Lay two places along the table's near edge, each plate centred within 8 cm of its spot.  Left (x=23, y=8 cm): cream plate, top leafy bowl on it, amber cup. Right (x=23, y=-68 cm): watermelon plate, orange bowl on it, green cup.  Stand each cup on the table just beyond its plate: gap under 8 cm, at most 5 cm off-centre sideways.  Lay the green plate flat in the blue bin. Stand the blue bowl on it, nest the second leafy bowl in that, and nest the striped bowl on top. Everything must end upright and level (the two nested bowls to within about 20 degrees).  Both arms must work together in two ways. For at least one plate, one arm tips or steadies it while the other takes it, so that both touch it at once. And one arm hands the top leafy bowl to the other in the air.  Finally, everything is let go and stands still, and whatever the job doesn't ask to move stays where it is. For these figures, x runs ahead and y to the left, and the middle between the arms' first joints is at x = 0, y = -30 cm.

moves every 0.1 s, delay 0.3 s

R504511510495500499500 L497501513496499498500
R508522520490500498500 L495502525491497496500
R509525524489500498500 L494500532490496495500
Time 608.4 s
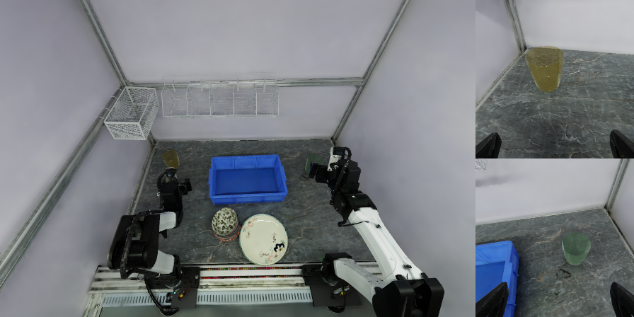C551 R588663372505542591599508491094 L423696377472530591596506527094

R509522526489499498500 L491499533489495493500
R509518525491499498500 L489505528486494493500
R509513525493499498500 L489509524485494493500
R509520524492498498500 L489508522484494493500
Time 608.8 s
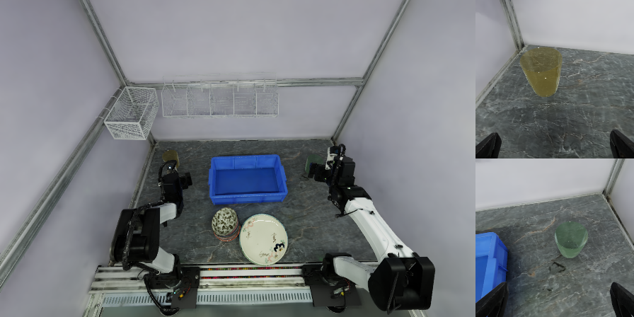C551 R591673377507553585599505488094 L422695385472537589596505528094

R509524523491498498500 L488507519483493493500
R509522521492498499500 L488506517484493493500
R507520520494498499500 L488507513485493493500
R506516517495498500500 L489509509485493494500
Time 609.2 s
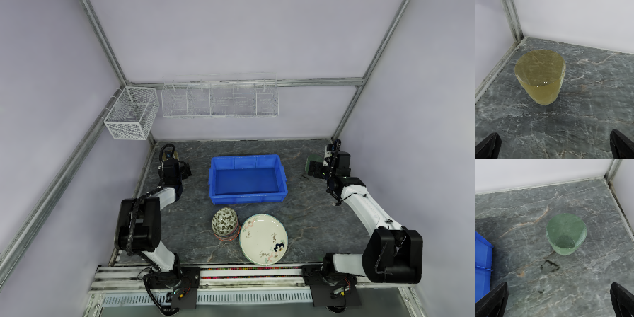C551 R595682384509562578599502487094 L420695394471549582595502532094

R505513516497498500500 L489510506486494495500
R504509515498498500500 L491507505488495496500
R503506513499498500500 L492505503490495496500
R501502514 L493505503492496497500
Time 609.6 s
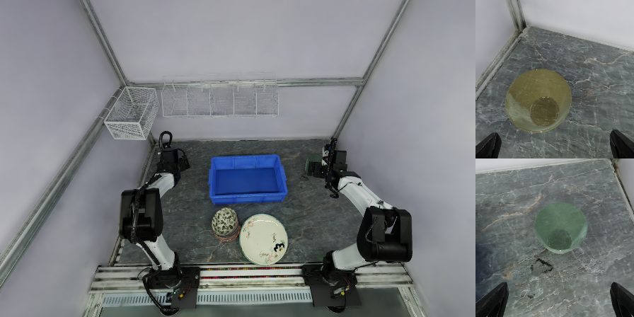C551 R598691389509570571599500487094 L417695401469560574593501538094

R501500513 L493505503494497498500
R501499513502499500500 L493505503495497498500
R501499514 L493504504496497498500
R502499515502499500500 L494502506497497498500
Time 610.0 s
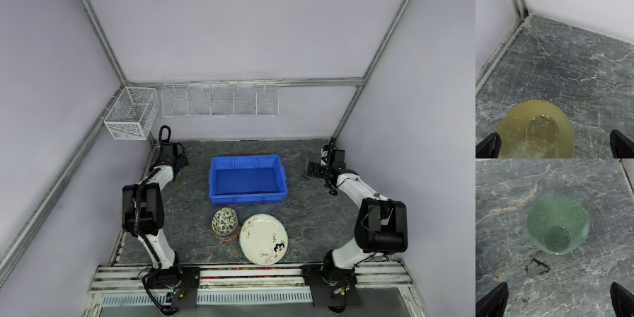C551 R599696390509573568599499488094 L415697403469567567591501541094

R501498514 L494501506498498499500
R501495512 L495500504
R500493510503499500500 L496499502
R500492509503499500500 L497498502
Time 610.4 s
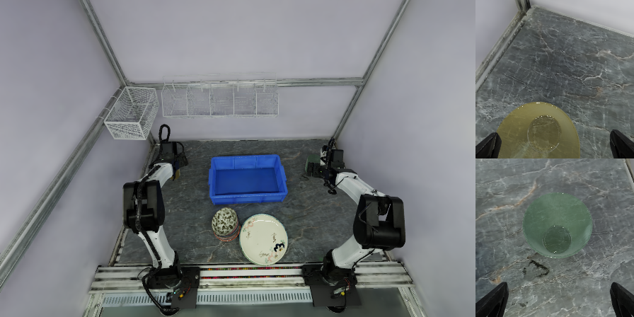C551 R599699392509574567599499488094 L414698404469570564591502542094

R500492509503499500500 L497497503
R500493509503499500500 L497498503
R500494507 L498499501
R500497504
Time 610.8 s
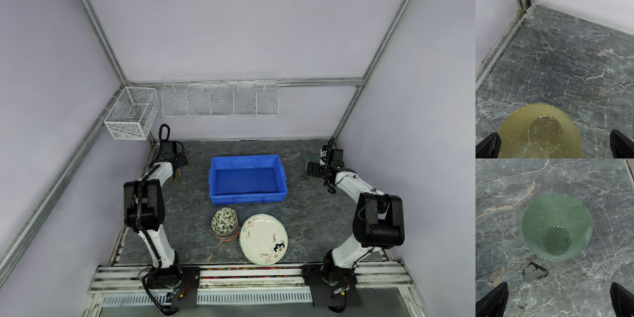C551 R600699393509574567599499488094 L413699404469571563590502543094

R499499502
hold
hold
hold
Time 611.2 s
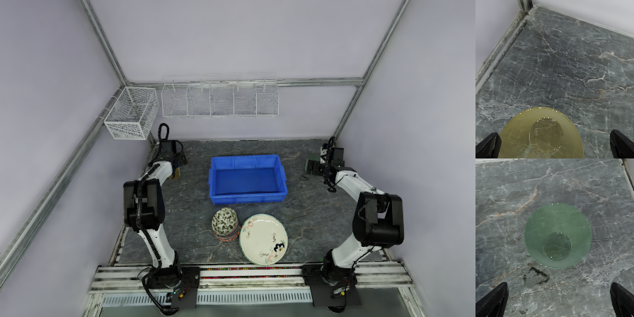C551 R600697394508573568599500488094 L412698404468571563590502543094

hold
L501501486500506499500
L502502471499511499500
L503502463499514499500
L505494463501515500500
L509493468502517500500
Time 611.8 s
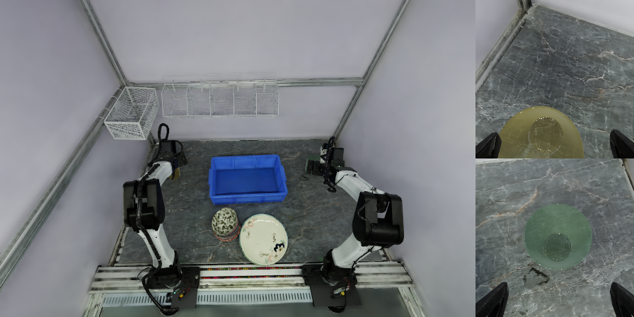C551 R600697395508572568599500488094 L412700403470572562591502542094

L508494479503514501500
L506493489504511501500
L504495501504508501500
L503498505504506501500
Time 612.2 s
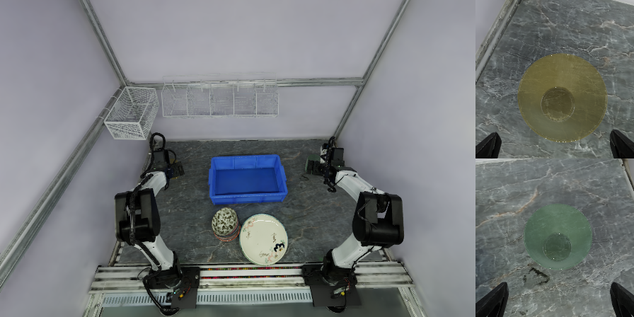C551 R600697395508572568599500488094 L412702392477575562594501533094

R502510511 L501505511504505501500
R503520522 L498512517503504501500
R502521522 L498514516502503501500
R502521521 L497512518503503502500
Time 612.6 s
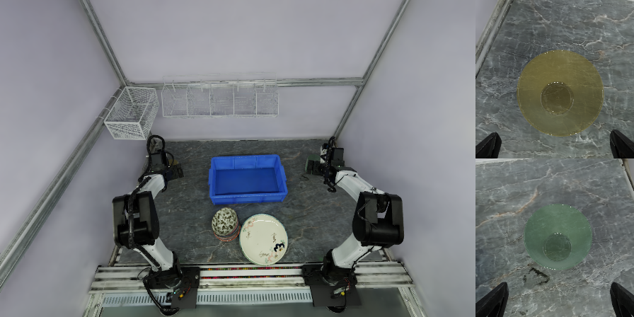C551 R600697395508572568599500488094 L412702390482574564596500527094

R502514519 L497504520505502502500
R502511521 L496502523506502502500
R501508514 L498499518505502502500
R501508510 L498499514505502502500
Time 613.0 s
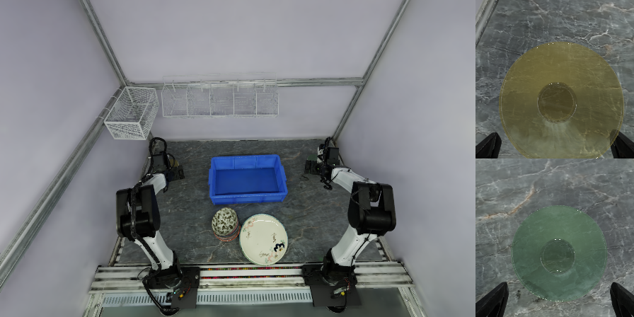C551 R600705400508574567599499489094 L412709392483576562597500526094

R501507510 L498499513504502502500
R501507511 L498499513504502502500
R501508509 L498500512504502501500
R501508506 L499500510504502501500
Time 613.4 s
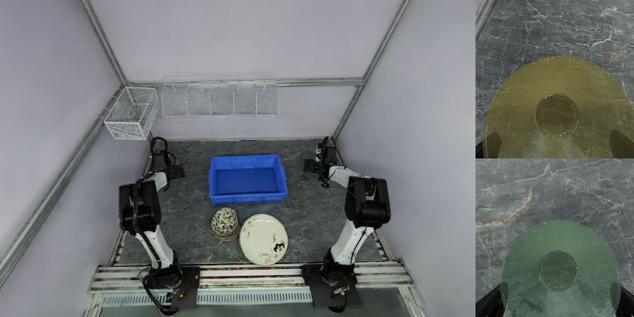C551 R601709406508573568599499489094 L411711396483575564597500526094

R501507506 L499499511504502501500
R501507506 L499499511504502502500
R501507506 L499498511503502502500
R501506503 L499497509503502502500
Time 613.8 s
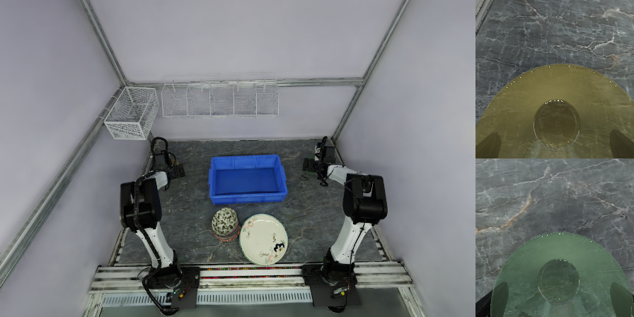C551 R601711409508573568599499489094 L410713398483575564597500526094

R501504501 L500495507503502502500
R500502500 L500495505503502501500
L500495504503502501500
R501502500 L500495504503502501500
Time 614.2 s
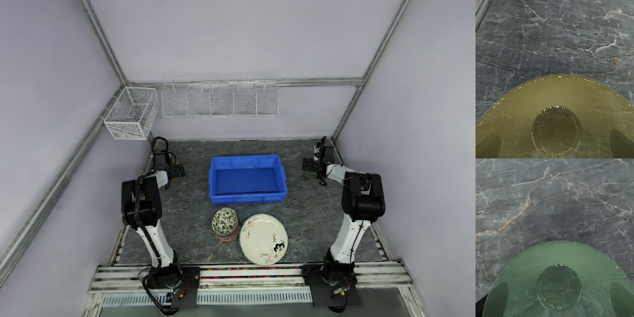C551 R601712410508572568599499489094 L410714400483575564597500526094

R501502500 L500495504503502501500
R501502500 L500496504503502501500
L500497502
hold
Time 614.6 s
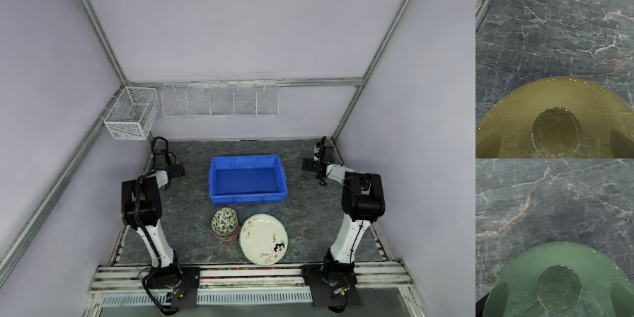C551 R601712411508572569599499489094 L410714401483574565597500525094

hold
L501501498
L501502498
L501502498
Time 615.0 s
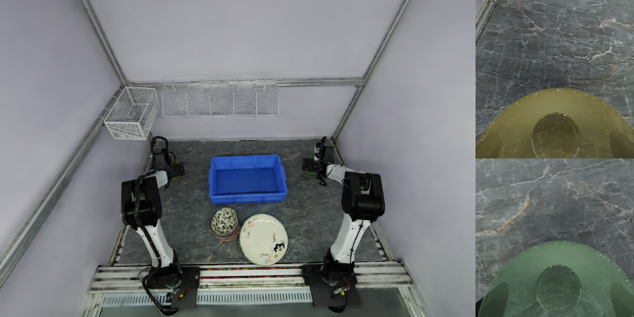C551 R601713410508573568599500489094 L410713402483572567597500524094

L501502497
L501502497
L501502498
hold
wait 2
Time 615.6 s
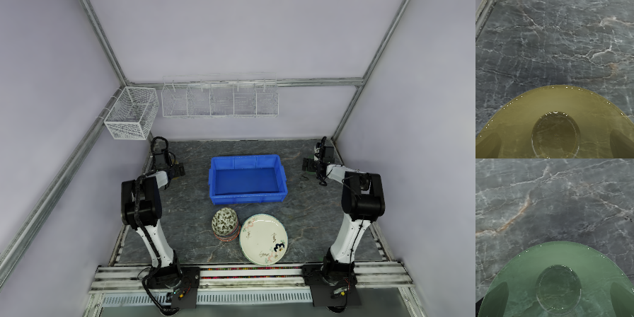C551 R601713411508573568599500489094 L410713402483573567597500524094

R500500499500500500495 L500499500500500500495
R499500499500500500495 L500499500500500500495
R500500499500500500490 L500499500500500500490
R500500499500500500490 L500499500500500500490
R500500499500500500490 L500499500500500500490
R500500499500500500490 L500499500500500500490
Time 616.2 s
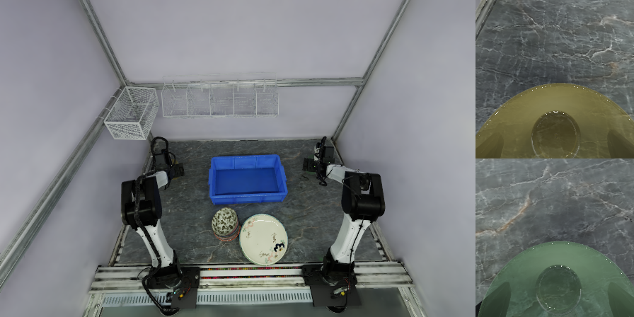C551 R601713411508573568599500489088 L410714401483573567597500524088

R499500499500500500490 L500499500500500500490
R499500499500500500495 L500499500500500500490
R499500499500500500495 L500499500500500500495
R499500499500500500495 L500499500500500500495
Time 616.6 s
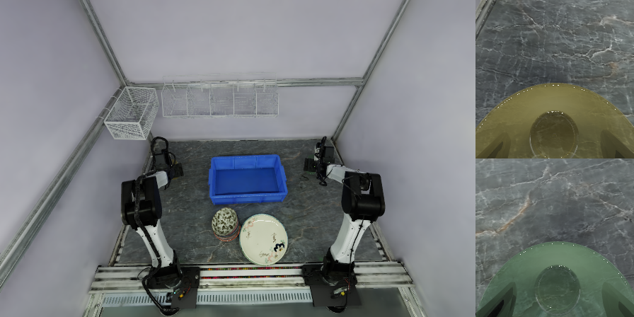C551 R601713411508572568599500489079 L410714401484573567597500524078

R500494499500500500505 L500493500500500500495
R500489499 L500487500500499500505
R500479499 L500477500
R499469499 L500468500
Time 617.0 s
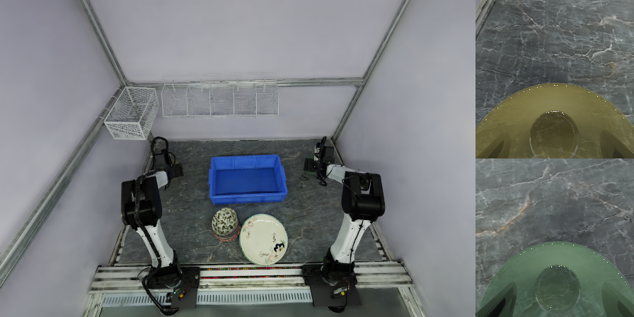C551 R601713411508572568599500489079 L410714401484573567597500524077

R500470500 L500469503
R500471500 L499473505
R500477500 L499482504
R500482499 L500488502
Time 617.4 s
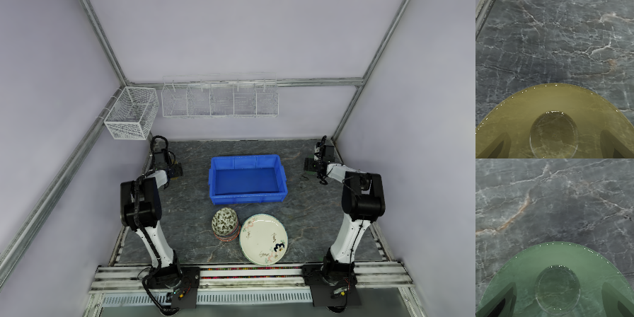C551 R601712410508574567599500489079 L410711400484574565597501524077

R499483500 L500487503
R500482501 L500486504
R500482502 L499486505
R501486503 L499487505
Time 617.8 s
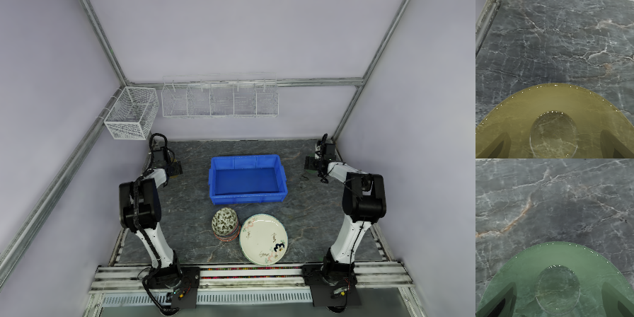C551 R601710410508574567599500489079 L410709400484574565597501523077

R500493502 L499492503
L499498501
R500504498
R500504499 L500502500
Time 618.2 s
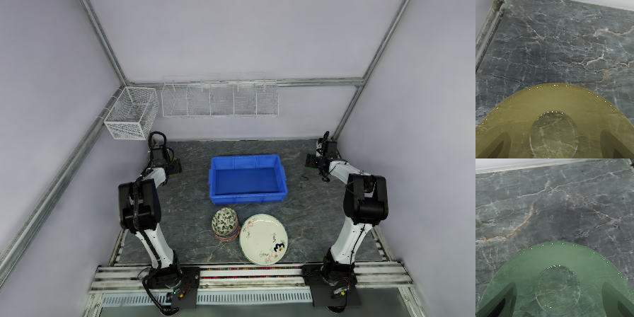C551 R601704411508572569599500488079 L410705402484573566597500524077

R500503499 L500502500
R500503499 L500502500
R500503499 L499502499
R500503499 L499502500
R500503499 L500502500
R500503499 L500502500
R500503500 L500502500
R502503489 L499502489
R504503478 L499502478
R505505466 L500506465
R506500466502501500500 L499506462
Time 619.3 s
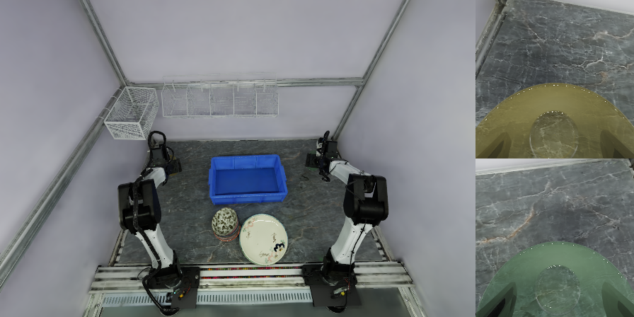C551 R601704411508572569599500488079 L410705402483573567597500524077

R505496473504501500500 L498505468502502501500
R503494486505500499500 L499503481502502501500
R502499490504499500500 L501505487502503501500
R501503492503499500500 L502507489503503501500
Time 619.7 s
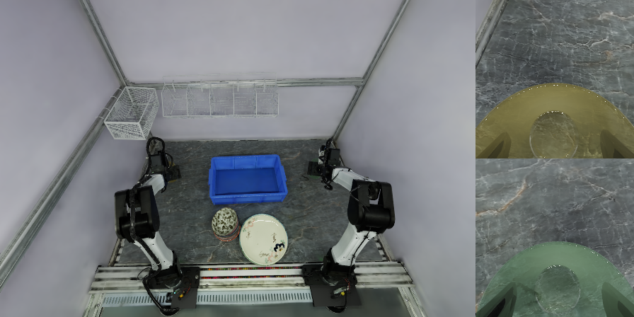C551 R603708399509575565599499487079 L410707391483574564597500526077

R501506490 L502510487502503500500
R501504492 L501509488502502500500
R500500496504500500500 L500504493502502500500
R501499499504500500500 L501504496503503501500
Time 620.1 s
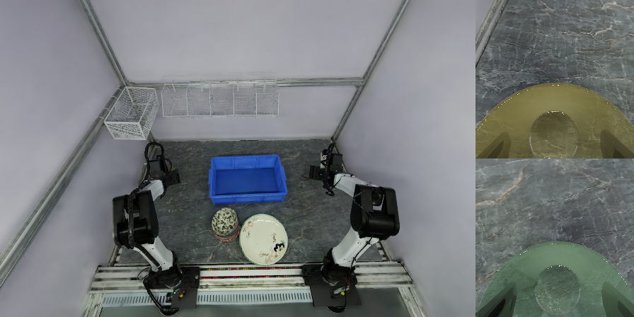C551 R604709395509574566599499487079 L410708387482574565597501526077

R500501500504500500500 L501505497503503501500
R500503500503500500500 L501509496502503500500
R500505499 L501510495
R501504499 L501508496
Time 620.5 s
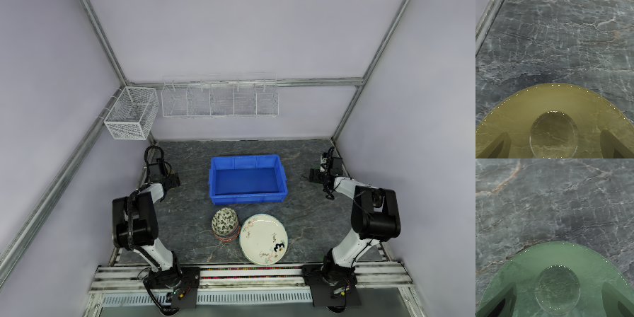C551 R604711392509574566599499487079 L410711384482574565597501525077

R501502500 L502507497
L502506498
L502506498
L502506497
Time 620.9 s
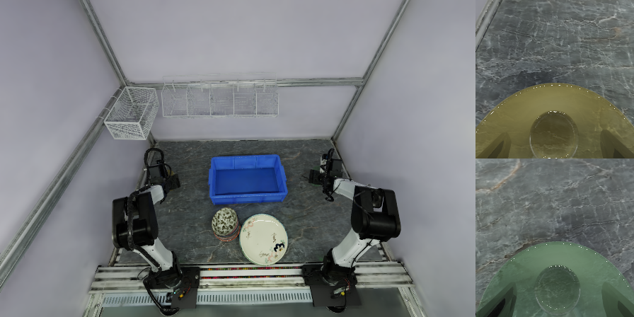C551 R604712391509574567599499487079 L410712383482573566597501525077

L502507497
L501506497
L500504499
L500502500
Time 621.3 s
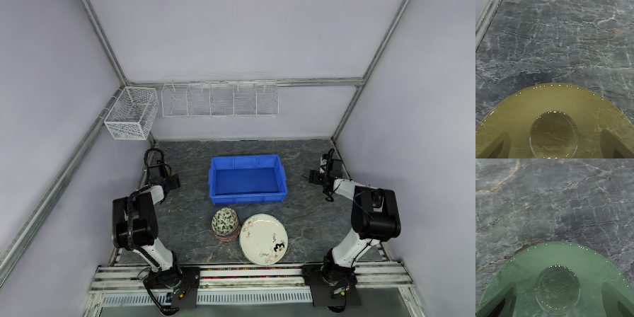C551 R604712391510573568599499486079 L410712383483573566597500524077

hold
L501502499
L500503499
L500502499
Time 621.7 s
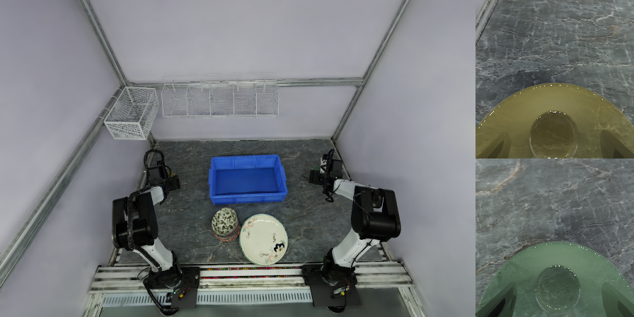C551 R604712391509573568599500487079 L410713383484572567597500523077

L500502499
L500502499
L500502499
L500502499
L500502499
R500501499500500500515 L500502499499499500516
R500500499500500500515 L501501499499499500516
R499498497500500500510 L502495493499499500511
R499495494 L503489488
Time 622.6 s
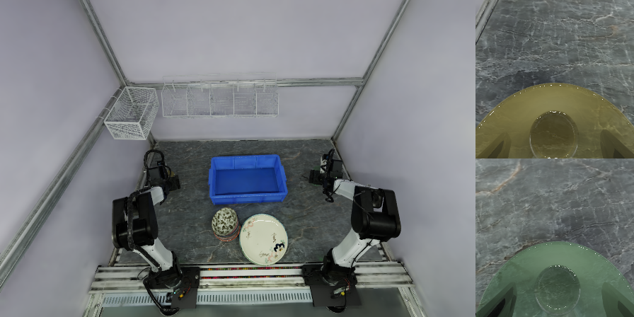C551 R604712391509572568599500487081 L410713383484572567597500523080

R499491491 L505479478
R498486488 L507468471
R498488488 L506469474
R497487482 L507476475499500500500
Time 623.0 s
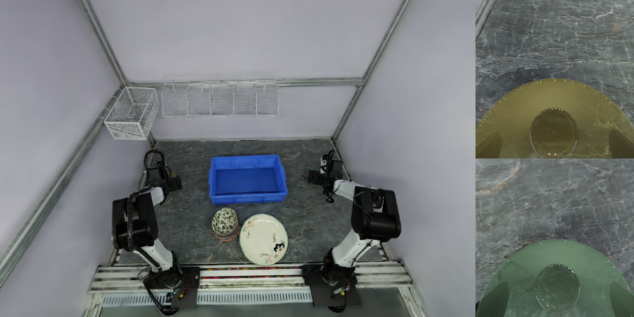C551 R604713391509572568599500487093 L410713382484573567597500523092

R497486475496500500500 L508485475497501500500
R496486473496500500500 L518485473496505501500
R496486475496500500500 L527479474498509503500
R497493479495500500500 L529479477499511504500
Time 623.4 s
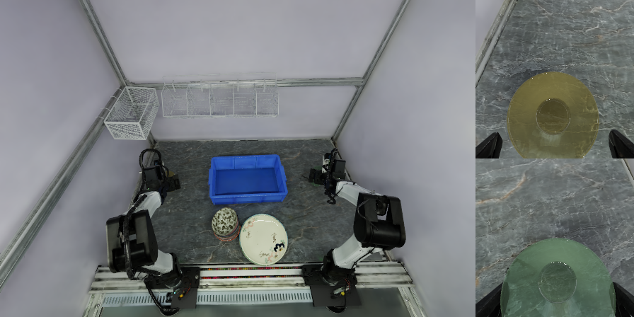C551 R603706388510570571599500487093 L412701375483570570597501523092

R495499478493499501500 L535481478499514506500
R493500476493498502500 L536485478499516506500
R492500477493498503500 L534488479499516506500
R486498475493497505500 L534487478500517507500
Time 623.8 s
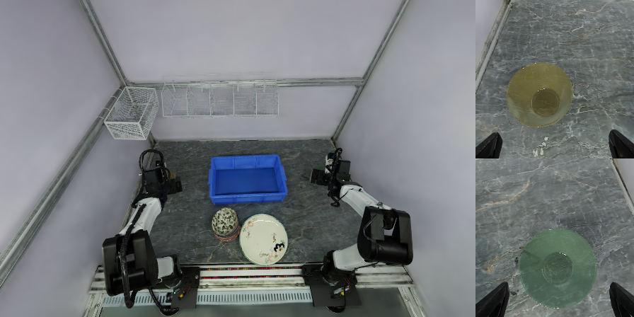C551 R603699384510568572599500487093 L417695370486569571598503517092

R481498473491496507500 L537486477501519508500
R482501474491496507500 L532489479500517507500
R478502473490496509500 L533489478501517507500
R474503472489495511500 L534490477501518508500
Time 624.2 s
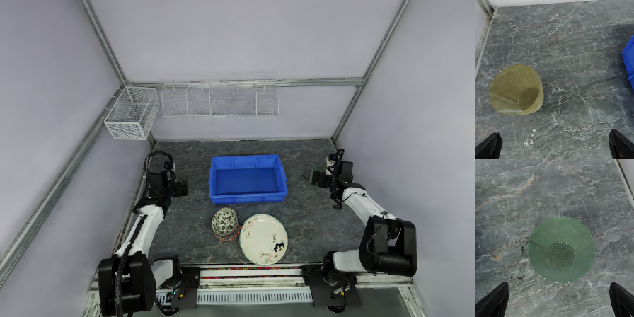C551 R601696378507571570599502488093 L429688365494566575600509500092

R477504476490495510500 L529494479501516507500
R476502475490495510500 L529493477502517507500
R474501475490495511500 L531494476502518507500
R477500478491496510500 L529496479501516506500
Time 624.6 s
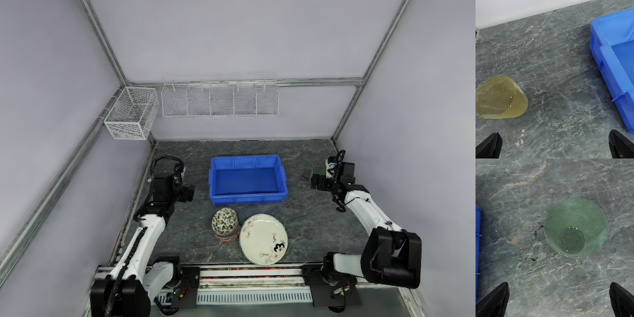C551 R596694372499575567599508492093 L439683360503562578597517483092

R475498477491496511500 L530494477502517506500
R474497475491495511500 L531495475502518507500
R476497479492496510500 L527497477501515506500
R474496477492495510500 L528496476502516507500
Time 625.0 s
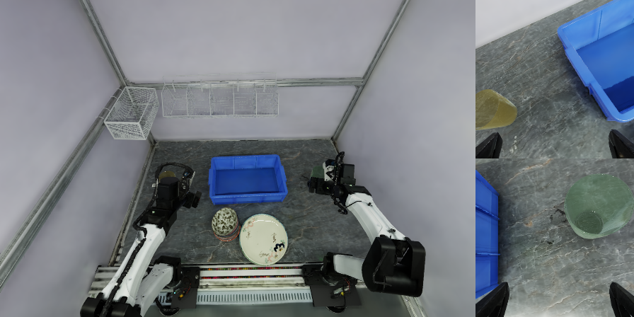C551 R591694367491578562599515495093 L447680355512559580592523469092

R473497475491495511500 L528497475502517507500
R476497477491496510500 L524498477502514506500
R474497476491495511500 L524498475502515506500
R472498474490495511500 L526498473502516507500
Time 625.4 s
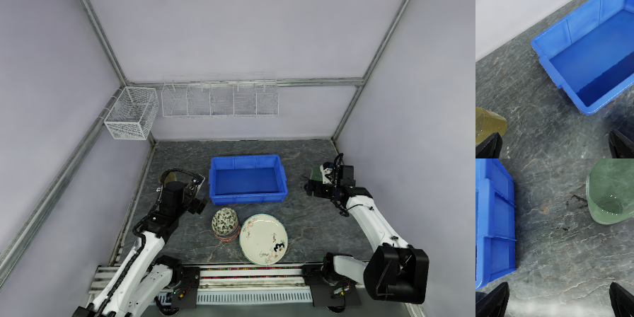C551 R585693361483579558597523498093 L457677349523557579584529454092

R474498476491495510500 L522499476502514506500
R473498474491495511500 L523498475502515506500
R472499472490495511500 L524497473503515506500
R475501473490496510500 L522497475502514506500
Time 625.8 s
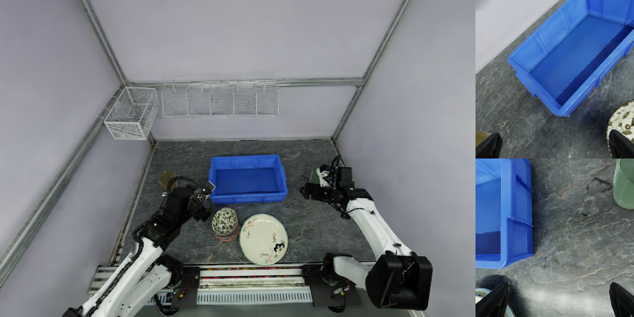C551 R578692355472580553595532502093 L469675341537556574571535439092

R473503470489495511500 L522495474503515506500
R472506467488495511500 L521494473505515506500
R475507470488495510500 L518492477505513505500
R473507468487494510500 L518492476507514505500
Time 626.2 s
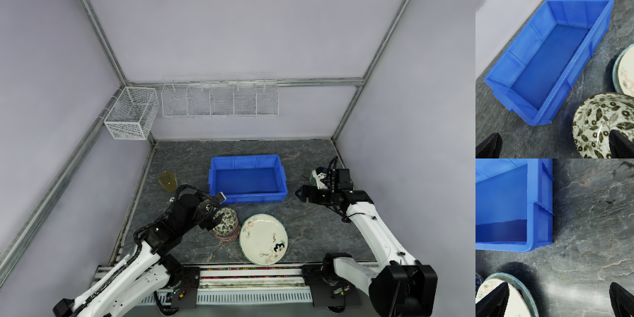C551 R572690351464579550592539505093 L477675334547556568558539428092

R472506467487494511500 L516495477508515507500
R469507462485493512500 L518498476510518509500
R469507461485493513500 L518503476511519510500
R470506462484493513500 L515508479513518511500
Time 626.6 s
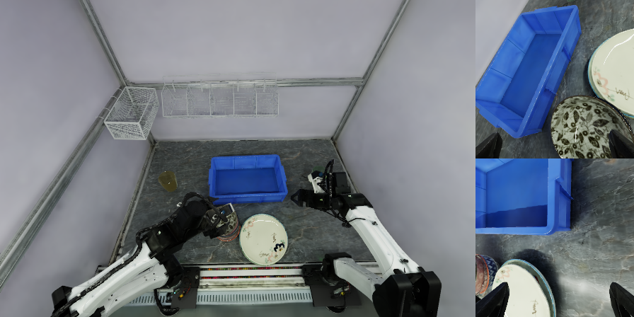C551 R564690344454577543587548507093 L486676325556557561541545420092

R471507462484493513500 L514512481514518511500
R472506463484493512500 L513512484515518511500
R474506464484493512500 L513510486516518510500
R475505465484493512500 L513510487517518509500
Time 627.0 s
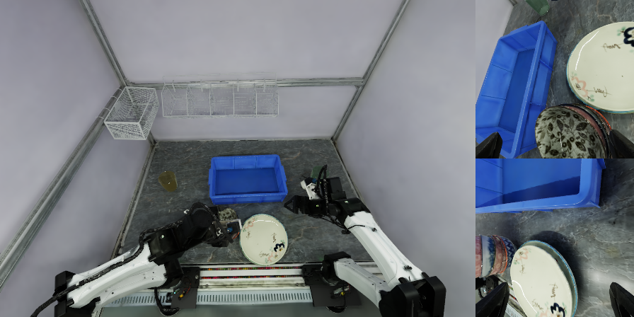C551 R556690337444575535582557509093 L491677318562557553521554418092

R476505466483493512500 L513513487517518510500
R476505467484493512500 L511515488518518510500
R477505468484492511500 L511514489518518510500
R480507471486493510500 L509514490519518509500
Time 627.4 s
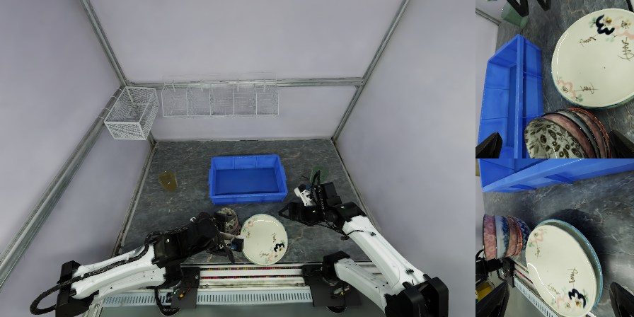C551 R549692328434571523574566508093 L495682312566558548497565424092

R483508474487494509500 L509514491519518509500
R487509478489495507500 L507516491519518508500
R490509482490496506500 L507517491519518508500
R492508487493497505500 L506515492518517508500
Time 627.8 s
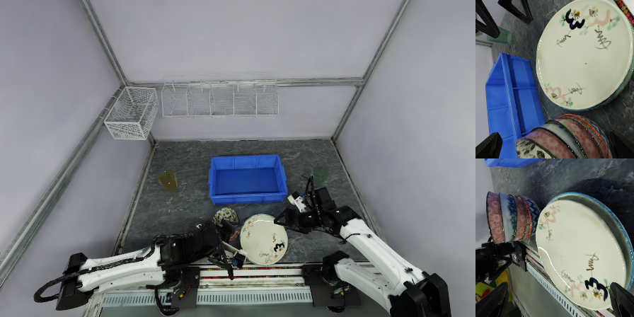C551 R542694319425566509566575504093 L498690307567560543472575440092

R494508489494497503500 L506512494517515507500
R496508490495497502500 L505508496515513505500
R497505492495497502500 L504503497511508502500
R497504492495497501500 L503501497509507501500
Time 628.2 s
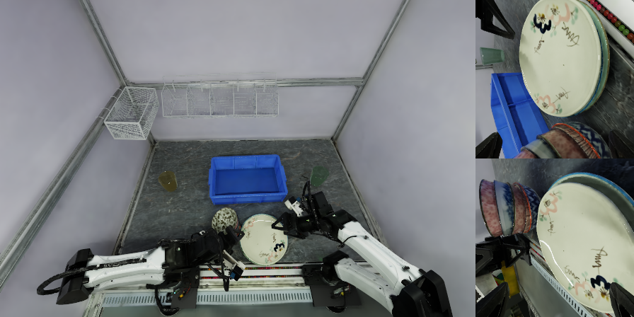C551 R539698316422563504563578501093 L499698304568562540453578459092

R498503492495498501500 L503501497507506501500
R498502492495498501500 L502504498507506502500
R498503491495498501500 L502505497507506502500
R499504491494498500500 L502506496507507502500
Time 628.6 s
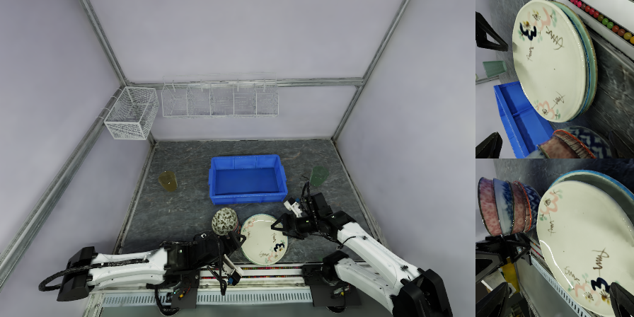C551 R539698316421562503562579502093 L499701303569561539446579472093

R499503492495498500500 L502504496506506502500
R500502494496499500500 L502501498505504501500
R500501495497499500500 L502498498503502500500
R500501496 L502498499
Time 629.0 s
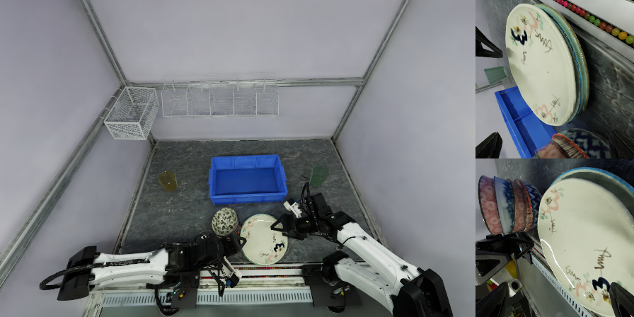C551 R539698315421561503561579502093 L499703302569561539442579479093

R501501497 L501498499
L501498499
hold
hold
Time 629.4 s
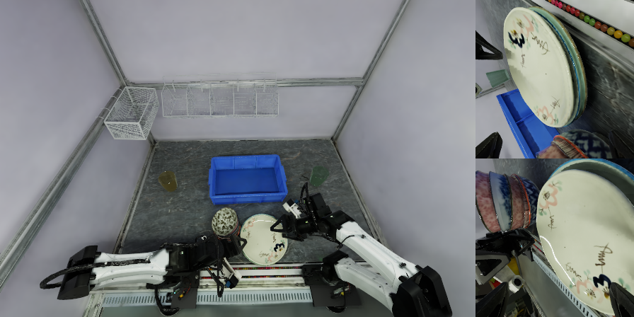C551 R538699314421561499561579500093 L500704302569561538440578484093

hold
hold
R504507501501500500460 L500500500500500499460
R508513500501500500460 L500500500500500499460
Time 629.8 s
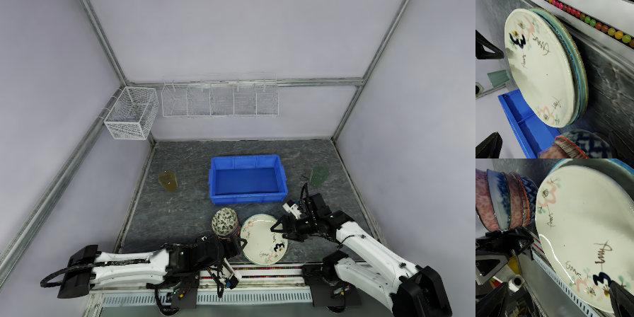C551 R538699313421561498561579499093 L500704302570560539440579485093

R511518500501500500460 L500501500499500500460
R511518501502499500460 L500500500499500500470
R510517501503498501460 L501499500500500500480
R510518501503498501475 L500499500500500499494
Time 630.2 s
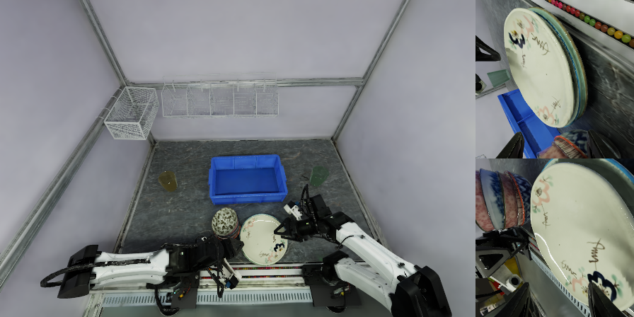C551 R540702313421562498562579498049 L500704302570560539440579485049

R509517501504498501494
R508514502505497502500
R505510502505497502500
R503508503505497502500
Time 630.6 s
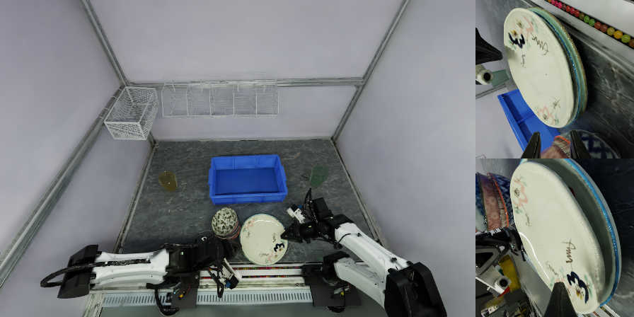C551 R544708312422562498562578496000 L500704302570560539440579485025

R501507502504497501500
R501507503504498501500
R501507503503499501500
R502510502
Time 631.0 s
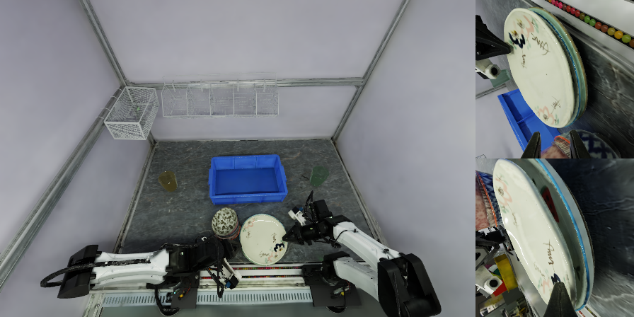C551 R546713312422562497562578497000 L500704302570560539440579485024

R503512502
R504511502
R505511502501501497500
R506511501501501495500
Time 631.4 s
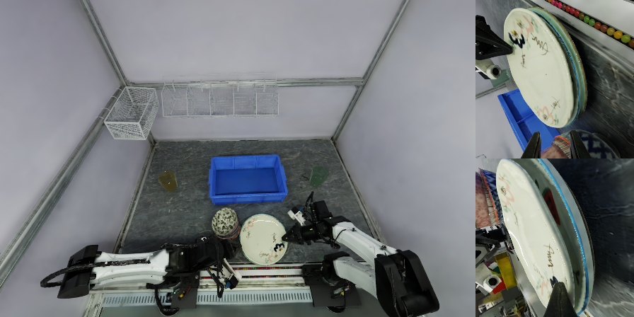C551 R546713312419559498559581500000 L500704302570560539440579485024

R506510501501501495500
R506511501500501494500
R506511501500501494500
R506510501500501494500
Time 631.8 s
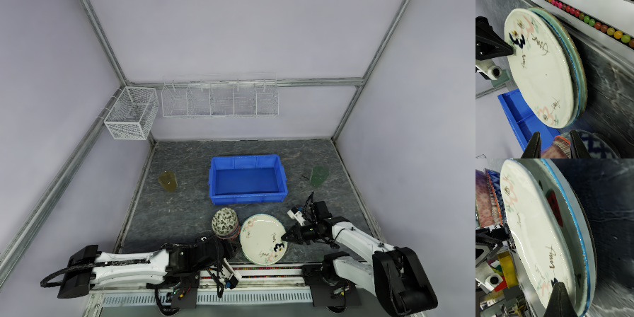C551 R545713312418557498557582501000 L500704302570560539440579485024

R506509500500502494500
R506509500499502495500
R505508500499502495500
R503505499498501496500
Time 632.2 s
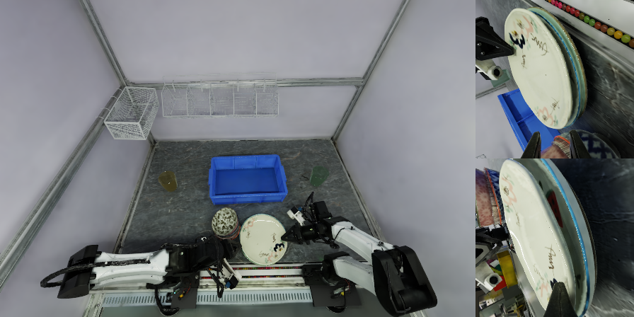C551 R545714313418557498557582502000 L500704302570560539440579485024

R502502499
R501502499
R501502499
R501502499
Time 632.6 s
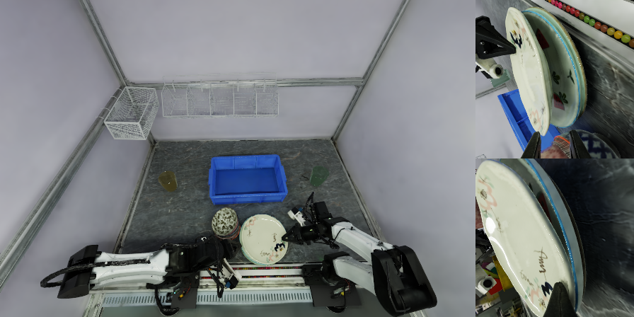C551 R546715313419559499559581502000 L500704302570560539440579485024

R501501499
R502501500
R502501500
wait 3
L508500501499500502500
L516499502498500503500
L522502505
L525499508
L524496508500500495500
L520490507501501493500
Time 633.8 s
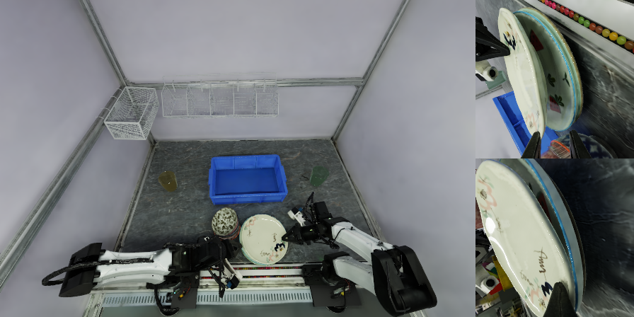C551 R546715313419559499559581502000 L501707302567564538437576484024

L520489506502501493500
L519489505502502493500
L520490506502502494500
L520489506502502493500
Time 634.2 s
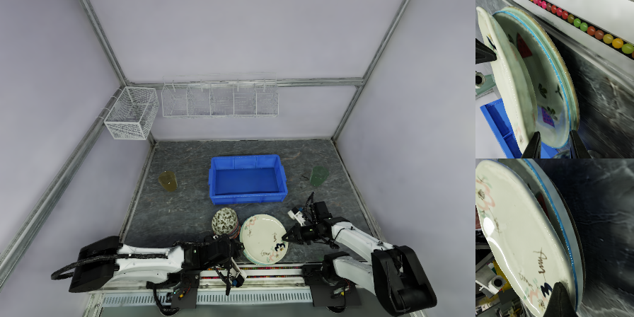C551 R546716313420560499560580502000 L504711303564567538434573482024

L521488506502501493500
L521488506502501493500
L521485507503501492500
R499501497 L520483506503501492500
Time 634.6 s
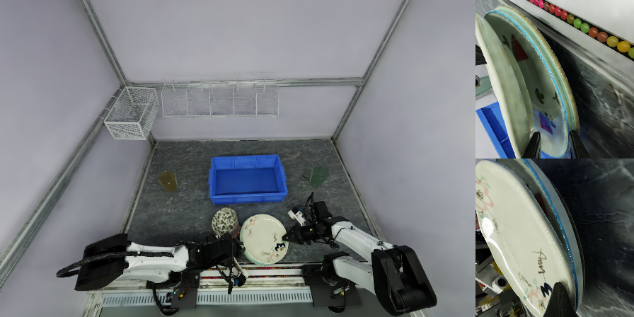C551 R547716313421561499561579501000 L505714304563568537433572481024

R499501497 L518483505503502492500
R499501497 L517483505502502493500
R499501497 L516484504502502493500
R499500497 L516483504502501493500
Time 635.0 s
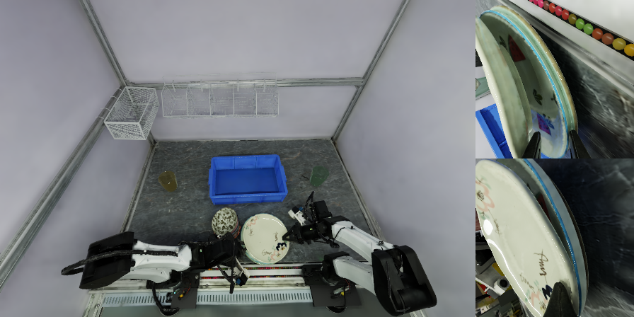C551 R547716314421562500562579501000 L506715304564568537434573481024

R499501497 L516483504502501493500
R499500497 L515484504502501493500
R498500497 L514484503502501493500
R498500496 L514484503502501493500
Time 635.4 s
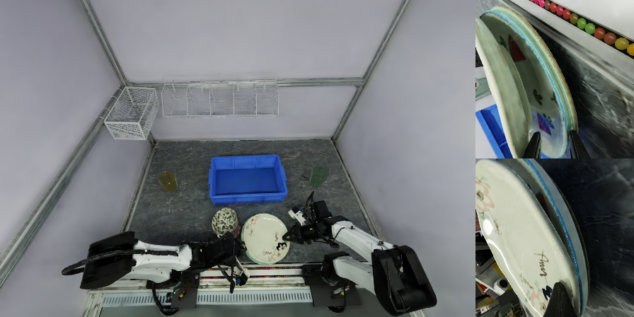C551 R547716314421562500562579501000 L507715305564567537434573482024

R498500496 L514484503502501493500
R498500496 L514484503502501493500
R498500496 L514484503502501493500
R498500496 L514484503502501493500
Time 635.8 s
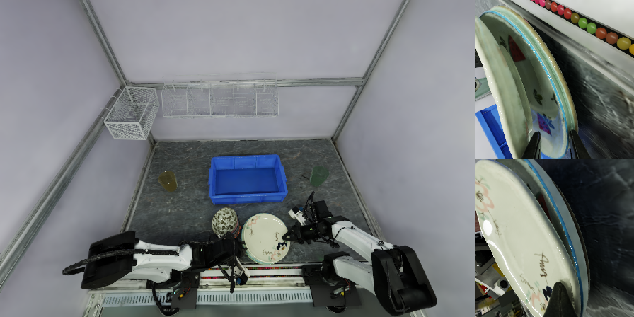C551 R547716314421562500562579500000 L507715305564567537434573482024

R498500496 L514484503502501493500
R498500496 L514484503502501493500
R498500496 L513484503502501493500
R498500496 L513484503501501493500
R498500496 L500500500500500500500
R498500496
R498500496
R498500496
R498500496 L496495498
R498500496 L491490495
R498500496 L486486493
R498500497 L482486492
R498500497 L482491491
R498499497 L483495492499499504500
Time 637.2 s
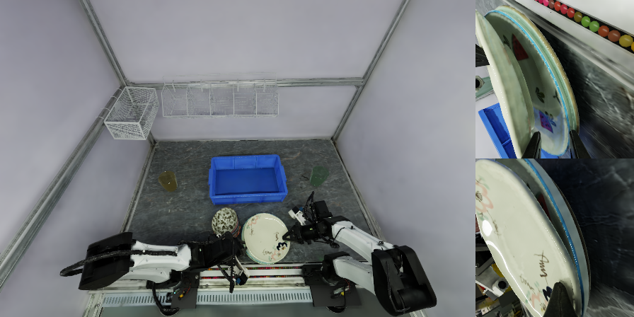C551 R547716314421562500562579500000 L507713305565567537434573482024

R499499497 L488497495499499503500
R500500498 L488501496499499505500
R500500498 L493499497499499504500
L497493498500499501500
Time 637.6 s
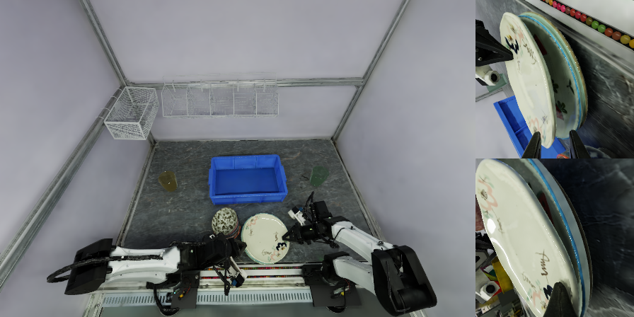C551 R547716314421561500561579500000 L505706303569562537439577484024

L497495499
L495499499
L493504498499499504500
L493504498499499504500
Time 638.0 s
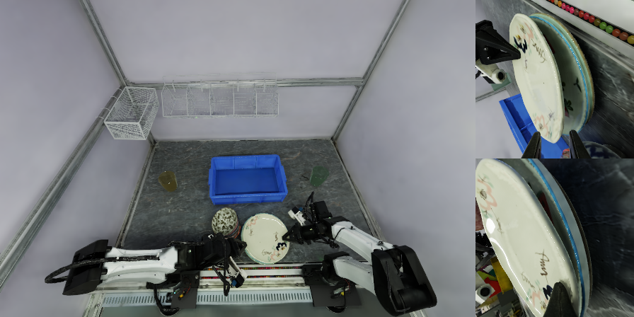C551 R547716313421561500561579501000 L505703302570561538440579484024

L493505498499499504500
L493505498499499504500
L494505498499499504500
L495505499500499504500
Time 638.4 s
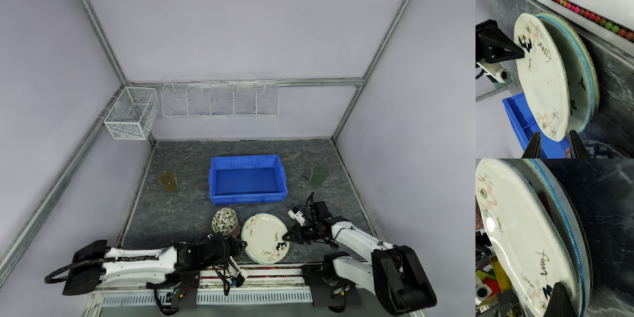C551 R547716313421561500561579502000 L505703302571560538441579484024

L496504500
L497503500
L499501500
L500500500
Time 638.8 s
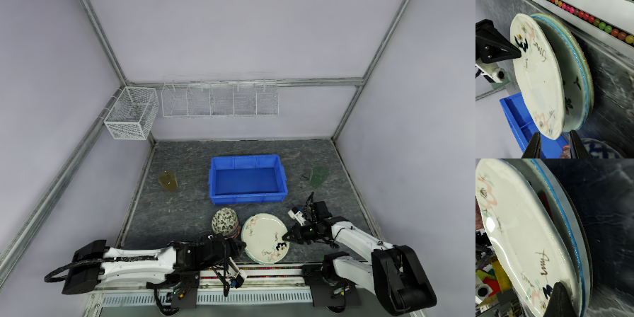C551 R547716313421561500561579502000 L504703302569562538439578483024

hold
hold
L504503502500501498500
L507506504501501496500
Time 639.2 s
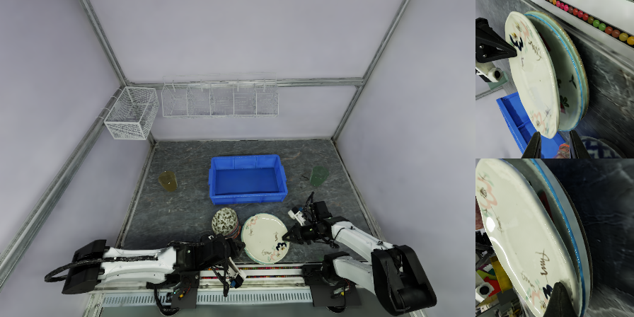C551 R547716313421561499561579501000 L503704302568563539438577483024

L510509506501501496500
L510512506501502496500
L509513505501502497500
L510511504501502497500
L511510504501502498500
L510510505
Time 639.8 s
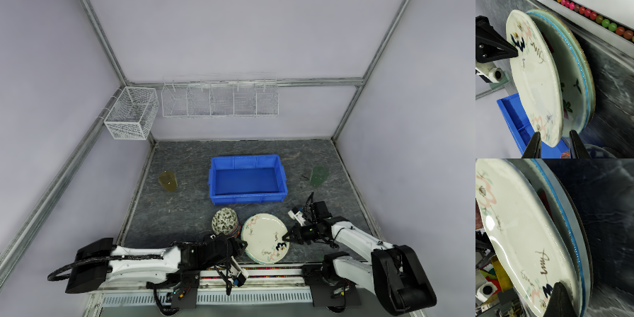C551 R547716313421561499561579501000 L506706304569561539440578483024

L509509505
L509507505501502498500
L508505504501502498500
L508505504501502498500
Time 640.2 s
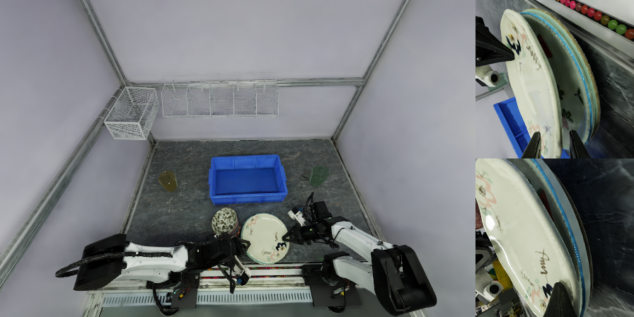C551 R547716313421561499561579501000 L509709305569561539440578483024

L508504504501502497500
L508504504501502498500
L506502503501502498500
L504500502
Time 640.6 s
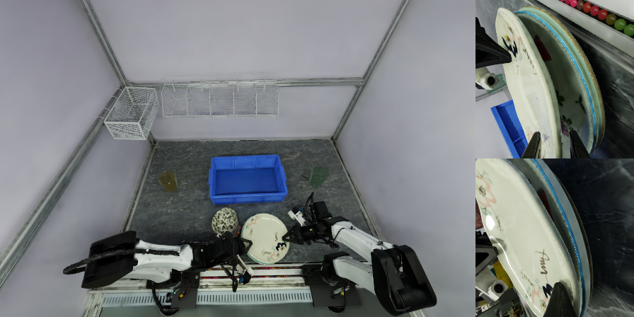C551 R547716313421561499561579501000 L511711306569561539440578483024

L503498502
L502499502
L502500501
L502500501
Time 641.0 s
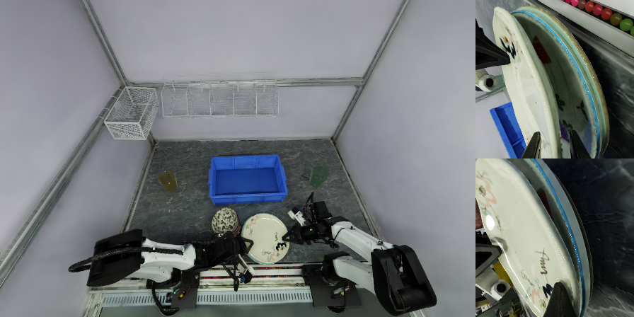C551 R547716313421561499561579501000 L512712306569561539440579484024

hold
hold
L499502499
L498503499
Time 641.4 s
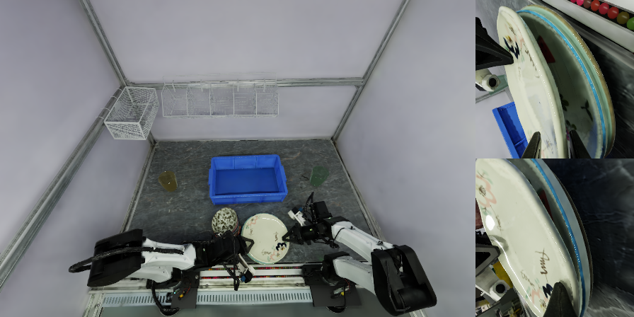C551 R547716313421561499561579501000 L513711307570560539441579485024

L498503499
L498503499
L498503500
L498503500499500501476
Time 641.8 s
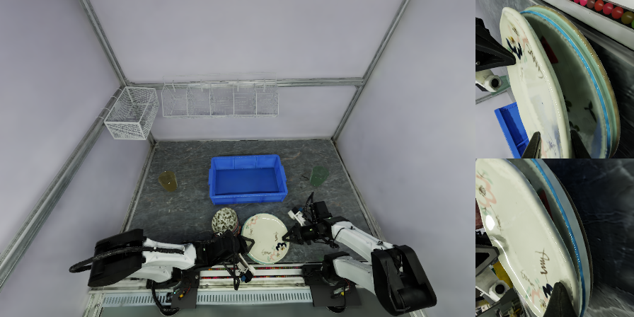C551 R547716313421561499561579501000 L513711307571559538442580485024

L498503500499500500476
L500500500500500500492
L500500500500500500494
L500500500500500500494
L500500500500500500494
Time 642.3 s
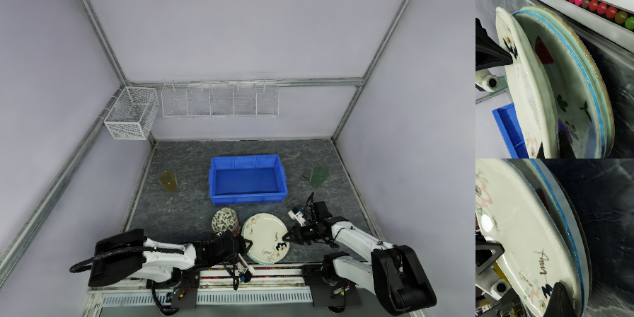C551 R547716313421561499561579500000 L513712307571559538441580485006

R509488501
R519477502
R519473502
R521473504504497499500 L498494498499500498494
R520475505506495500500 L495489498498500496494
R519475509507495501500 L494486497497500495494
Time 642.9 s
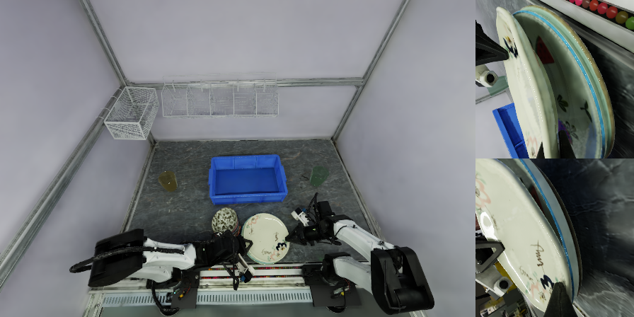C551 R551715312422563499563578494000 L513712307571559538441580485006

R515475511509494502500 L495484497497499494494
R510478510510494502500 L500482499497499493494
R504481510510495503500 L502479500498499492494
R500484511510497504500 L502477501498498491494
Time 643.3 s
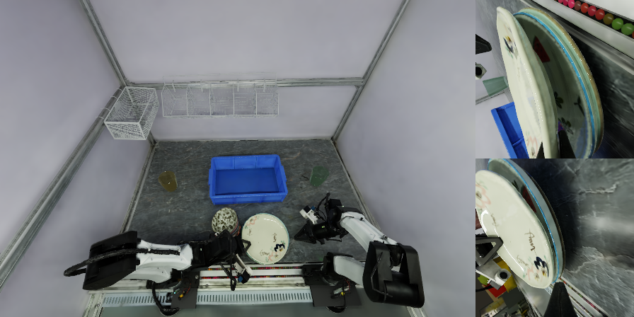C551 R559711312425566497566574491000 L510711306571560536441579484006

R497486512509498504500 L503474501499498490494
R497486515509499504500 L504472501499498488494
R497487516509500504500 L506470502499498487494
R497486516510500505500 L507468503499498486494
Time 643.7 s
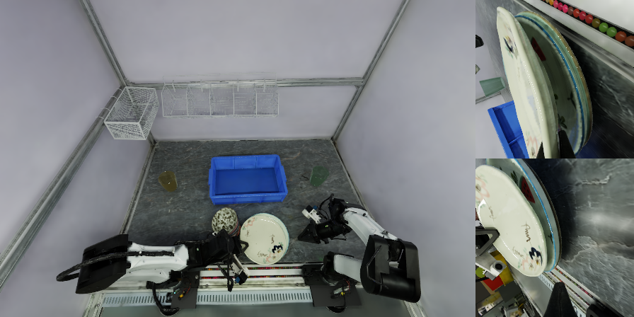C551 R562709311426567493568573494000 L508711305571562534440578482006

R496488514509500505500 L509468504500498487494
R496490510506500505500 L510470504501498487494
R496493507504501504500 L511472505502498488494
R497495505503501503500 L511473506502497488494
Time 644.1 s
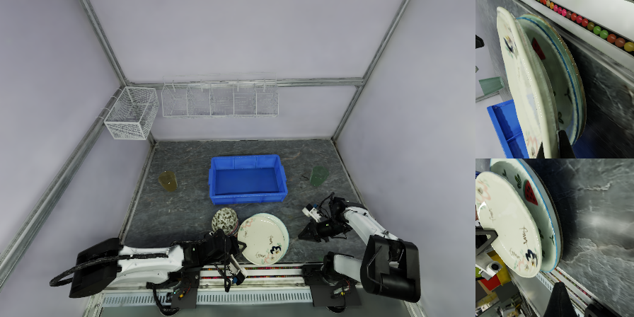C551 R562708313426568495568574497000 L506709304572562532442578479006

R498498503 L511473507502497488494
L511472507502497488494
L511474507503498489494
L510477506503498491494
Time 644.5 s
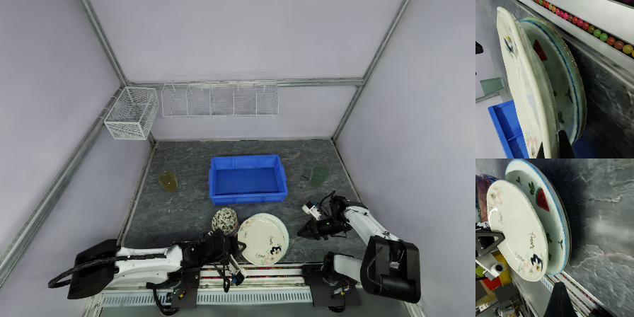C551 R561706314424565498565576500000 L506709303572562531442579478006

L509481506503498492494
L508484504502499494494
L507487503502500495494
L506490502501500497494
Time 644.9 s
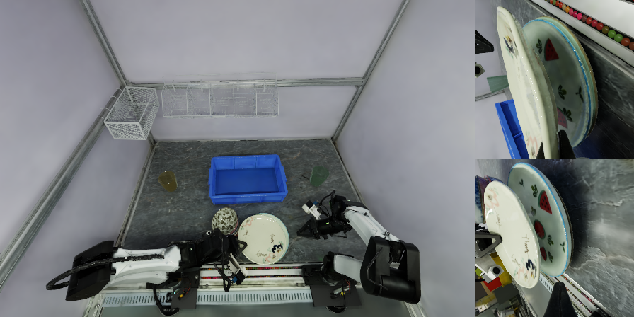C551 R561706315423564499564577501000 L507706304575558532446581478006

L504492501
L503495500
hold
hold
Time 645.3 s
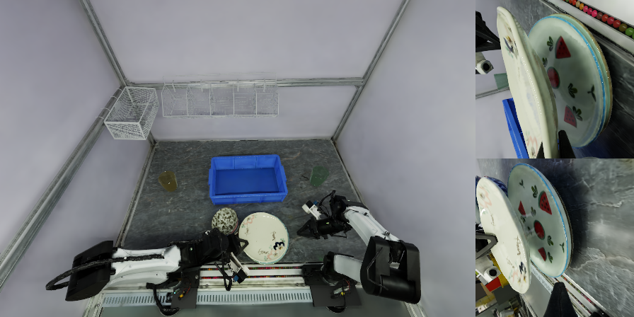C551 R561706315424564499564576501000 L508704305576555534450584478006

L500502499
L499502499
L499502499
L499502499
L499502500
L499502500
L499502500
L500502499
R501501499499500499526 L505488500499496500494
R500501499499500499526 L510474502499492499494
R501501499500500499517 L510473503499492499494
L505469506498488499494
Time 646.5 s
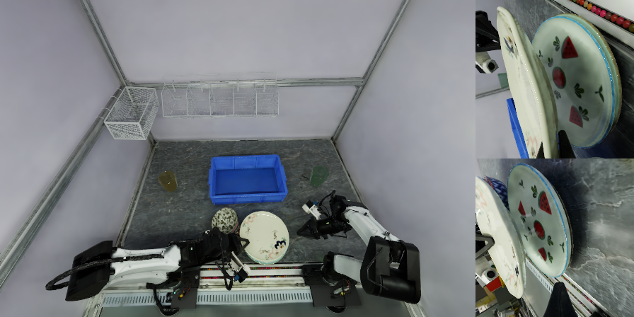C551 R561706315424564499564576501004 L509702305577553535451584479006

L497474508496484501494
L493478509495482504494
L485476514496479503494
L478475519496476502494
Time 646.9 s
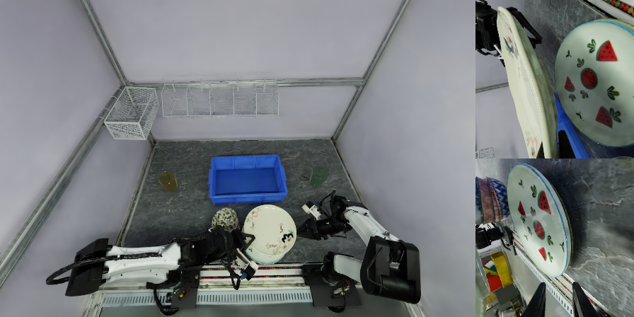C551 R561706315423564499564577500025 L514690306578548539458587476006

L477487517497479503494
L469491520497478503494
L463492522498477503494
L467495519498480504494
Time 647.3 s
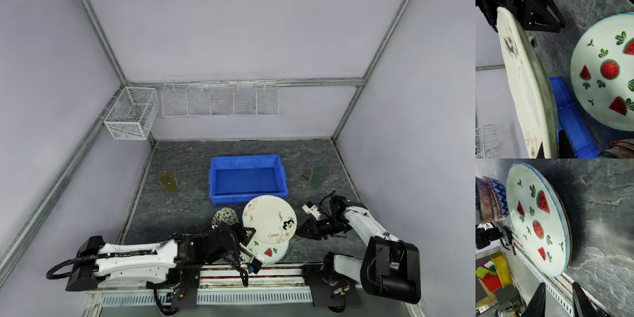C551 R561706315424565499565576500025 L513678309571548551466587465006

L463494523499479503494
L458497527499477503494
L460500525499479504494
L456503524499478504494
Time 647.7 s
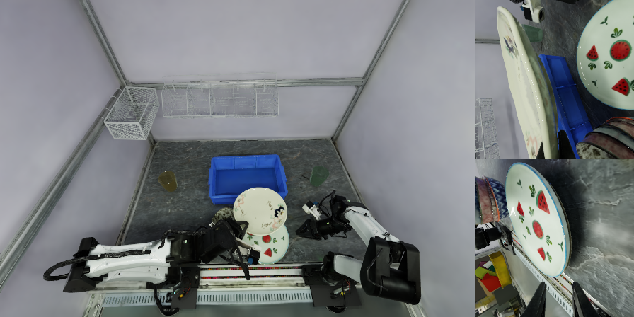C551 R561706315424565499565576500025 L507674313563549560472586458006

L454505523499478505494
L455507521499479505494
L451510520499478506494
L449512519499478506494
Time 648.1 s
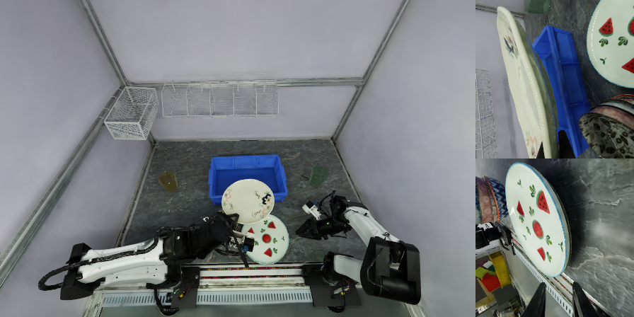C551 R561706315424565499565576501025 L497671320551550570483586451006

L451514517499480507494
L448519516499479508494
L446526513498479509494
L447531511496479510494
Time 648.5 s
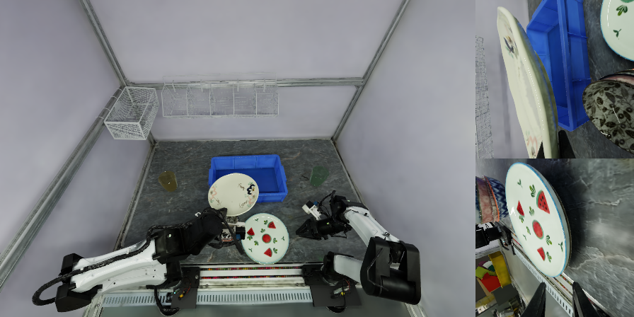C551 R561706315424565499565576501025 L486670325539550577495585447006

L445535508495479511494
L445536505494478512494
L448535503495480511494
L447536500494479511494
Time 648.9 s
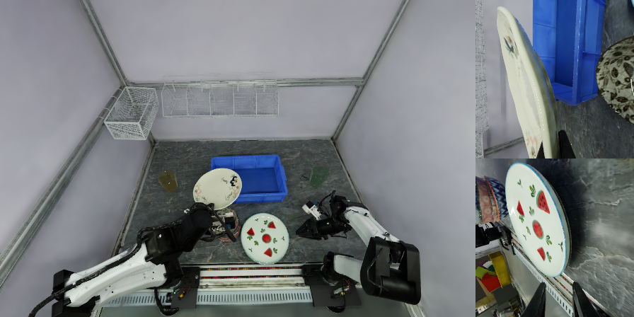C551 R561706315424565499565576501025 L474671330525550583507584447006

L445537499494478511494
L450534498494480511494
L449536495493479512494
L448537493493478511494
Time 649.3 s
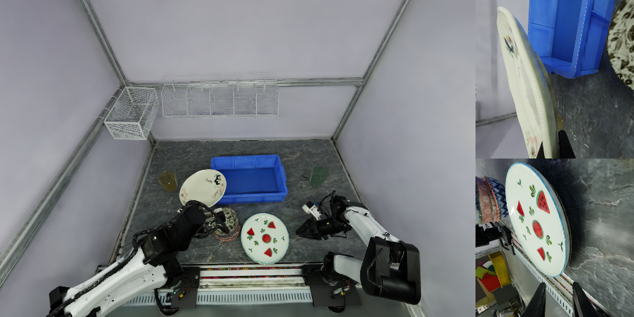C551 R561706315424565499565576501025 L461677332510553584517583446006

L453535492493480511494
L450536489492478511494
L450537487492477511494
L456534488492480511494
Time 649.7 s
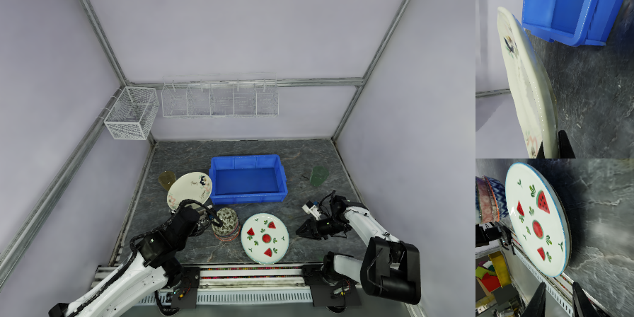C551 R561706315424565499565576501025 L450682332494555583527581448006

L454538486491478512494
L453539484491477512494
L459534485492480511494
L462535487493480512494
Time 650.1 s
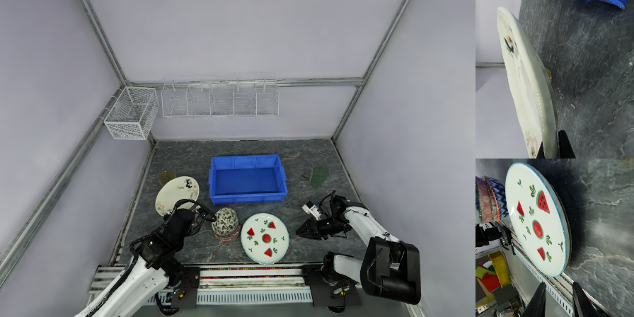C551 R561706315424565499565576501025 L440688331480558579536580452006

L466535490494480512494
L466545492493478513494
L467548492493478514494
L472539492495482513494
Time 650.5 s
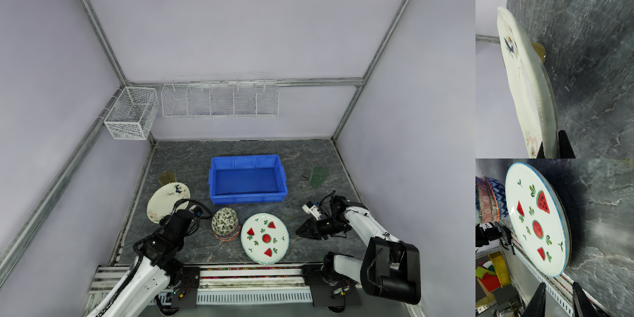C551 R561706315424565499565576501025 L432695329466560572543578455006

L475529492499486512494
L476522491500488511494
L475520489500489512494
L476518486497490513494
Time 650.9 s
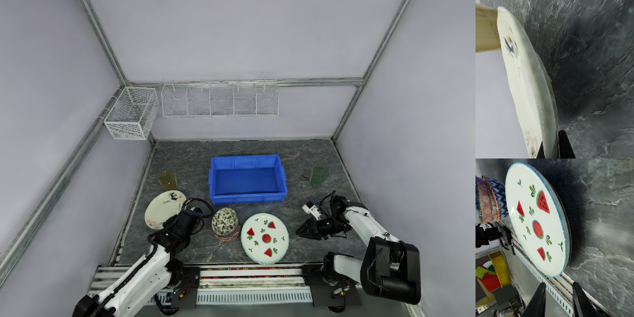C551 R561706315424565499565576501025 L428709330454564562546577455006

L477518484496492513494
L478517483495493513494
L478517482495494512494
L478517481494494513494
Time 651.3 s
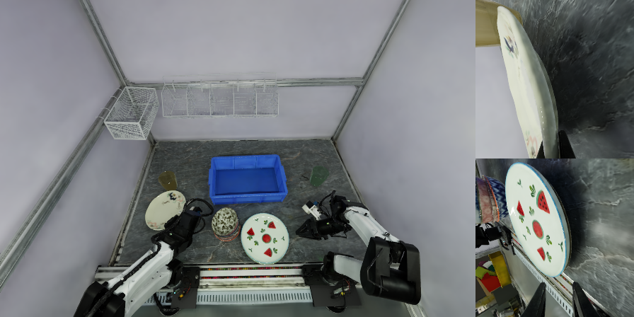C551 R561706315424565499565576501025 L427713331451562562549578461006

L478517480494494513494
L478518480493495513494
L478517479493495513494
L479517478491495513494
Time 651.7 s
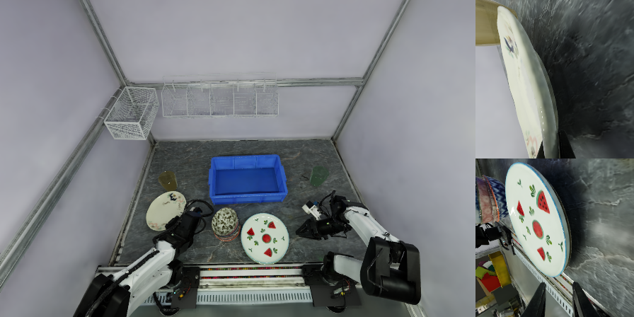C551 R561706315424565499565576501025 L427716332451561562550578463006

L479516477490496513494
L479515476490496513494
L480515475489496512494
L480515475489496512494
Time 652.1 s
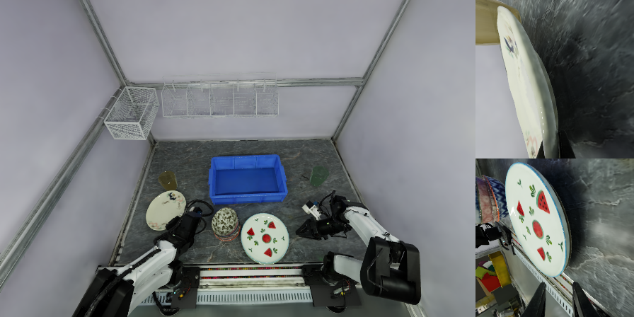C551 R561706315424565499565576501025 L426716333449559563550580466006

L481514477490497511494
L485512480490498509494
L489510484491499506494
L494507489493499503494
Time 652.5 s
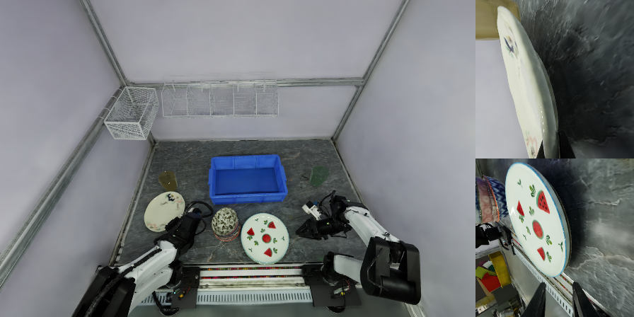C551 R561706315424565499565576501025 L425717332447557562548581466006

L497506492494500502494
L499506494496500500494
L500505496497501500494
L501504497
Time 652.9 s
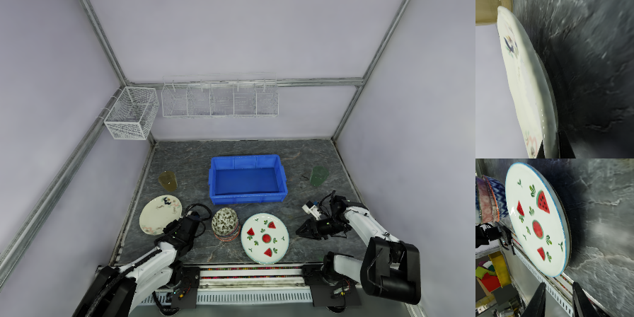C551 R561706315424565499565576501025 L421718328441556558542583463006

L502505498497501499494
L502505498497501499494
L502504498
L502503498
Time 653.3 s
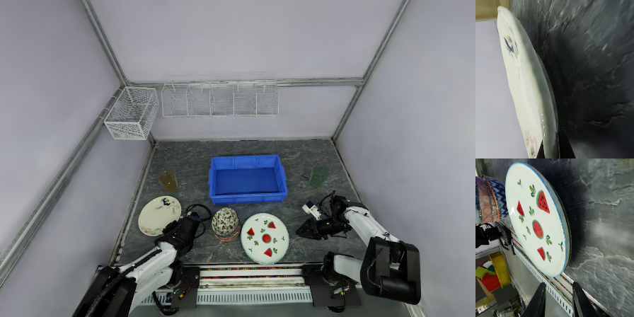C551 R561706315424565499565576501025 L421719327440556557542583463006

L502503499
L502503499
L502503499
L502503499
L502503499
L502503499
L502503499
L501502499
L501502499
L501502499
L501502499
L501502499
L501502499
L501502499
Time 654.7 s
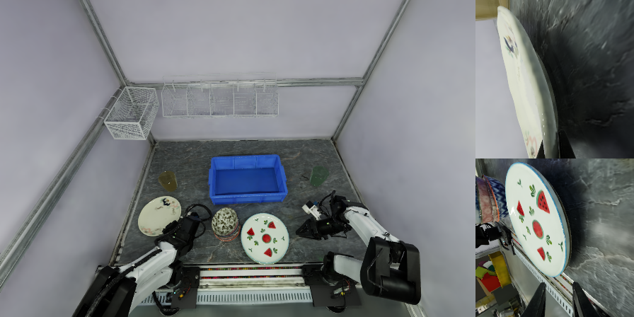C551 R561706315424565499565576501025 L421719327440556557542583462006

L501502499
L501502500
R496503507501494499500 L501502500500501499528
R492505515503488497500 L501501499500500499528
R492506519505486496500 L504494498500500499520
R494506523508488495500 L506488498500499498500
R497506519508493496500 L509484494497500496500
R496507514507495496500 L510481492496499495500
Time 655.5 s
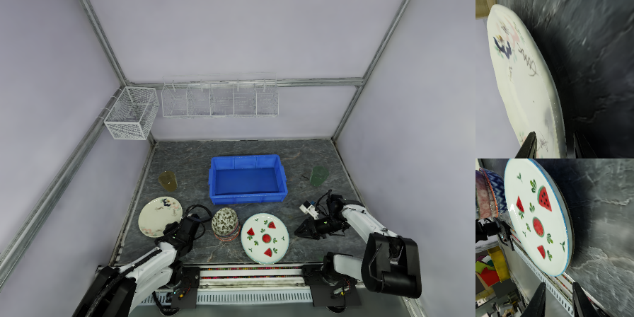C551 R559707315424565492565576504025 L421721326442560555544580459032

R494509511505498497500 L510472493496499495500
R492511509504499498500 L509464495496498495500
R492513507502500498500 L507459496497498495500
R493514505 L504460496498498496500
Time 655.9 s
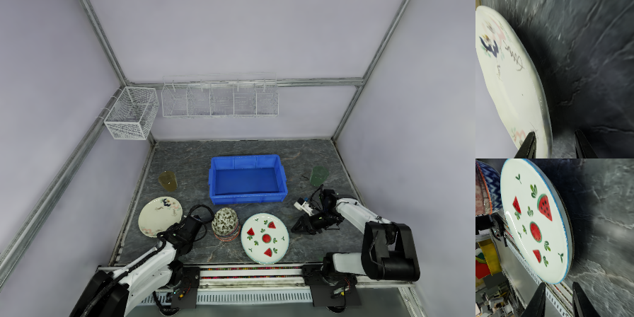C551 R557709318427567488566574512025 L425720322448569550549572452032

R494511506 L500468497
R495511506 L498472501
R494511506 L497473505504500503500
R495510505 L498472510506501503500
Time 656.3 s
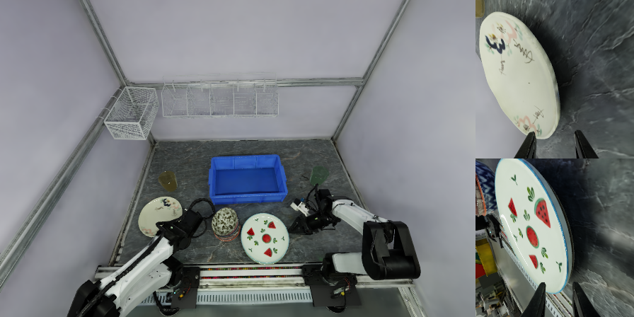C551 R554712318428568488566573514025 L429711319454578543557563447032

R495509505 L498472513508501503500
R496508506 L498473513509501504500
R496508505 L498474514509501504500
R497507505 L498473514509501504500
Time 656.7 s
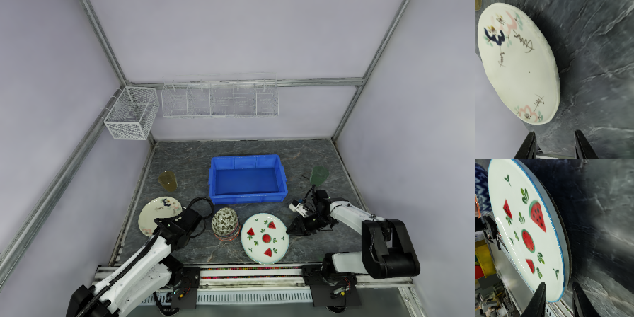C551 R553714318428568488567573514025 L429707317455580539558559445032

R497507505 L498473515510501504500
R497506505 L498474515510501504500
R497505504 L498478515510501504500
R498504504 L498480515510501504500
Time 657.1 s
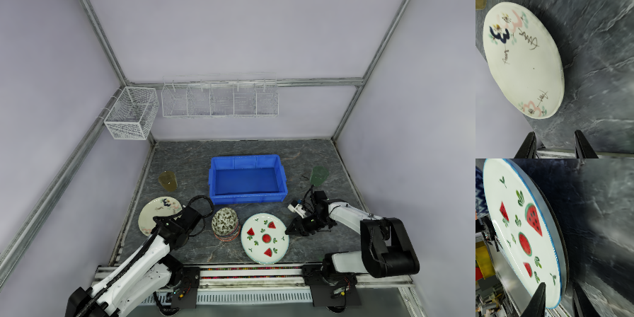C551 R552716319428568489567573514025 L429704316455581538558559444032

R498503504 L498481516510501503500
R498502504 L499481517511501503500
R498502503 L499481517511501503500
R499502502 L499482517511501503500
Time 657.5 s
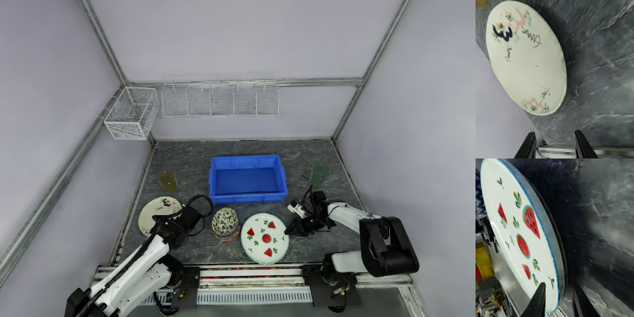C551 R552717319428569489567573514025 L428703316454581537558559444032

R500502502 L498483516510501504500
L497487513508501504500
L497491509506501504500
L497495505504500503500
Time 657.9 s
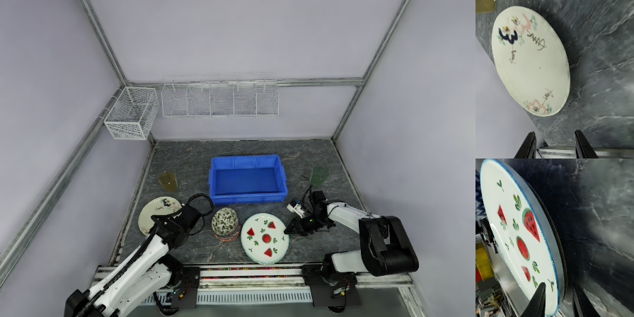C551 R552717319428569489567573514025 L429701317455580539559560445032

L498497503
hold
hold
hold
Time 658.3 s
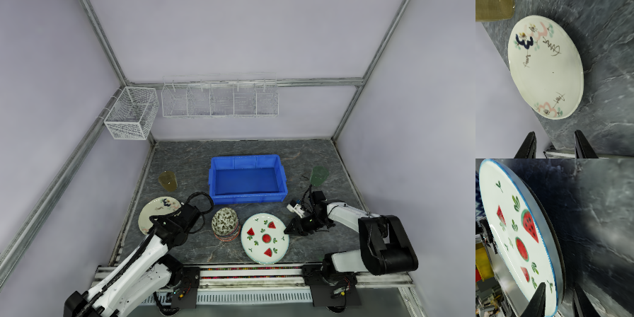C551 R552717320428569489567573514025 L428698320453576545556565449032

hold
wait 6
R500500500501500500474
R500500500501500500474
R500500500501500500491
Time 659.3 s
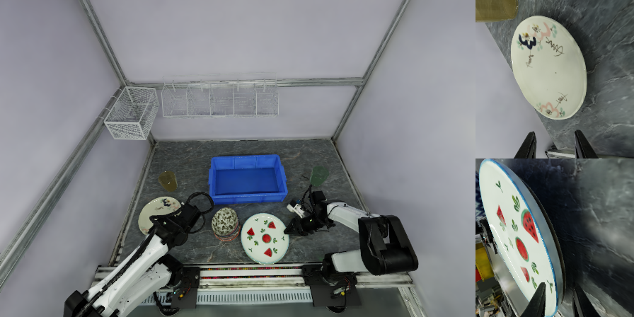C551 R552717320428569489567573514025 L428698320452575545556566450032

hold
hold
hold
R500491500
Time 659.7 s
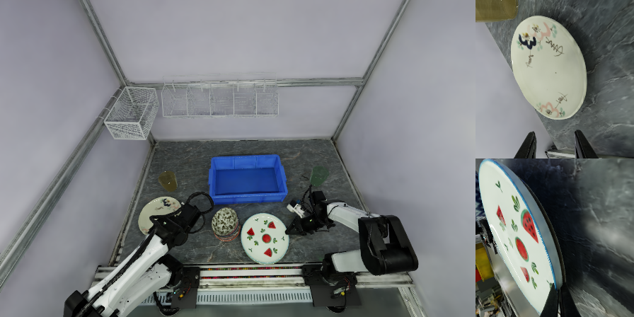C551 R552717319428569489567573514004 L428698320452575545556566450032

R500483500
R500474501
R498466501
R496465502500499503497
R494467501499500505497
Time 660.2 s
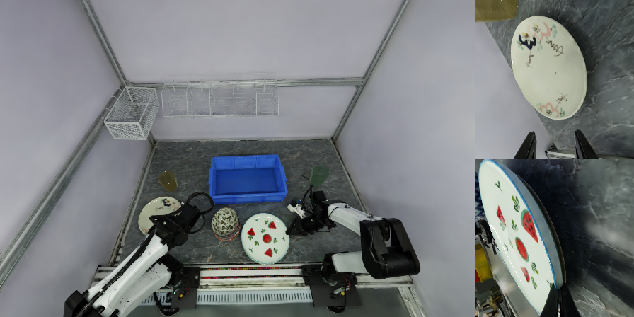C551 R552716319430570490569571514004 L428698320452575545556566450032

R492474500498500507497
R491479500498500507497
R491482502499500507497
R491482504500500508497
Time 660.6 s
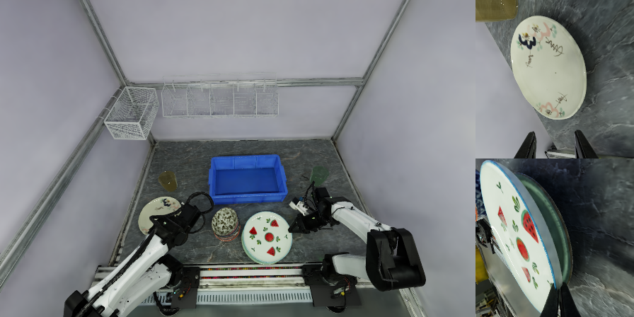C551 R554711320433574491572568516004 L428698320452575545556566450032

R491481505501500508497
R490481506501500508497
R490483505501500508497
R491487503500500508497
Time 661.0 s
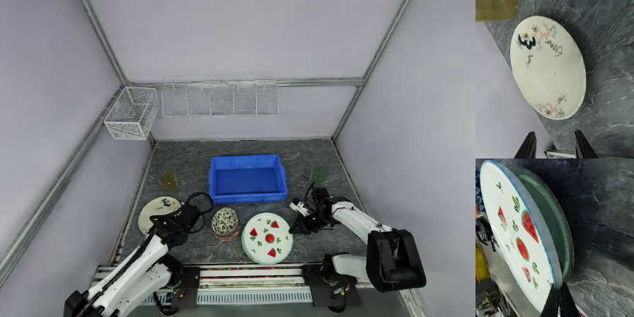C551 R554711318433574490573567514004 L428698320452575545556566450032

R492490499499500508497
R493492499499500506497
R495494500500500505497
R496496501500500503497
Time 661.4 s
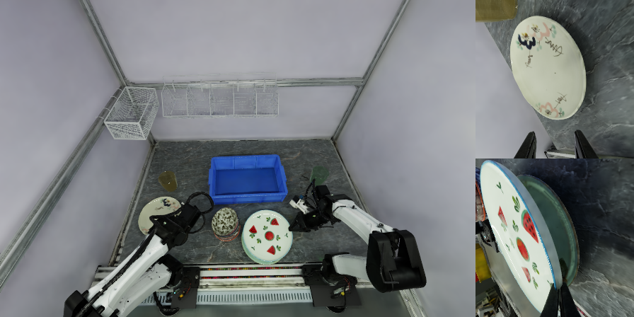C551 R553708320432573490571569515004 L428698320452575545556566450032

R498498501
hold
hold
hold
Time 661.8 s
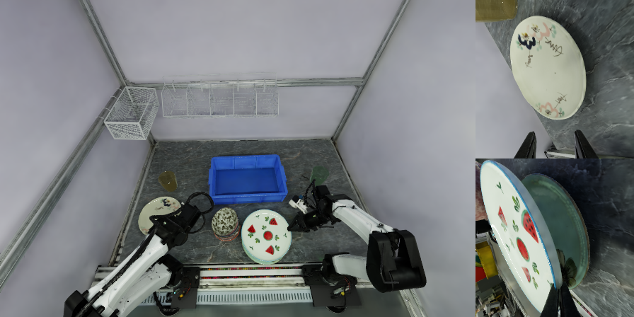C551 R552706320429569490568572514004 L428698320452575545556566450032

hold
R509494503500507502497
R517488505500514504497
R524483505500520506497
R525481503499522506497
R523483498497521507497
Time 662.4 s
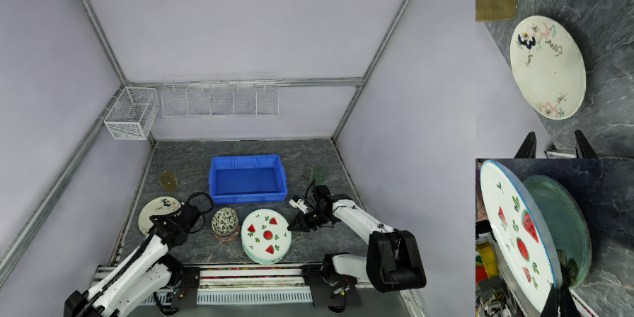C551 R553705320428568492567573512004 L428698320452575545556566450032

R521486495496521508497
R520487495496521508497
R520488495496521508497
R519490495496521508497
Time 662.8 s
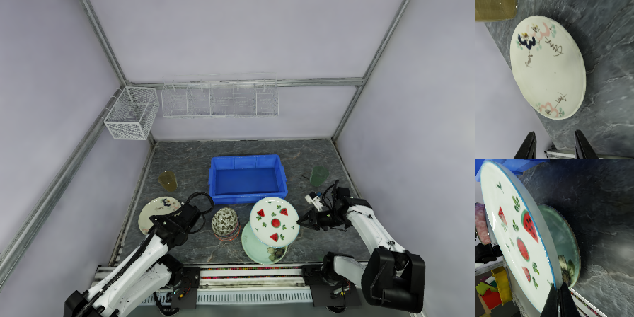C551 R562699324425565514565576498004 L428698320452575545556566450032

R519491496496522507497
R520492497496522506497
R522493498496522506497
R525496500494523506497
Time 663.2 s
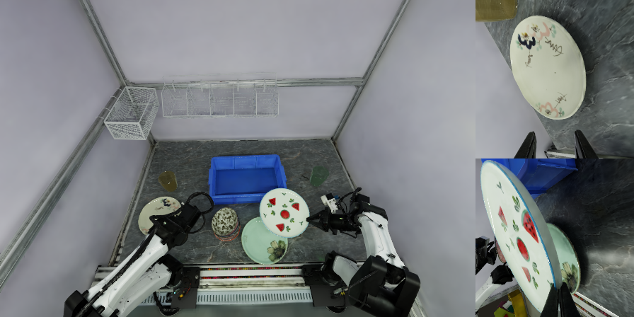C551 R570694325427561531559579485004 L428698320452575545556566450032

R528498501494523506497
R530500501494523504497
R533502501494523503497
R535509500494523503497
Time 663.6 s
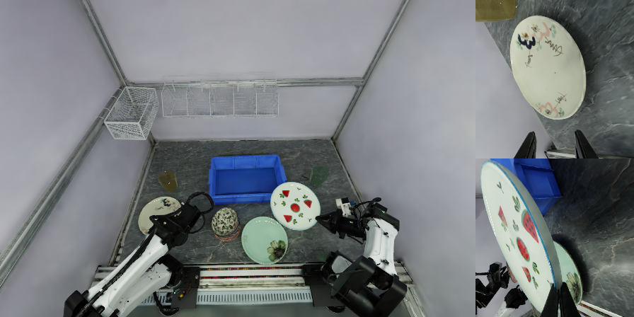C551 R580692326437559550550580468004 L428698320452575545556566450032

R536516498493523502497
R535527496493522500497
R532538495492520500497
R525540493491516501497
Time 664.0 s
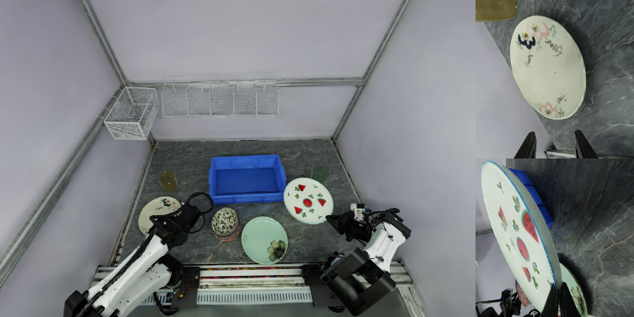C551 R589691327449560562540580456004 L428698320452575545556566450032

R523544493491515500497
R523546492492515498497
R521548491492515497497
R518539492492511497497
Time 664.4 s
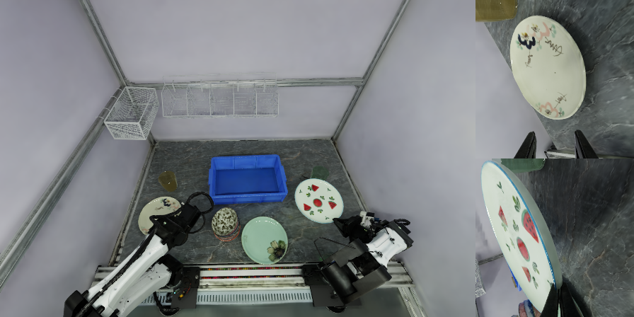C551 R600698327463560571527580446004 L428698320452575545556566450032

R515534494493509496497
R513531494494507496497
R510531493494507497497
R508526493494505498497
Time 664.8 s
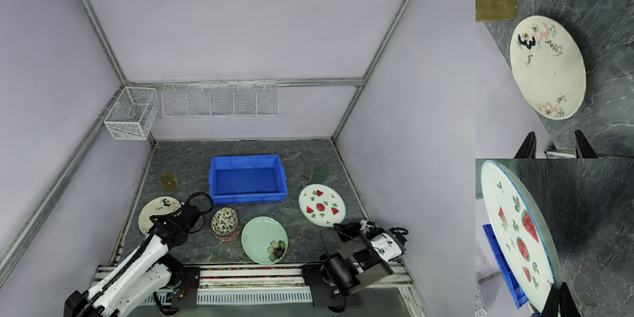C551 R604709325471563572519578440004 L428698320452575545556566450032

R507523494494504498497
R506522494494503498497
R504522494494503498497
R503523493494502498497
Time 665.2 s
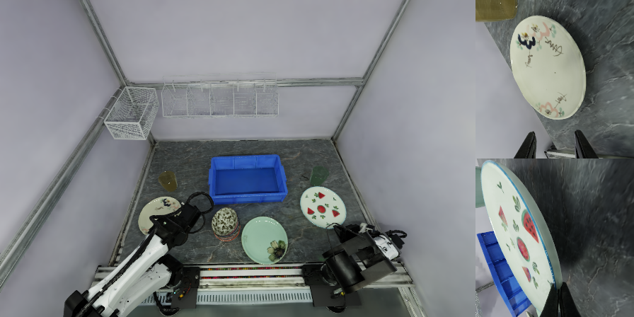C551 R606714325474563573517577439004 L428698320452575545556566450032

R502523493494502498497
R502523493495502499497
R502520493495502498497
R502516494495502498497
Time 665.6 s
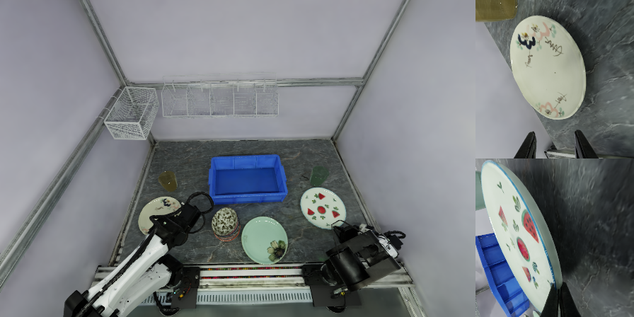C551 R606717325475564573517577439004 L428698320452575545556566450032

R502513494495502497497
R502512494495502498497
R501512493495502499497
R500512493494502499497
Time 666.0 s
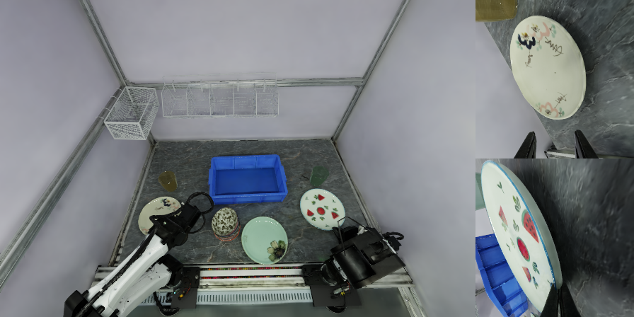C551 R606719325475564573516577438004 L428698320452575545556566450032

R500511494495501499497
R500508495496501500497
R501504498
R501502499
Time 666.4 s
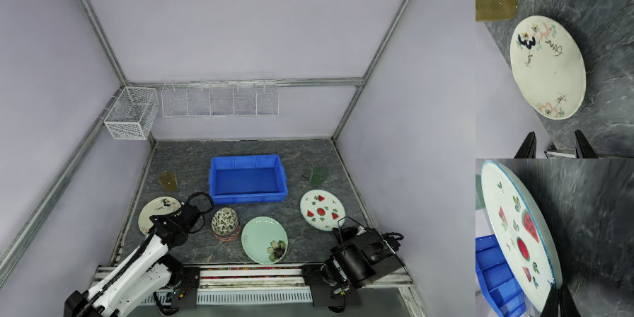C551 R607720325476565573517576438004 L428698320452575545556566450032

R500502499
hold
hold
hold
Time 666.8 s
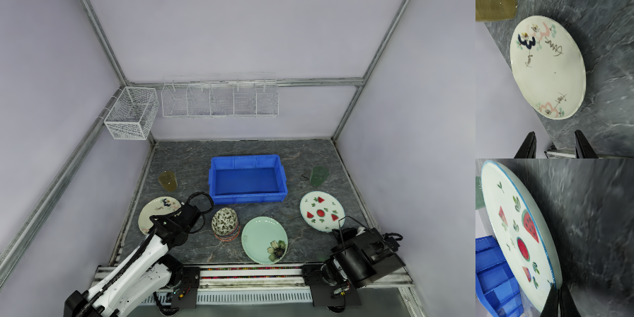C551 R607722324477567571517575436004 L428698320452575545556566450032

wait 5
R500501499499500500515
R500500498499500500515
R502494494495500499512
R503487490492500497500
R506476482487499495500
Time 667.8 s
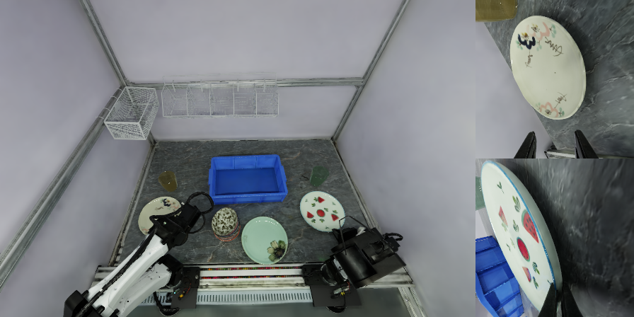C551 R607722324477567571517575436012 L428698320452575545556566450032

R509469475482499493500
R503473474481497496500
R493480476482496499500
R480487481486491502500
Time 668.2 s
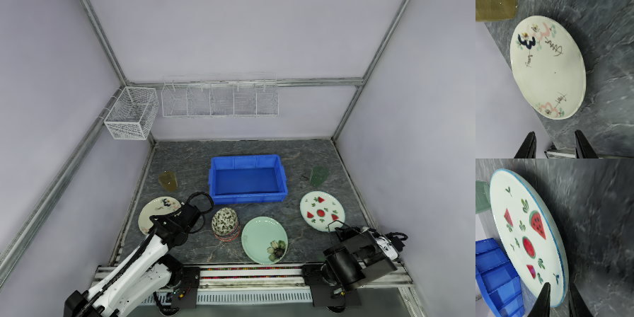C551 R609716322481570569518571432018 L428698320452575545556566450033

R474488486490487503500
R467487491496481503500
R462485495500477504500
R459486498503474505500
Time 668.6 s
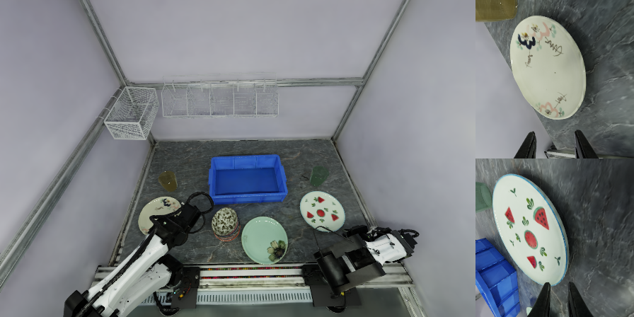C551 R609709318482578560521563425018 L428698320452575545556566450033

R458485501506473506500
R458486502507473506500
R459487503507474507500
R460490502506474508500
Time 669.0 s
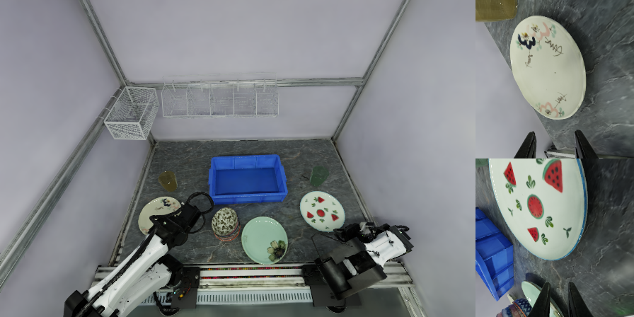C551 R601707317468577555531563429018 L428698320452575545556566450033

R461492501506475508500
R464494499506475508500
R466496498506475508500
R468498497505475508500
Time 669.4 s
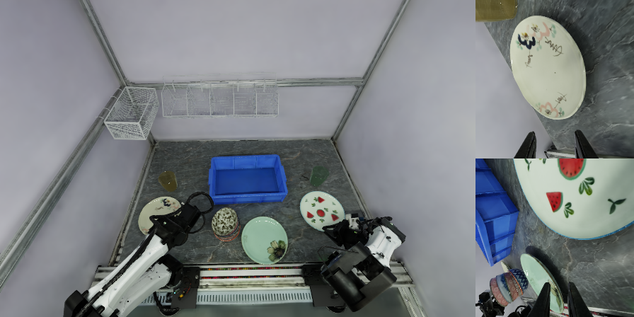C551 R589704318450571549545570444018 L428698320452575545556566450033

R470500497506475507500
R472501498507475506500
R474501498508475506500
R474503497509475507500
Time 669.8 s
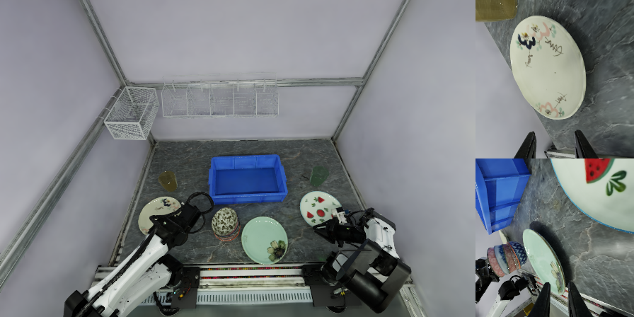C551 R578703319433565536552576460018 L428698320452575545556566450033

R475504497510475507500
R475507496510476506500
R477508496510479506500
R480508496508483505500
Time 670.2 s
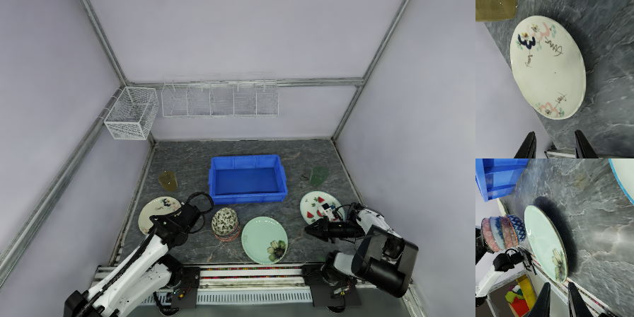C551 R569705318419557516553582479018 L428698320452575545556566450033

R485508496506488504500
R488508496505492503500
R491507496503494502500
R492507496502495502500
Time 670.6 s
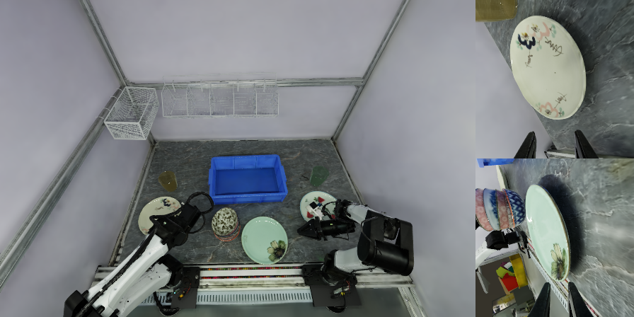C551 R562709317414551502551586496018 L428698320452575545556566450033

R492506496502495502500
R492506495501496502500
R492506495500496502500
R494504496500496502500
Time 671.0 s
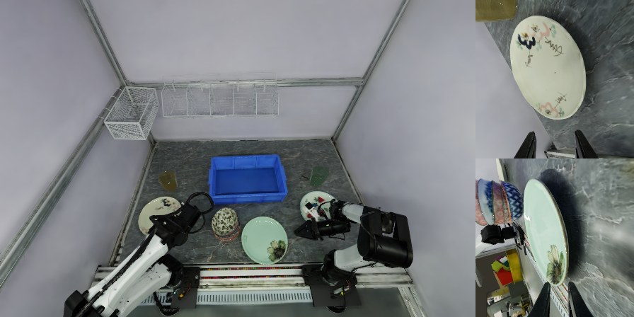C551 R560711317413550500550587501018 L428698320452575545556566450033

R496502496499497501500
R497500496
R497498495
R497498495
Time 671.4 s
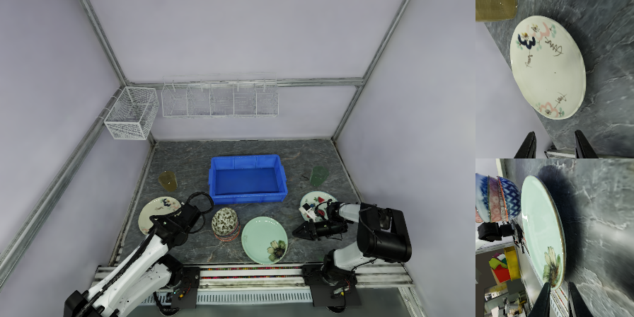C551 R558714317413549498549587505018 L428698320452575545556566450033

R497498494
R498498495
R498498495
R499498496
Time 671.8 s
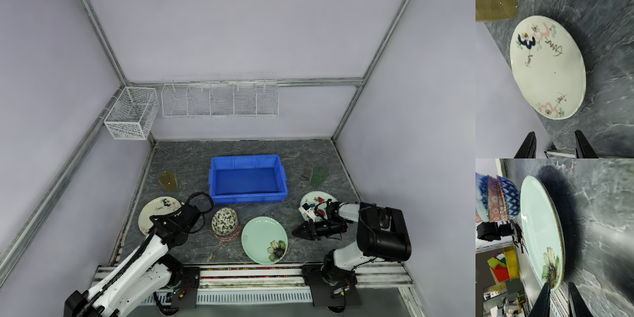C551 R558714317413549498549587505018 L428698320452575545556566450033

R499499497
hold
hold
hold
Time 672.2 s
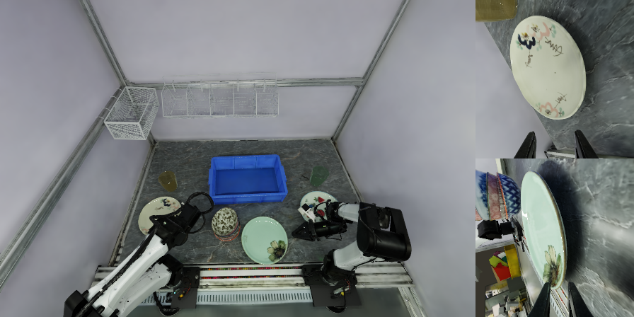C551 R558714316413549496549587505018 L428698320452575545556566450033

hold
R495503499499500501508
R491506498498500501508
R488508499497501501500
R489509504
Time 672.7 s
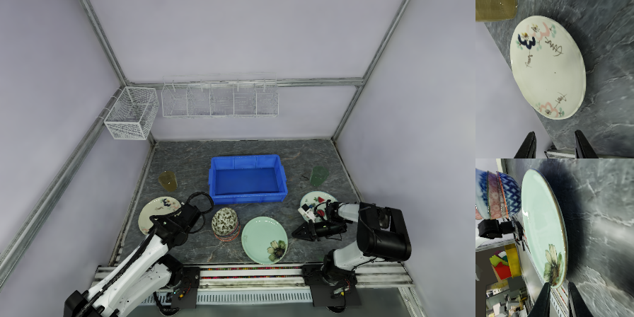C551 R557714316413548496548587504019 L428698320452575545556566450033

R490509508500503500500
R490509510502503499500
R490508510502503499500
R491507511503504499500
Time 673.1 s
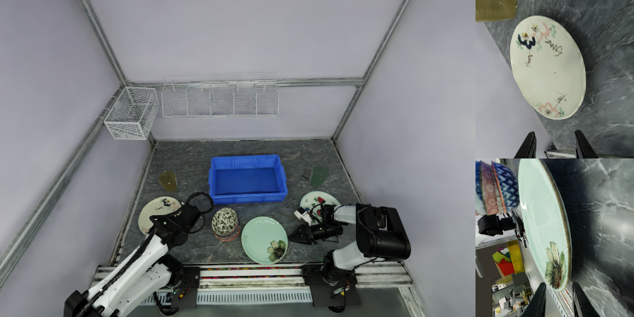C551 R554715313412547492547588502025 L428698320452575545556566450033

R493506512503504500500
R493506512502504500500
R493506512502503500500
R493506511503503500500
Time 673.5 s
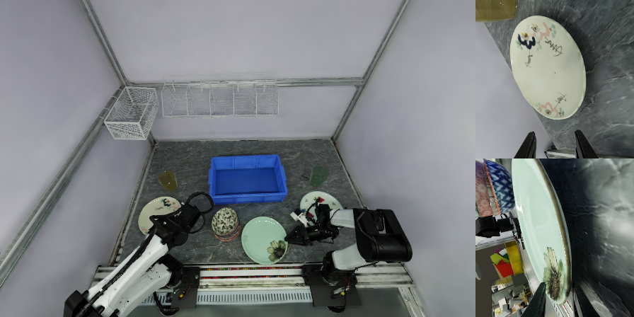C551 R550718312413548491548588501025 L428698320452575545556566450033

R495504511503503501500
R497502511503503501500
R498500512504502501500
R499500510503502500500
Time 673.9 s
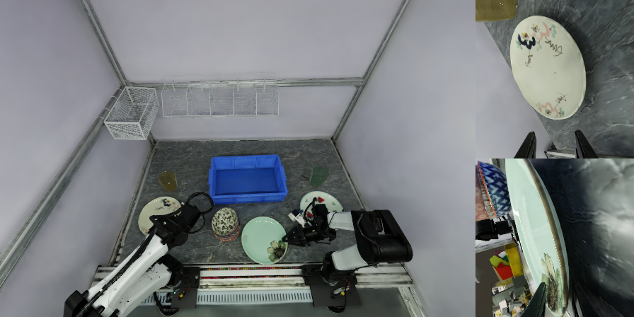C551 R548720312413548492548587500025 L428698320452575545556566450033

R499500508503501500500
R499500508503501500500
R499500506
R500500505
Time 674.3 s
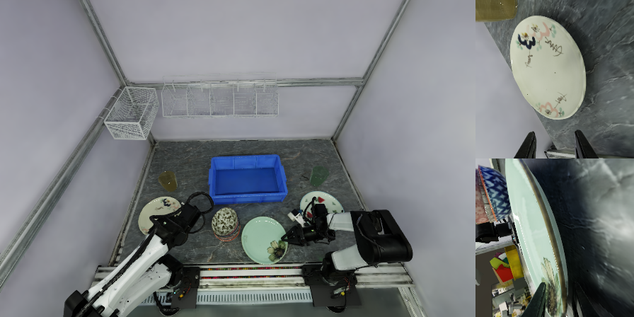C551 R548720313413548493548588500025 L428698320452575545556566450033

R500499503
hold
hold
hold
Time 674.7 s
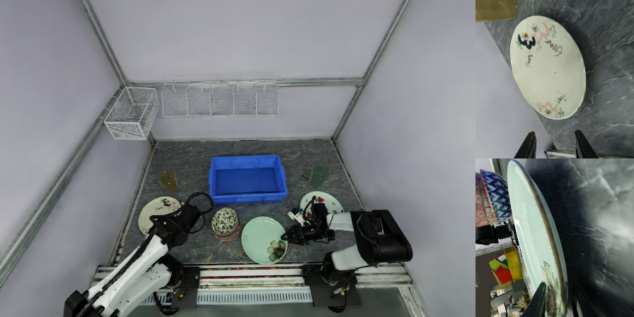C551 R547721314413548495548588501025 L428698320452575545556566450033

R500499501500500500475
R500500501500500500475
R500499501500500500491
R500498501500500501495
R500498501500500501495
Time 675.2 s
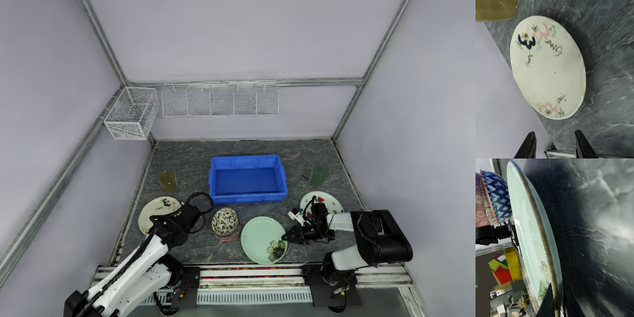C551 R547721314413549495549587501008 L428698320452575545556566450033

R499498501501500501495
R500491502
R501483501
R501476501
R501472501
R501472499498500503495
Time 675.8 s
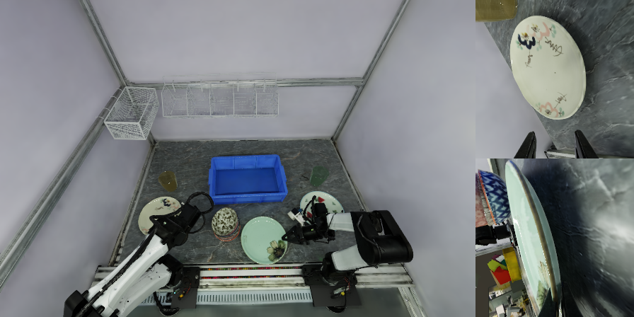C551 R548720314413550495550587501006 L428698320452575545556566450033

R501473497497500503495
R500480496497500503495
R499487496498500503495
R499492497498500503495
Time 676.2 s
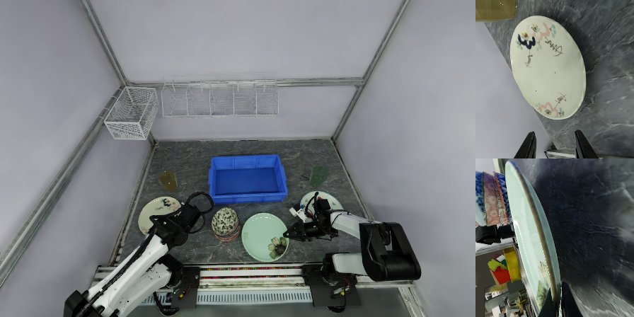C551 R548713316414550496550586504006 L428698320452575545556566450033

R499493499
R499493500
R498494501
R498494502
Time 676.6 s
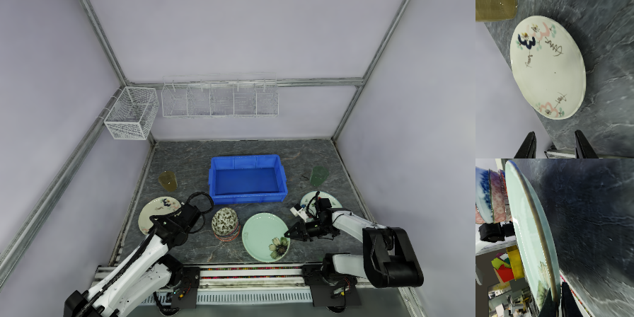C551 R549711315414550495550587502006 L428698320452575545556566450033

R498494502
R498495502
R498496501
R498496500
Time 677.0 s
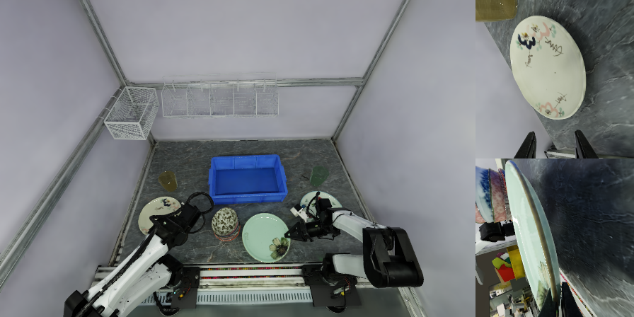C551 R549711314414550494550587501006 L428698320452575545556566450033

R498496500
R498497500
R499498500
hold
hold
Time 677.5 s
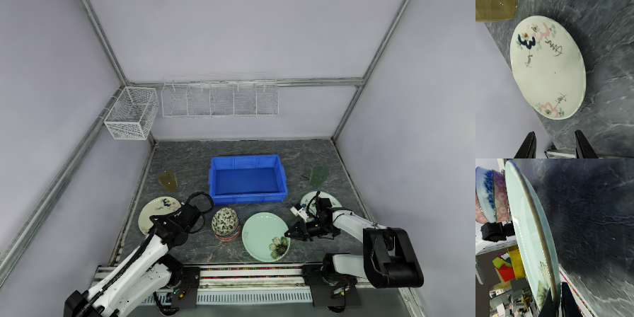C551 R549710315413549495549587502006 L428698320452575545556566450033

hold
hold
hold
R505490508503499498495
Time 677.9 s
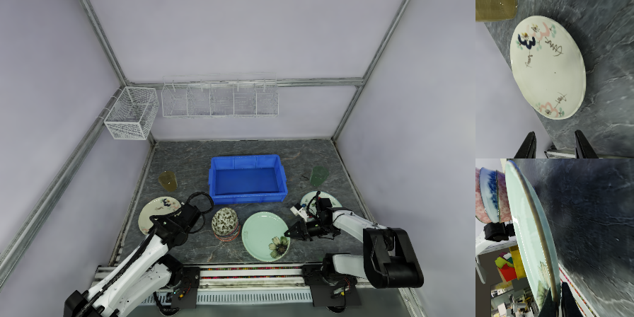C551 R548709315412548495548588502006 L428698320452575545556566450033

R510480516506499497495
R514467530509498495495
R516461536509498494495
R510465539504499493495
R505471540500501493495
R497482537495502493495
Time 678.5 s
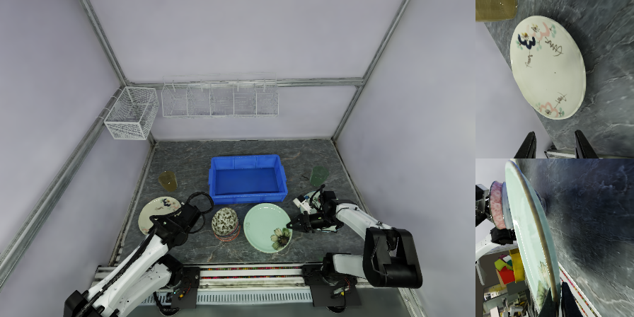C551 R551700323412548500548587510006 L428698320452575545556566450033

R490489534492503494495
R487493533491504495495
R485495535492506495495
R483494540494507494495
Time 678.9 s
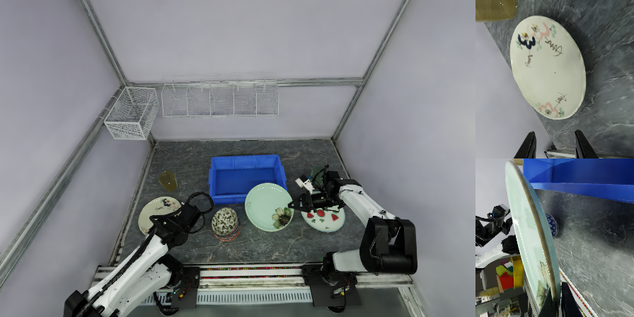C551 R552688337412548504548586515006 L428698320452575545556566450033

R481493542496507494495
R478494544496507493495
R477495546497508491495
R477496546498509490495
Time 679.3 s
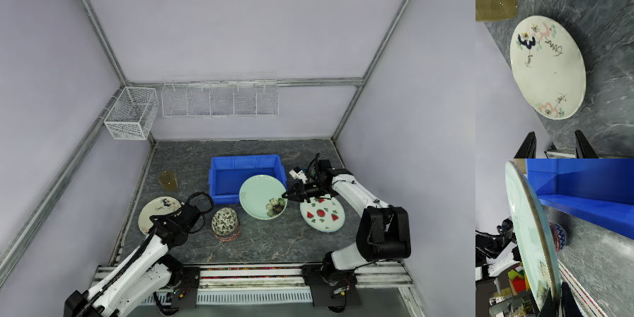C551 R545684347412548501548588505006 L428698320452575545556566450033

R475499546499510488495
R474500547500512487495
R474501548501513486495
R474504549503515486495
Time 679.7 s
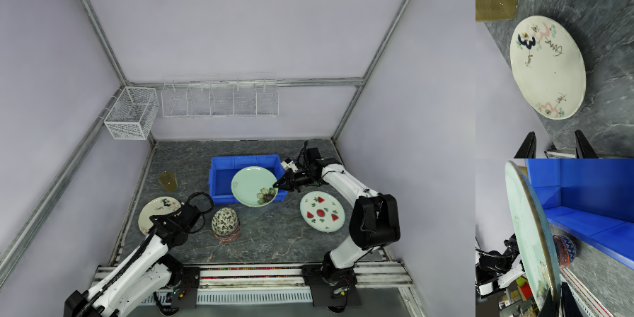C551 R536681357414550499550586496006 L428698320452575545556566450033

R476505548505515486495
R479505545507515487495
R483502542509514489495
R487502539511513491495
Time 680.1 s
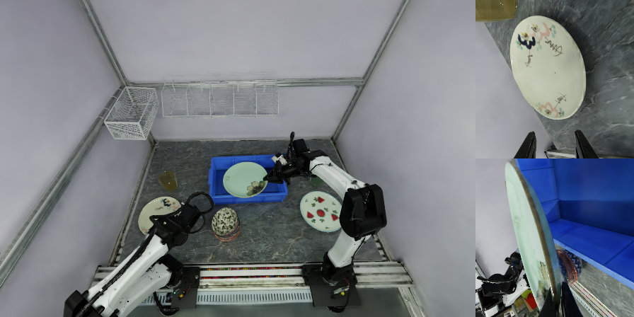C551 R528681365418557500557581488006 L428698320452575545556566450033

R490501537512512493495
R491500536513510494495
R492498535514509495495
R494494534515508496495
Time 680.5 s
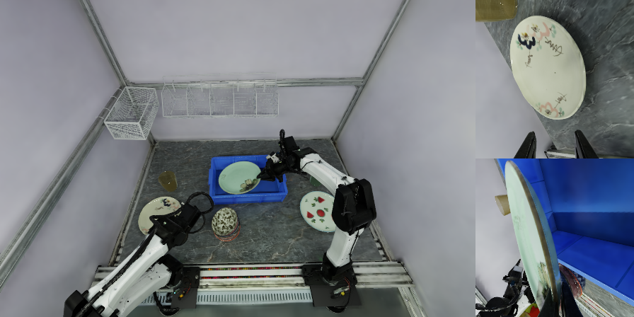C551 R521685370424565502563575479006 L428698320452575545556566450033

R495494532515507496495
R495495531516507497495
R495497530516506497495
R495499529515506497495
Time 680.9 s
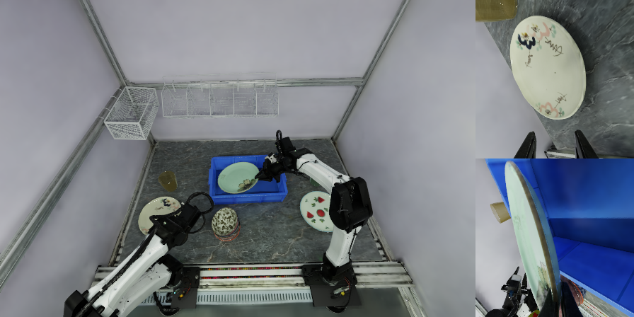C551 R520688372426567504564572475006 L428698320452575545556566450033

R496499527514506496495
R497500526514506496495
R498499525514506496495
R499497525514506497495
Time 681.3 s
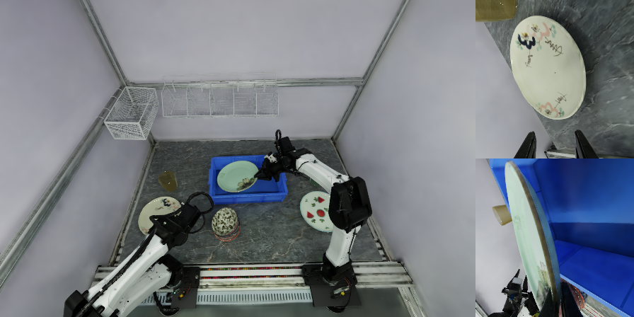C551 R519688373426567506564573476006 L428698320452575545556566450033

R499497524513505497495
R499498524513505496495
R499498522512505497495
R500497520511504497495
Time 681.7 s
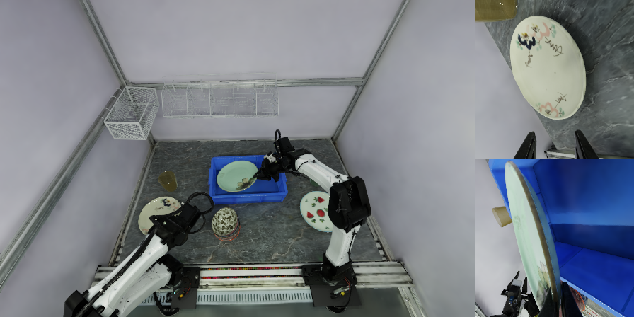C551 R518689374426567506564573476006 L428698320452575545556566450033

R500497518510504498495
R501496514508503499495
R500496509505502500495
R499496505503500501495
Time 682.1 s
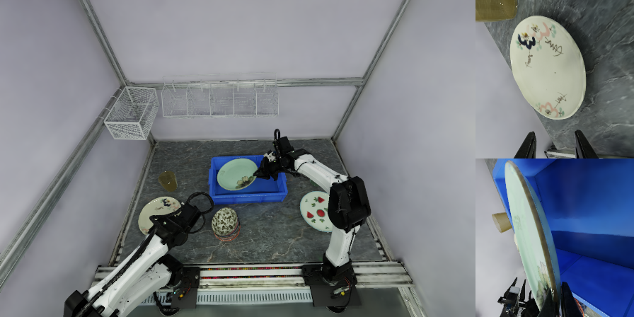C551 R518689377428569512566572479006 L428698320452575545556566450033

R499497502
R499497500
R500498500
hold
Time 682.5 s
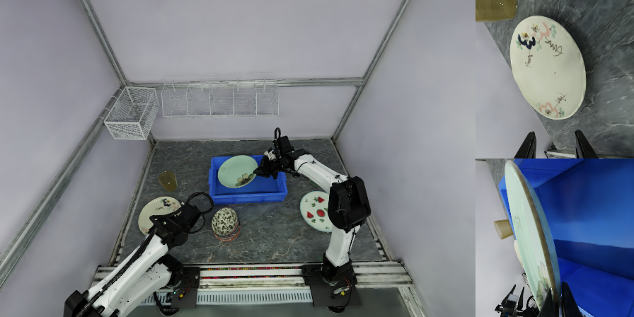C551 R518689380429569517566573481006 L428698320452575545556566450033

hold
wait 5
R499498499
R499507500
R499516501
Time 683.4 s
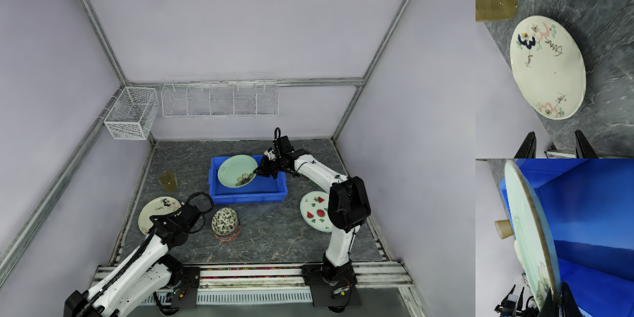C551 R518689380429568517566573482006 L428698320452575545556566450033

R499524501
R499531501
R499533501
R499532502
R499529502
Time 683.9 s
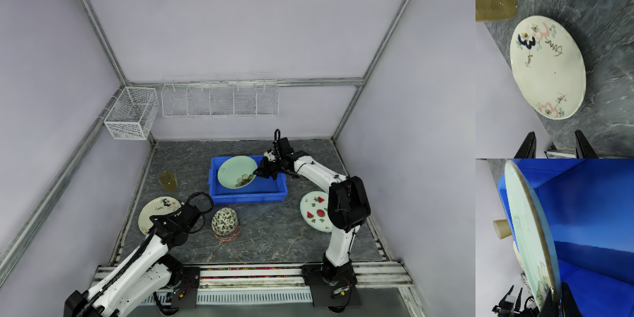C551 R518692379429568517566573482006 L428698320452575545556566450033

R498527502
R498519502
R499518501
R499517501
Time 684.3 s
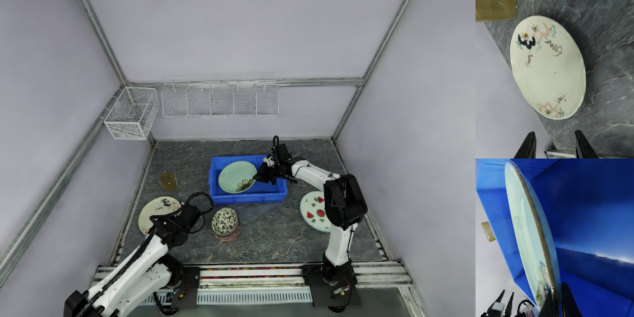C551 R518701379429569516566573481006 L428698320452575545556566450033

R499518500
R499516499
R499515499
R499514499
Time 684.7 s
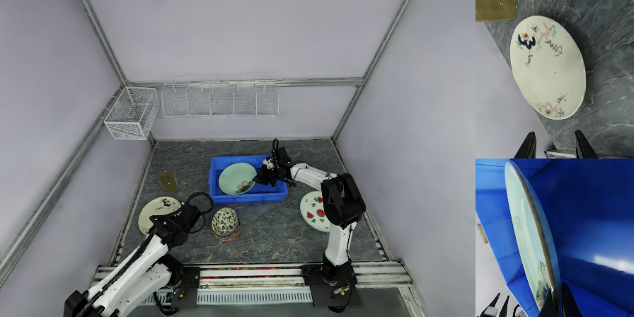C551 R518704379429568517566573482006 L428698320452575545556566450033

R499515500
R500517499
R500517499
R500513498
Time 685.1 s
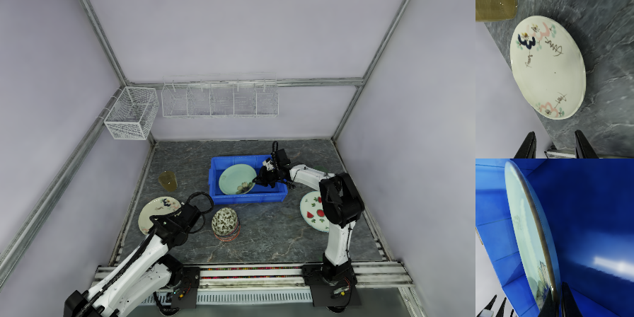C551 R518708379429568517566573483006 L428698320452575545556566450033

R500510499
R500507499
R500507499
R500507498
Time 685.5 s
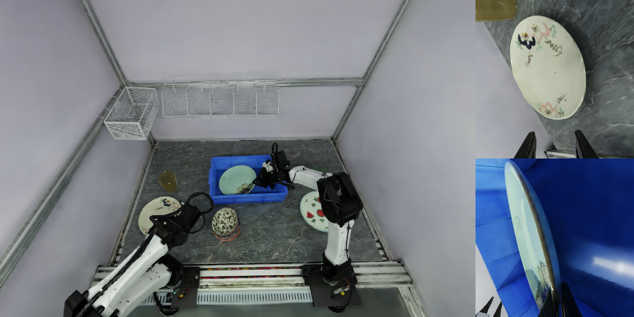C551 R518710379429568517566573483006 L428698320452575545556566450033

R500507498
R500507498
R500506498
R500503499
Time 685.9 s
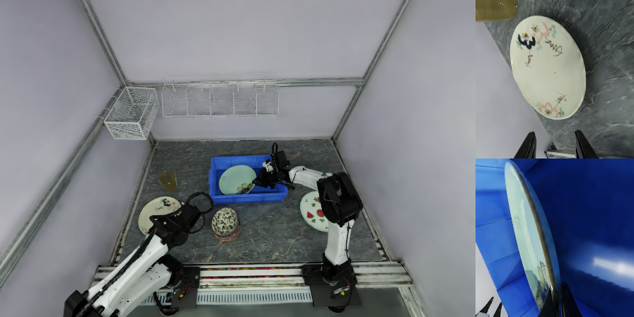C551 R518710379428568517566574483006 L428698320452575545556566450033

hold
hold
hold
R500499500500501499540
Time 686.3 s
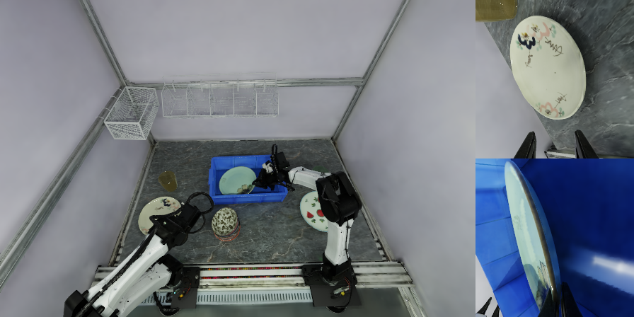C551 R518712379429568516566573482006 L428698320452575545556566450033

R501499500500501499540
R509496498499501494529
R517493496497502490500
R523482495496502484500
R528471495496502479500
R528466494497502479500
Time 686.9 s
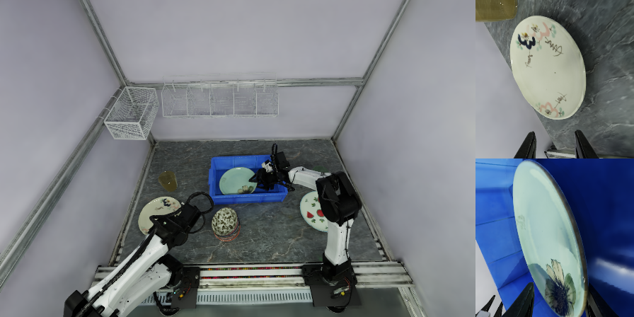C551 R517711379427566517564575483046 L428698320452575545556566450033

R527470490497501479500
R521477476495500475500
R516483465494499471500
R506481451496496467500
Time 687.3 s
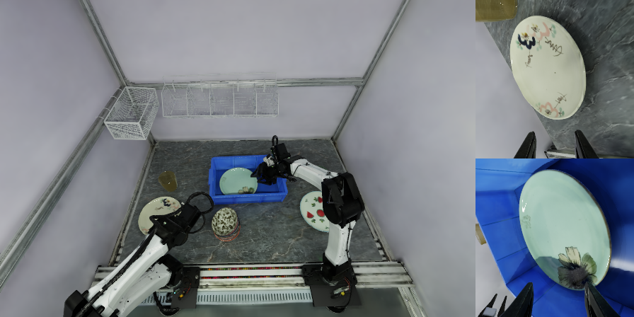C551 R520700381433572516570569483048 L428698320452575545556566450033

R500475442499494465500
R502478443502495466500
R508484449503497468500
R515491456503500469500
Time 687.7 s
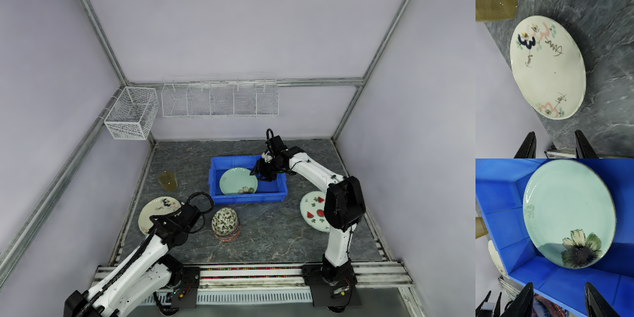C551 R518692376443581515579559485048 L428698320452575545556566450033

R515495460504501470500
R512494461506501470500
R510494461507500471500
R509496462508500471500
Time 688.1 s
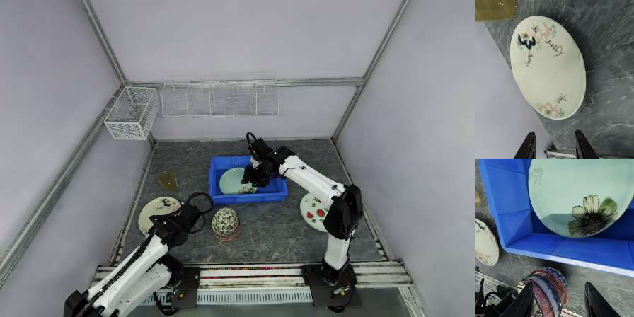C551 R508682359459590514591541499048 L428698320452575545556566450033

R510503464508499471500
R511510467507500469500
R511517469507499468500
R512518473508499469500
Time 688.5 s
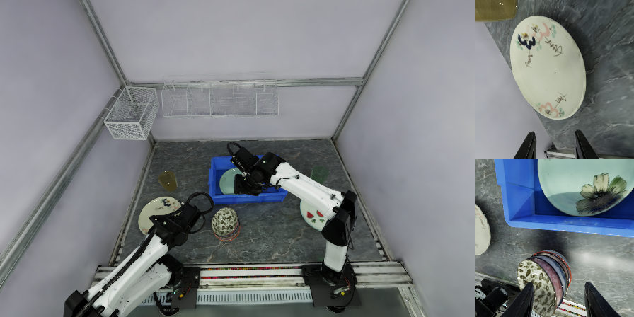C551 R501676345470594519595529509048 L428698320452575545556566449033

R516517477509499471500
R521513485509500474500
R523513492509501477500
R524514496509501479500
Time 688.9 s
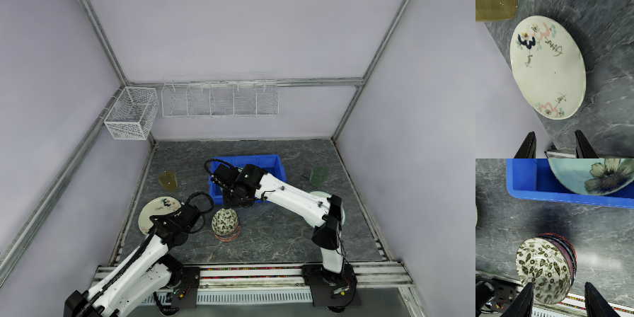C551 R495677334482596521598515516048 L428698320452575545556566449033

R523515498509501480500
R522514500508501481500
R524517503507501481500
R525518505507502481500
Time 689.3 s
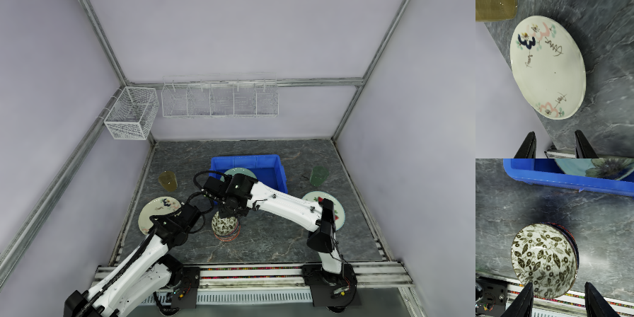C551 R493679327490596524598506519048 L428698320452575545556566449033

R526519506507501482500
R525520505507501482500
R524520505507501483500
R522515506507501485500
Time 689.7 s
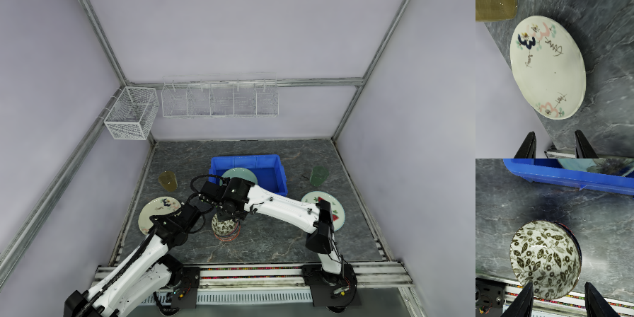C551 R492681326492596526598503520048 L428698320452575545556566449033

R522512506507501485500
R523509506507501485500
R523508506507501485500
R523508506507501485500
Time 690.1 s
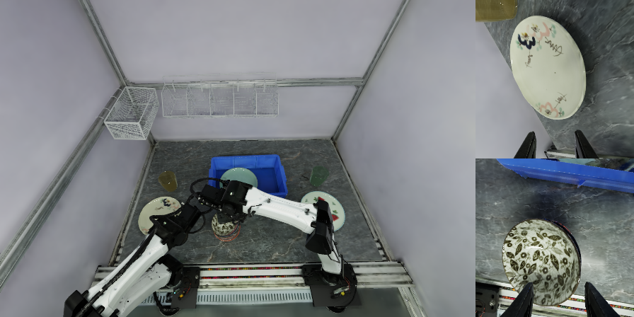C551 R492684326494597526598501520048 L428698320452575545556566449033

R523508506507501485500
R523508506506501486500
R521507505505501487500
R516503505504501491500
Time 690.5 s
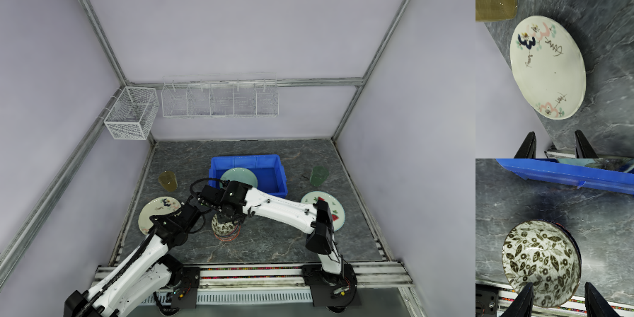C551 R493684326495596527598499520048 L428698320452575545556566449033

R511499504503500494500
R506498503502500497500
R503499502
hold
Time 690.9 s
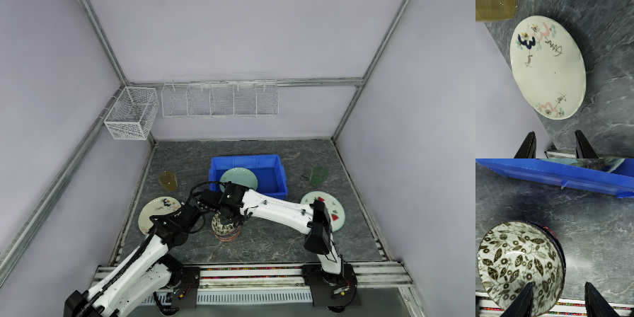C551 R497687327504595530598490519048 L428698320452575545556566449033

hold
hold
R499514502497500502490 L500500500500500500493
R499529504495501503490 L500500500500500500493
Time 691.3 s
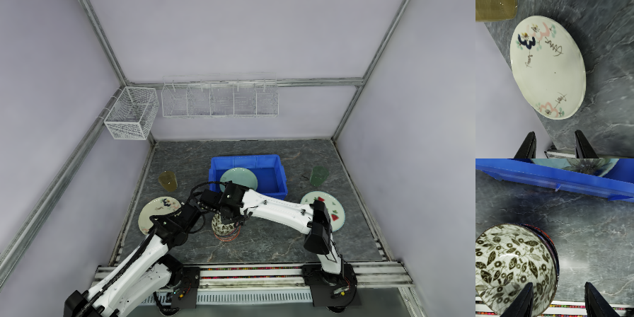C551 R498686327507595532597487519048 L428698320452575545556566449033

R498529503495501503481 L500500500500500500495
R493513503496500506481
R489499502498500508481
R491496500498499507484
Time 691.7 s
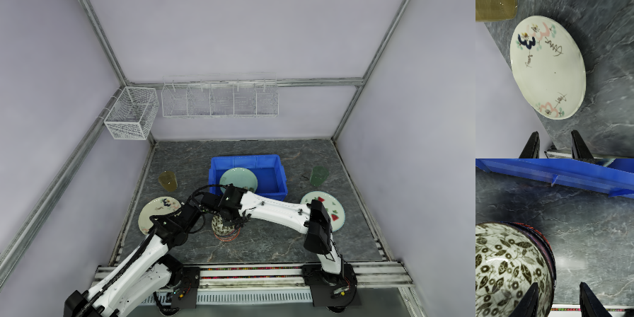C551 R500693327511595530597483519035 L428698320452575545556566449027

R494496499498499505487
R496496499498499504492
R498496499498500503495
R498496499
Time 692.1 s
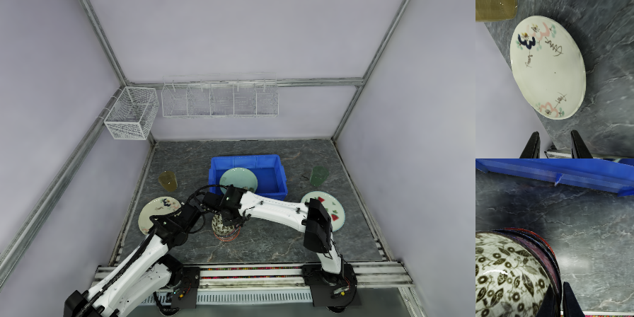C551 R499696328508595529597486518007 L428698320452575545556566449026

R498496499
R498496499
R498496499
R494485500500500505496
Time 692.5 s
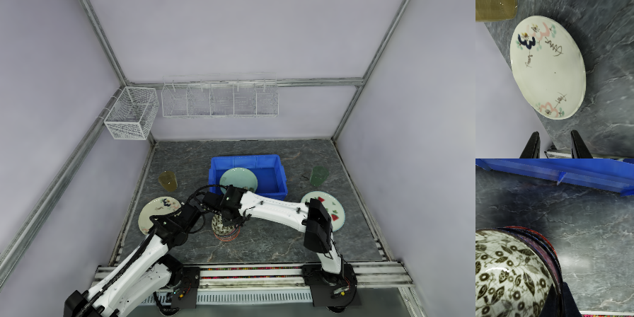C551 R499696328507596528597487519005 L428698320452575545556566449026

R490473501501500508496
R489468502502500514496 L509493505499496493500
R490465504504500518496 L518485511499491487500
R496466512506501519496 L526478517499486481500
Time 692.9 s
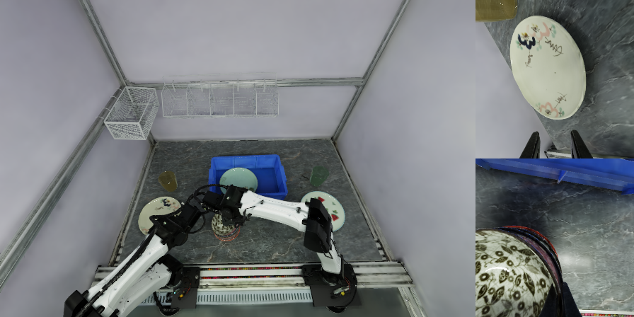C551 R498695328507596526598488519005 L428698320452575545556566449026

R497469521507502517496 L529477518499483478500
R497474534508503513496 L526482514498483479500
R497477542509503510496 L523487510497484480500
R498479542508503508496 L520490507497486482500
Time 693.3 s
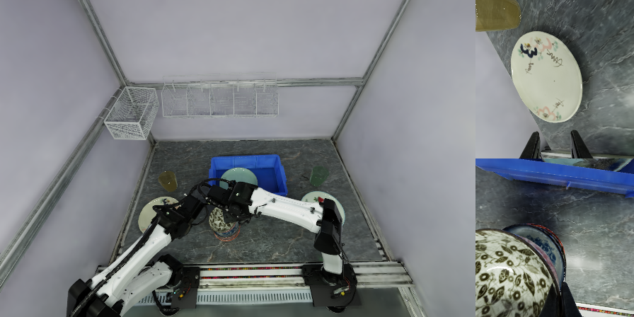C551 R498688328495596527598500519005 L433694324456579543563561452026

R496479545508502509496 L519490508497486483500
R492478548507501510496 L520490509497486484500
R491482548506499510496 L520489511497486484500
R490489550504497511496 L520489511496486484500
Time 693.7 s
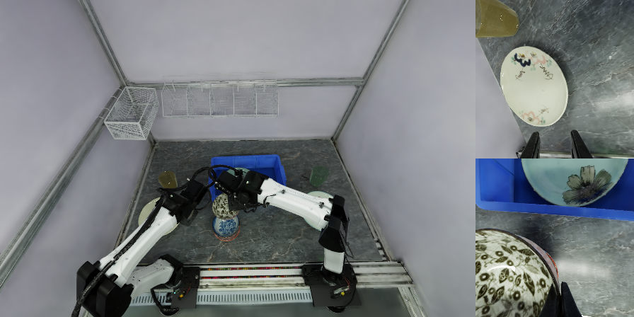C551 R501683339490594531599506513005 L441688330467587535581546463026

R488497550503495511496 L520490512496485484500
R487501548502493510496 L520491511496486485500
R485506548502490510496 L521491512495486485500
R483509547502486510496 L521491513495485484500
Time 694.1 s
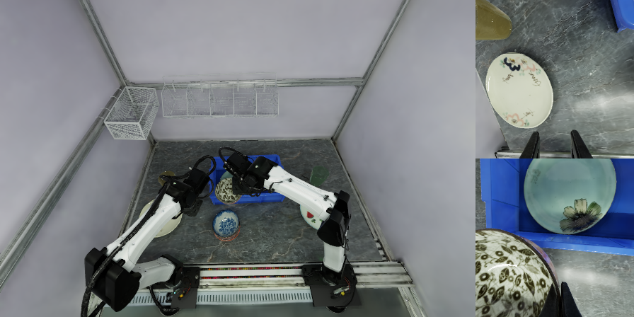C551 R504678353484593534598513511005 L447684335475592530590533473026

R483510543502485509496 L519491513495486485500
R483512538502484508496 L521491515494484483500
R482513532503483507496 L524491518493482482500
R482507522503486507496 L527490522492480480500
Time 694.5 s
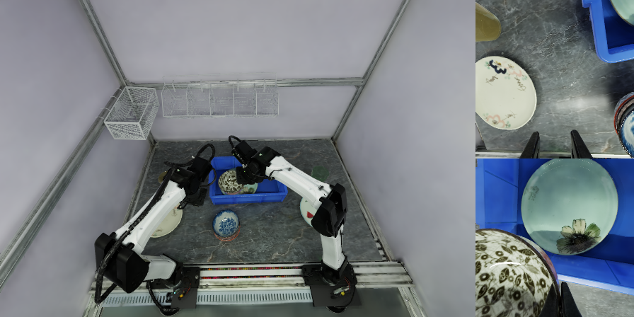C551 R506683366478593529597518516005 L453681341484596525597520485026

R481500515504490507496 L529492523492480480500
R481494511505494507496 L528493522491480479500
R482491511505496507496 L526495520490481480500
R484492511505498506496 L519496513492485484500
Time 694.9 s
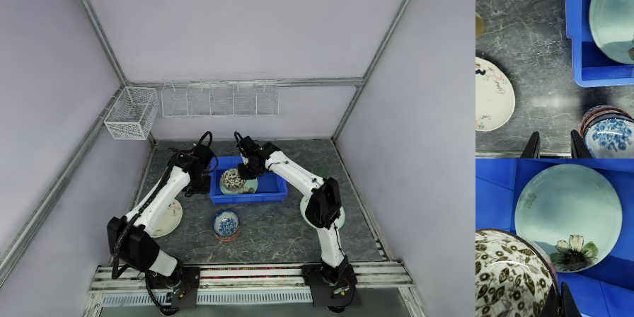C551 R506689373474594523594520526005 L461678349496598519600504501026

R485492511505498506496 L517498510492487487500
R487494509504499505496 L515499507493489488500
R491498506502499503496 L514499510493489489500
R495501503 L512500509494490490500
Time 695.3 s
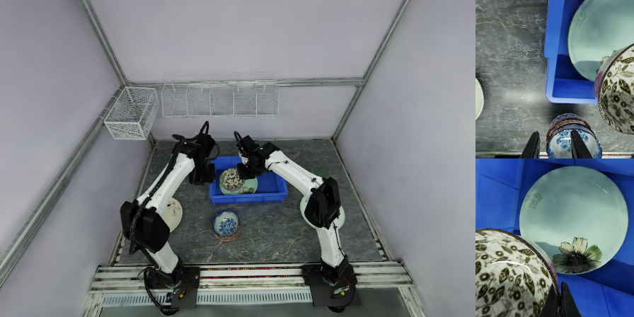C551 R505688374470593523593522530005 L467677357508599514598489518026

R498502500 L510500507494492491500
R499500499 L508501505495494492500
L507502504496495493500
L507503504496495494500
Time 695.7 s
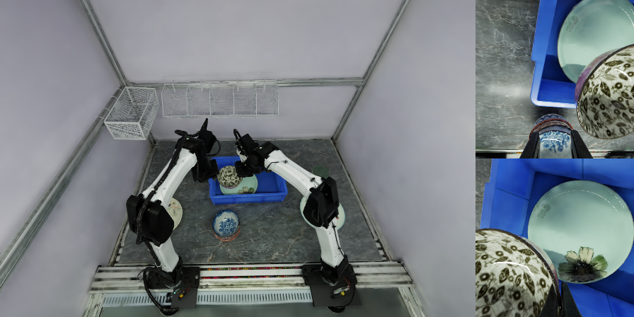C551 R502687376467591526592525531005 L471677360515598511594482528026

L508503506497495494500
L507502507497496494500
L506501506498497495500
L504499505499498496500
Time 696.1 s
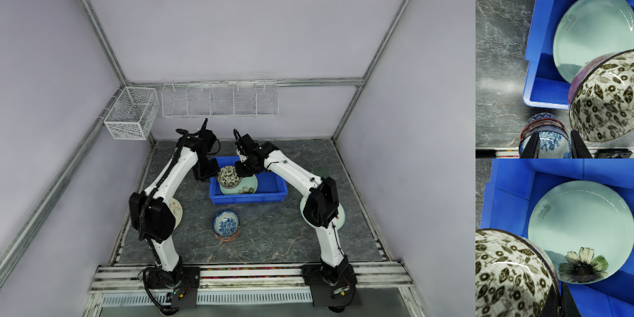C551 R502687376467591526592525531005 L473678361518598508592480533026

L503498503500499496500
L503498503500499496500
L503498503500499496500
L502498503
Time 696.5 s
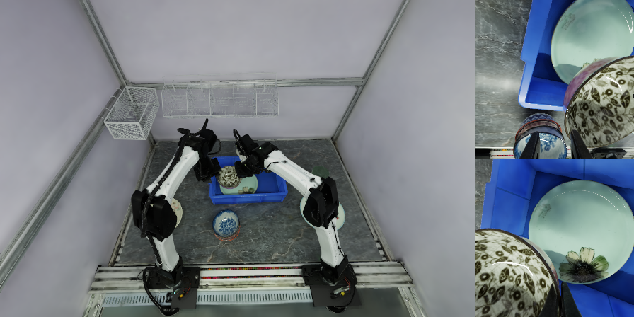C551 R502687376467591526592525531005 L474679362520598507591479536026

L502499502
hold
hold
hold
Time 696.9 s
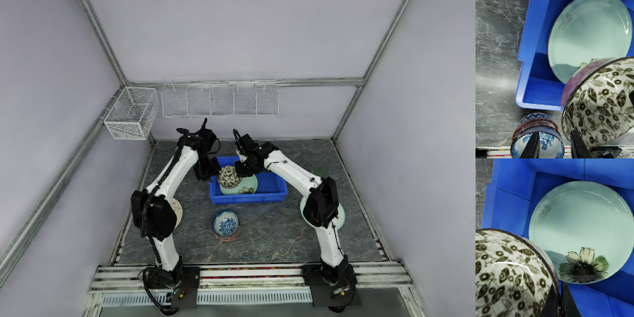C551 R502687376467591526592525531005 L474679363522597507590477537026

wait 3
L502507501
L505512502499500501500
L506516501
L505515499497500501500
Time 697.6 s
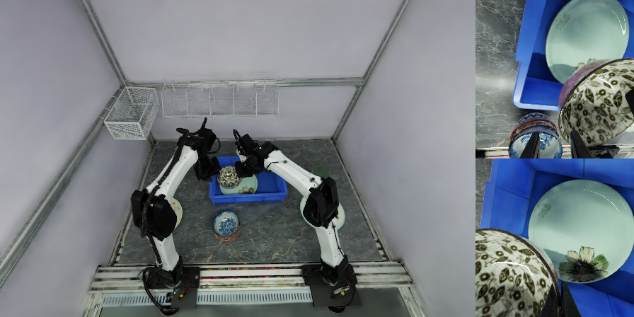C551 R502687376467591525592525531005 L475678363523597508590475537026

L504514498497500501500
L505512498
L506513497
L507514496
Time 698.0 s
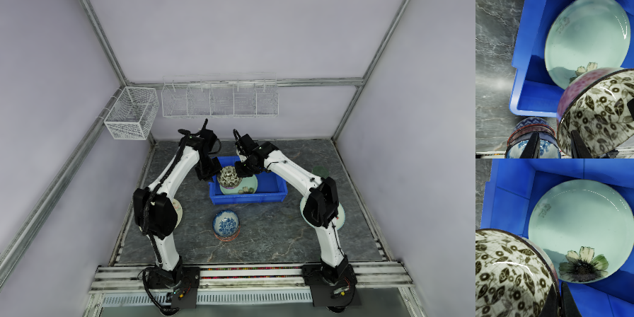C551 R502687376467591525592525531005 L475681365523597508589475538026

L507514496497502501500
L507513497497501501500
L505511497
L504507496
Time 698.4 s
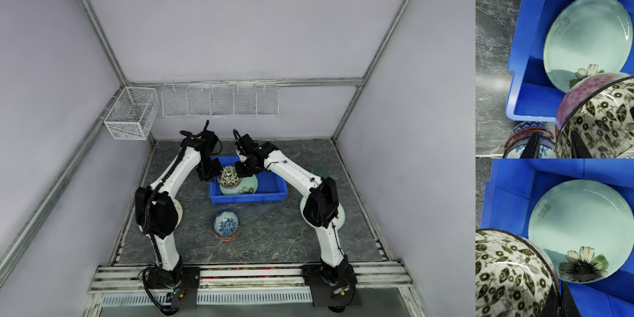C551 R502687376467591525592525531005 L476683365524597507589475539026

L503505495
L503505494
L503505494
L503505494
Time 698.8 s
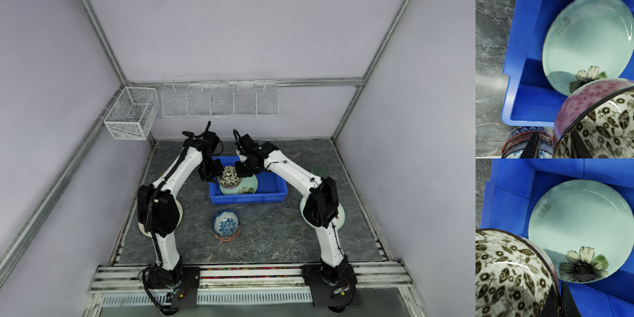C551 R502687376467591525592525531005 L477685366523597506589476539026

L502504494
L501502496
L500501498
hold
L499499499500500500474
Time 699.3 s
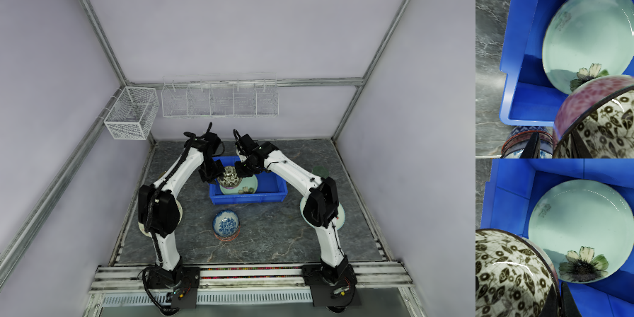C551 R502687376467591525592525531005 L478686365523597505589477539026

L499499499501500500474
L500499500501500500491
hold
L498498500
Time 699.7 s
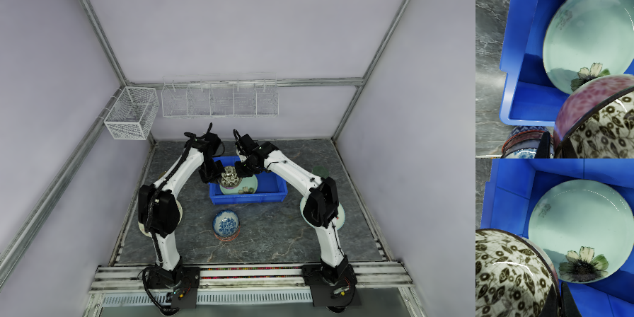C551 R502687376467591525592525531005 L478687365523597504589477538006

L498498500
L499498500
L499498500
L498498500
L498498500
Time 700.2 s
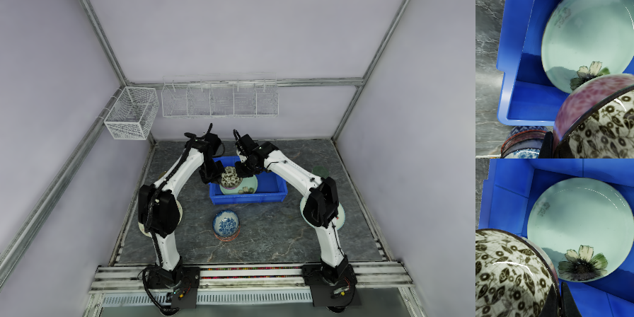C551 R502687375467591525592524531005 L478687364524597504589476538004

L499498501
L499498500
hold
hold
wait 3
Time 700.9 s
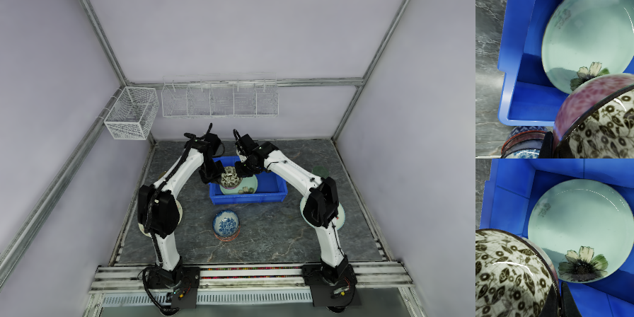C551 R502687376467591525592524532005 L478687364523597505589476538004

R501500500500501500540
R501499500500501500540
R503497498500500499528
R506496494 L503499501500502498496
R509491492 L503498501500503498496
R512487490498499497500 L503498501500503498496
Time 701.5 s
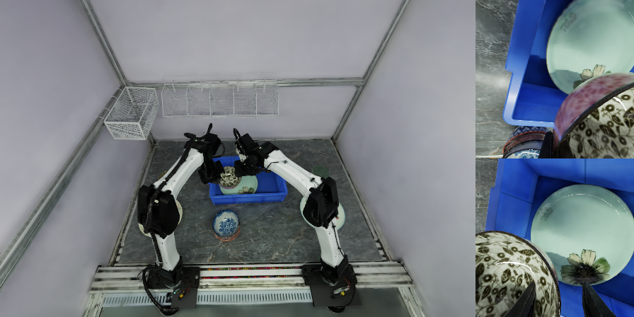C551 R501686377465590527591526531044 L477687364521598505589479540004

R513486487498499497500 L490495496501497498496
R513487486497499497500 L477491491501491498496
R512492487497500497500 L478491490501491498496
R510496485496500496500 L470489490502487498496
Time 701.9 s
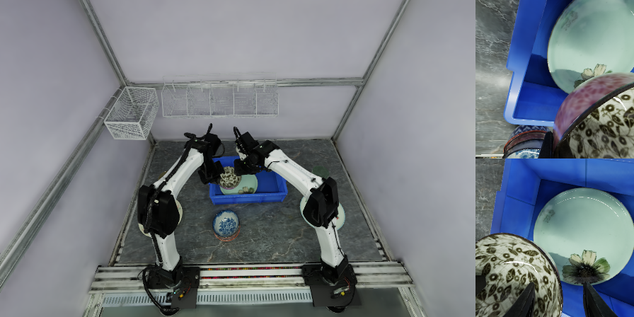C551 R501684377465589528591526531045 L477687364521598505589479540004

R508499483495501496500 L467490489503485499496
R507500481494501496500 L464495485501483499496
R505500476493503496500 L461496486502481499496
R505500472492504495500 L460497487503480499496
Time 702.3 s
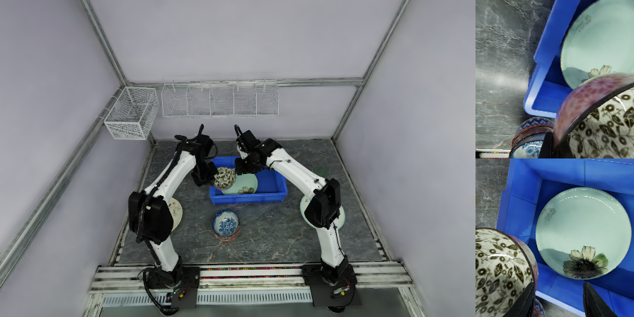C551 R502681375465589527591527530045 L470685360521597507585478547004

R505500471491505495500 L463500488503482500496
R505501468491506494500 L463502488503482500496
R506502467490508493500 L462504489503481500496
R507504468491508493500 L464506490502482500496
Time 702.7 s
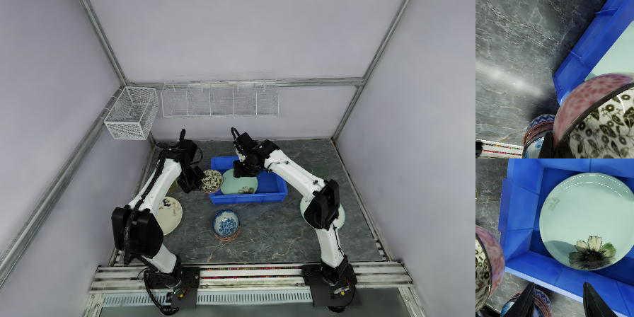C551 R500681370466591524592528527045 L457683353520597511575478562004

R508504467491509492500 L463507489502481501496
R510506466490509491500 L463509489503481501496
R512506468491509491500 L465509489503482501496
R512505466491510490500 L464511488503481501496
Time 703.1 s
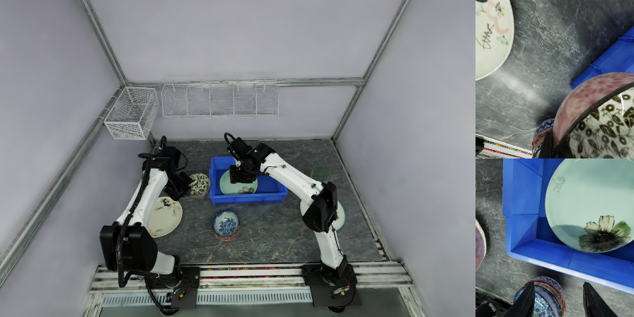C551 R497681362469593519594528519045 L446684347518597515562477575004

R512505464491511490500 L464513488503480501496
R514505469492509490500 L471512491502483501496
R515505467492510489500 L471514490502481502496
R516506464492511488500 L470516490502479502496
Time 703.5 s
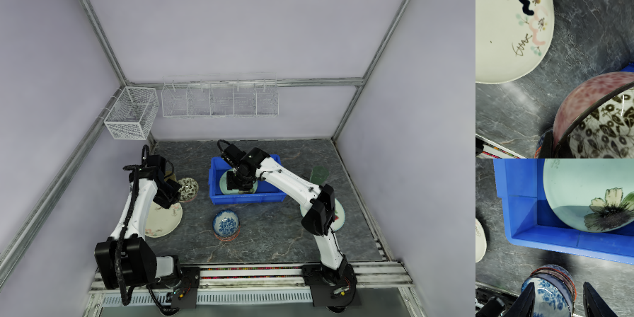C551 R495682353474595514596525510045 L435687341515597519546476586004

R517507459491513486500 L466520486501475502496
R518508455491513485500 L465521486501473503496
R521510456492514484500 L468522489501473503496
R523511459493515483500 L469522490501473504496
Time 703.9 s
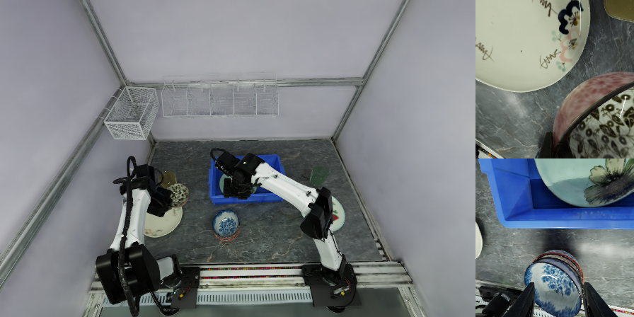C551 R493683344479597510598521499045 L427692336511597521528477593004

R526514464495514483500 L470524490501473504496
R528516470495512484500 L471524491502475504496
R529516479496509485500 L476519494502480504496
R527514486498507487500 L481517498502485504496
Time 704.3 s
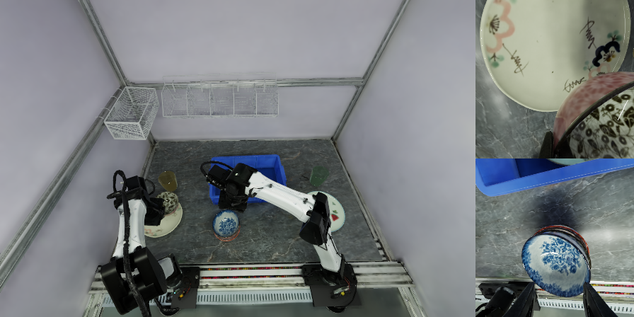C551 R492684331486599506598514487045 L419699329505598521503479598004

R525512489499505488500 L485516502502489504496
R524510491499503489500 L488514502502492503496
R521509493499502490500 L489513502502494503496
R521509495499501491500 L490512503502496503496
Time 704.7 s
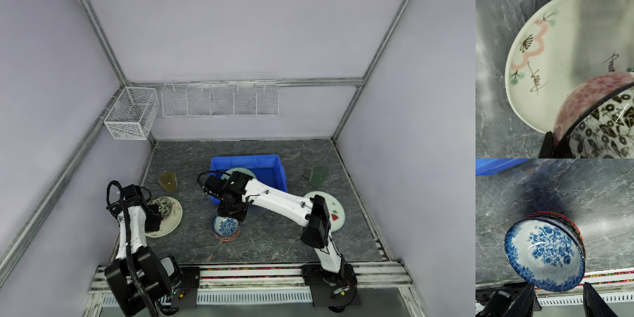C551 R494688325493600504597508478045 L414705326500598521485479597004

R521509496499500491500 L491512503501497503496
R521509496499500491500 L492512502501497503496
R520508496499499491500 L492512502501497502496
R520508495499499491500 L492513502500497502496
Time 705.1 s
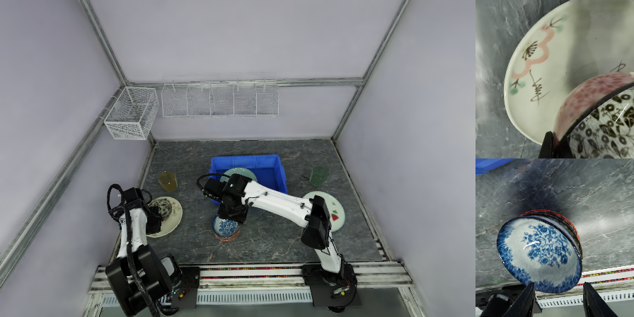C551 R494690324495600504597506475045 L413709326499598522482478596004

R521508495499499491500 L492512502500497502496
R521507495499499491500 L493509502500497502496
R521506495499499491500 L493507501500497502496
R520505496500499492500 L493506501499498502496
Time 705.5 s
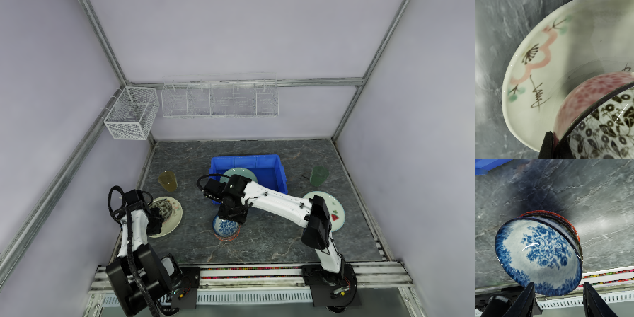C551 R494690324495600504597506475045 L413711326498597523482477596004

R521505495500499491500 L494505501
R518504496500499492500 L494506500
R512502498499499494500 L494505500
R509502498499499496500 L495505500
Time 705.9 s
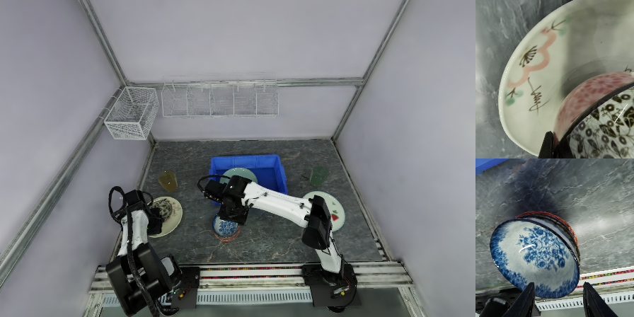C551 R496691323496600504597504475045 L413712326498597523481477595004

R506501499 L496504499
R503501500 L498504497
L499504496
L500503496
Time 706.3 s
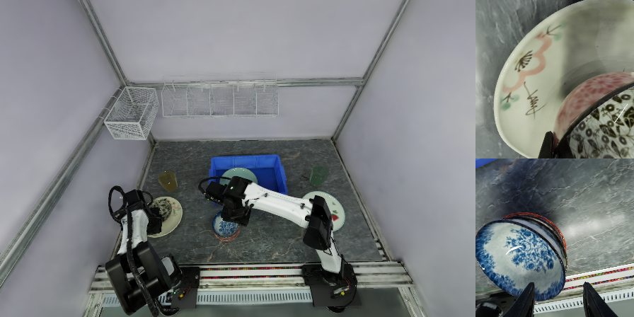C551 R499692322501600504597500475045 L412713327496597524481476595004

L500503496
L500503496
L500503496
L500503496
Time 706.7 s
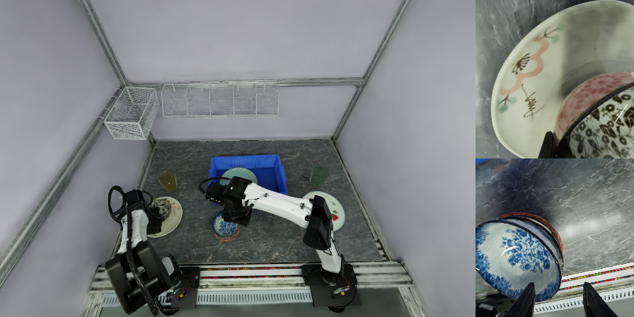C551 R499692322502600503597498476045 L412713327496597524481475595004

L500503496
L500503496
R499515498499501502490 L500502496498499500540
R498530497498501504490 L500502496498499500540
R498528497498501503481 L501500498500500499528
R492515499499501505481 L502492501
R488503502500501506481 L503488501
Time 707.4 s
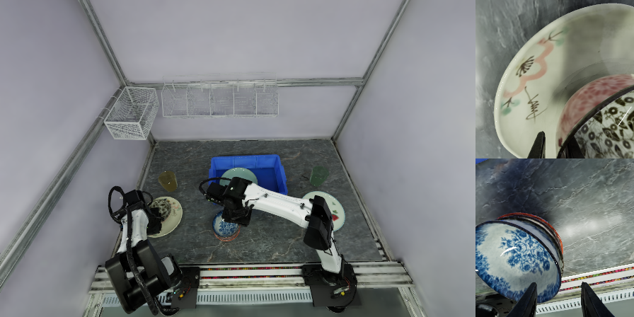C551 R499693322502600503597499476041 L411713327495597523480477595017

R491501501499501505486 L504483501502502499500
R495501499499501503489 L504477501503502499500
R496501498498501502494 L503474502503502500500
R498502499 L503474503504502500500
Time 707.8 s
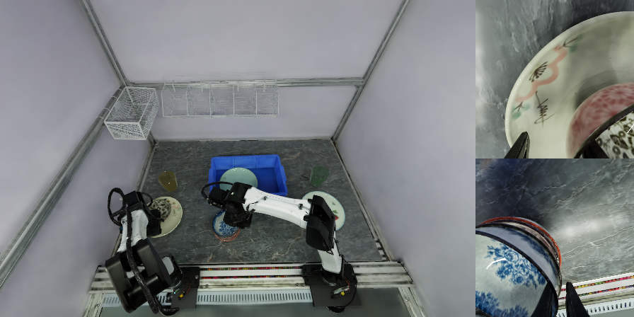C551 R500699322502600503597499476010 L411714324495598520478480595044

R499502499 L503473502503502499500
R499502500 L503470501503502499500
L503462501503502499500
L504458500503503499500
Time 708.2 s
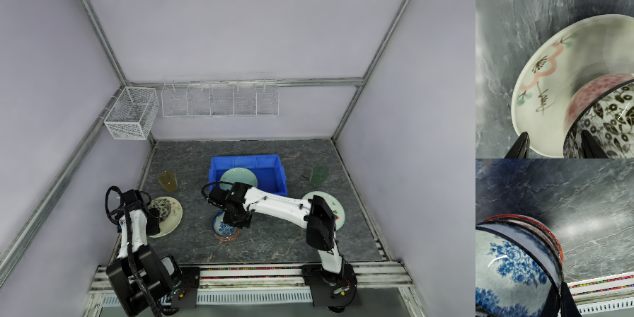C551 R500699321500600502597500476005 L411710324494598520478479595044

L505467500502503499500
R497489501501500502496 L507470497501503498500
R495477501502500504496 L509471495501503497500
R493466502503500510496 L508469497502503498500
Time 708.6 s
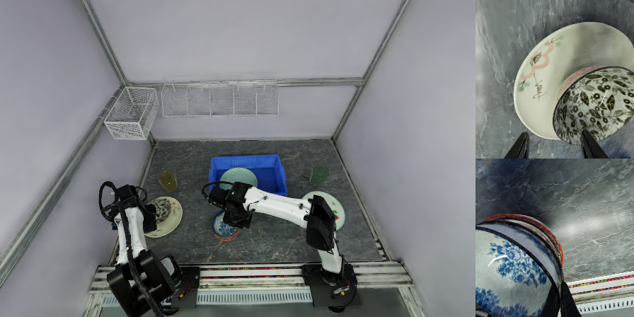C551 R500699321500600501597500476005 L410700324493597521477478595044

R492457503506500516496 L507470498503503499500
R494463502505500514496 L507479498503504498500
R496472502504500510496 L507486499502504498500
R496485502503499506496 L506490501503504498500
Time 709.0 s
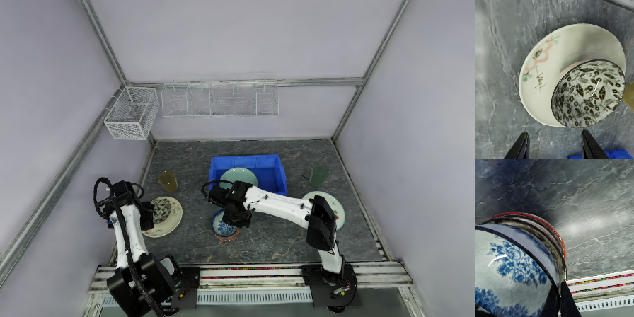C551 R499697321497600502597503475005 L410694323494598520477479595044

R496494503502499503496 L506490503503504499500
R496494503502499503496 L505490505504503499500
R496493503502499503496 L505490505504503499500
R496493502502499503496 L504491504504503500500
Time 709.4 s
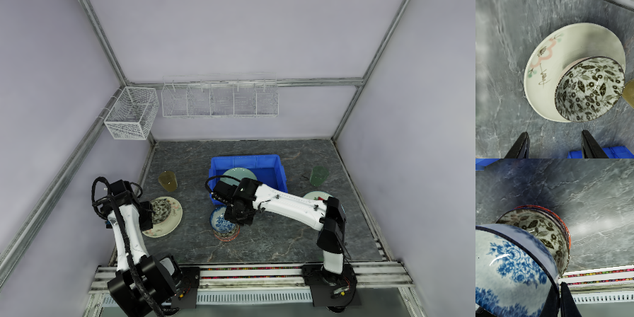C551 R499690321489599504596512475005 L411692322494598519477480595044

R496493502 L503494503503502500500
R497494502 L502497501
R498494501
R498494501
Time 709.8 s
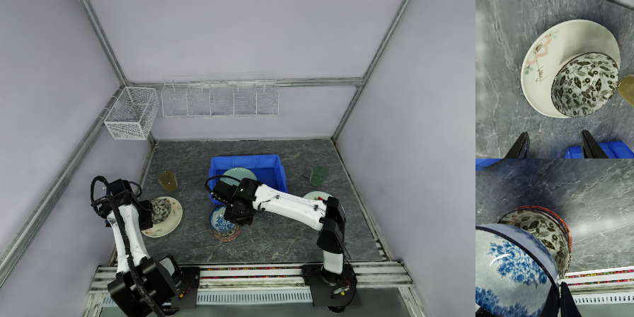C551 R498690321488599505596513475004 L412690322495597522478478595044

R499495501
R499496501
R499498501
hold
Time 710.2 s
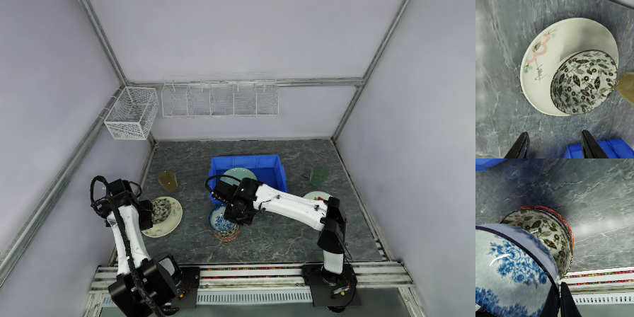C551 R498689321487599505596514476004 L412689322495597522479477595044

hold
hold
hold
R501495515503504501496
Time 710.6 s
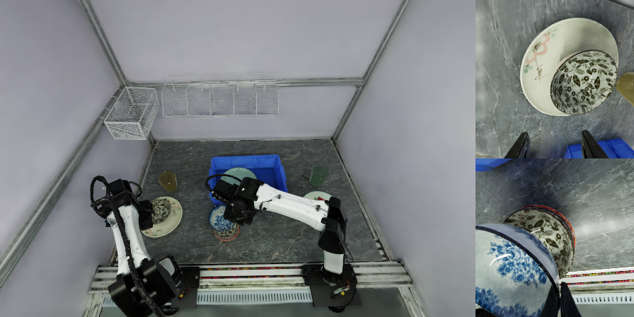C551 R498688322486599506596515476004 L412689322495597522479477595044

R502490529506507502496
R502490529506507502496
R505491534507508501496
R505494536506508501496
R505492541507509501496
R503497533505507500496
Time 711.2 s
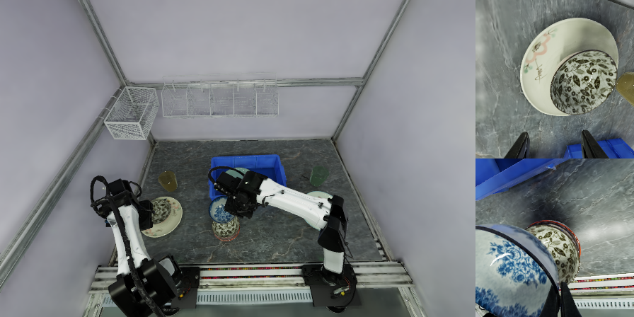C551 R498684329483598511594520471004 L412689322495597522479477595044

R503503536503508500496
R503510538500508499496
R502513543499508499496
R501514534498506498496
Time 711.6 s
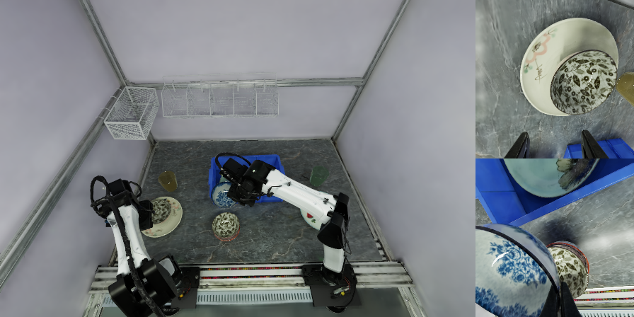C551 R500678340479596520589527465004 L412689322495597522479477595044

R502519531496505499496
R502524531494504499496
R502528536493503500496
R500526528493502499496
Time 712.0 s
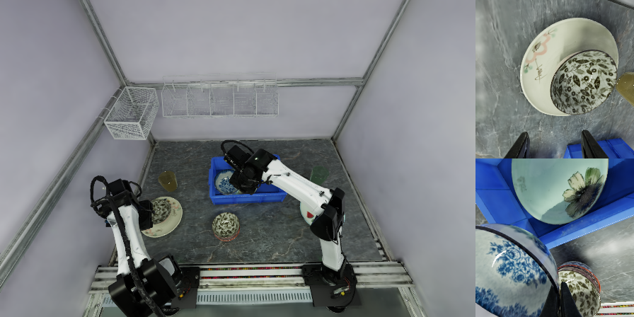C551 R501677353479595524585530457004 L412689322495597522479477595044

R502532525494500498496
R503537523494498498496
R502542525494497498496
R499537521495497499496
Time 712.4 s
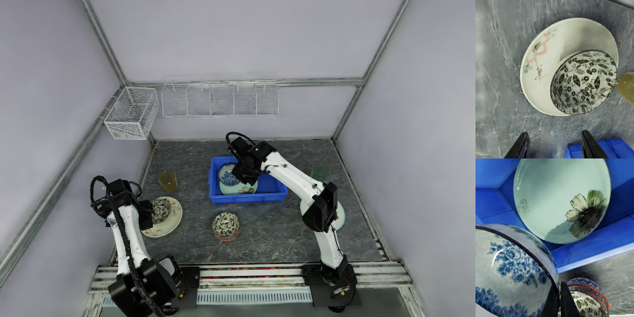C551 R503680363479595523582530452004 L412689322495597522479477595044

R501540524496497499496
R500539521497496500496
R500540521497496500496
R498539515496496499496
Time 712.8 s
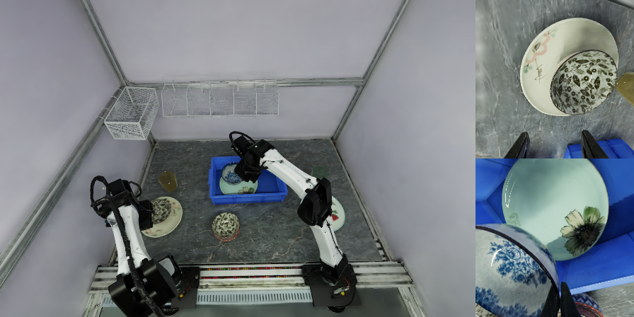C551 R506689371482597518583525451004 L412689322495597522479477595044

R499542510496497499496
R498540506496498499496
R498536503496498500496
R496533502496498500496
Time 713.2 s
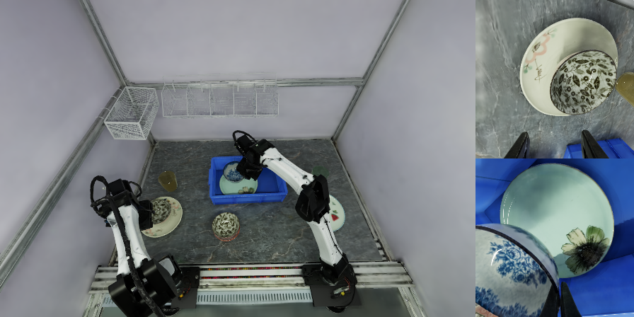C551 R508695377481597518584525453004 L412689322495597523479477595044

R497533501496499500496
R498534499496499499496
R498535498495499499496
R498533498496499499496
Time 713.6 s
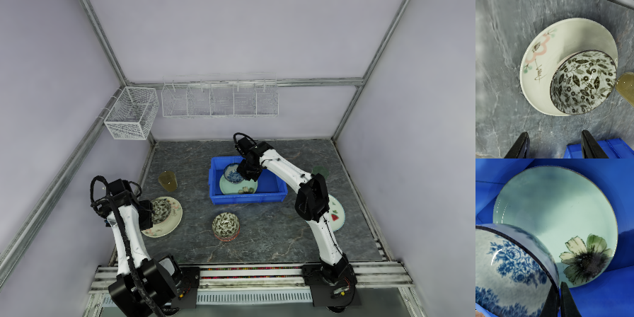C551 R508699378481596518585526454004 L412689323495597523479477595044

R497532498496500500496
R498531498496500499496
R499527498496500499496
R498523498496500500496
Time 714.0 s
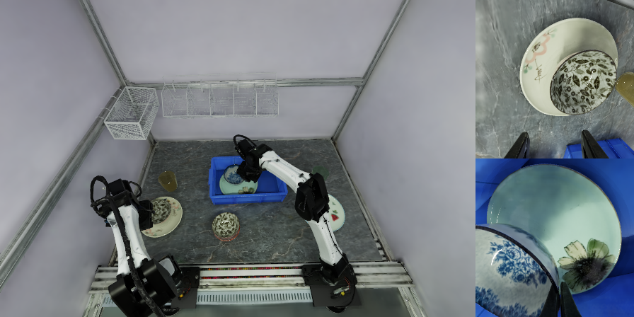C551 R508703379481597518585525454004 L412689323495597523479477595044

R499524497496500499496
R499524496495500499496
R500523496495500499496
R500520497496500499496
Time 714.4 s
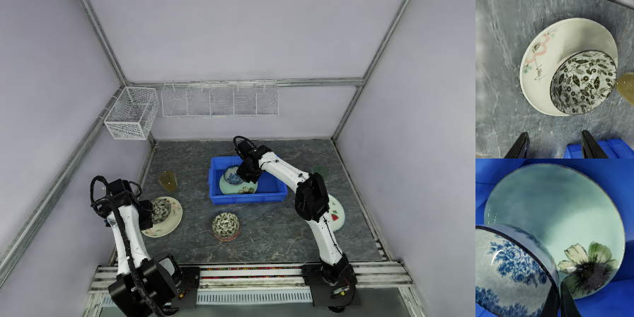C551 R507704379480596518585526454004 L412689323495597523479477595044

R500515497497500499496
R500507499
hold
hold
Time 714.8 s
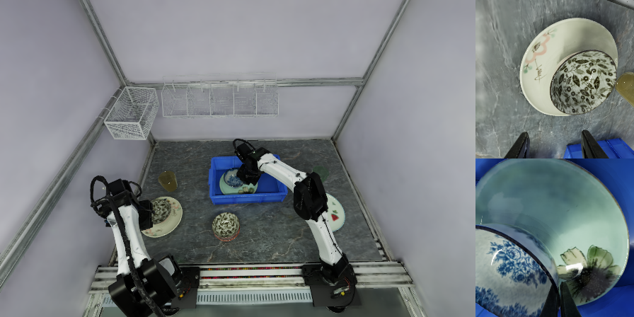C551 R507708378481597515585524454004 L412689323495597523479477595044

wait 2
R501499500500500500540
R501499500500500500540
R503492498500500500528
R505485496
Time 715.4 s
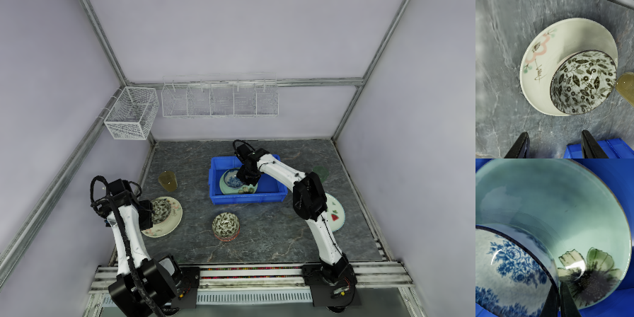C551 R507710378481597514586523454011 L412689323495597523479477595044

R506478493
R507470491
R505458481500496499500
R504447470500493499500
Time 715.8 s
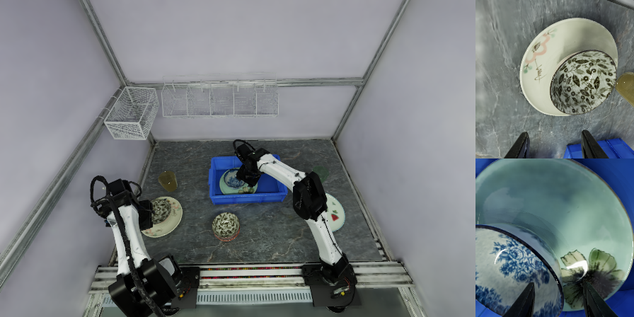C551 R507710378481597514585524454045 L412689323495597523479477595044

R502445460499492500500
R498449453499492501500
R497458449497492500500
R499473446495494500500
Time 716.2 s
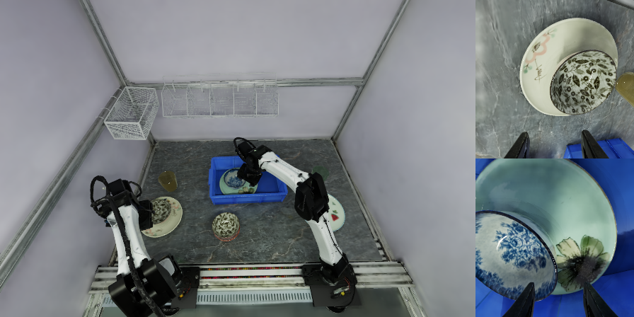C551 R509705376482597513586522454045 L412689323495597523479477595044

R501484444492497499500
R502490443491499499500
R502490460493501499500
R501491460494501500500
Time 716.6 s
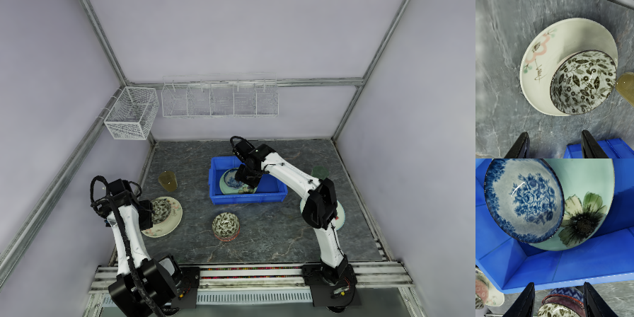C551 R505691362478597511589525462045 L412689323495597523479477595044

R500493457493501500500
R500494448492500499500
R498492460494500500500
R499494461494500499500
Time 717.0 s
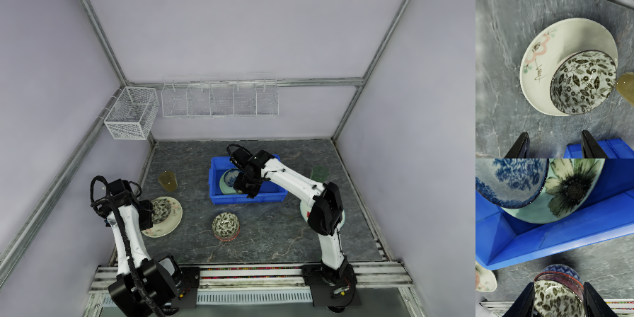C551 R504690351478597505589522460045 L412689323495597523479477595044

R501497459494500498500
R502500453493499497500
R501497460495499497500
R501499468496500498500
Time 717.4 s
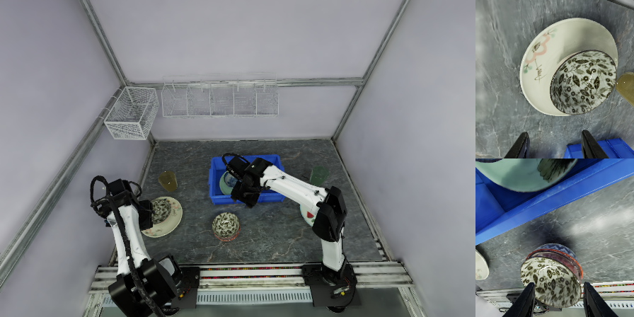C551 R502690339478598499590520460045 L412689323495597523479477595044

R504503474496500498500
R505505475496500497500
R503504477497499498500
R502499484
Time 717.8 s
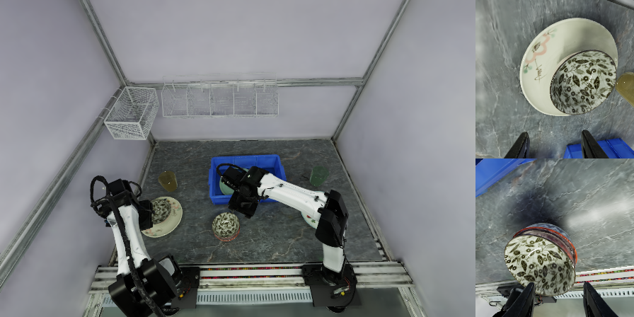C551 R500691329479598494591517461045 L412689323495597523479477595044

R504500487
R505501490
R505503489
R505502489
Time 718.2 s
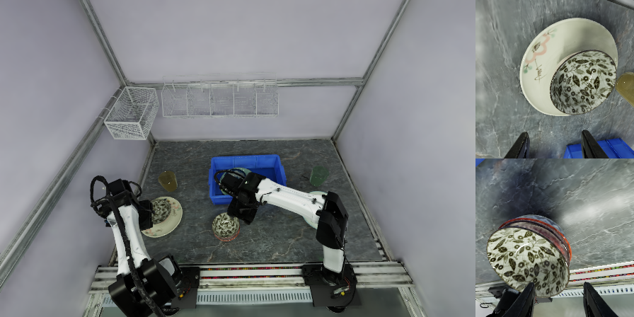C551 R500695324482598491591513462045 L412689323495597523479477595044

R504501490
R504501490
R504499491
R504496492
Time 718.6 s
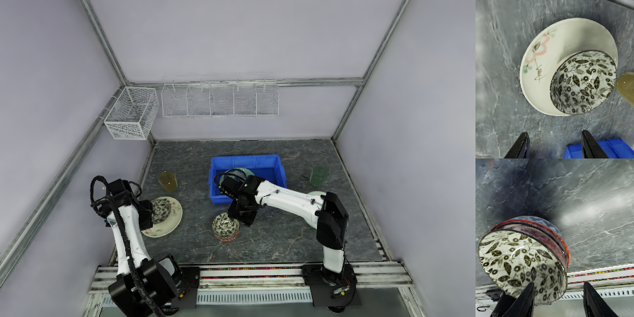C551 R500698323482598491591513461045 L412689323495597523479477595044

R504494493
R505494493
R505494492
R506494492
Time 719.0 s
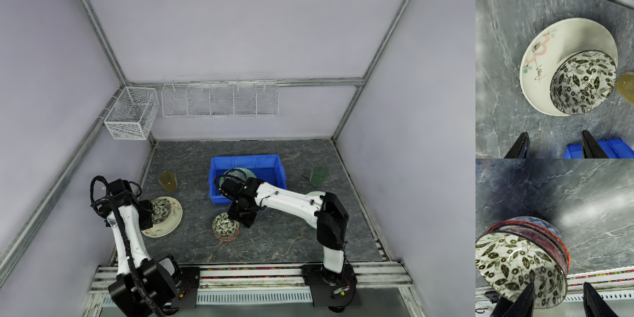C551 R500699323482598491591513461045 L412689323495597523479477595044

R506495493
R505497495
R505500497
R503502498
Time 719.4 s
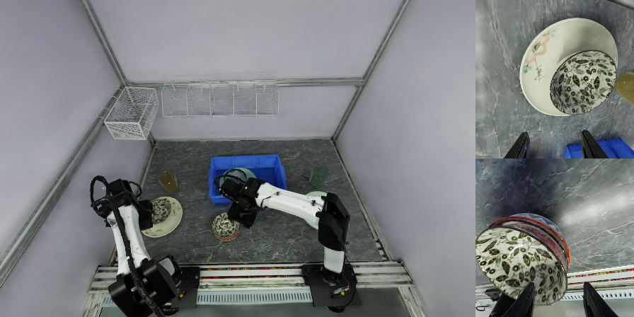C551 R500698322481598491591514461045 L412689323495597523479477595044

R502502499
hold
hold
hold
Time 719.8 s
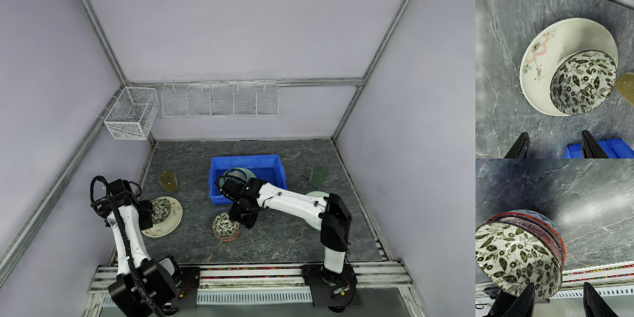C551 R501697321482598491591514461045 L412689323495597523479477595044

R496515496498500500490
R492527492497500501490
R490529492498500501481
R488519497499500502481
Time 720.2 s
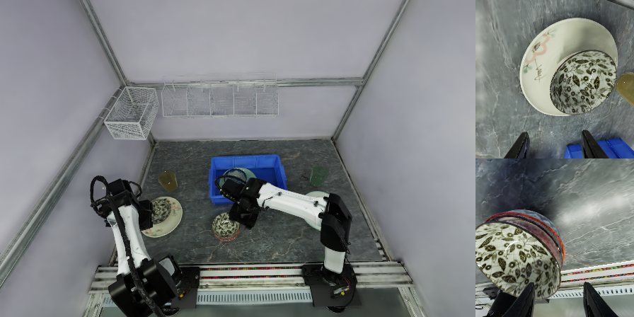C551 R501698321482598490591513461043 L412689323495597523479477595044

R488510503500501503481
R491508505500501502485
R494508504500501501488
R495508503499501500494
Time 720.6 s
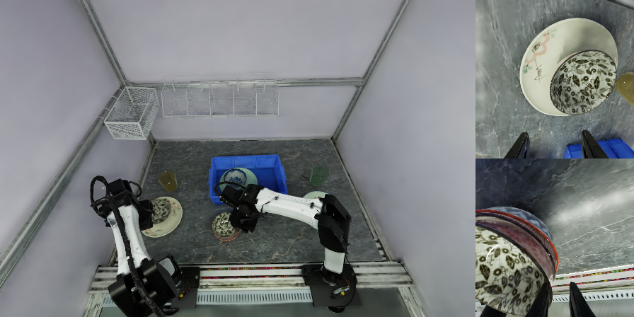C551 R501703317483598488592511462020 L412689323495597523479477595044

R497508502
R497508502
R497508502
R497507502
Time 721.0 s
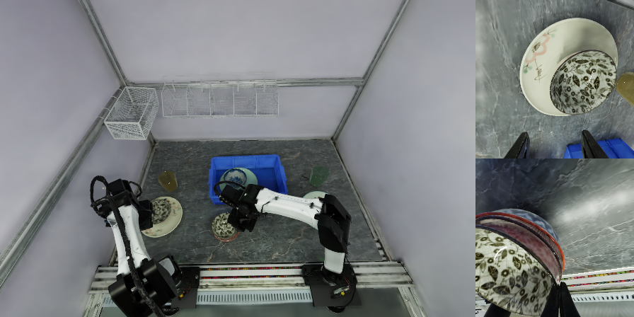C551 R499703318481598489591514461003 L412689323495597523479477595044

R498507501
R499494503502500499498
R500482505503500499498
R501469506509500500498
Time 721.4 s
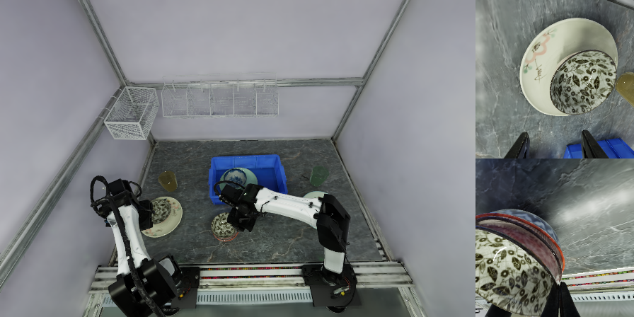C551 R499704318480597488591514460003 L412689323495597523479477595044

R501458507515500501498
R501459507515500503498
R500462506512500505498
R501465506508501506498
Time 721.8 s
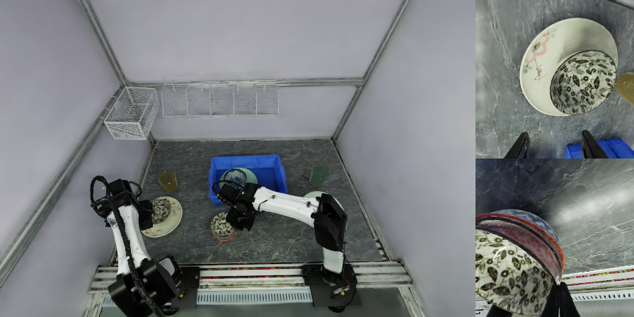C551 R498703319482598488591512461003 L412689323495597523479477595044

R501466506507501506498
R500466505507501507498
R499465505507501507498
R498468504506501507498
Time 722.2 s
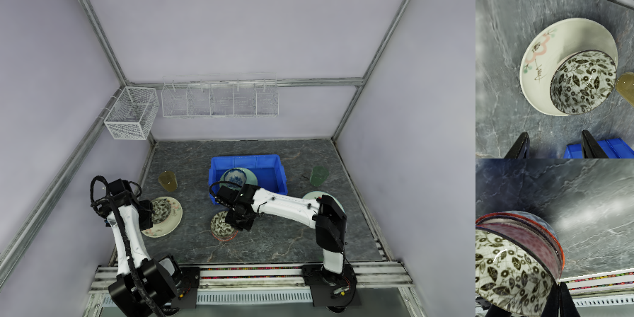C551 R498702319485599495592512463003 L412689323495597523479477595044

R498475503504500506498
R499487500502500503498
R501499499
R500504499
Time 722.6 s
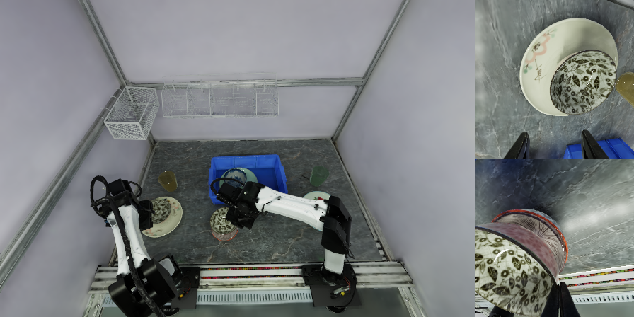C551 R498695320481598499591518463003 L412689323495597523479477595044

R499504499
R499504500
R499504500
R500504500
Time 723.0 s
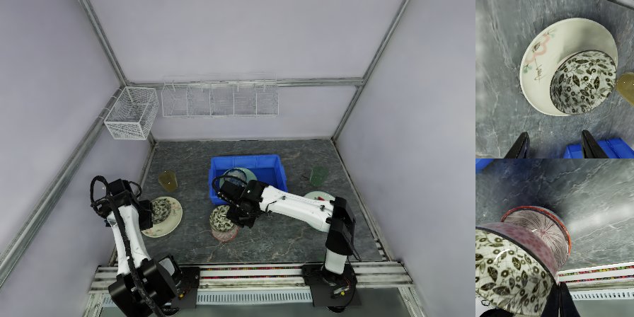C551 R498692320479598501591520463003 L412689323495597523479477595044

R499504500
R499503500
R500503500
R500503500
R500495512500502500498
R500487524501505501498
R501475541502508502498
R504466553502510503498
R509469553502508501498
R513477545501505499498
R515486536500503496498
R515494535500502495498
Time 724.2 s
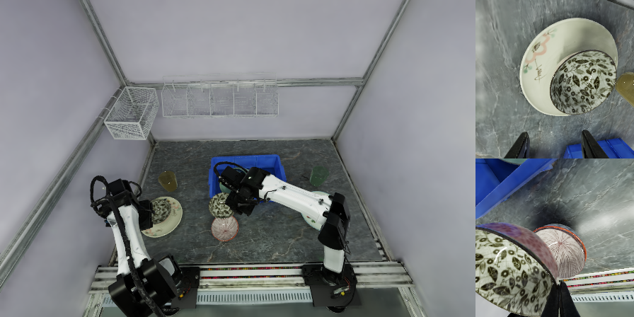C551 R497684333475597505586525455003 L412689323495597523479477595044

R513499538500502495498
R513502539500501495498
R514509541500503495498
R514514540501504496498
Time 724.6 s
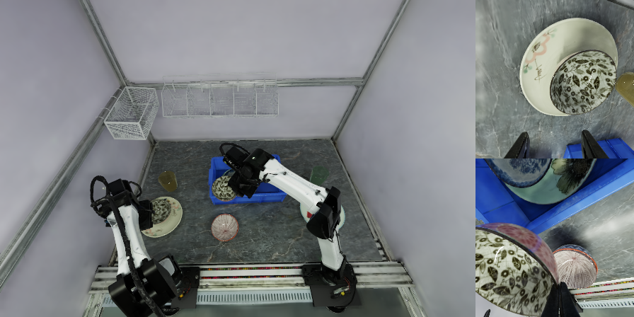C551 R499679347476597509583525449003 L412689323495597523479477595044

R513516537501505497498
R511518536501505499498
R509520538502506500498
R508520536503505501498
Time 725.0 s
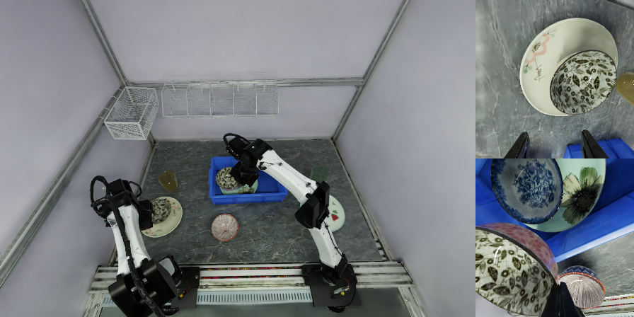C551 R502683361480597510580522445003 L412689323495597523479477595044

R505520531503504502498
R502520526504503502498
R501524517503501501498
R500526511
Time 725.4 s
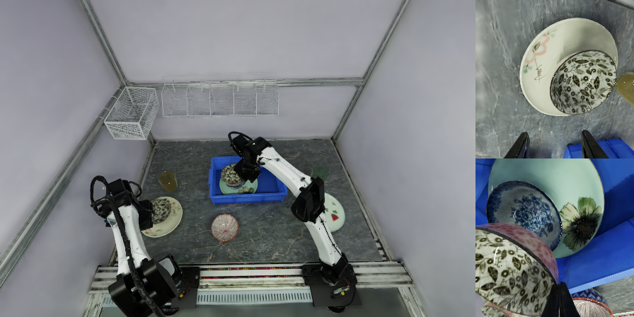C551 R506690371482598511577521439003 L412689323495597523479477595044

R500522507
R499515507503500502498
R499509508504500503498
R499503507504500503498
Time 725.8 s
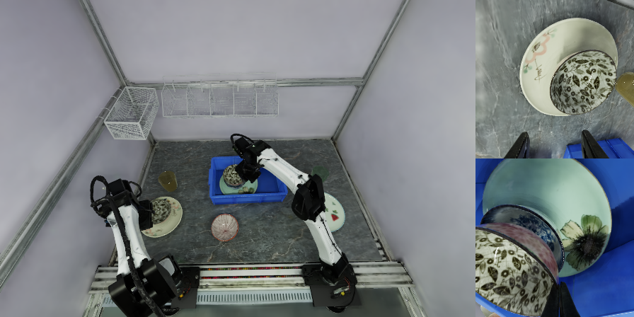C551 R507698375483598511575521437003 L412689323495597523479477595044

R500499506503499503498
R501499502502499502498
R502502502
R502504501
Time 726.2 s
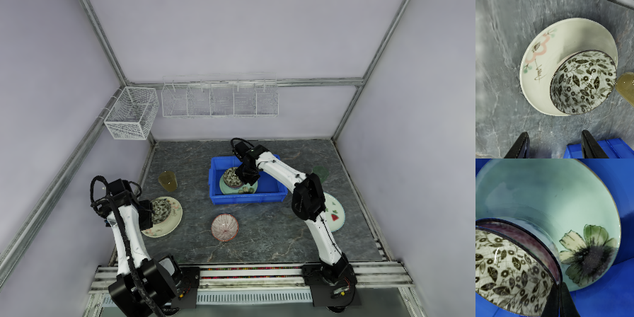C551 R506705376483598512575521437003 L412689323495597523479477595044

R502503501
R502503501
R502503501
R502503500
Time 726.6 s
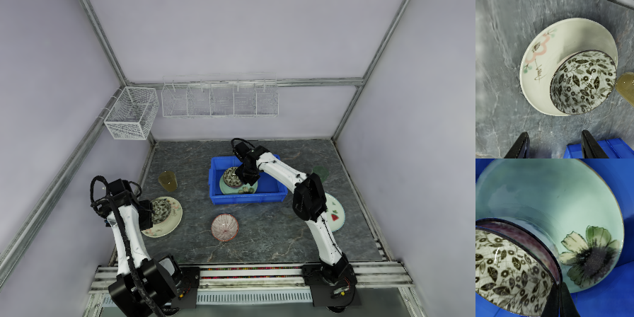C551 R506705376482597513575523437003 L412689323495597523479477595044

R503503500
R503503500
R502502500
R501502499
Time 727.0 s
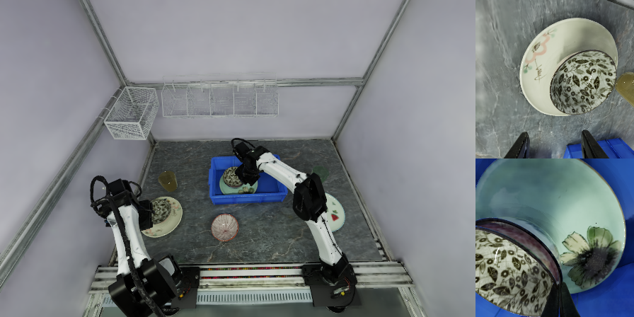C551 R506705376481597514575524438003 L412689323495597523479477595044

R501502498
R501502498
R501502498
R501502498
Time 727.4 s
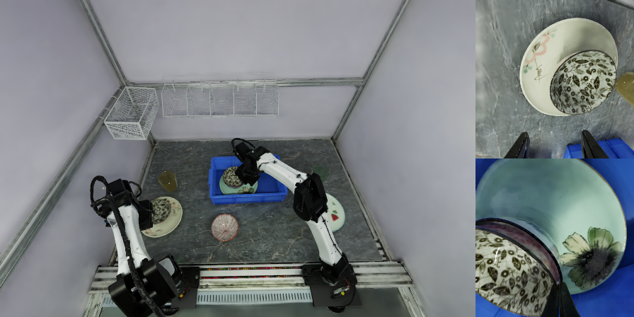C551 R506705376481597515575524438003 L412689323495597523479477595044

R501502498
R501502498
R501502498
R501502498
R501502499
R501501498499500499540
R501501499499500499540
R503492498500500499529
R504484498500501500505
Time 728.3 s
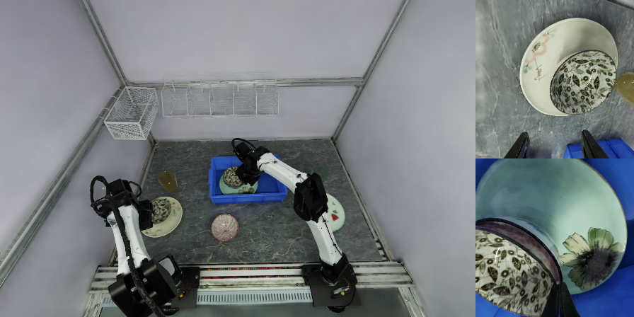C551 R506705376480597514575524439010 L412689323495597523479477595044

R504476497
R503469497
R500458487504501500500
R498451476505502500500
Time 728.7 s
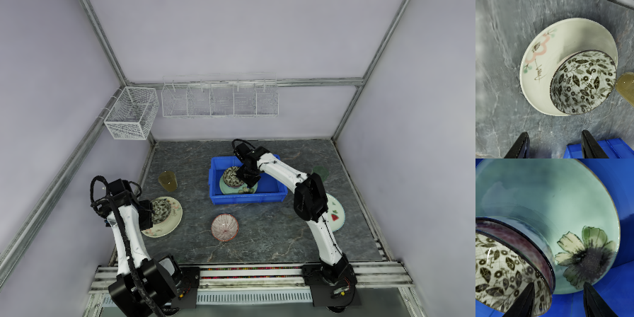C551 R507706375482598512576521438045 L412689323495597523479477595044

R496451465506503499500
R493456458506503499500
R495466456504504497500
R500479472503505497500
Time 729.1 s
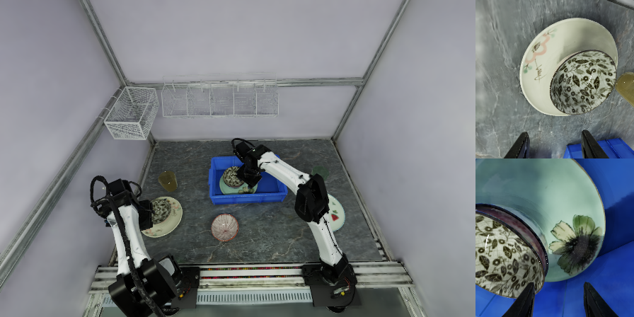C551 R508702372483598511576519438045 L412689323495597523479477595044

R500487474502505497500
R499490470501504498500
R497489463501503498500
R495485471503502500500
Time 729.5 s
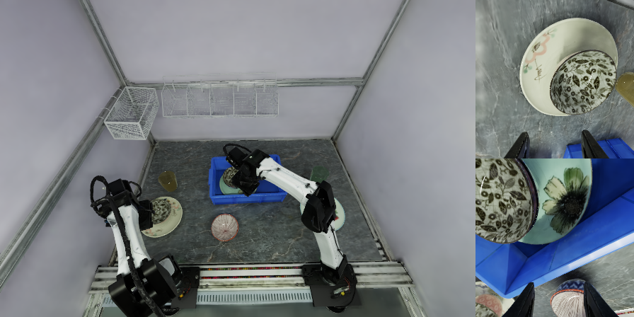C551 R503692357484598512577520440045 L412689323495597523479477595044

R494486471503503501500
R495489471503504501500
R494492466503505501500
R492490474504504503500
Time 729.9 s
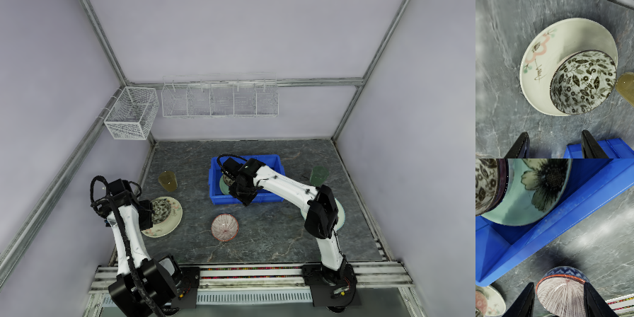C551 R502694345488599509578515440045 L412689323495597523479477595044

R492491474504504504500
R492493474504505504500
R492496469504505504500
R491494476504504504500
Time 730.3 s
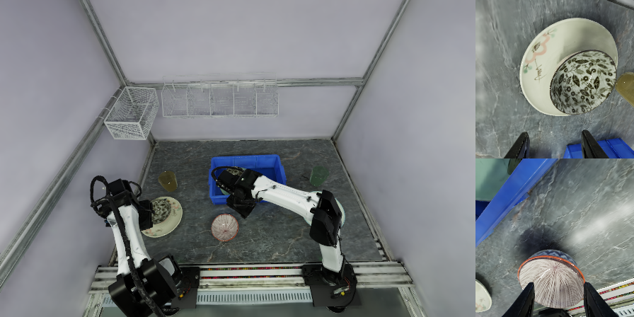C551 R500695334490599507579513440046 L412689323495597523479477595044

R492496481504504505500
R494497487504505505500
R496500487504505504500
R494498487504504504500
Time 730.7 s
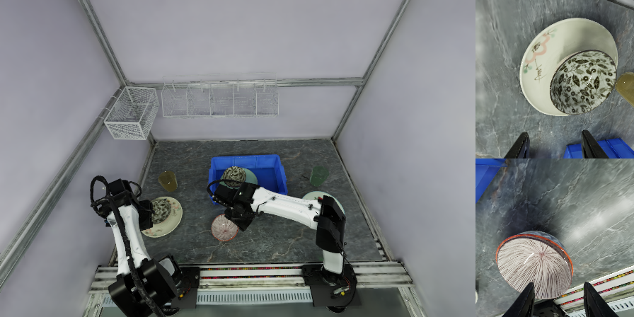C551 R498698323489599506579513440046 L412689323495597523479477595044

R493496490504504505500
R494495496505504505500
R496495500505503504500
R496495502505503504500
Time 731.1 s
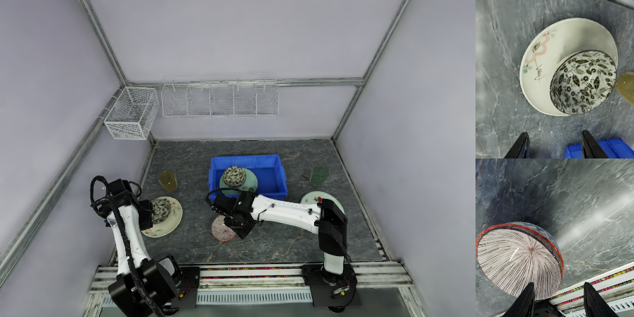C551 R498701317489599506578512438046 L412689323495597523479477595044

R496496502504503504500
R496496502504502503500
R496495502504502503500
R496493502504502503500
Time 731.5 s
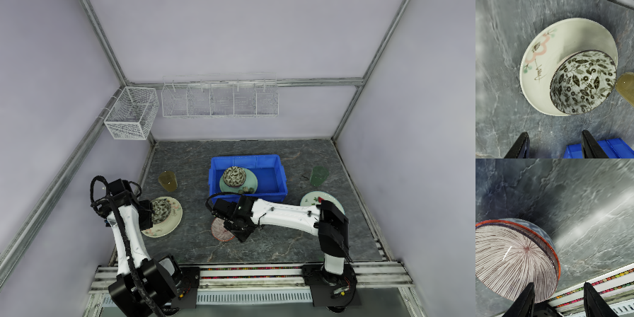C551 R498704315488599506577513438046 L412689323495597523479477595044

R497492502504502503500
R497491502504502503500
R497490503504502503500
R497489503504502502500
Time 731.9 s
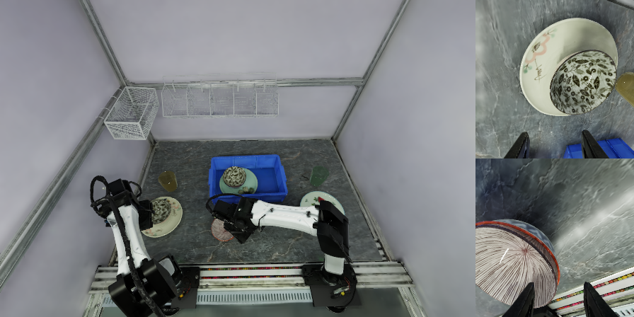C551 R497706315487599507577514437046 L412689323495597523479477595044

R498489503504502502500
R498489503504501502500
R498491503503501502500
R498494502
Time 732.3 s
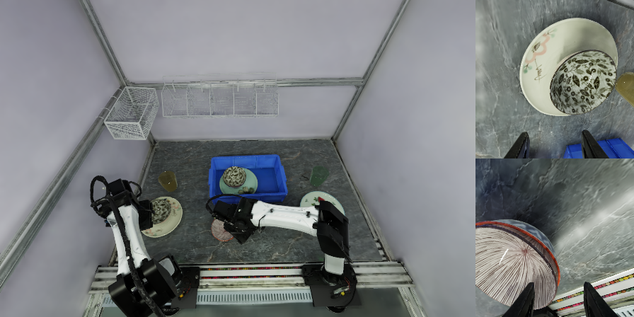C551 R497706315487599507576515437046 L412689323495597523479477595044

R498497502
R498499501
R498499500
hold
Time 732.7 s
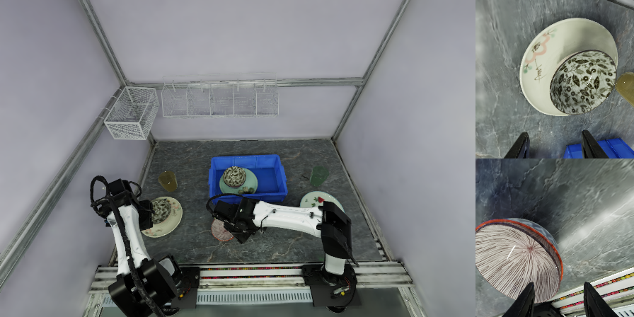C551 R497704315486598510575518437046 L412689323495597523479477595044

hold
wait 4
R499505499498500501490
R498508498496500502490
R497511498495500503481
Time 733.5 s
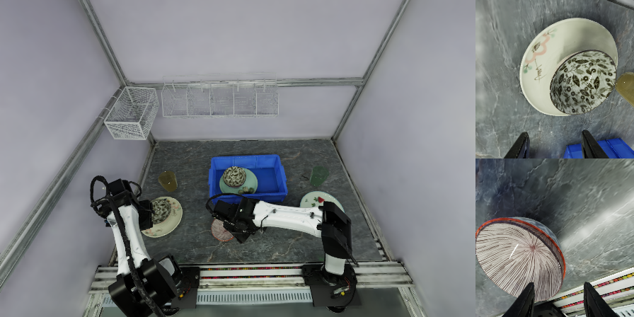C551 R497703315485598511575519437046 L412689323495597523479477595044

R497514497494500503486
R499514497495500501492
R500515498495500500500
R500517499496500500500
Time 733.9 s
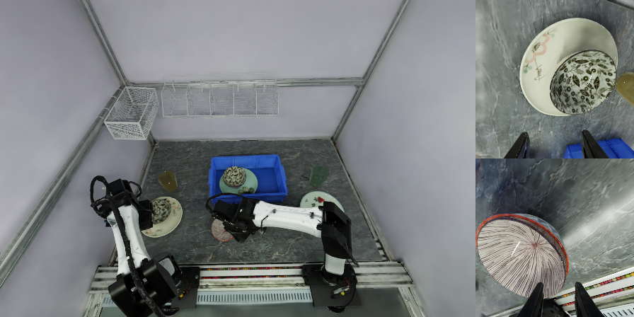C551 R495704315483598510575520437027 L412689323495597523479477595044

R501518499496500499500
R502518499496500499500
R503516499497500498500
R504516499497500498500
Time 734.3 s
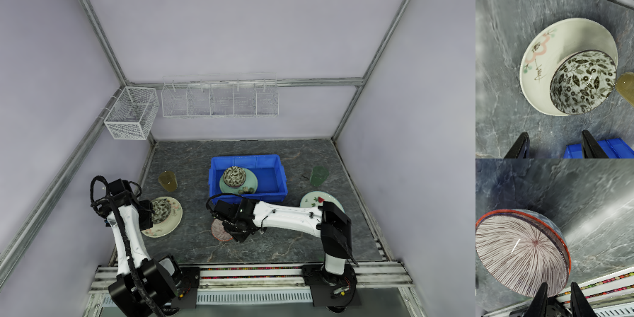C551 R494704315480598508574520436022 L412689323495597523479477595044

R504515498497500498500
R504515498497500498500
R503512499497500498500
R501508500
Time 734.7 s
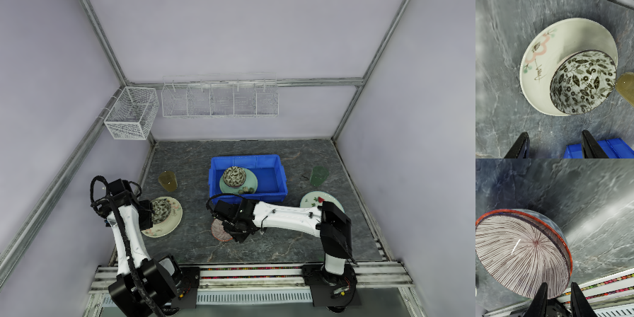C551 R494705315480598508574521436022 L412689323495597523479477595044

R500504500
R500501499
hold
hold
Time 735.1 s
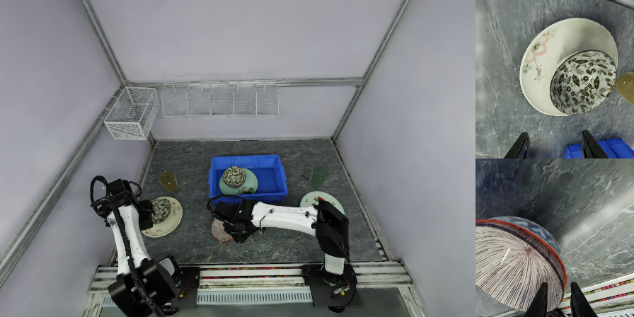C551 R495708315482598506574518435022 L412689323495597523479477595044

hold
R501500499500500500490
R501500500500500500490
R501499500500500500487
R500498500500500500489
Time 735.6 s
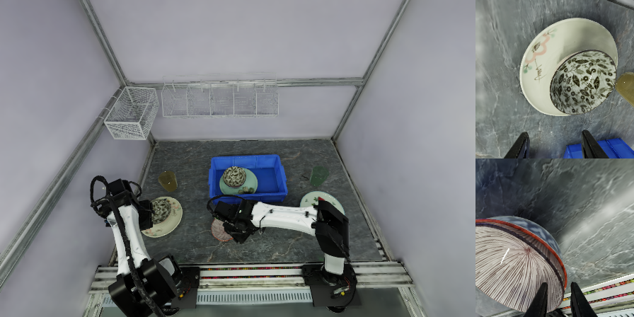C551 R495709315481598505574518436020 L412689323495597523479477595044

R500498500500500500494
R499498501
R499498501
R499498500
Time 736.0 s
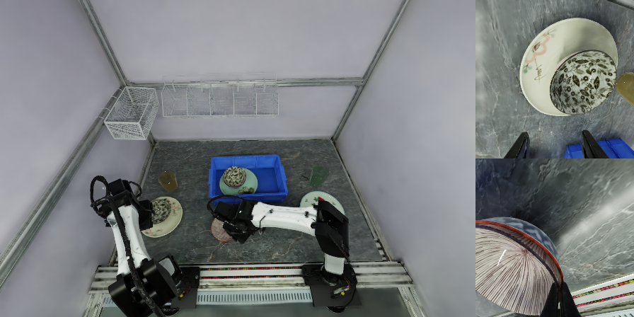C551 R495709314482598505575517436004 L412689323495597523479477595044

R499498500
R499498501
R500498501
R499498501
R499498500
R499498500
hold
R499498501
R498499501
R498499501
R498499501
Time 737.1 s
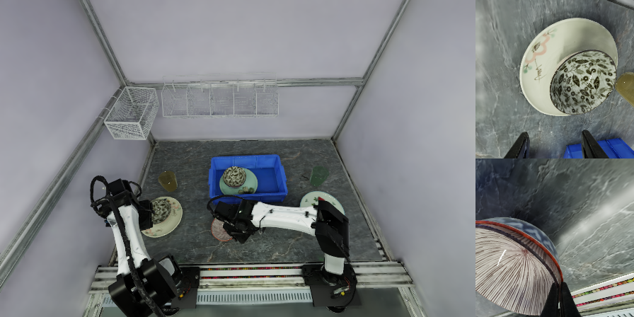C551 R495709314483598505575516436004 L412689323495597523479477595044

R498499501
R498499501
R498488502
R498477503502500501497
R499464503505500501497
R501457503508500500497
R506468503507500499497
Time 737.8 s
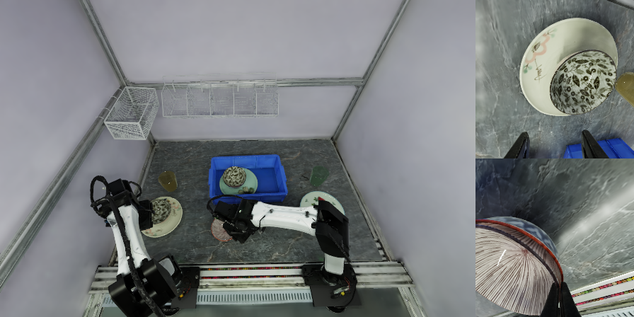C551 R495707314482598505575516436004 L412689323495597523479477595044

R507478501506500499497
R508488499504500499497
R506490500503501500497
R503489500503500501497
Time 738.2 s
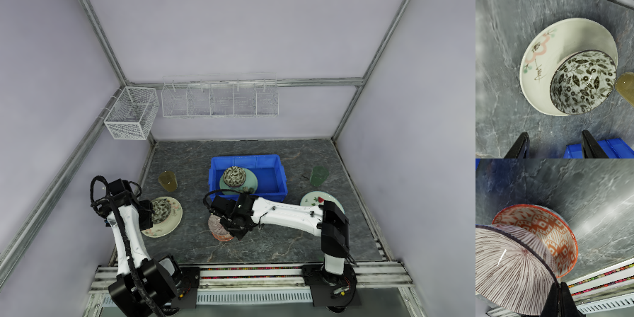C551 R493699316482598509575520436004 L412689323495597523479477595044

R502489500503500502497
R501489500503500502497
R500491500502500502497
R501495501
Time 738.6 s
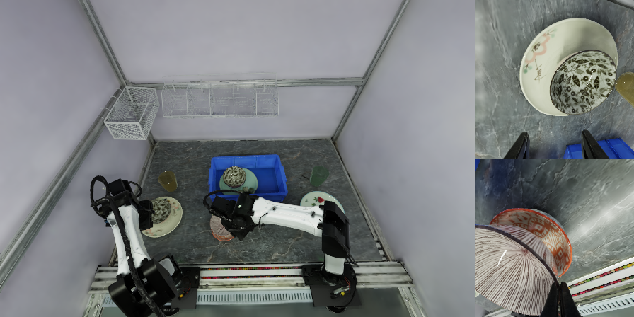C551 R495698316484598510575518437004 L412689323495597523479477595044

hold
hold
hold
hold
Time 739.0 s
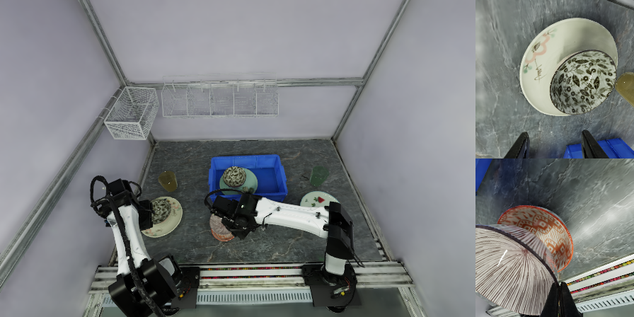C551 R495695316482598512575521437004 L412689323495597523479477595044

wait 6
R501491511501502501497
R502481522502503502497
R505468538504506502497
R509462549506507502497
R511471549506507499497
R512485545505506496497
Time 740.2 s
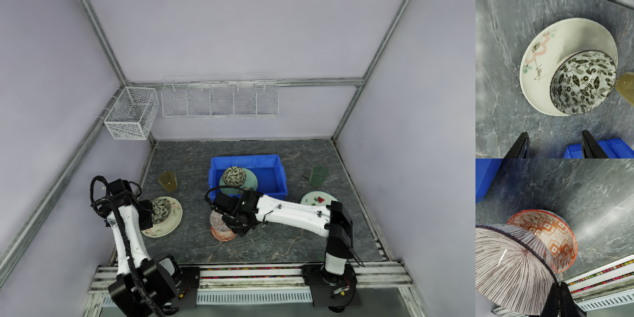C551 R495692319481597513573523435004 L412689323495597523479477595044

R510497540503506494497
R507506525501503494497
R504508527500503494497
R503508532501504495497
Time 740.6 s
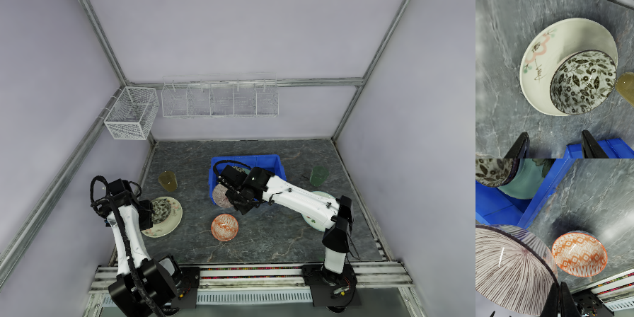C551 R497678336477595523563532429004 L412689323495597523479477595044

R500508542501506496497
R502509533501504496497
R504512532500503496497
R504513533498503496497
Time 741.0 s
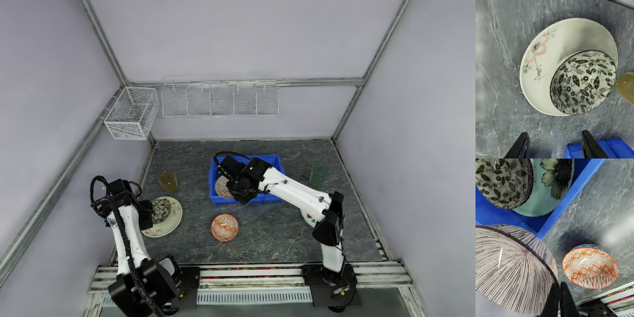C551 R498678345481595524560531426004 L412689323495597523479477595044

R501514540497503496497
R501514530497502497497
R505522527495501496497
R508526523493500496497
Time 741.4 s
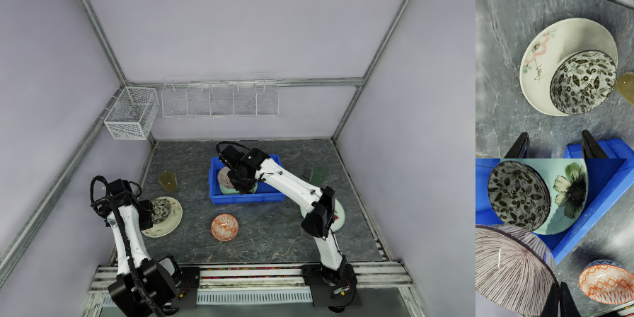C551 R499679357485595527555531422004 L412689323495597523479477595044

R503525527493500498497
R502530522493500499497
R503533515494499498497
R501535504494498498497
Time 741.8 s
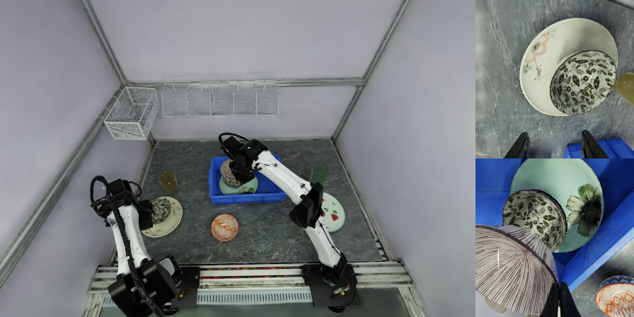C551 R501682369488596526551529419004 L412689323495597523479477595044

R496535500496497500497
R493531499497497501497
R492519500500497504497
R491503502503497506497
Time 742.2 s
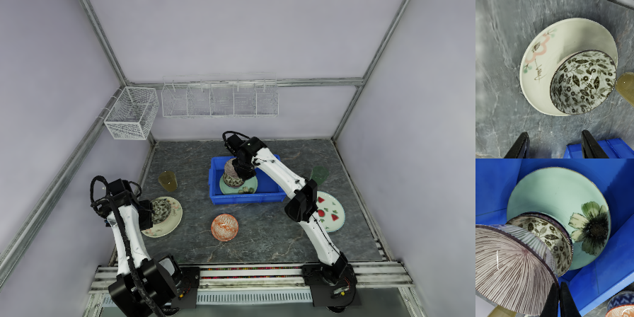C551 R504691375492597521549523416004 L412689323495597523479477595044

R493500501503498505497
R495500500502498504497
R496502500502498503497
R497503499501498503497
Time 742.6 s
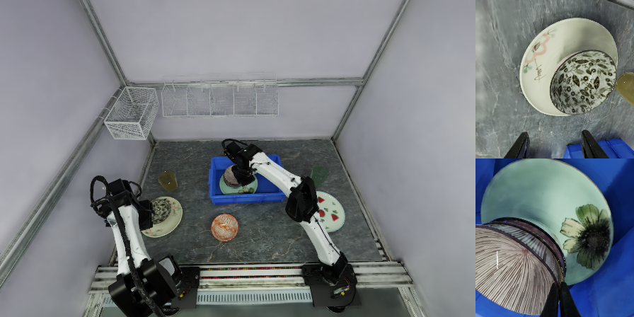C551 R504700374493598518550519416004 L412689323495597523479477595044

R498503499501498503497
R498500499501498502497
R498498499
R498498499
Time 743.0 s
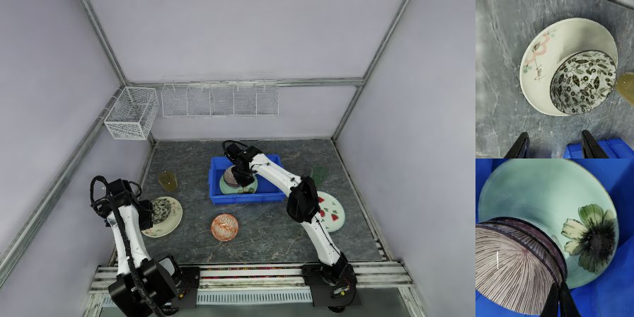C551 R503702374491598519550521416004 L412689323495597523479477595044

R498498499
R499498499
R499498499
R499498499
R499498499
R499498499
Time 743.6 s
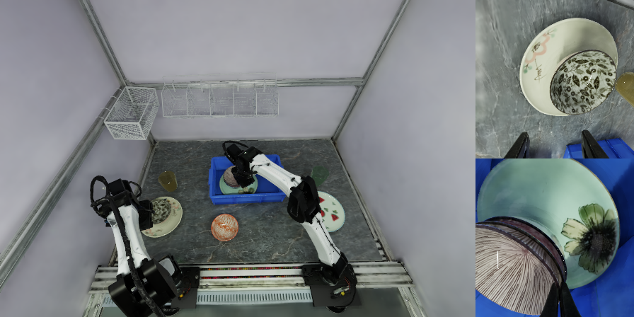C551 R503703374490598519551521416004 L412689323495597523479477595044

R499498500
R499498499
R499498499
R499498500
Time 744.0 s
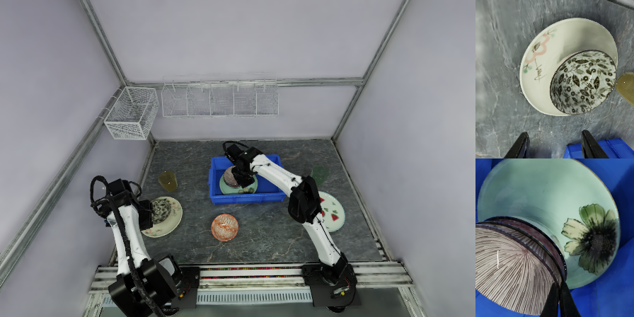C551 R503703374490598520551522417004 L412689323495597523479477595044

R499498500500500501540
R499497499500500501540
R501491497500500500528
R503490494
R504488492498500498500
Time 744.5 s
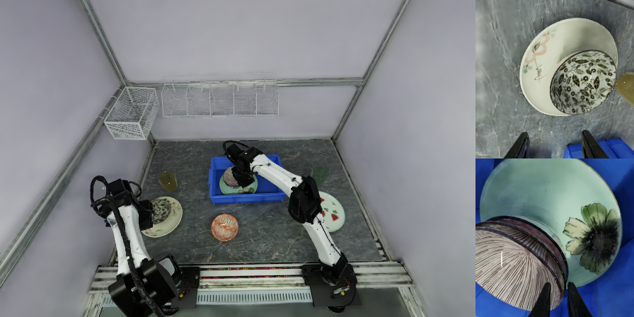C551 R502702375489597521551524417030 L412689323495597523479477595044

R505484490497500498500
R505482479497498498500
R504480470498496499500
R503487457497494498500
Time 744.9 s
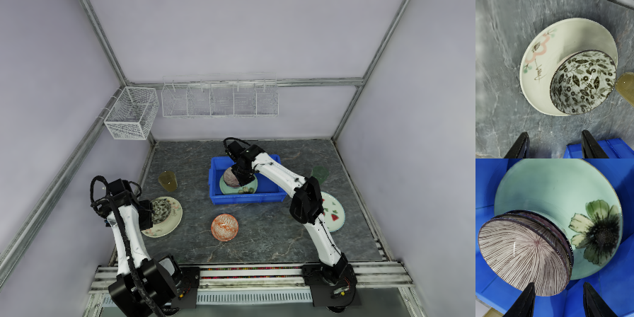C551 R502697375487597523551526418045 L412689323495597523479477595044

R501496451496493497500
R499505453496493496500
R497513455497494495500
R496517457497495494500
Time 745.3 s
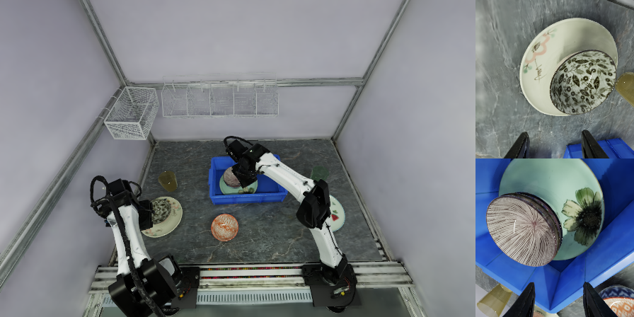C551 R503688366484596523554528420045 L412689323495597523479477595044

R496517457498495494500
R498514473499498495500
R499515474499498495500
R498516472500498496500
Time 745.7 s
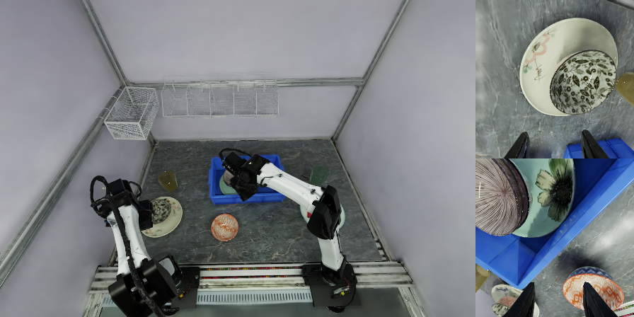C551 R501688350485597519562524426045 L412689323495597523479477595044

R499520464500496495500
R498516471500497496500
R497516473500497498500
R498519473501497498500
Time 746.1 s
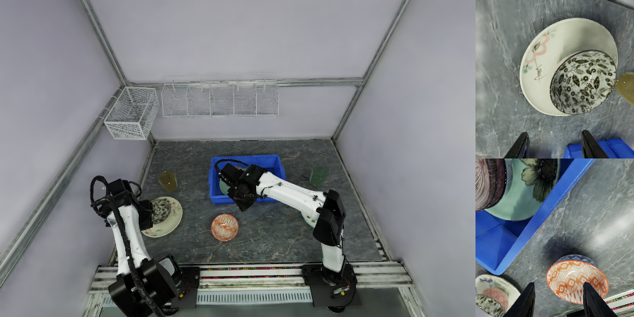C551 R500690340485597518567523430045 L412689323495597523479477595044

R500524466500496498500
R498519473500497498500
R498520479500498498500
R499522485500499498500
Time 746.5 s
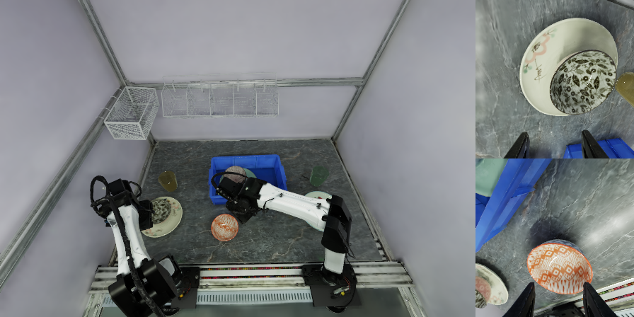C551 R498692331483597517571524434045 L412689323495597523479477595044

R502526484500499497500
R501524484500499497500
R500520488500499498500
R501518493
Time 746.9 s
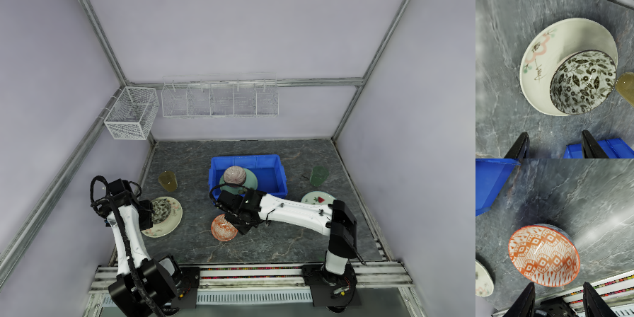C551 R497696321481597516575525438045 L412689323495597523479477595044

R502518496
R502519497500501497500
R503520497500501497500
R503521497500501496500
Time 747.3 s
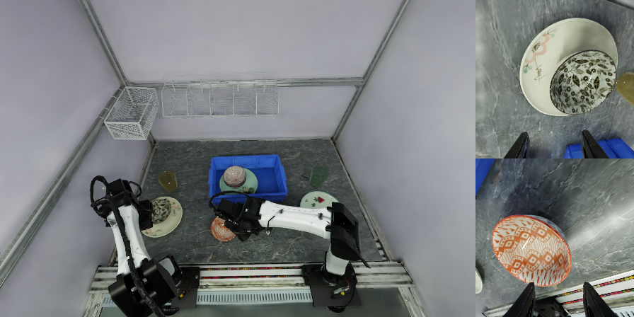C551 R497700317479597515576526441045 L412689323495597523479477595044

R504520497500501496500
R503516498500501496500
R504515499500502496500
R504513499499502495500
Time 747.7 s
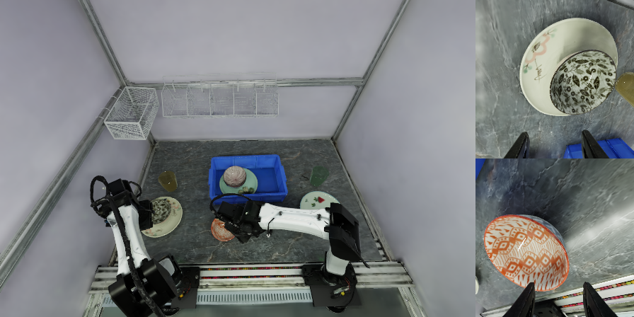C551 R496703316478596516576527441045 L412689323495597523479477595044

R505514499499502495500
R506514499499502495500
R506514499499501495500
R506513499499501495500
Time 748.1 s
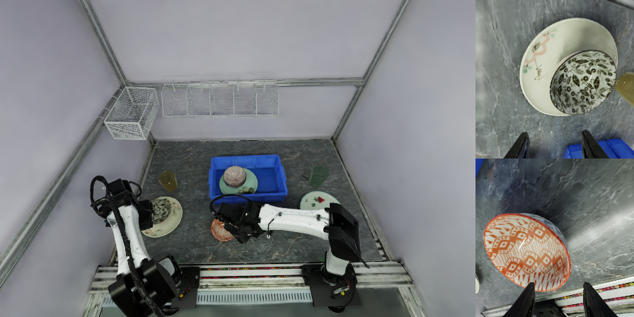C551 R496703316477596516576528441045 L412689323495597523479477595044

R505512499500501495500
R504511499500501496500
R504509499500500496500
R503505500
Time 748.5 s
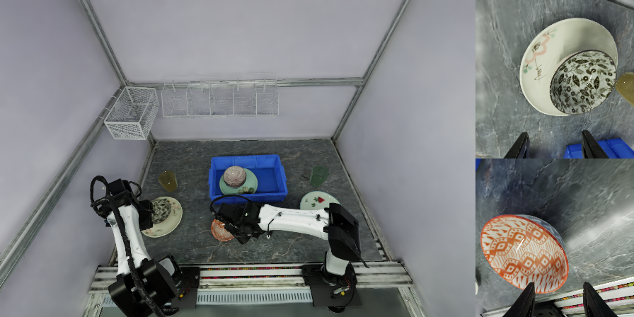C551 R496704316478596516576527441045 L412689323495597523479477595044

hold
hold
hold
hold
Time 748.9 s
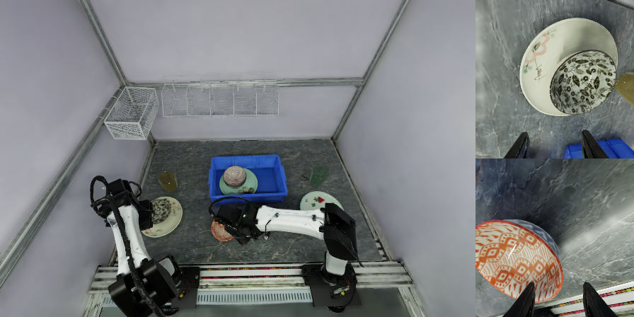C551 R497707315482597516576524440045 L412689323495597523479477595044

hold
hold
hold
R494513501499500502490
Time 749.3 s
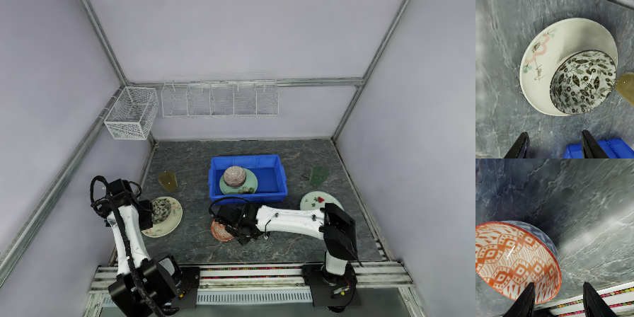C551 R498707315482597516576524440045 L412689323495597523479477595044

R490527501499500504490
R490528500499500504481
R492520500499500504481
R491505500499500505481
R491498500499500505486
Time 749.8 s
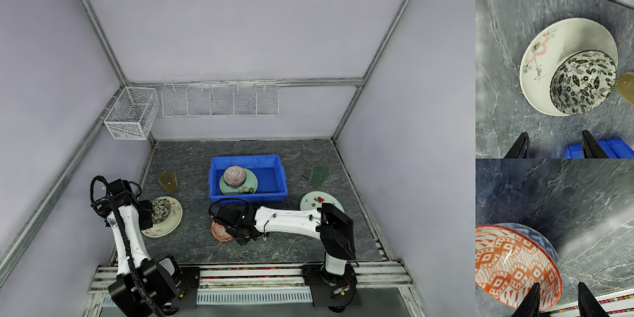C551 R497711316483597516577523440032 L412689323495597523479477595044

R494499499499500504489
R496499499498500503494
R498500498498500502495
R498500498
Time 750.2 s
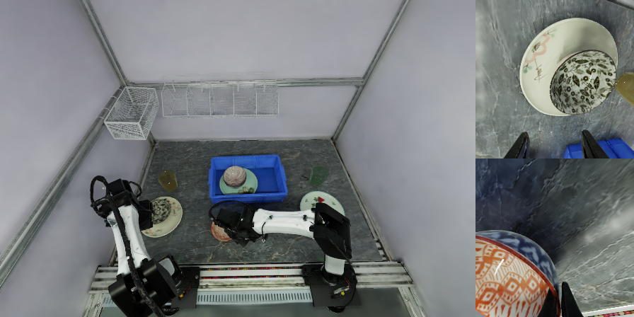C551 R496714316482597516576524440006 L412689323495597523479477595044

R498500498
R499500498
R499500498
R500488498
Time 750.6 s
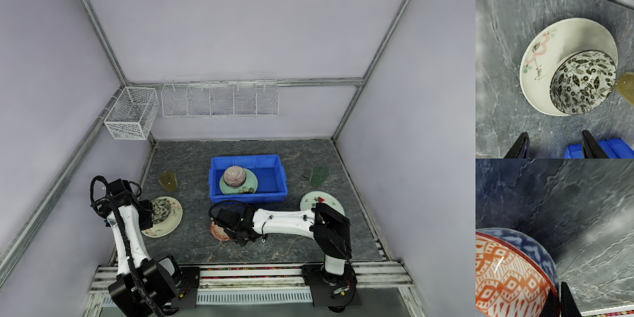C551 R495714316481597516576525440005 L412689323495597523479477595044

R501477499
R502461499500500499496
R501447501
R497451504503500501496
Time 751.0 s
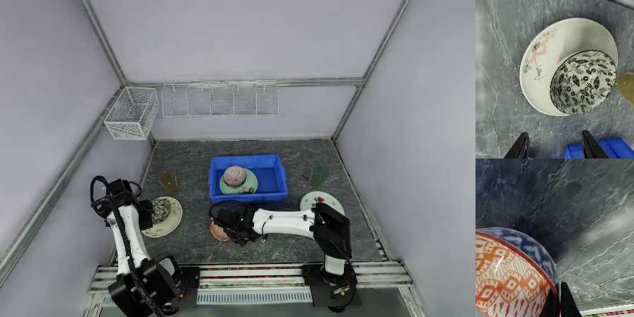C551 R495714315480597515576525440005 L412689323495597523479477595044

R498462505504501502496
R502476504504501501496
R502482504504501501496
R498481505504501503496
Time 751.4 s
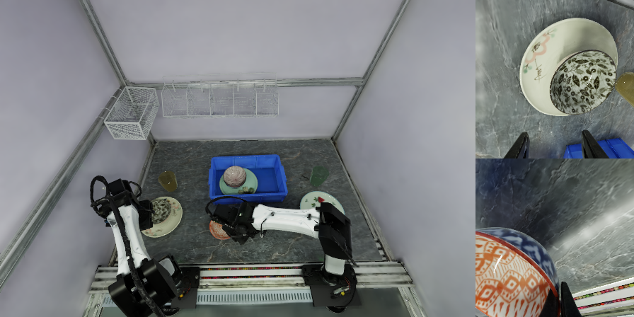C551 R495706315482598512577521440005 L412689323495597523479477595044

R496481506504501504496
R495481506505500504496
R495484506504500504496
R497490504503500502496
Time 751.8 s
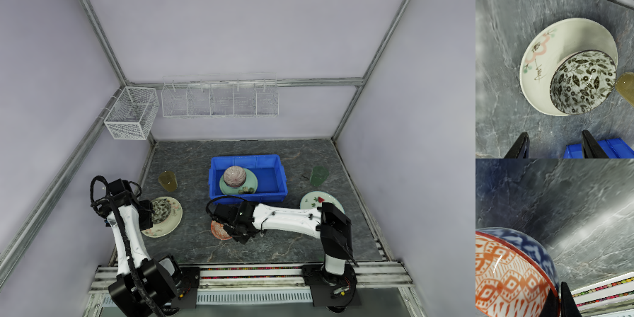C551 R497706314485598511577519439005 L412689323495597523479477595044

R499498502
R501502501
R500503500
R500503500
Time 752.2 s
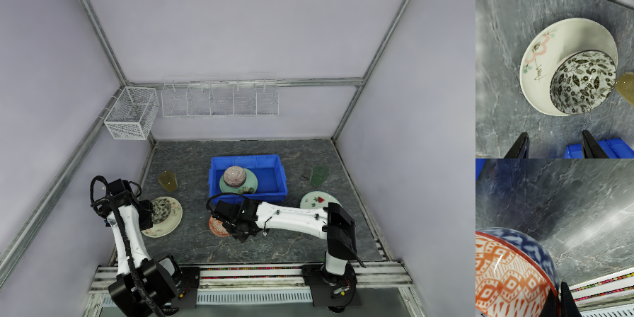C551 R495700316481597515576524440005 L412689323495597523479477595044

R500503500
R500503500
R500503500
R500502499
R500502500
R500502500
R514499502499502499496
R529496504499504499496
R530496504499504499496
R537492505498505499496
R538491506498505500496
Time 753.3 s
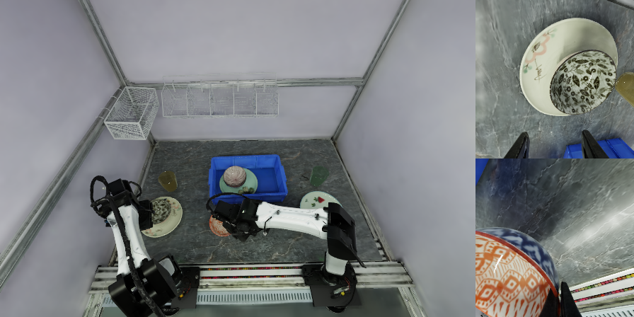C551 R496701316482597515576524440005 L412689323495597523479477595044

R547494505497506499496
R538497502497504498496
R537497500496504498496
R538499499496503499496
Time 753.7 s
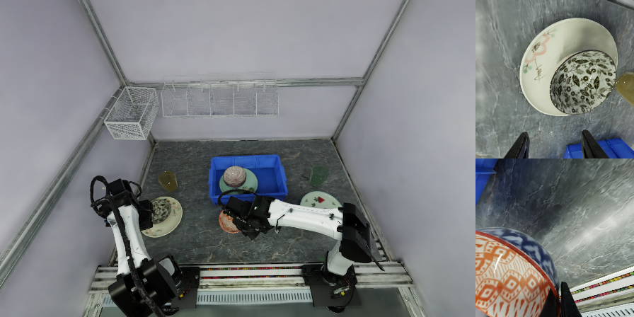C551 R507698318483597516573523435005 L412689323495597523479477595045

R547501499495504498496
R538501498495504498496
R536501498496503499496
R538504497495503499496
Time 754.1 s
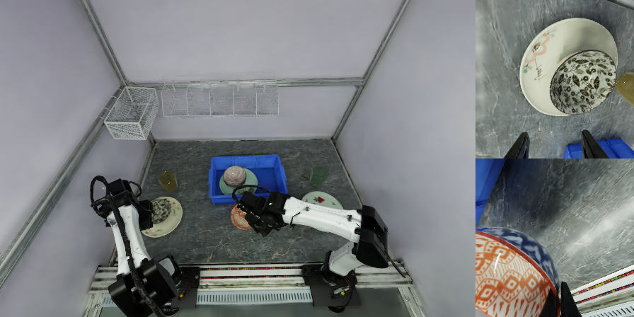C551 R516697320484597516570523432005 L412689323495597523479477595045

R546505497495504498496
R536503498496503499496
R534503497496502499496
R536505497495502499496
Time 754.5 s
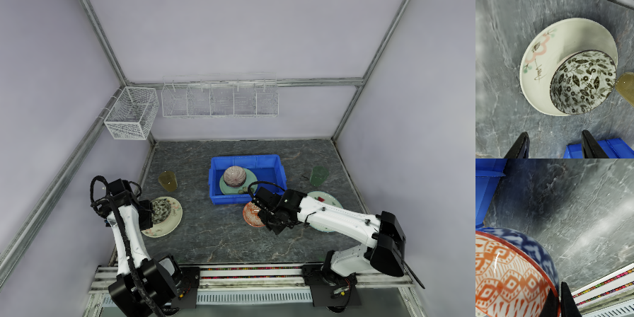C551 R528696322486598516566521428005 L412689323495597523479477595045

R544506498494503498496
R535505496495502498496
R533503495496501499496
R535504496496501499496
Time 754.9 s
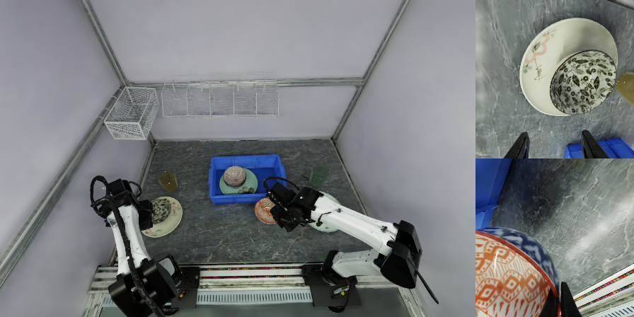C551 R542695324488598516560520423005 L412689323495597523479477595045

R543504499496502499496
R533504497496501499496
R530505495496500500496
R532507495496501501496
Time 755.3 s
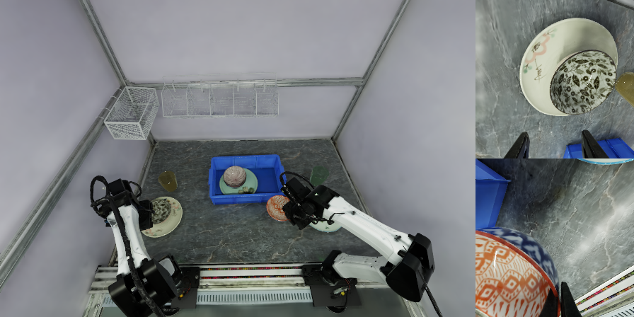C551 R554694326490598517556520419005 L412689323495597523479477595045

R540507497496504501496
R529506495496502501496
R526508496497501502496
R527512498497503502496
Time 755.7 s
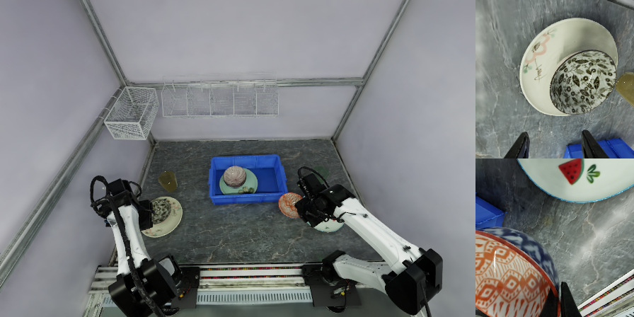C551 R567694329492598518550520416005 L412689323495597523479477595045

R536514501498508503496
R523510501499504503496
R520511505501504504496
R521514509503505504496
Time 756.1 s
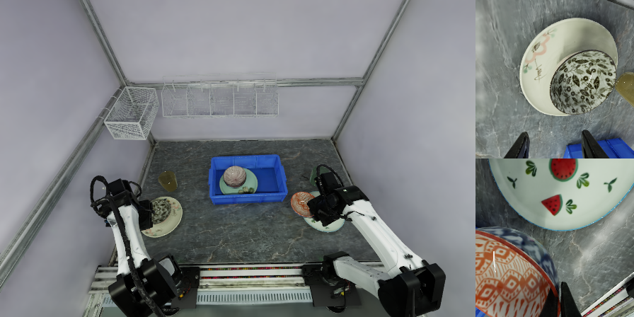C551 R579695329495598518543519412005 L412689323495597523479477595045

R531517512503510504496
R521515510503507503496
R519516510503506504496
R518518508503505504496
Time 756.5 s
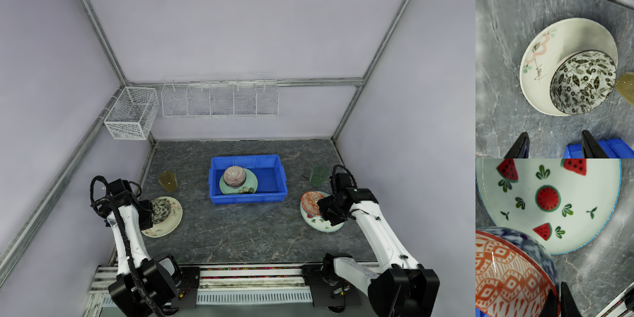C551 R589698331497598519533519408005 L412689323495597523479477595045

R521519507503507504496
R512515506503504503496
R505515506503501503496
R501516506503500504496
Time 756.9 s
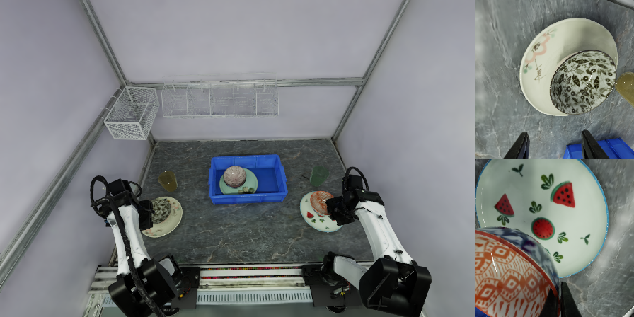C551 R599702332499598522522521405005 L412689323495597523479477595045

R500516504502500504496
R498516503501500504496
R496515504501499504496
R495515503501499504496
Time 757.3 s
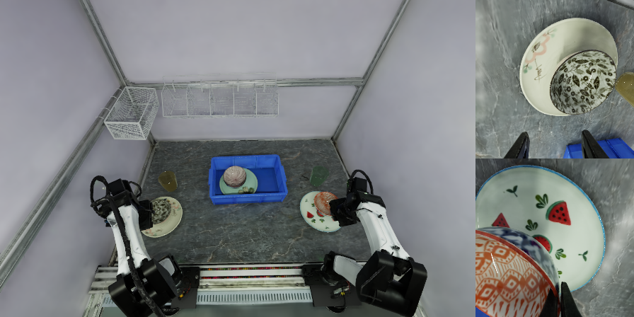C551 R603705333501597523519522404005 L412689323495597523479477595045

R495515502501499504496
R495515502502500504496
R495515502502500504496
R495513502501500505496
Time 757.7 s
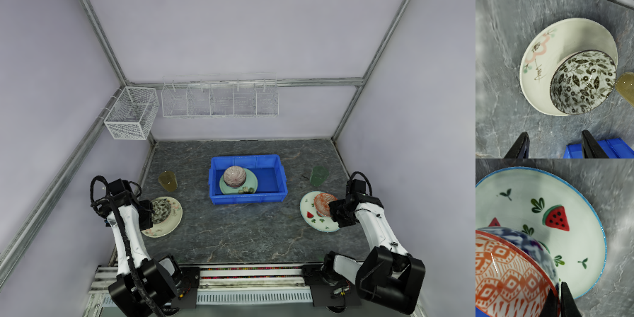C551 R603708333501597523519522404005 L412689323495597523479477595045

R495510503501500505496
R495507503501500505496
R494506502501499504496
R494506501501499504496
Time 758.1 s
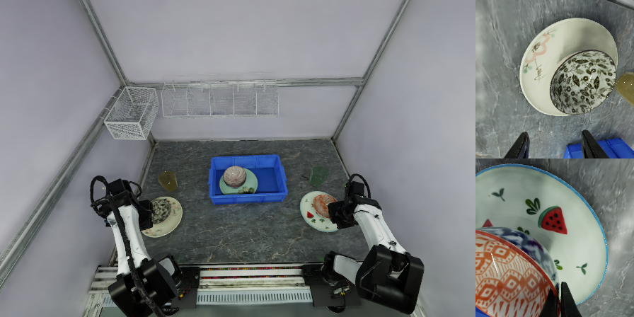C551 R603711333501597523519522404005 L412689323495597523479477595045

R494506500501499504496
R495505500501500504496
R496503501500500503496
R498501501
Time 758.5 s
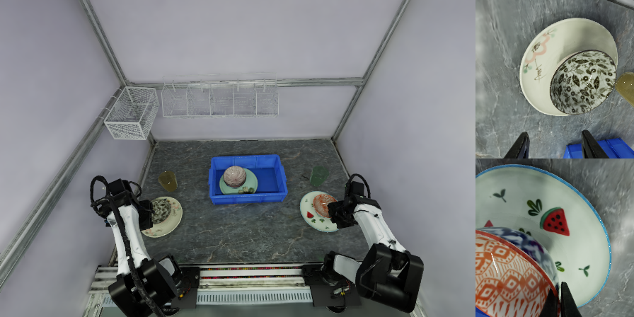C551 R603712334501597524519523405005 L412689323495597523479477595045

hold
hold
R500499500500500500540
R500499499500500500540
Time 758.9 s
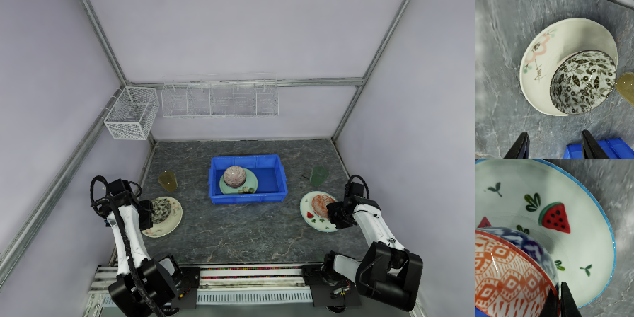C551 R602713334498597524519524405005 L412689323495597523479477595045

R501492497500500500528
R501485494
R501476492
R501470491
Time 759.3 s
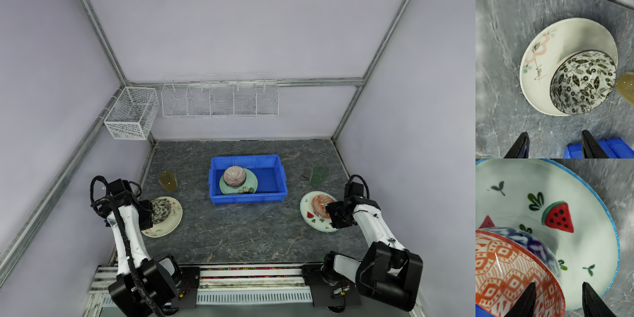C551 R602713334497597525519525405043 L412689323495597523479477595045

R501458489
R500450486496500500500
R498451484495499500500
R496458480494499501500
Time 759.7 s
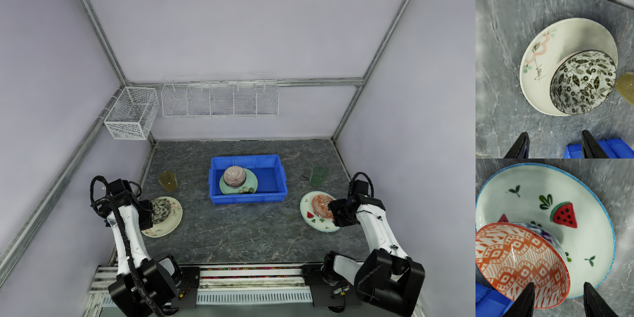C551 R603705335498596528518528406045 L412689323495597523479477595045

R495478478492499502500
R495492481493500502500
R496500485494500501500
R497500489495500500500
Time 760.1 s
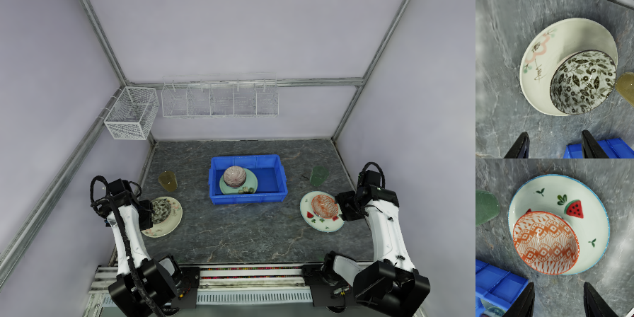C551 R603690334499595530519530406045 L412689323495597523479477595045

R498500491496500500500
R499499493
R500499495
R500498497
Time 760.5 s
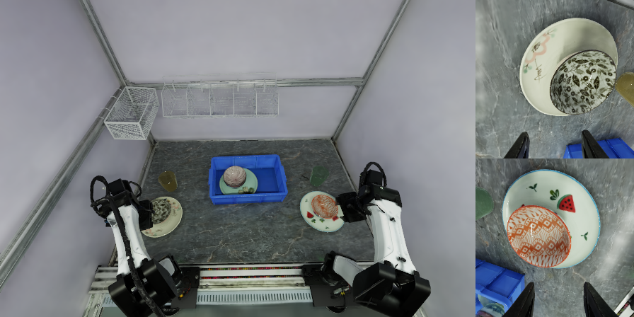C551 R603689332498596527518527405045 L412689323495597523479477595045

R501498499
R502498500
hold
hold
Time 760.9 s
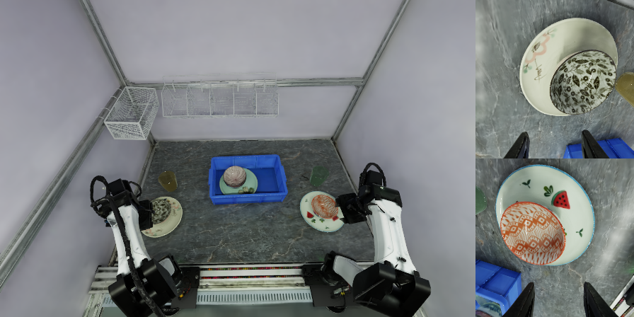C551 R602689330496597524518524405045 L412689323495597523479477595045

hold
hold
hold
hold
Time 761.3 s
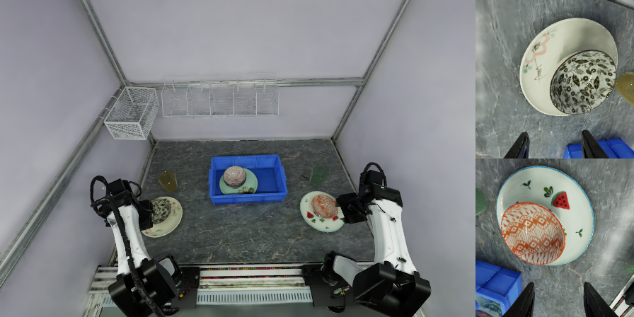C551 R602688330497597524518524405045 L412689323495597523479477595045

hold
hold
hold
hold
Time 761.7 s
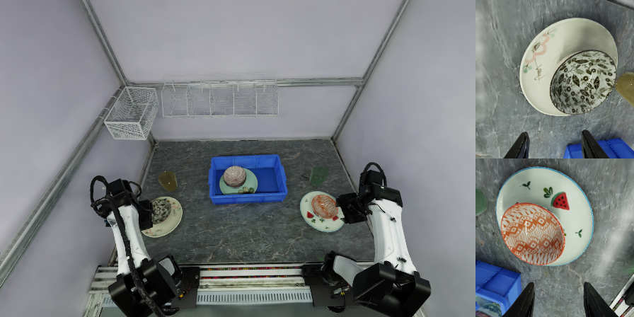C551 R602688330497597524518524405045 L412689323495597523479477595045

hold
hold
hold
hold
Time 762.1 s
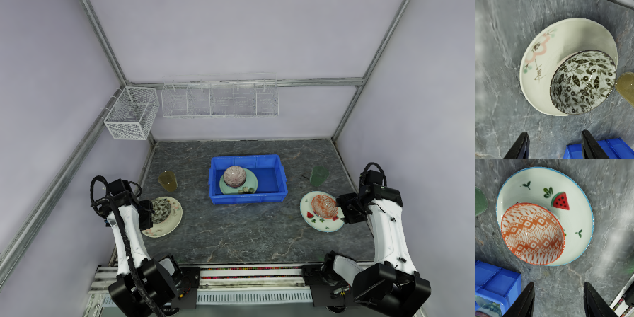C551 R602688330497597524518524405045 L412689323495597523479477595045

hold
hold
hold
hold
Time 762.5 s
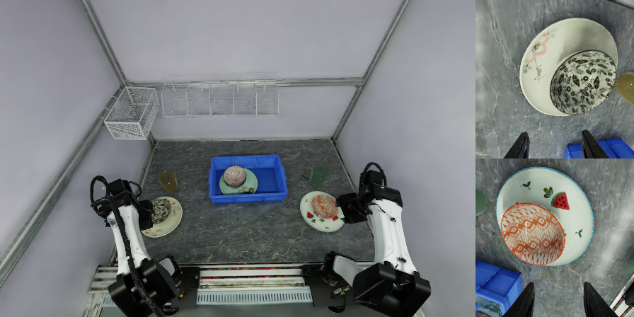C551 R602688330497597524518524405045 L412689323495597523479477595045

done
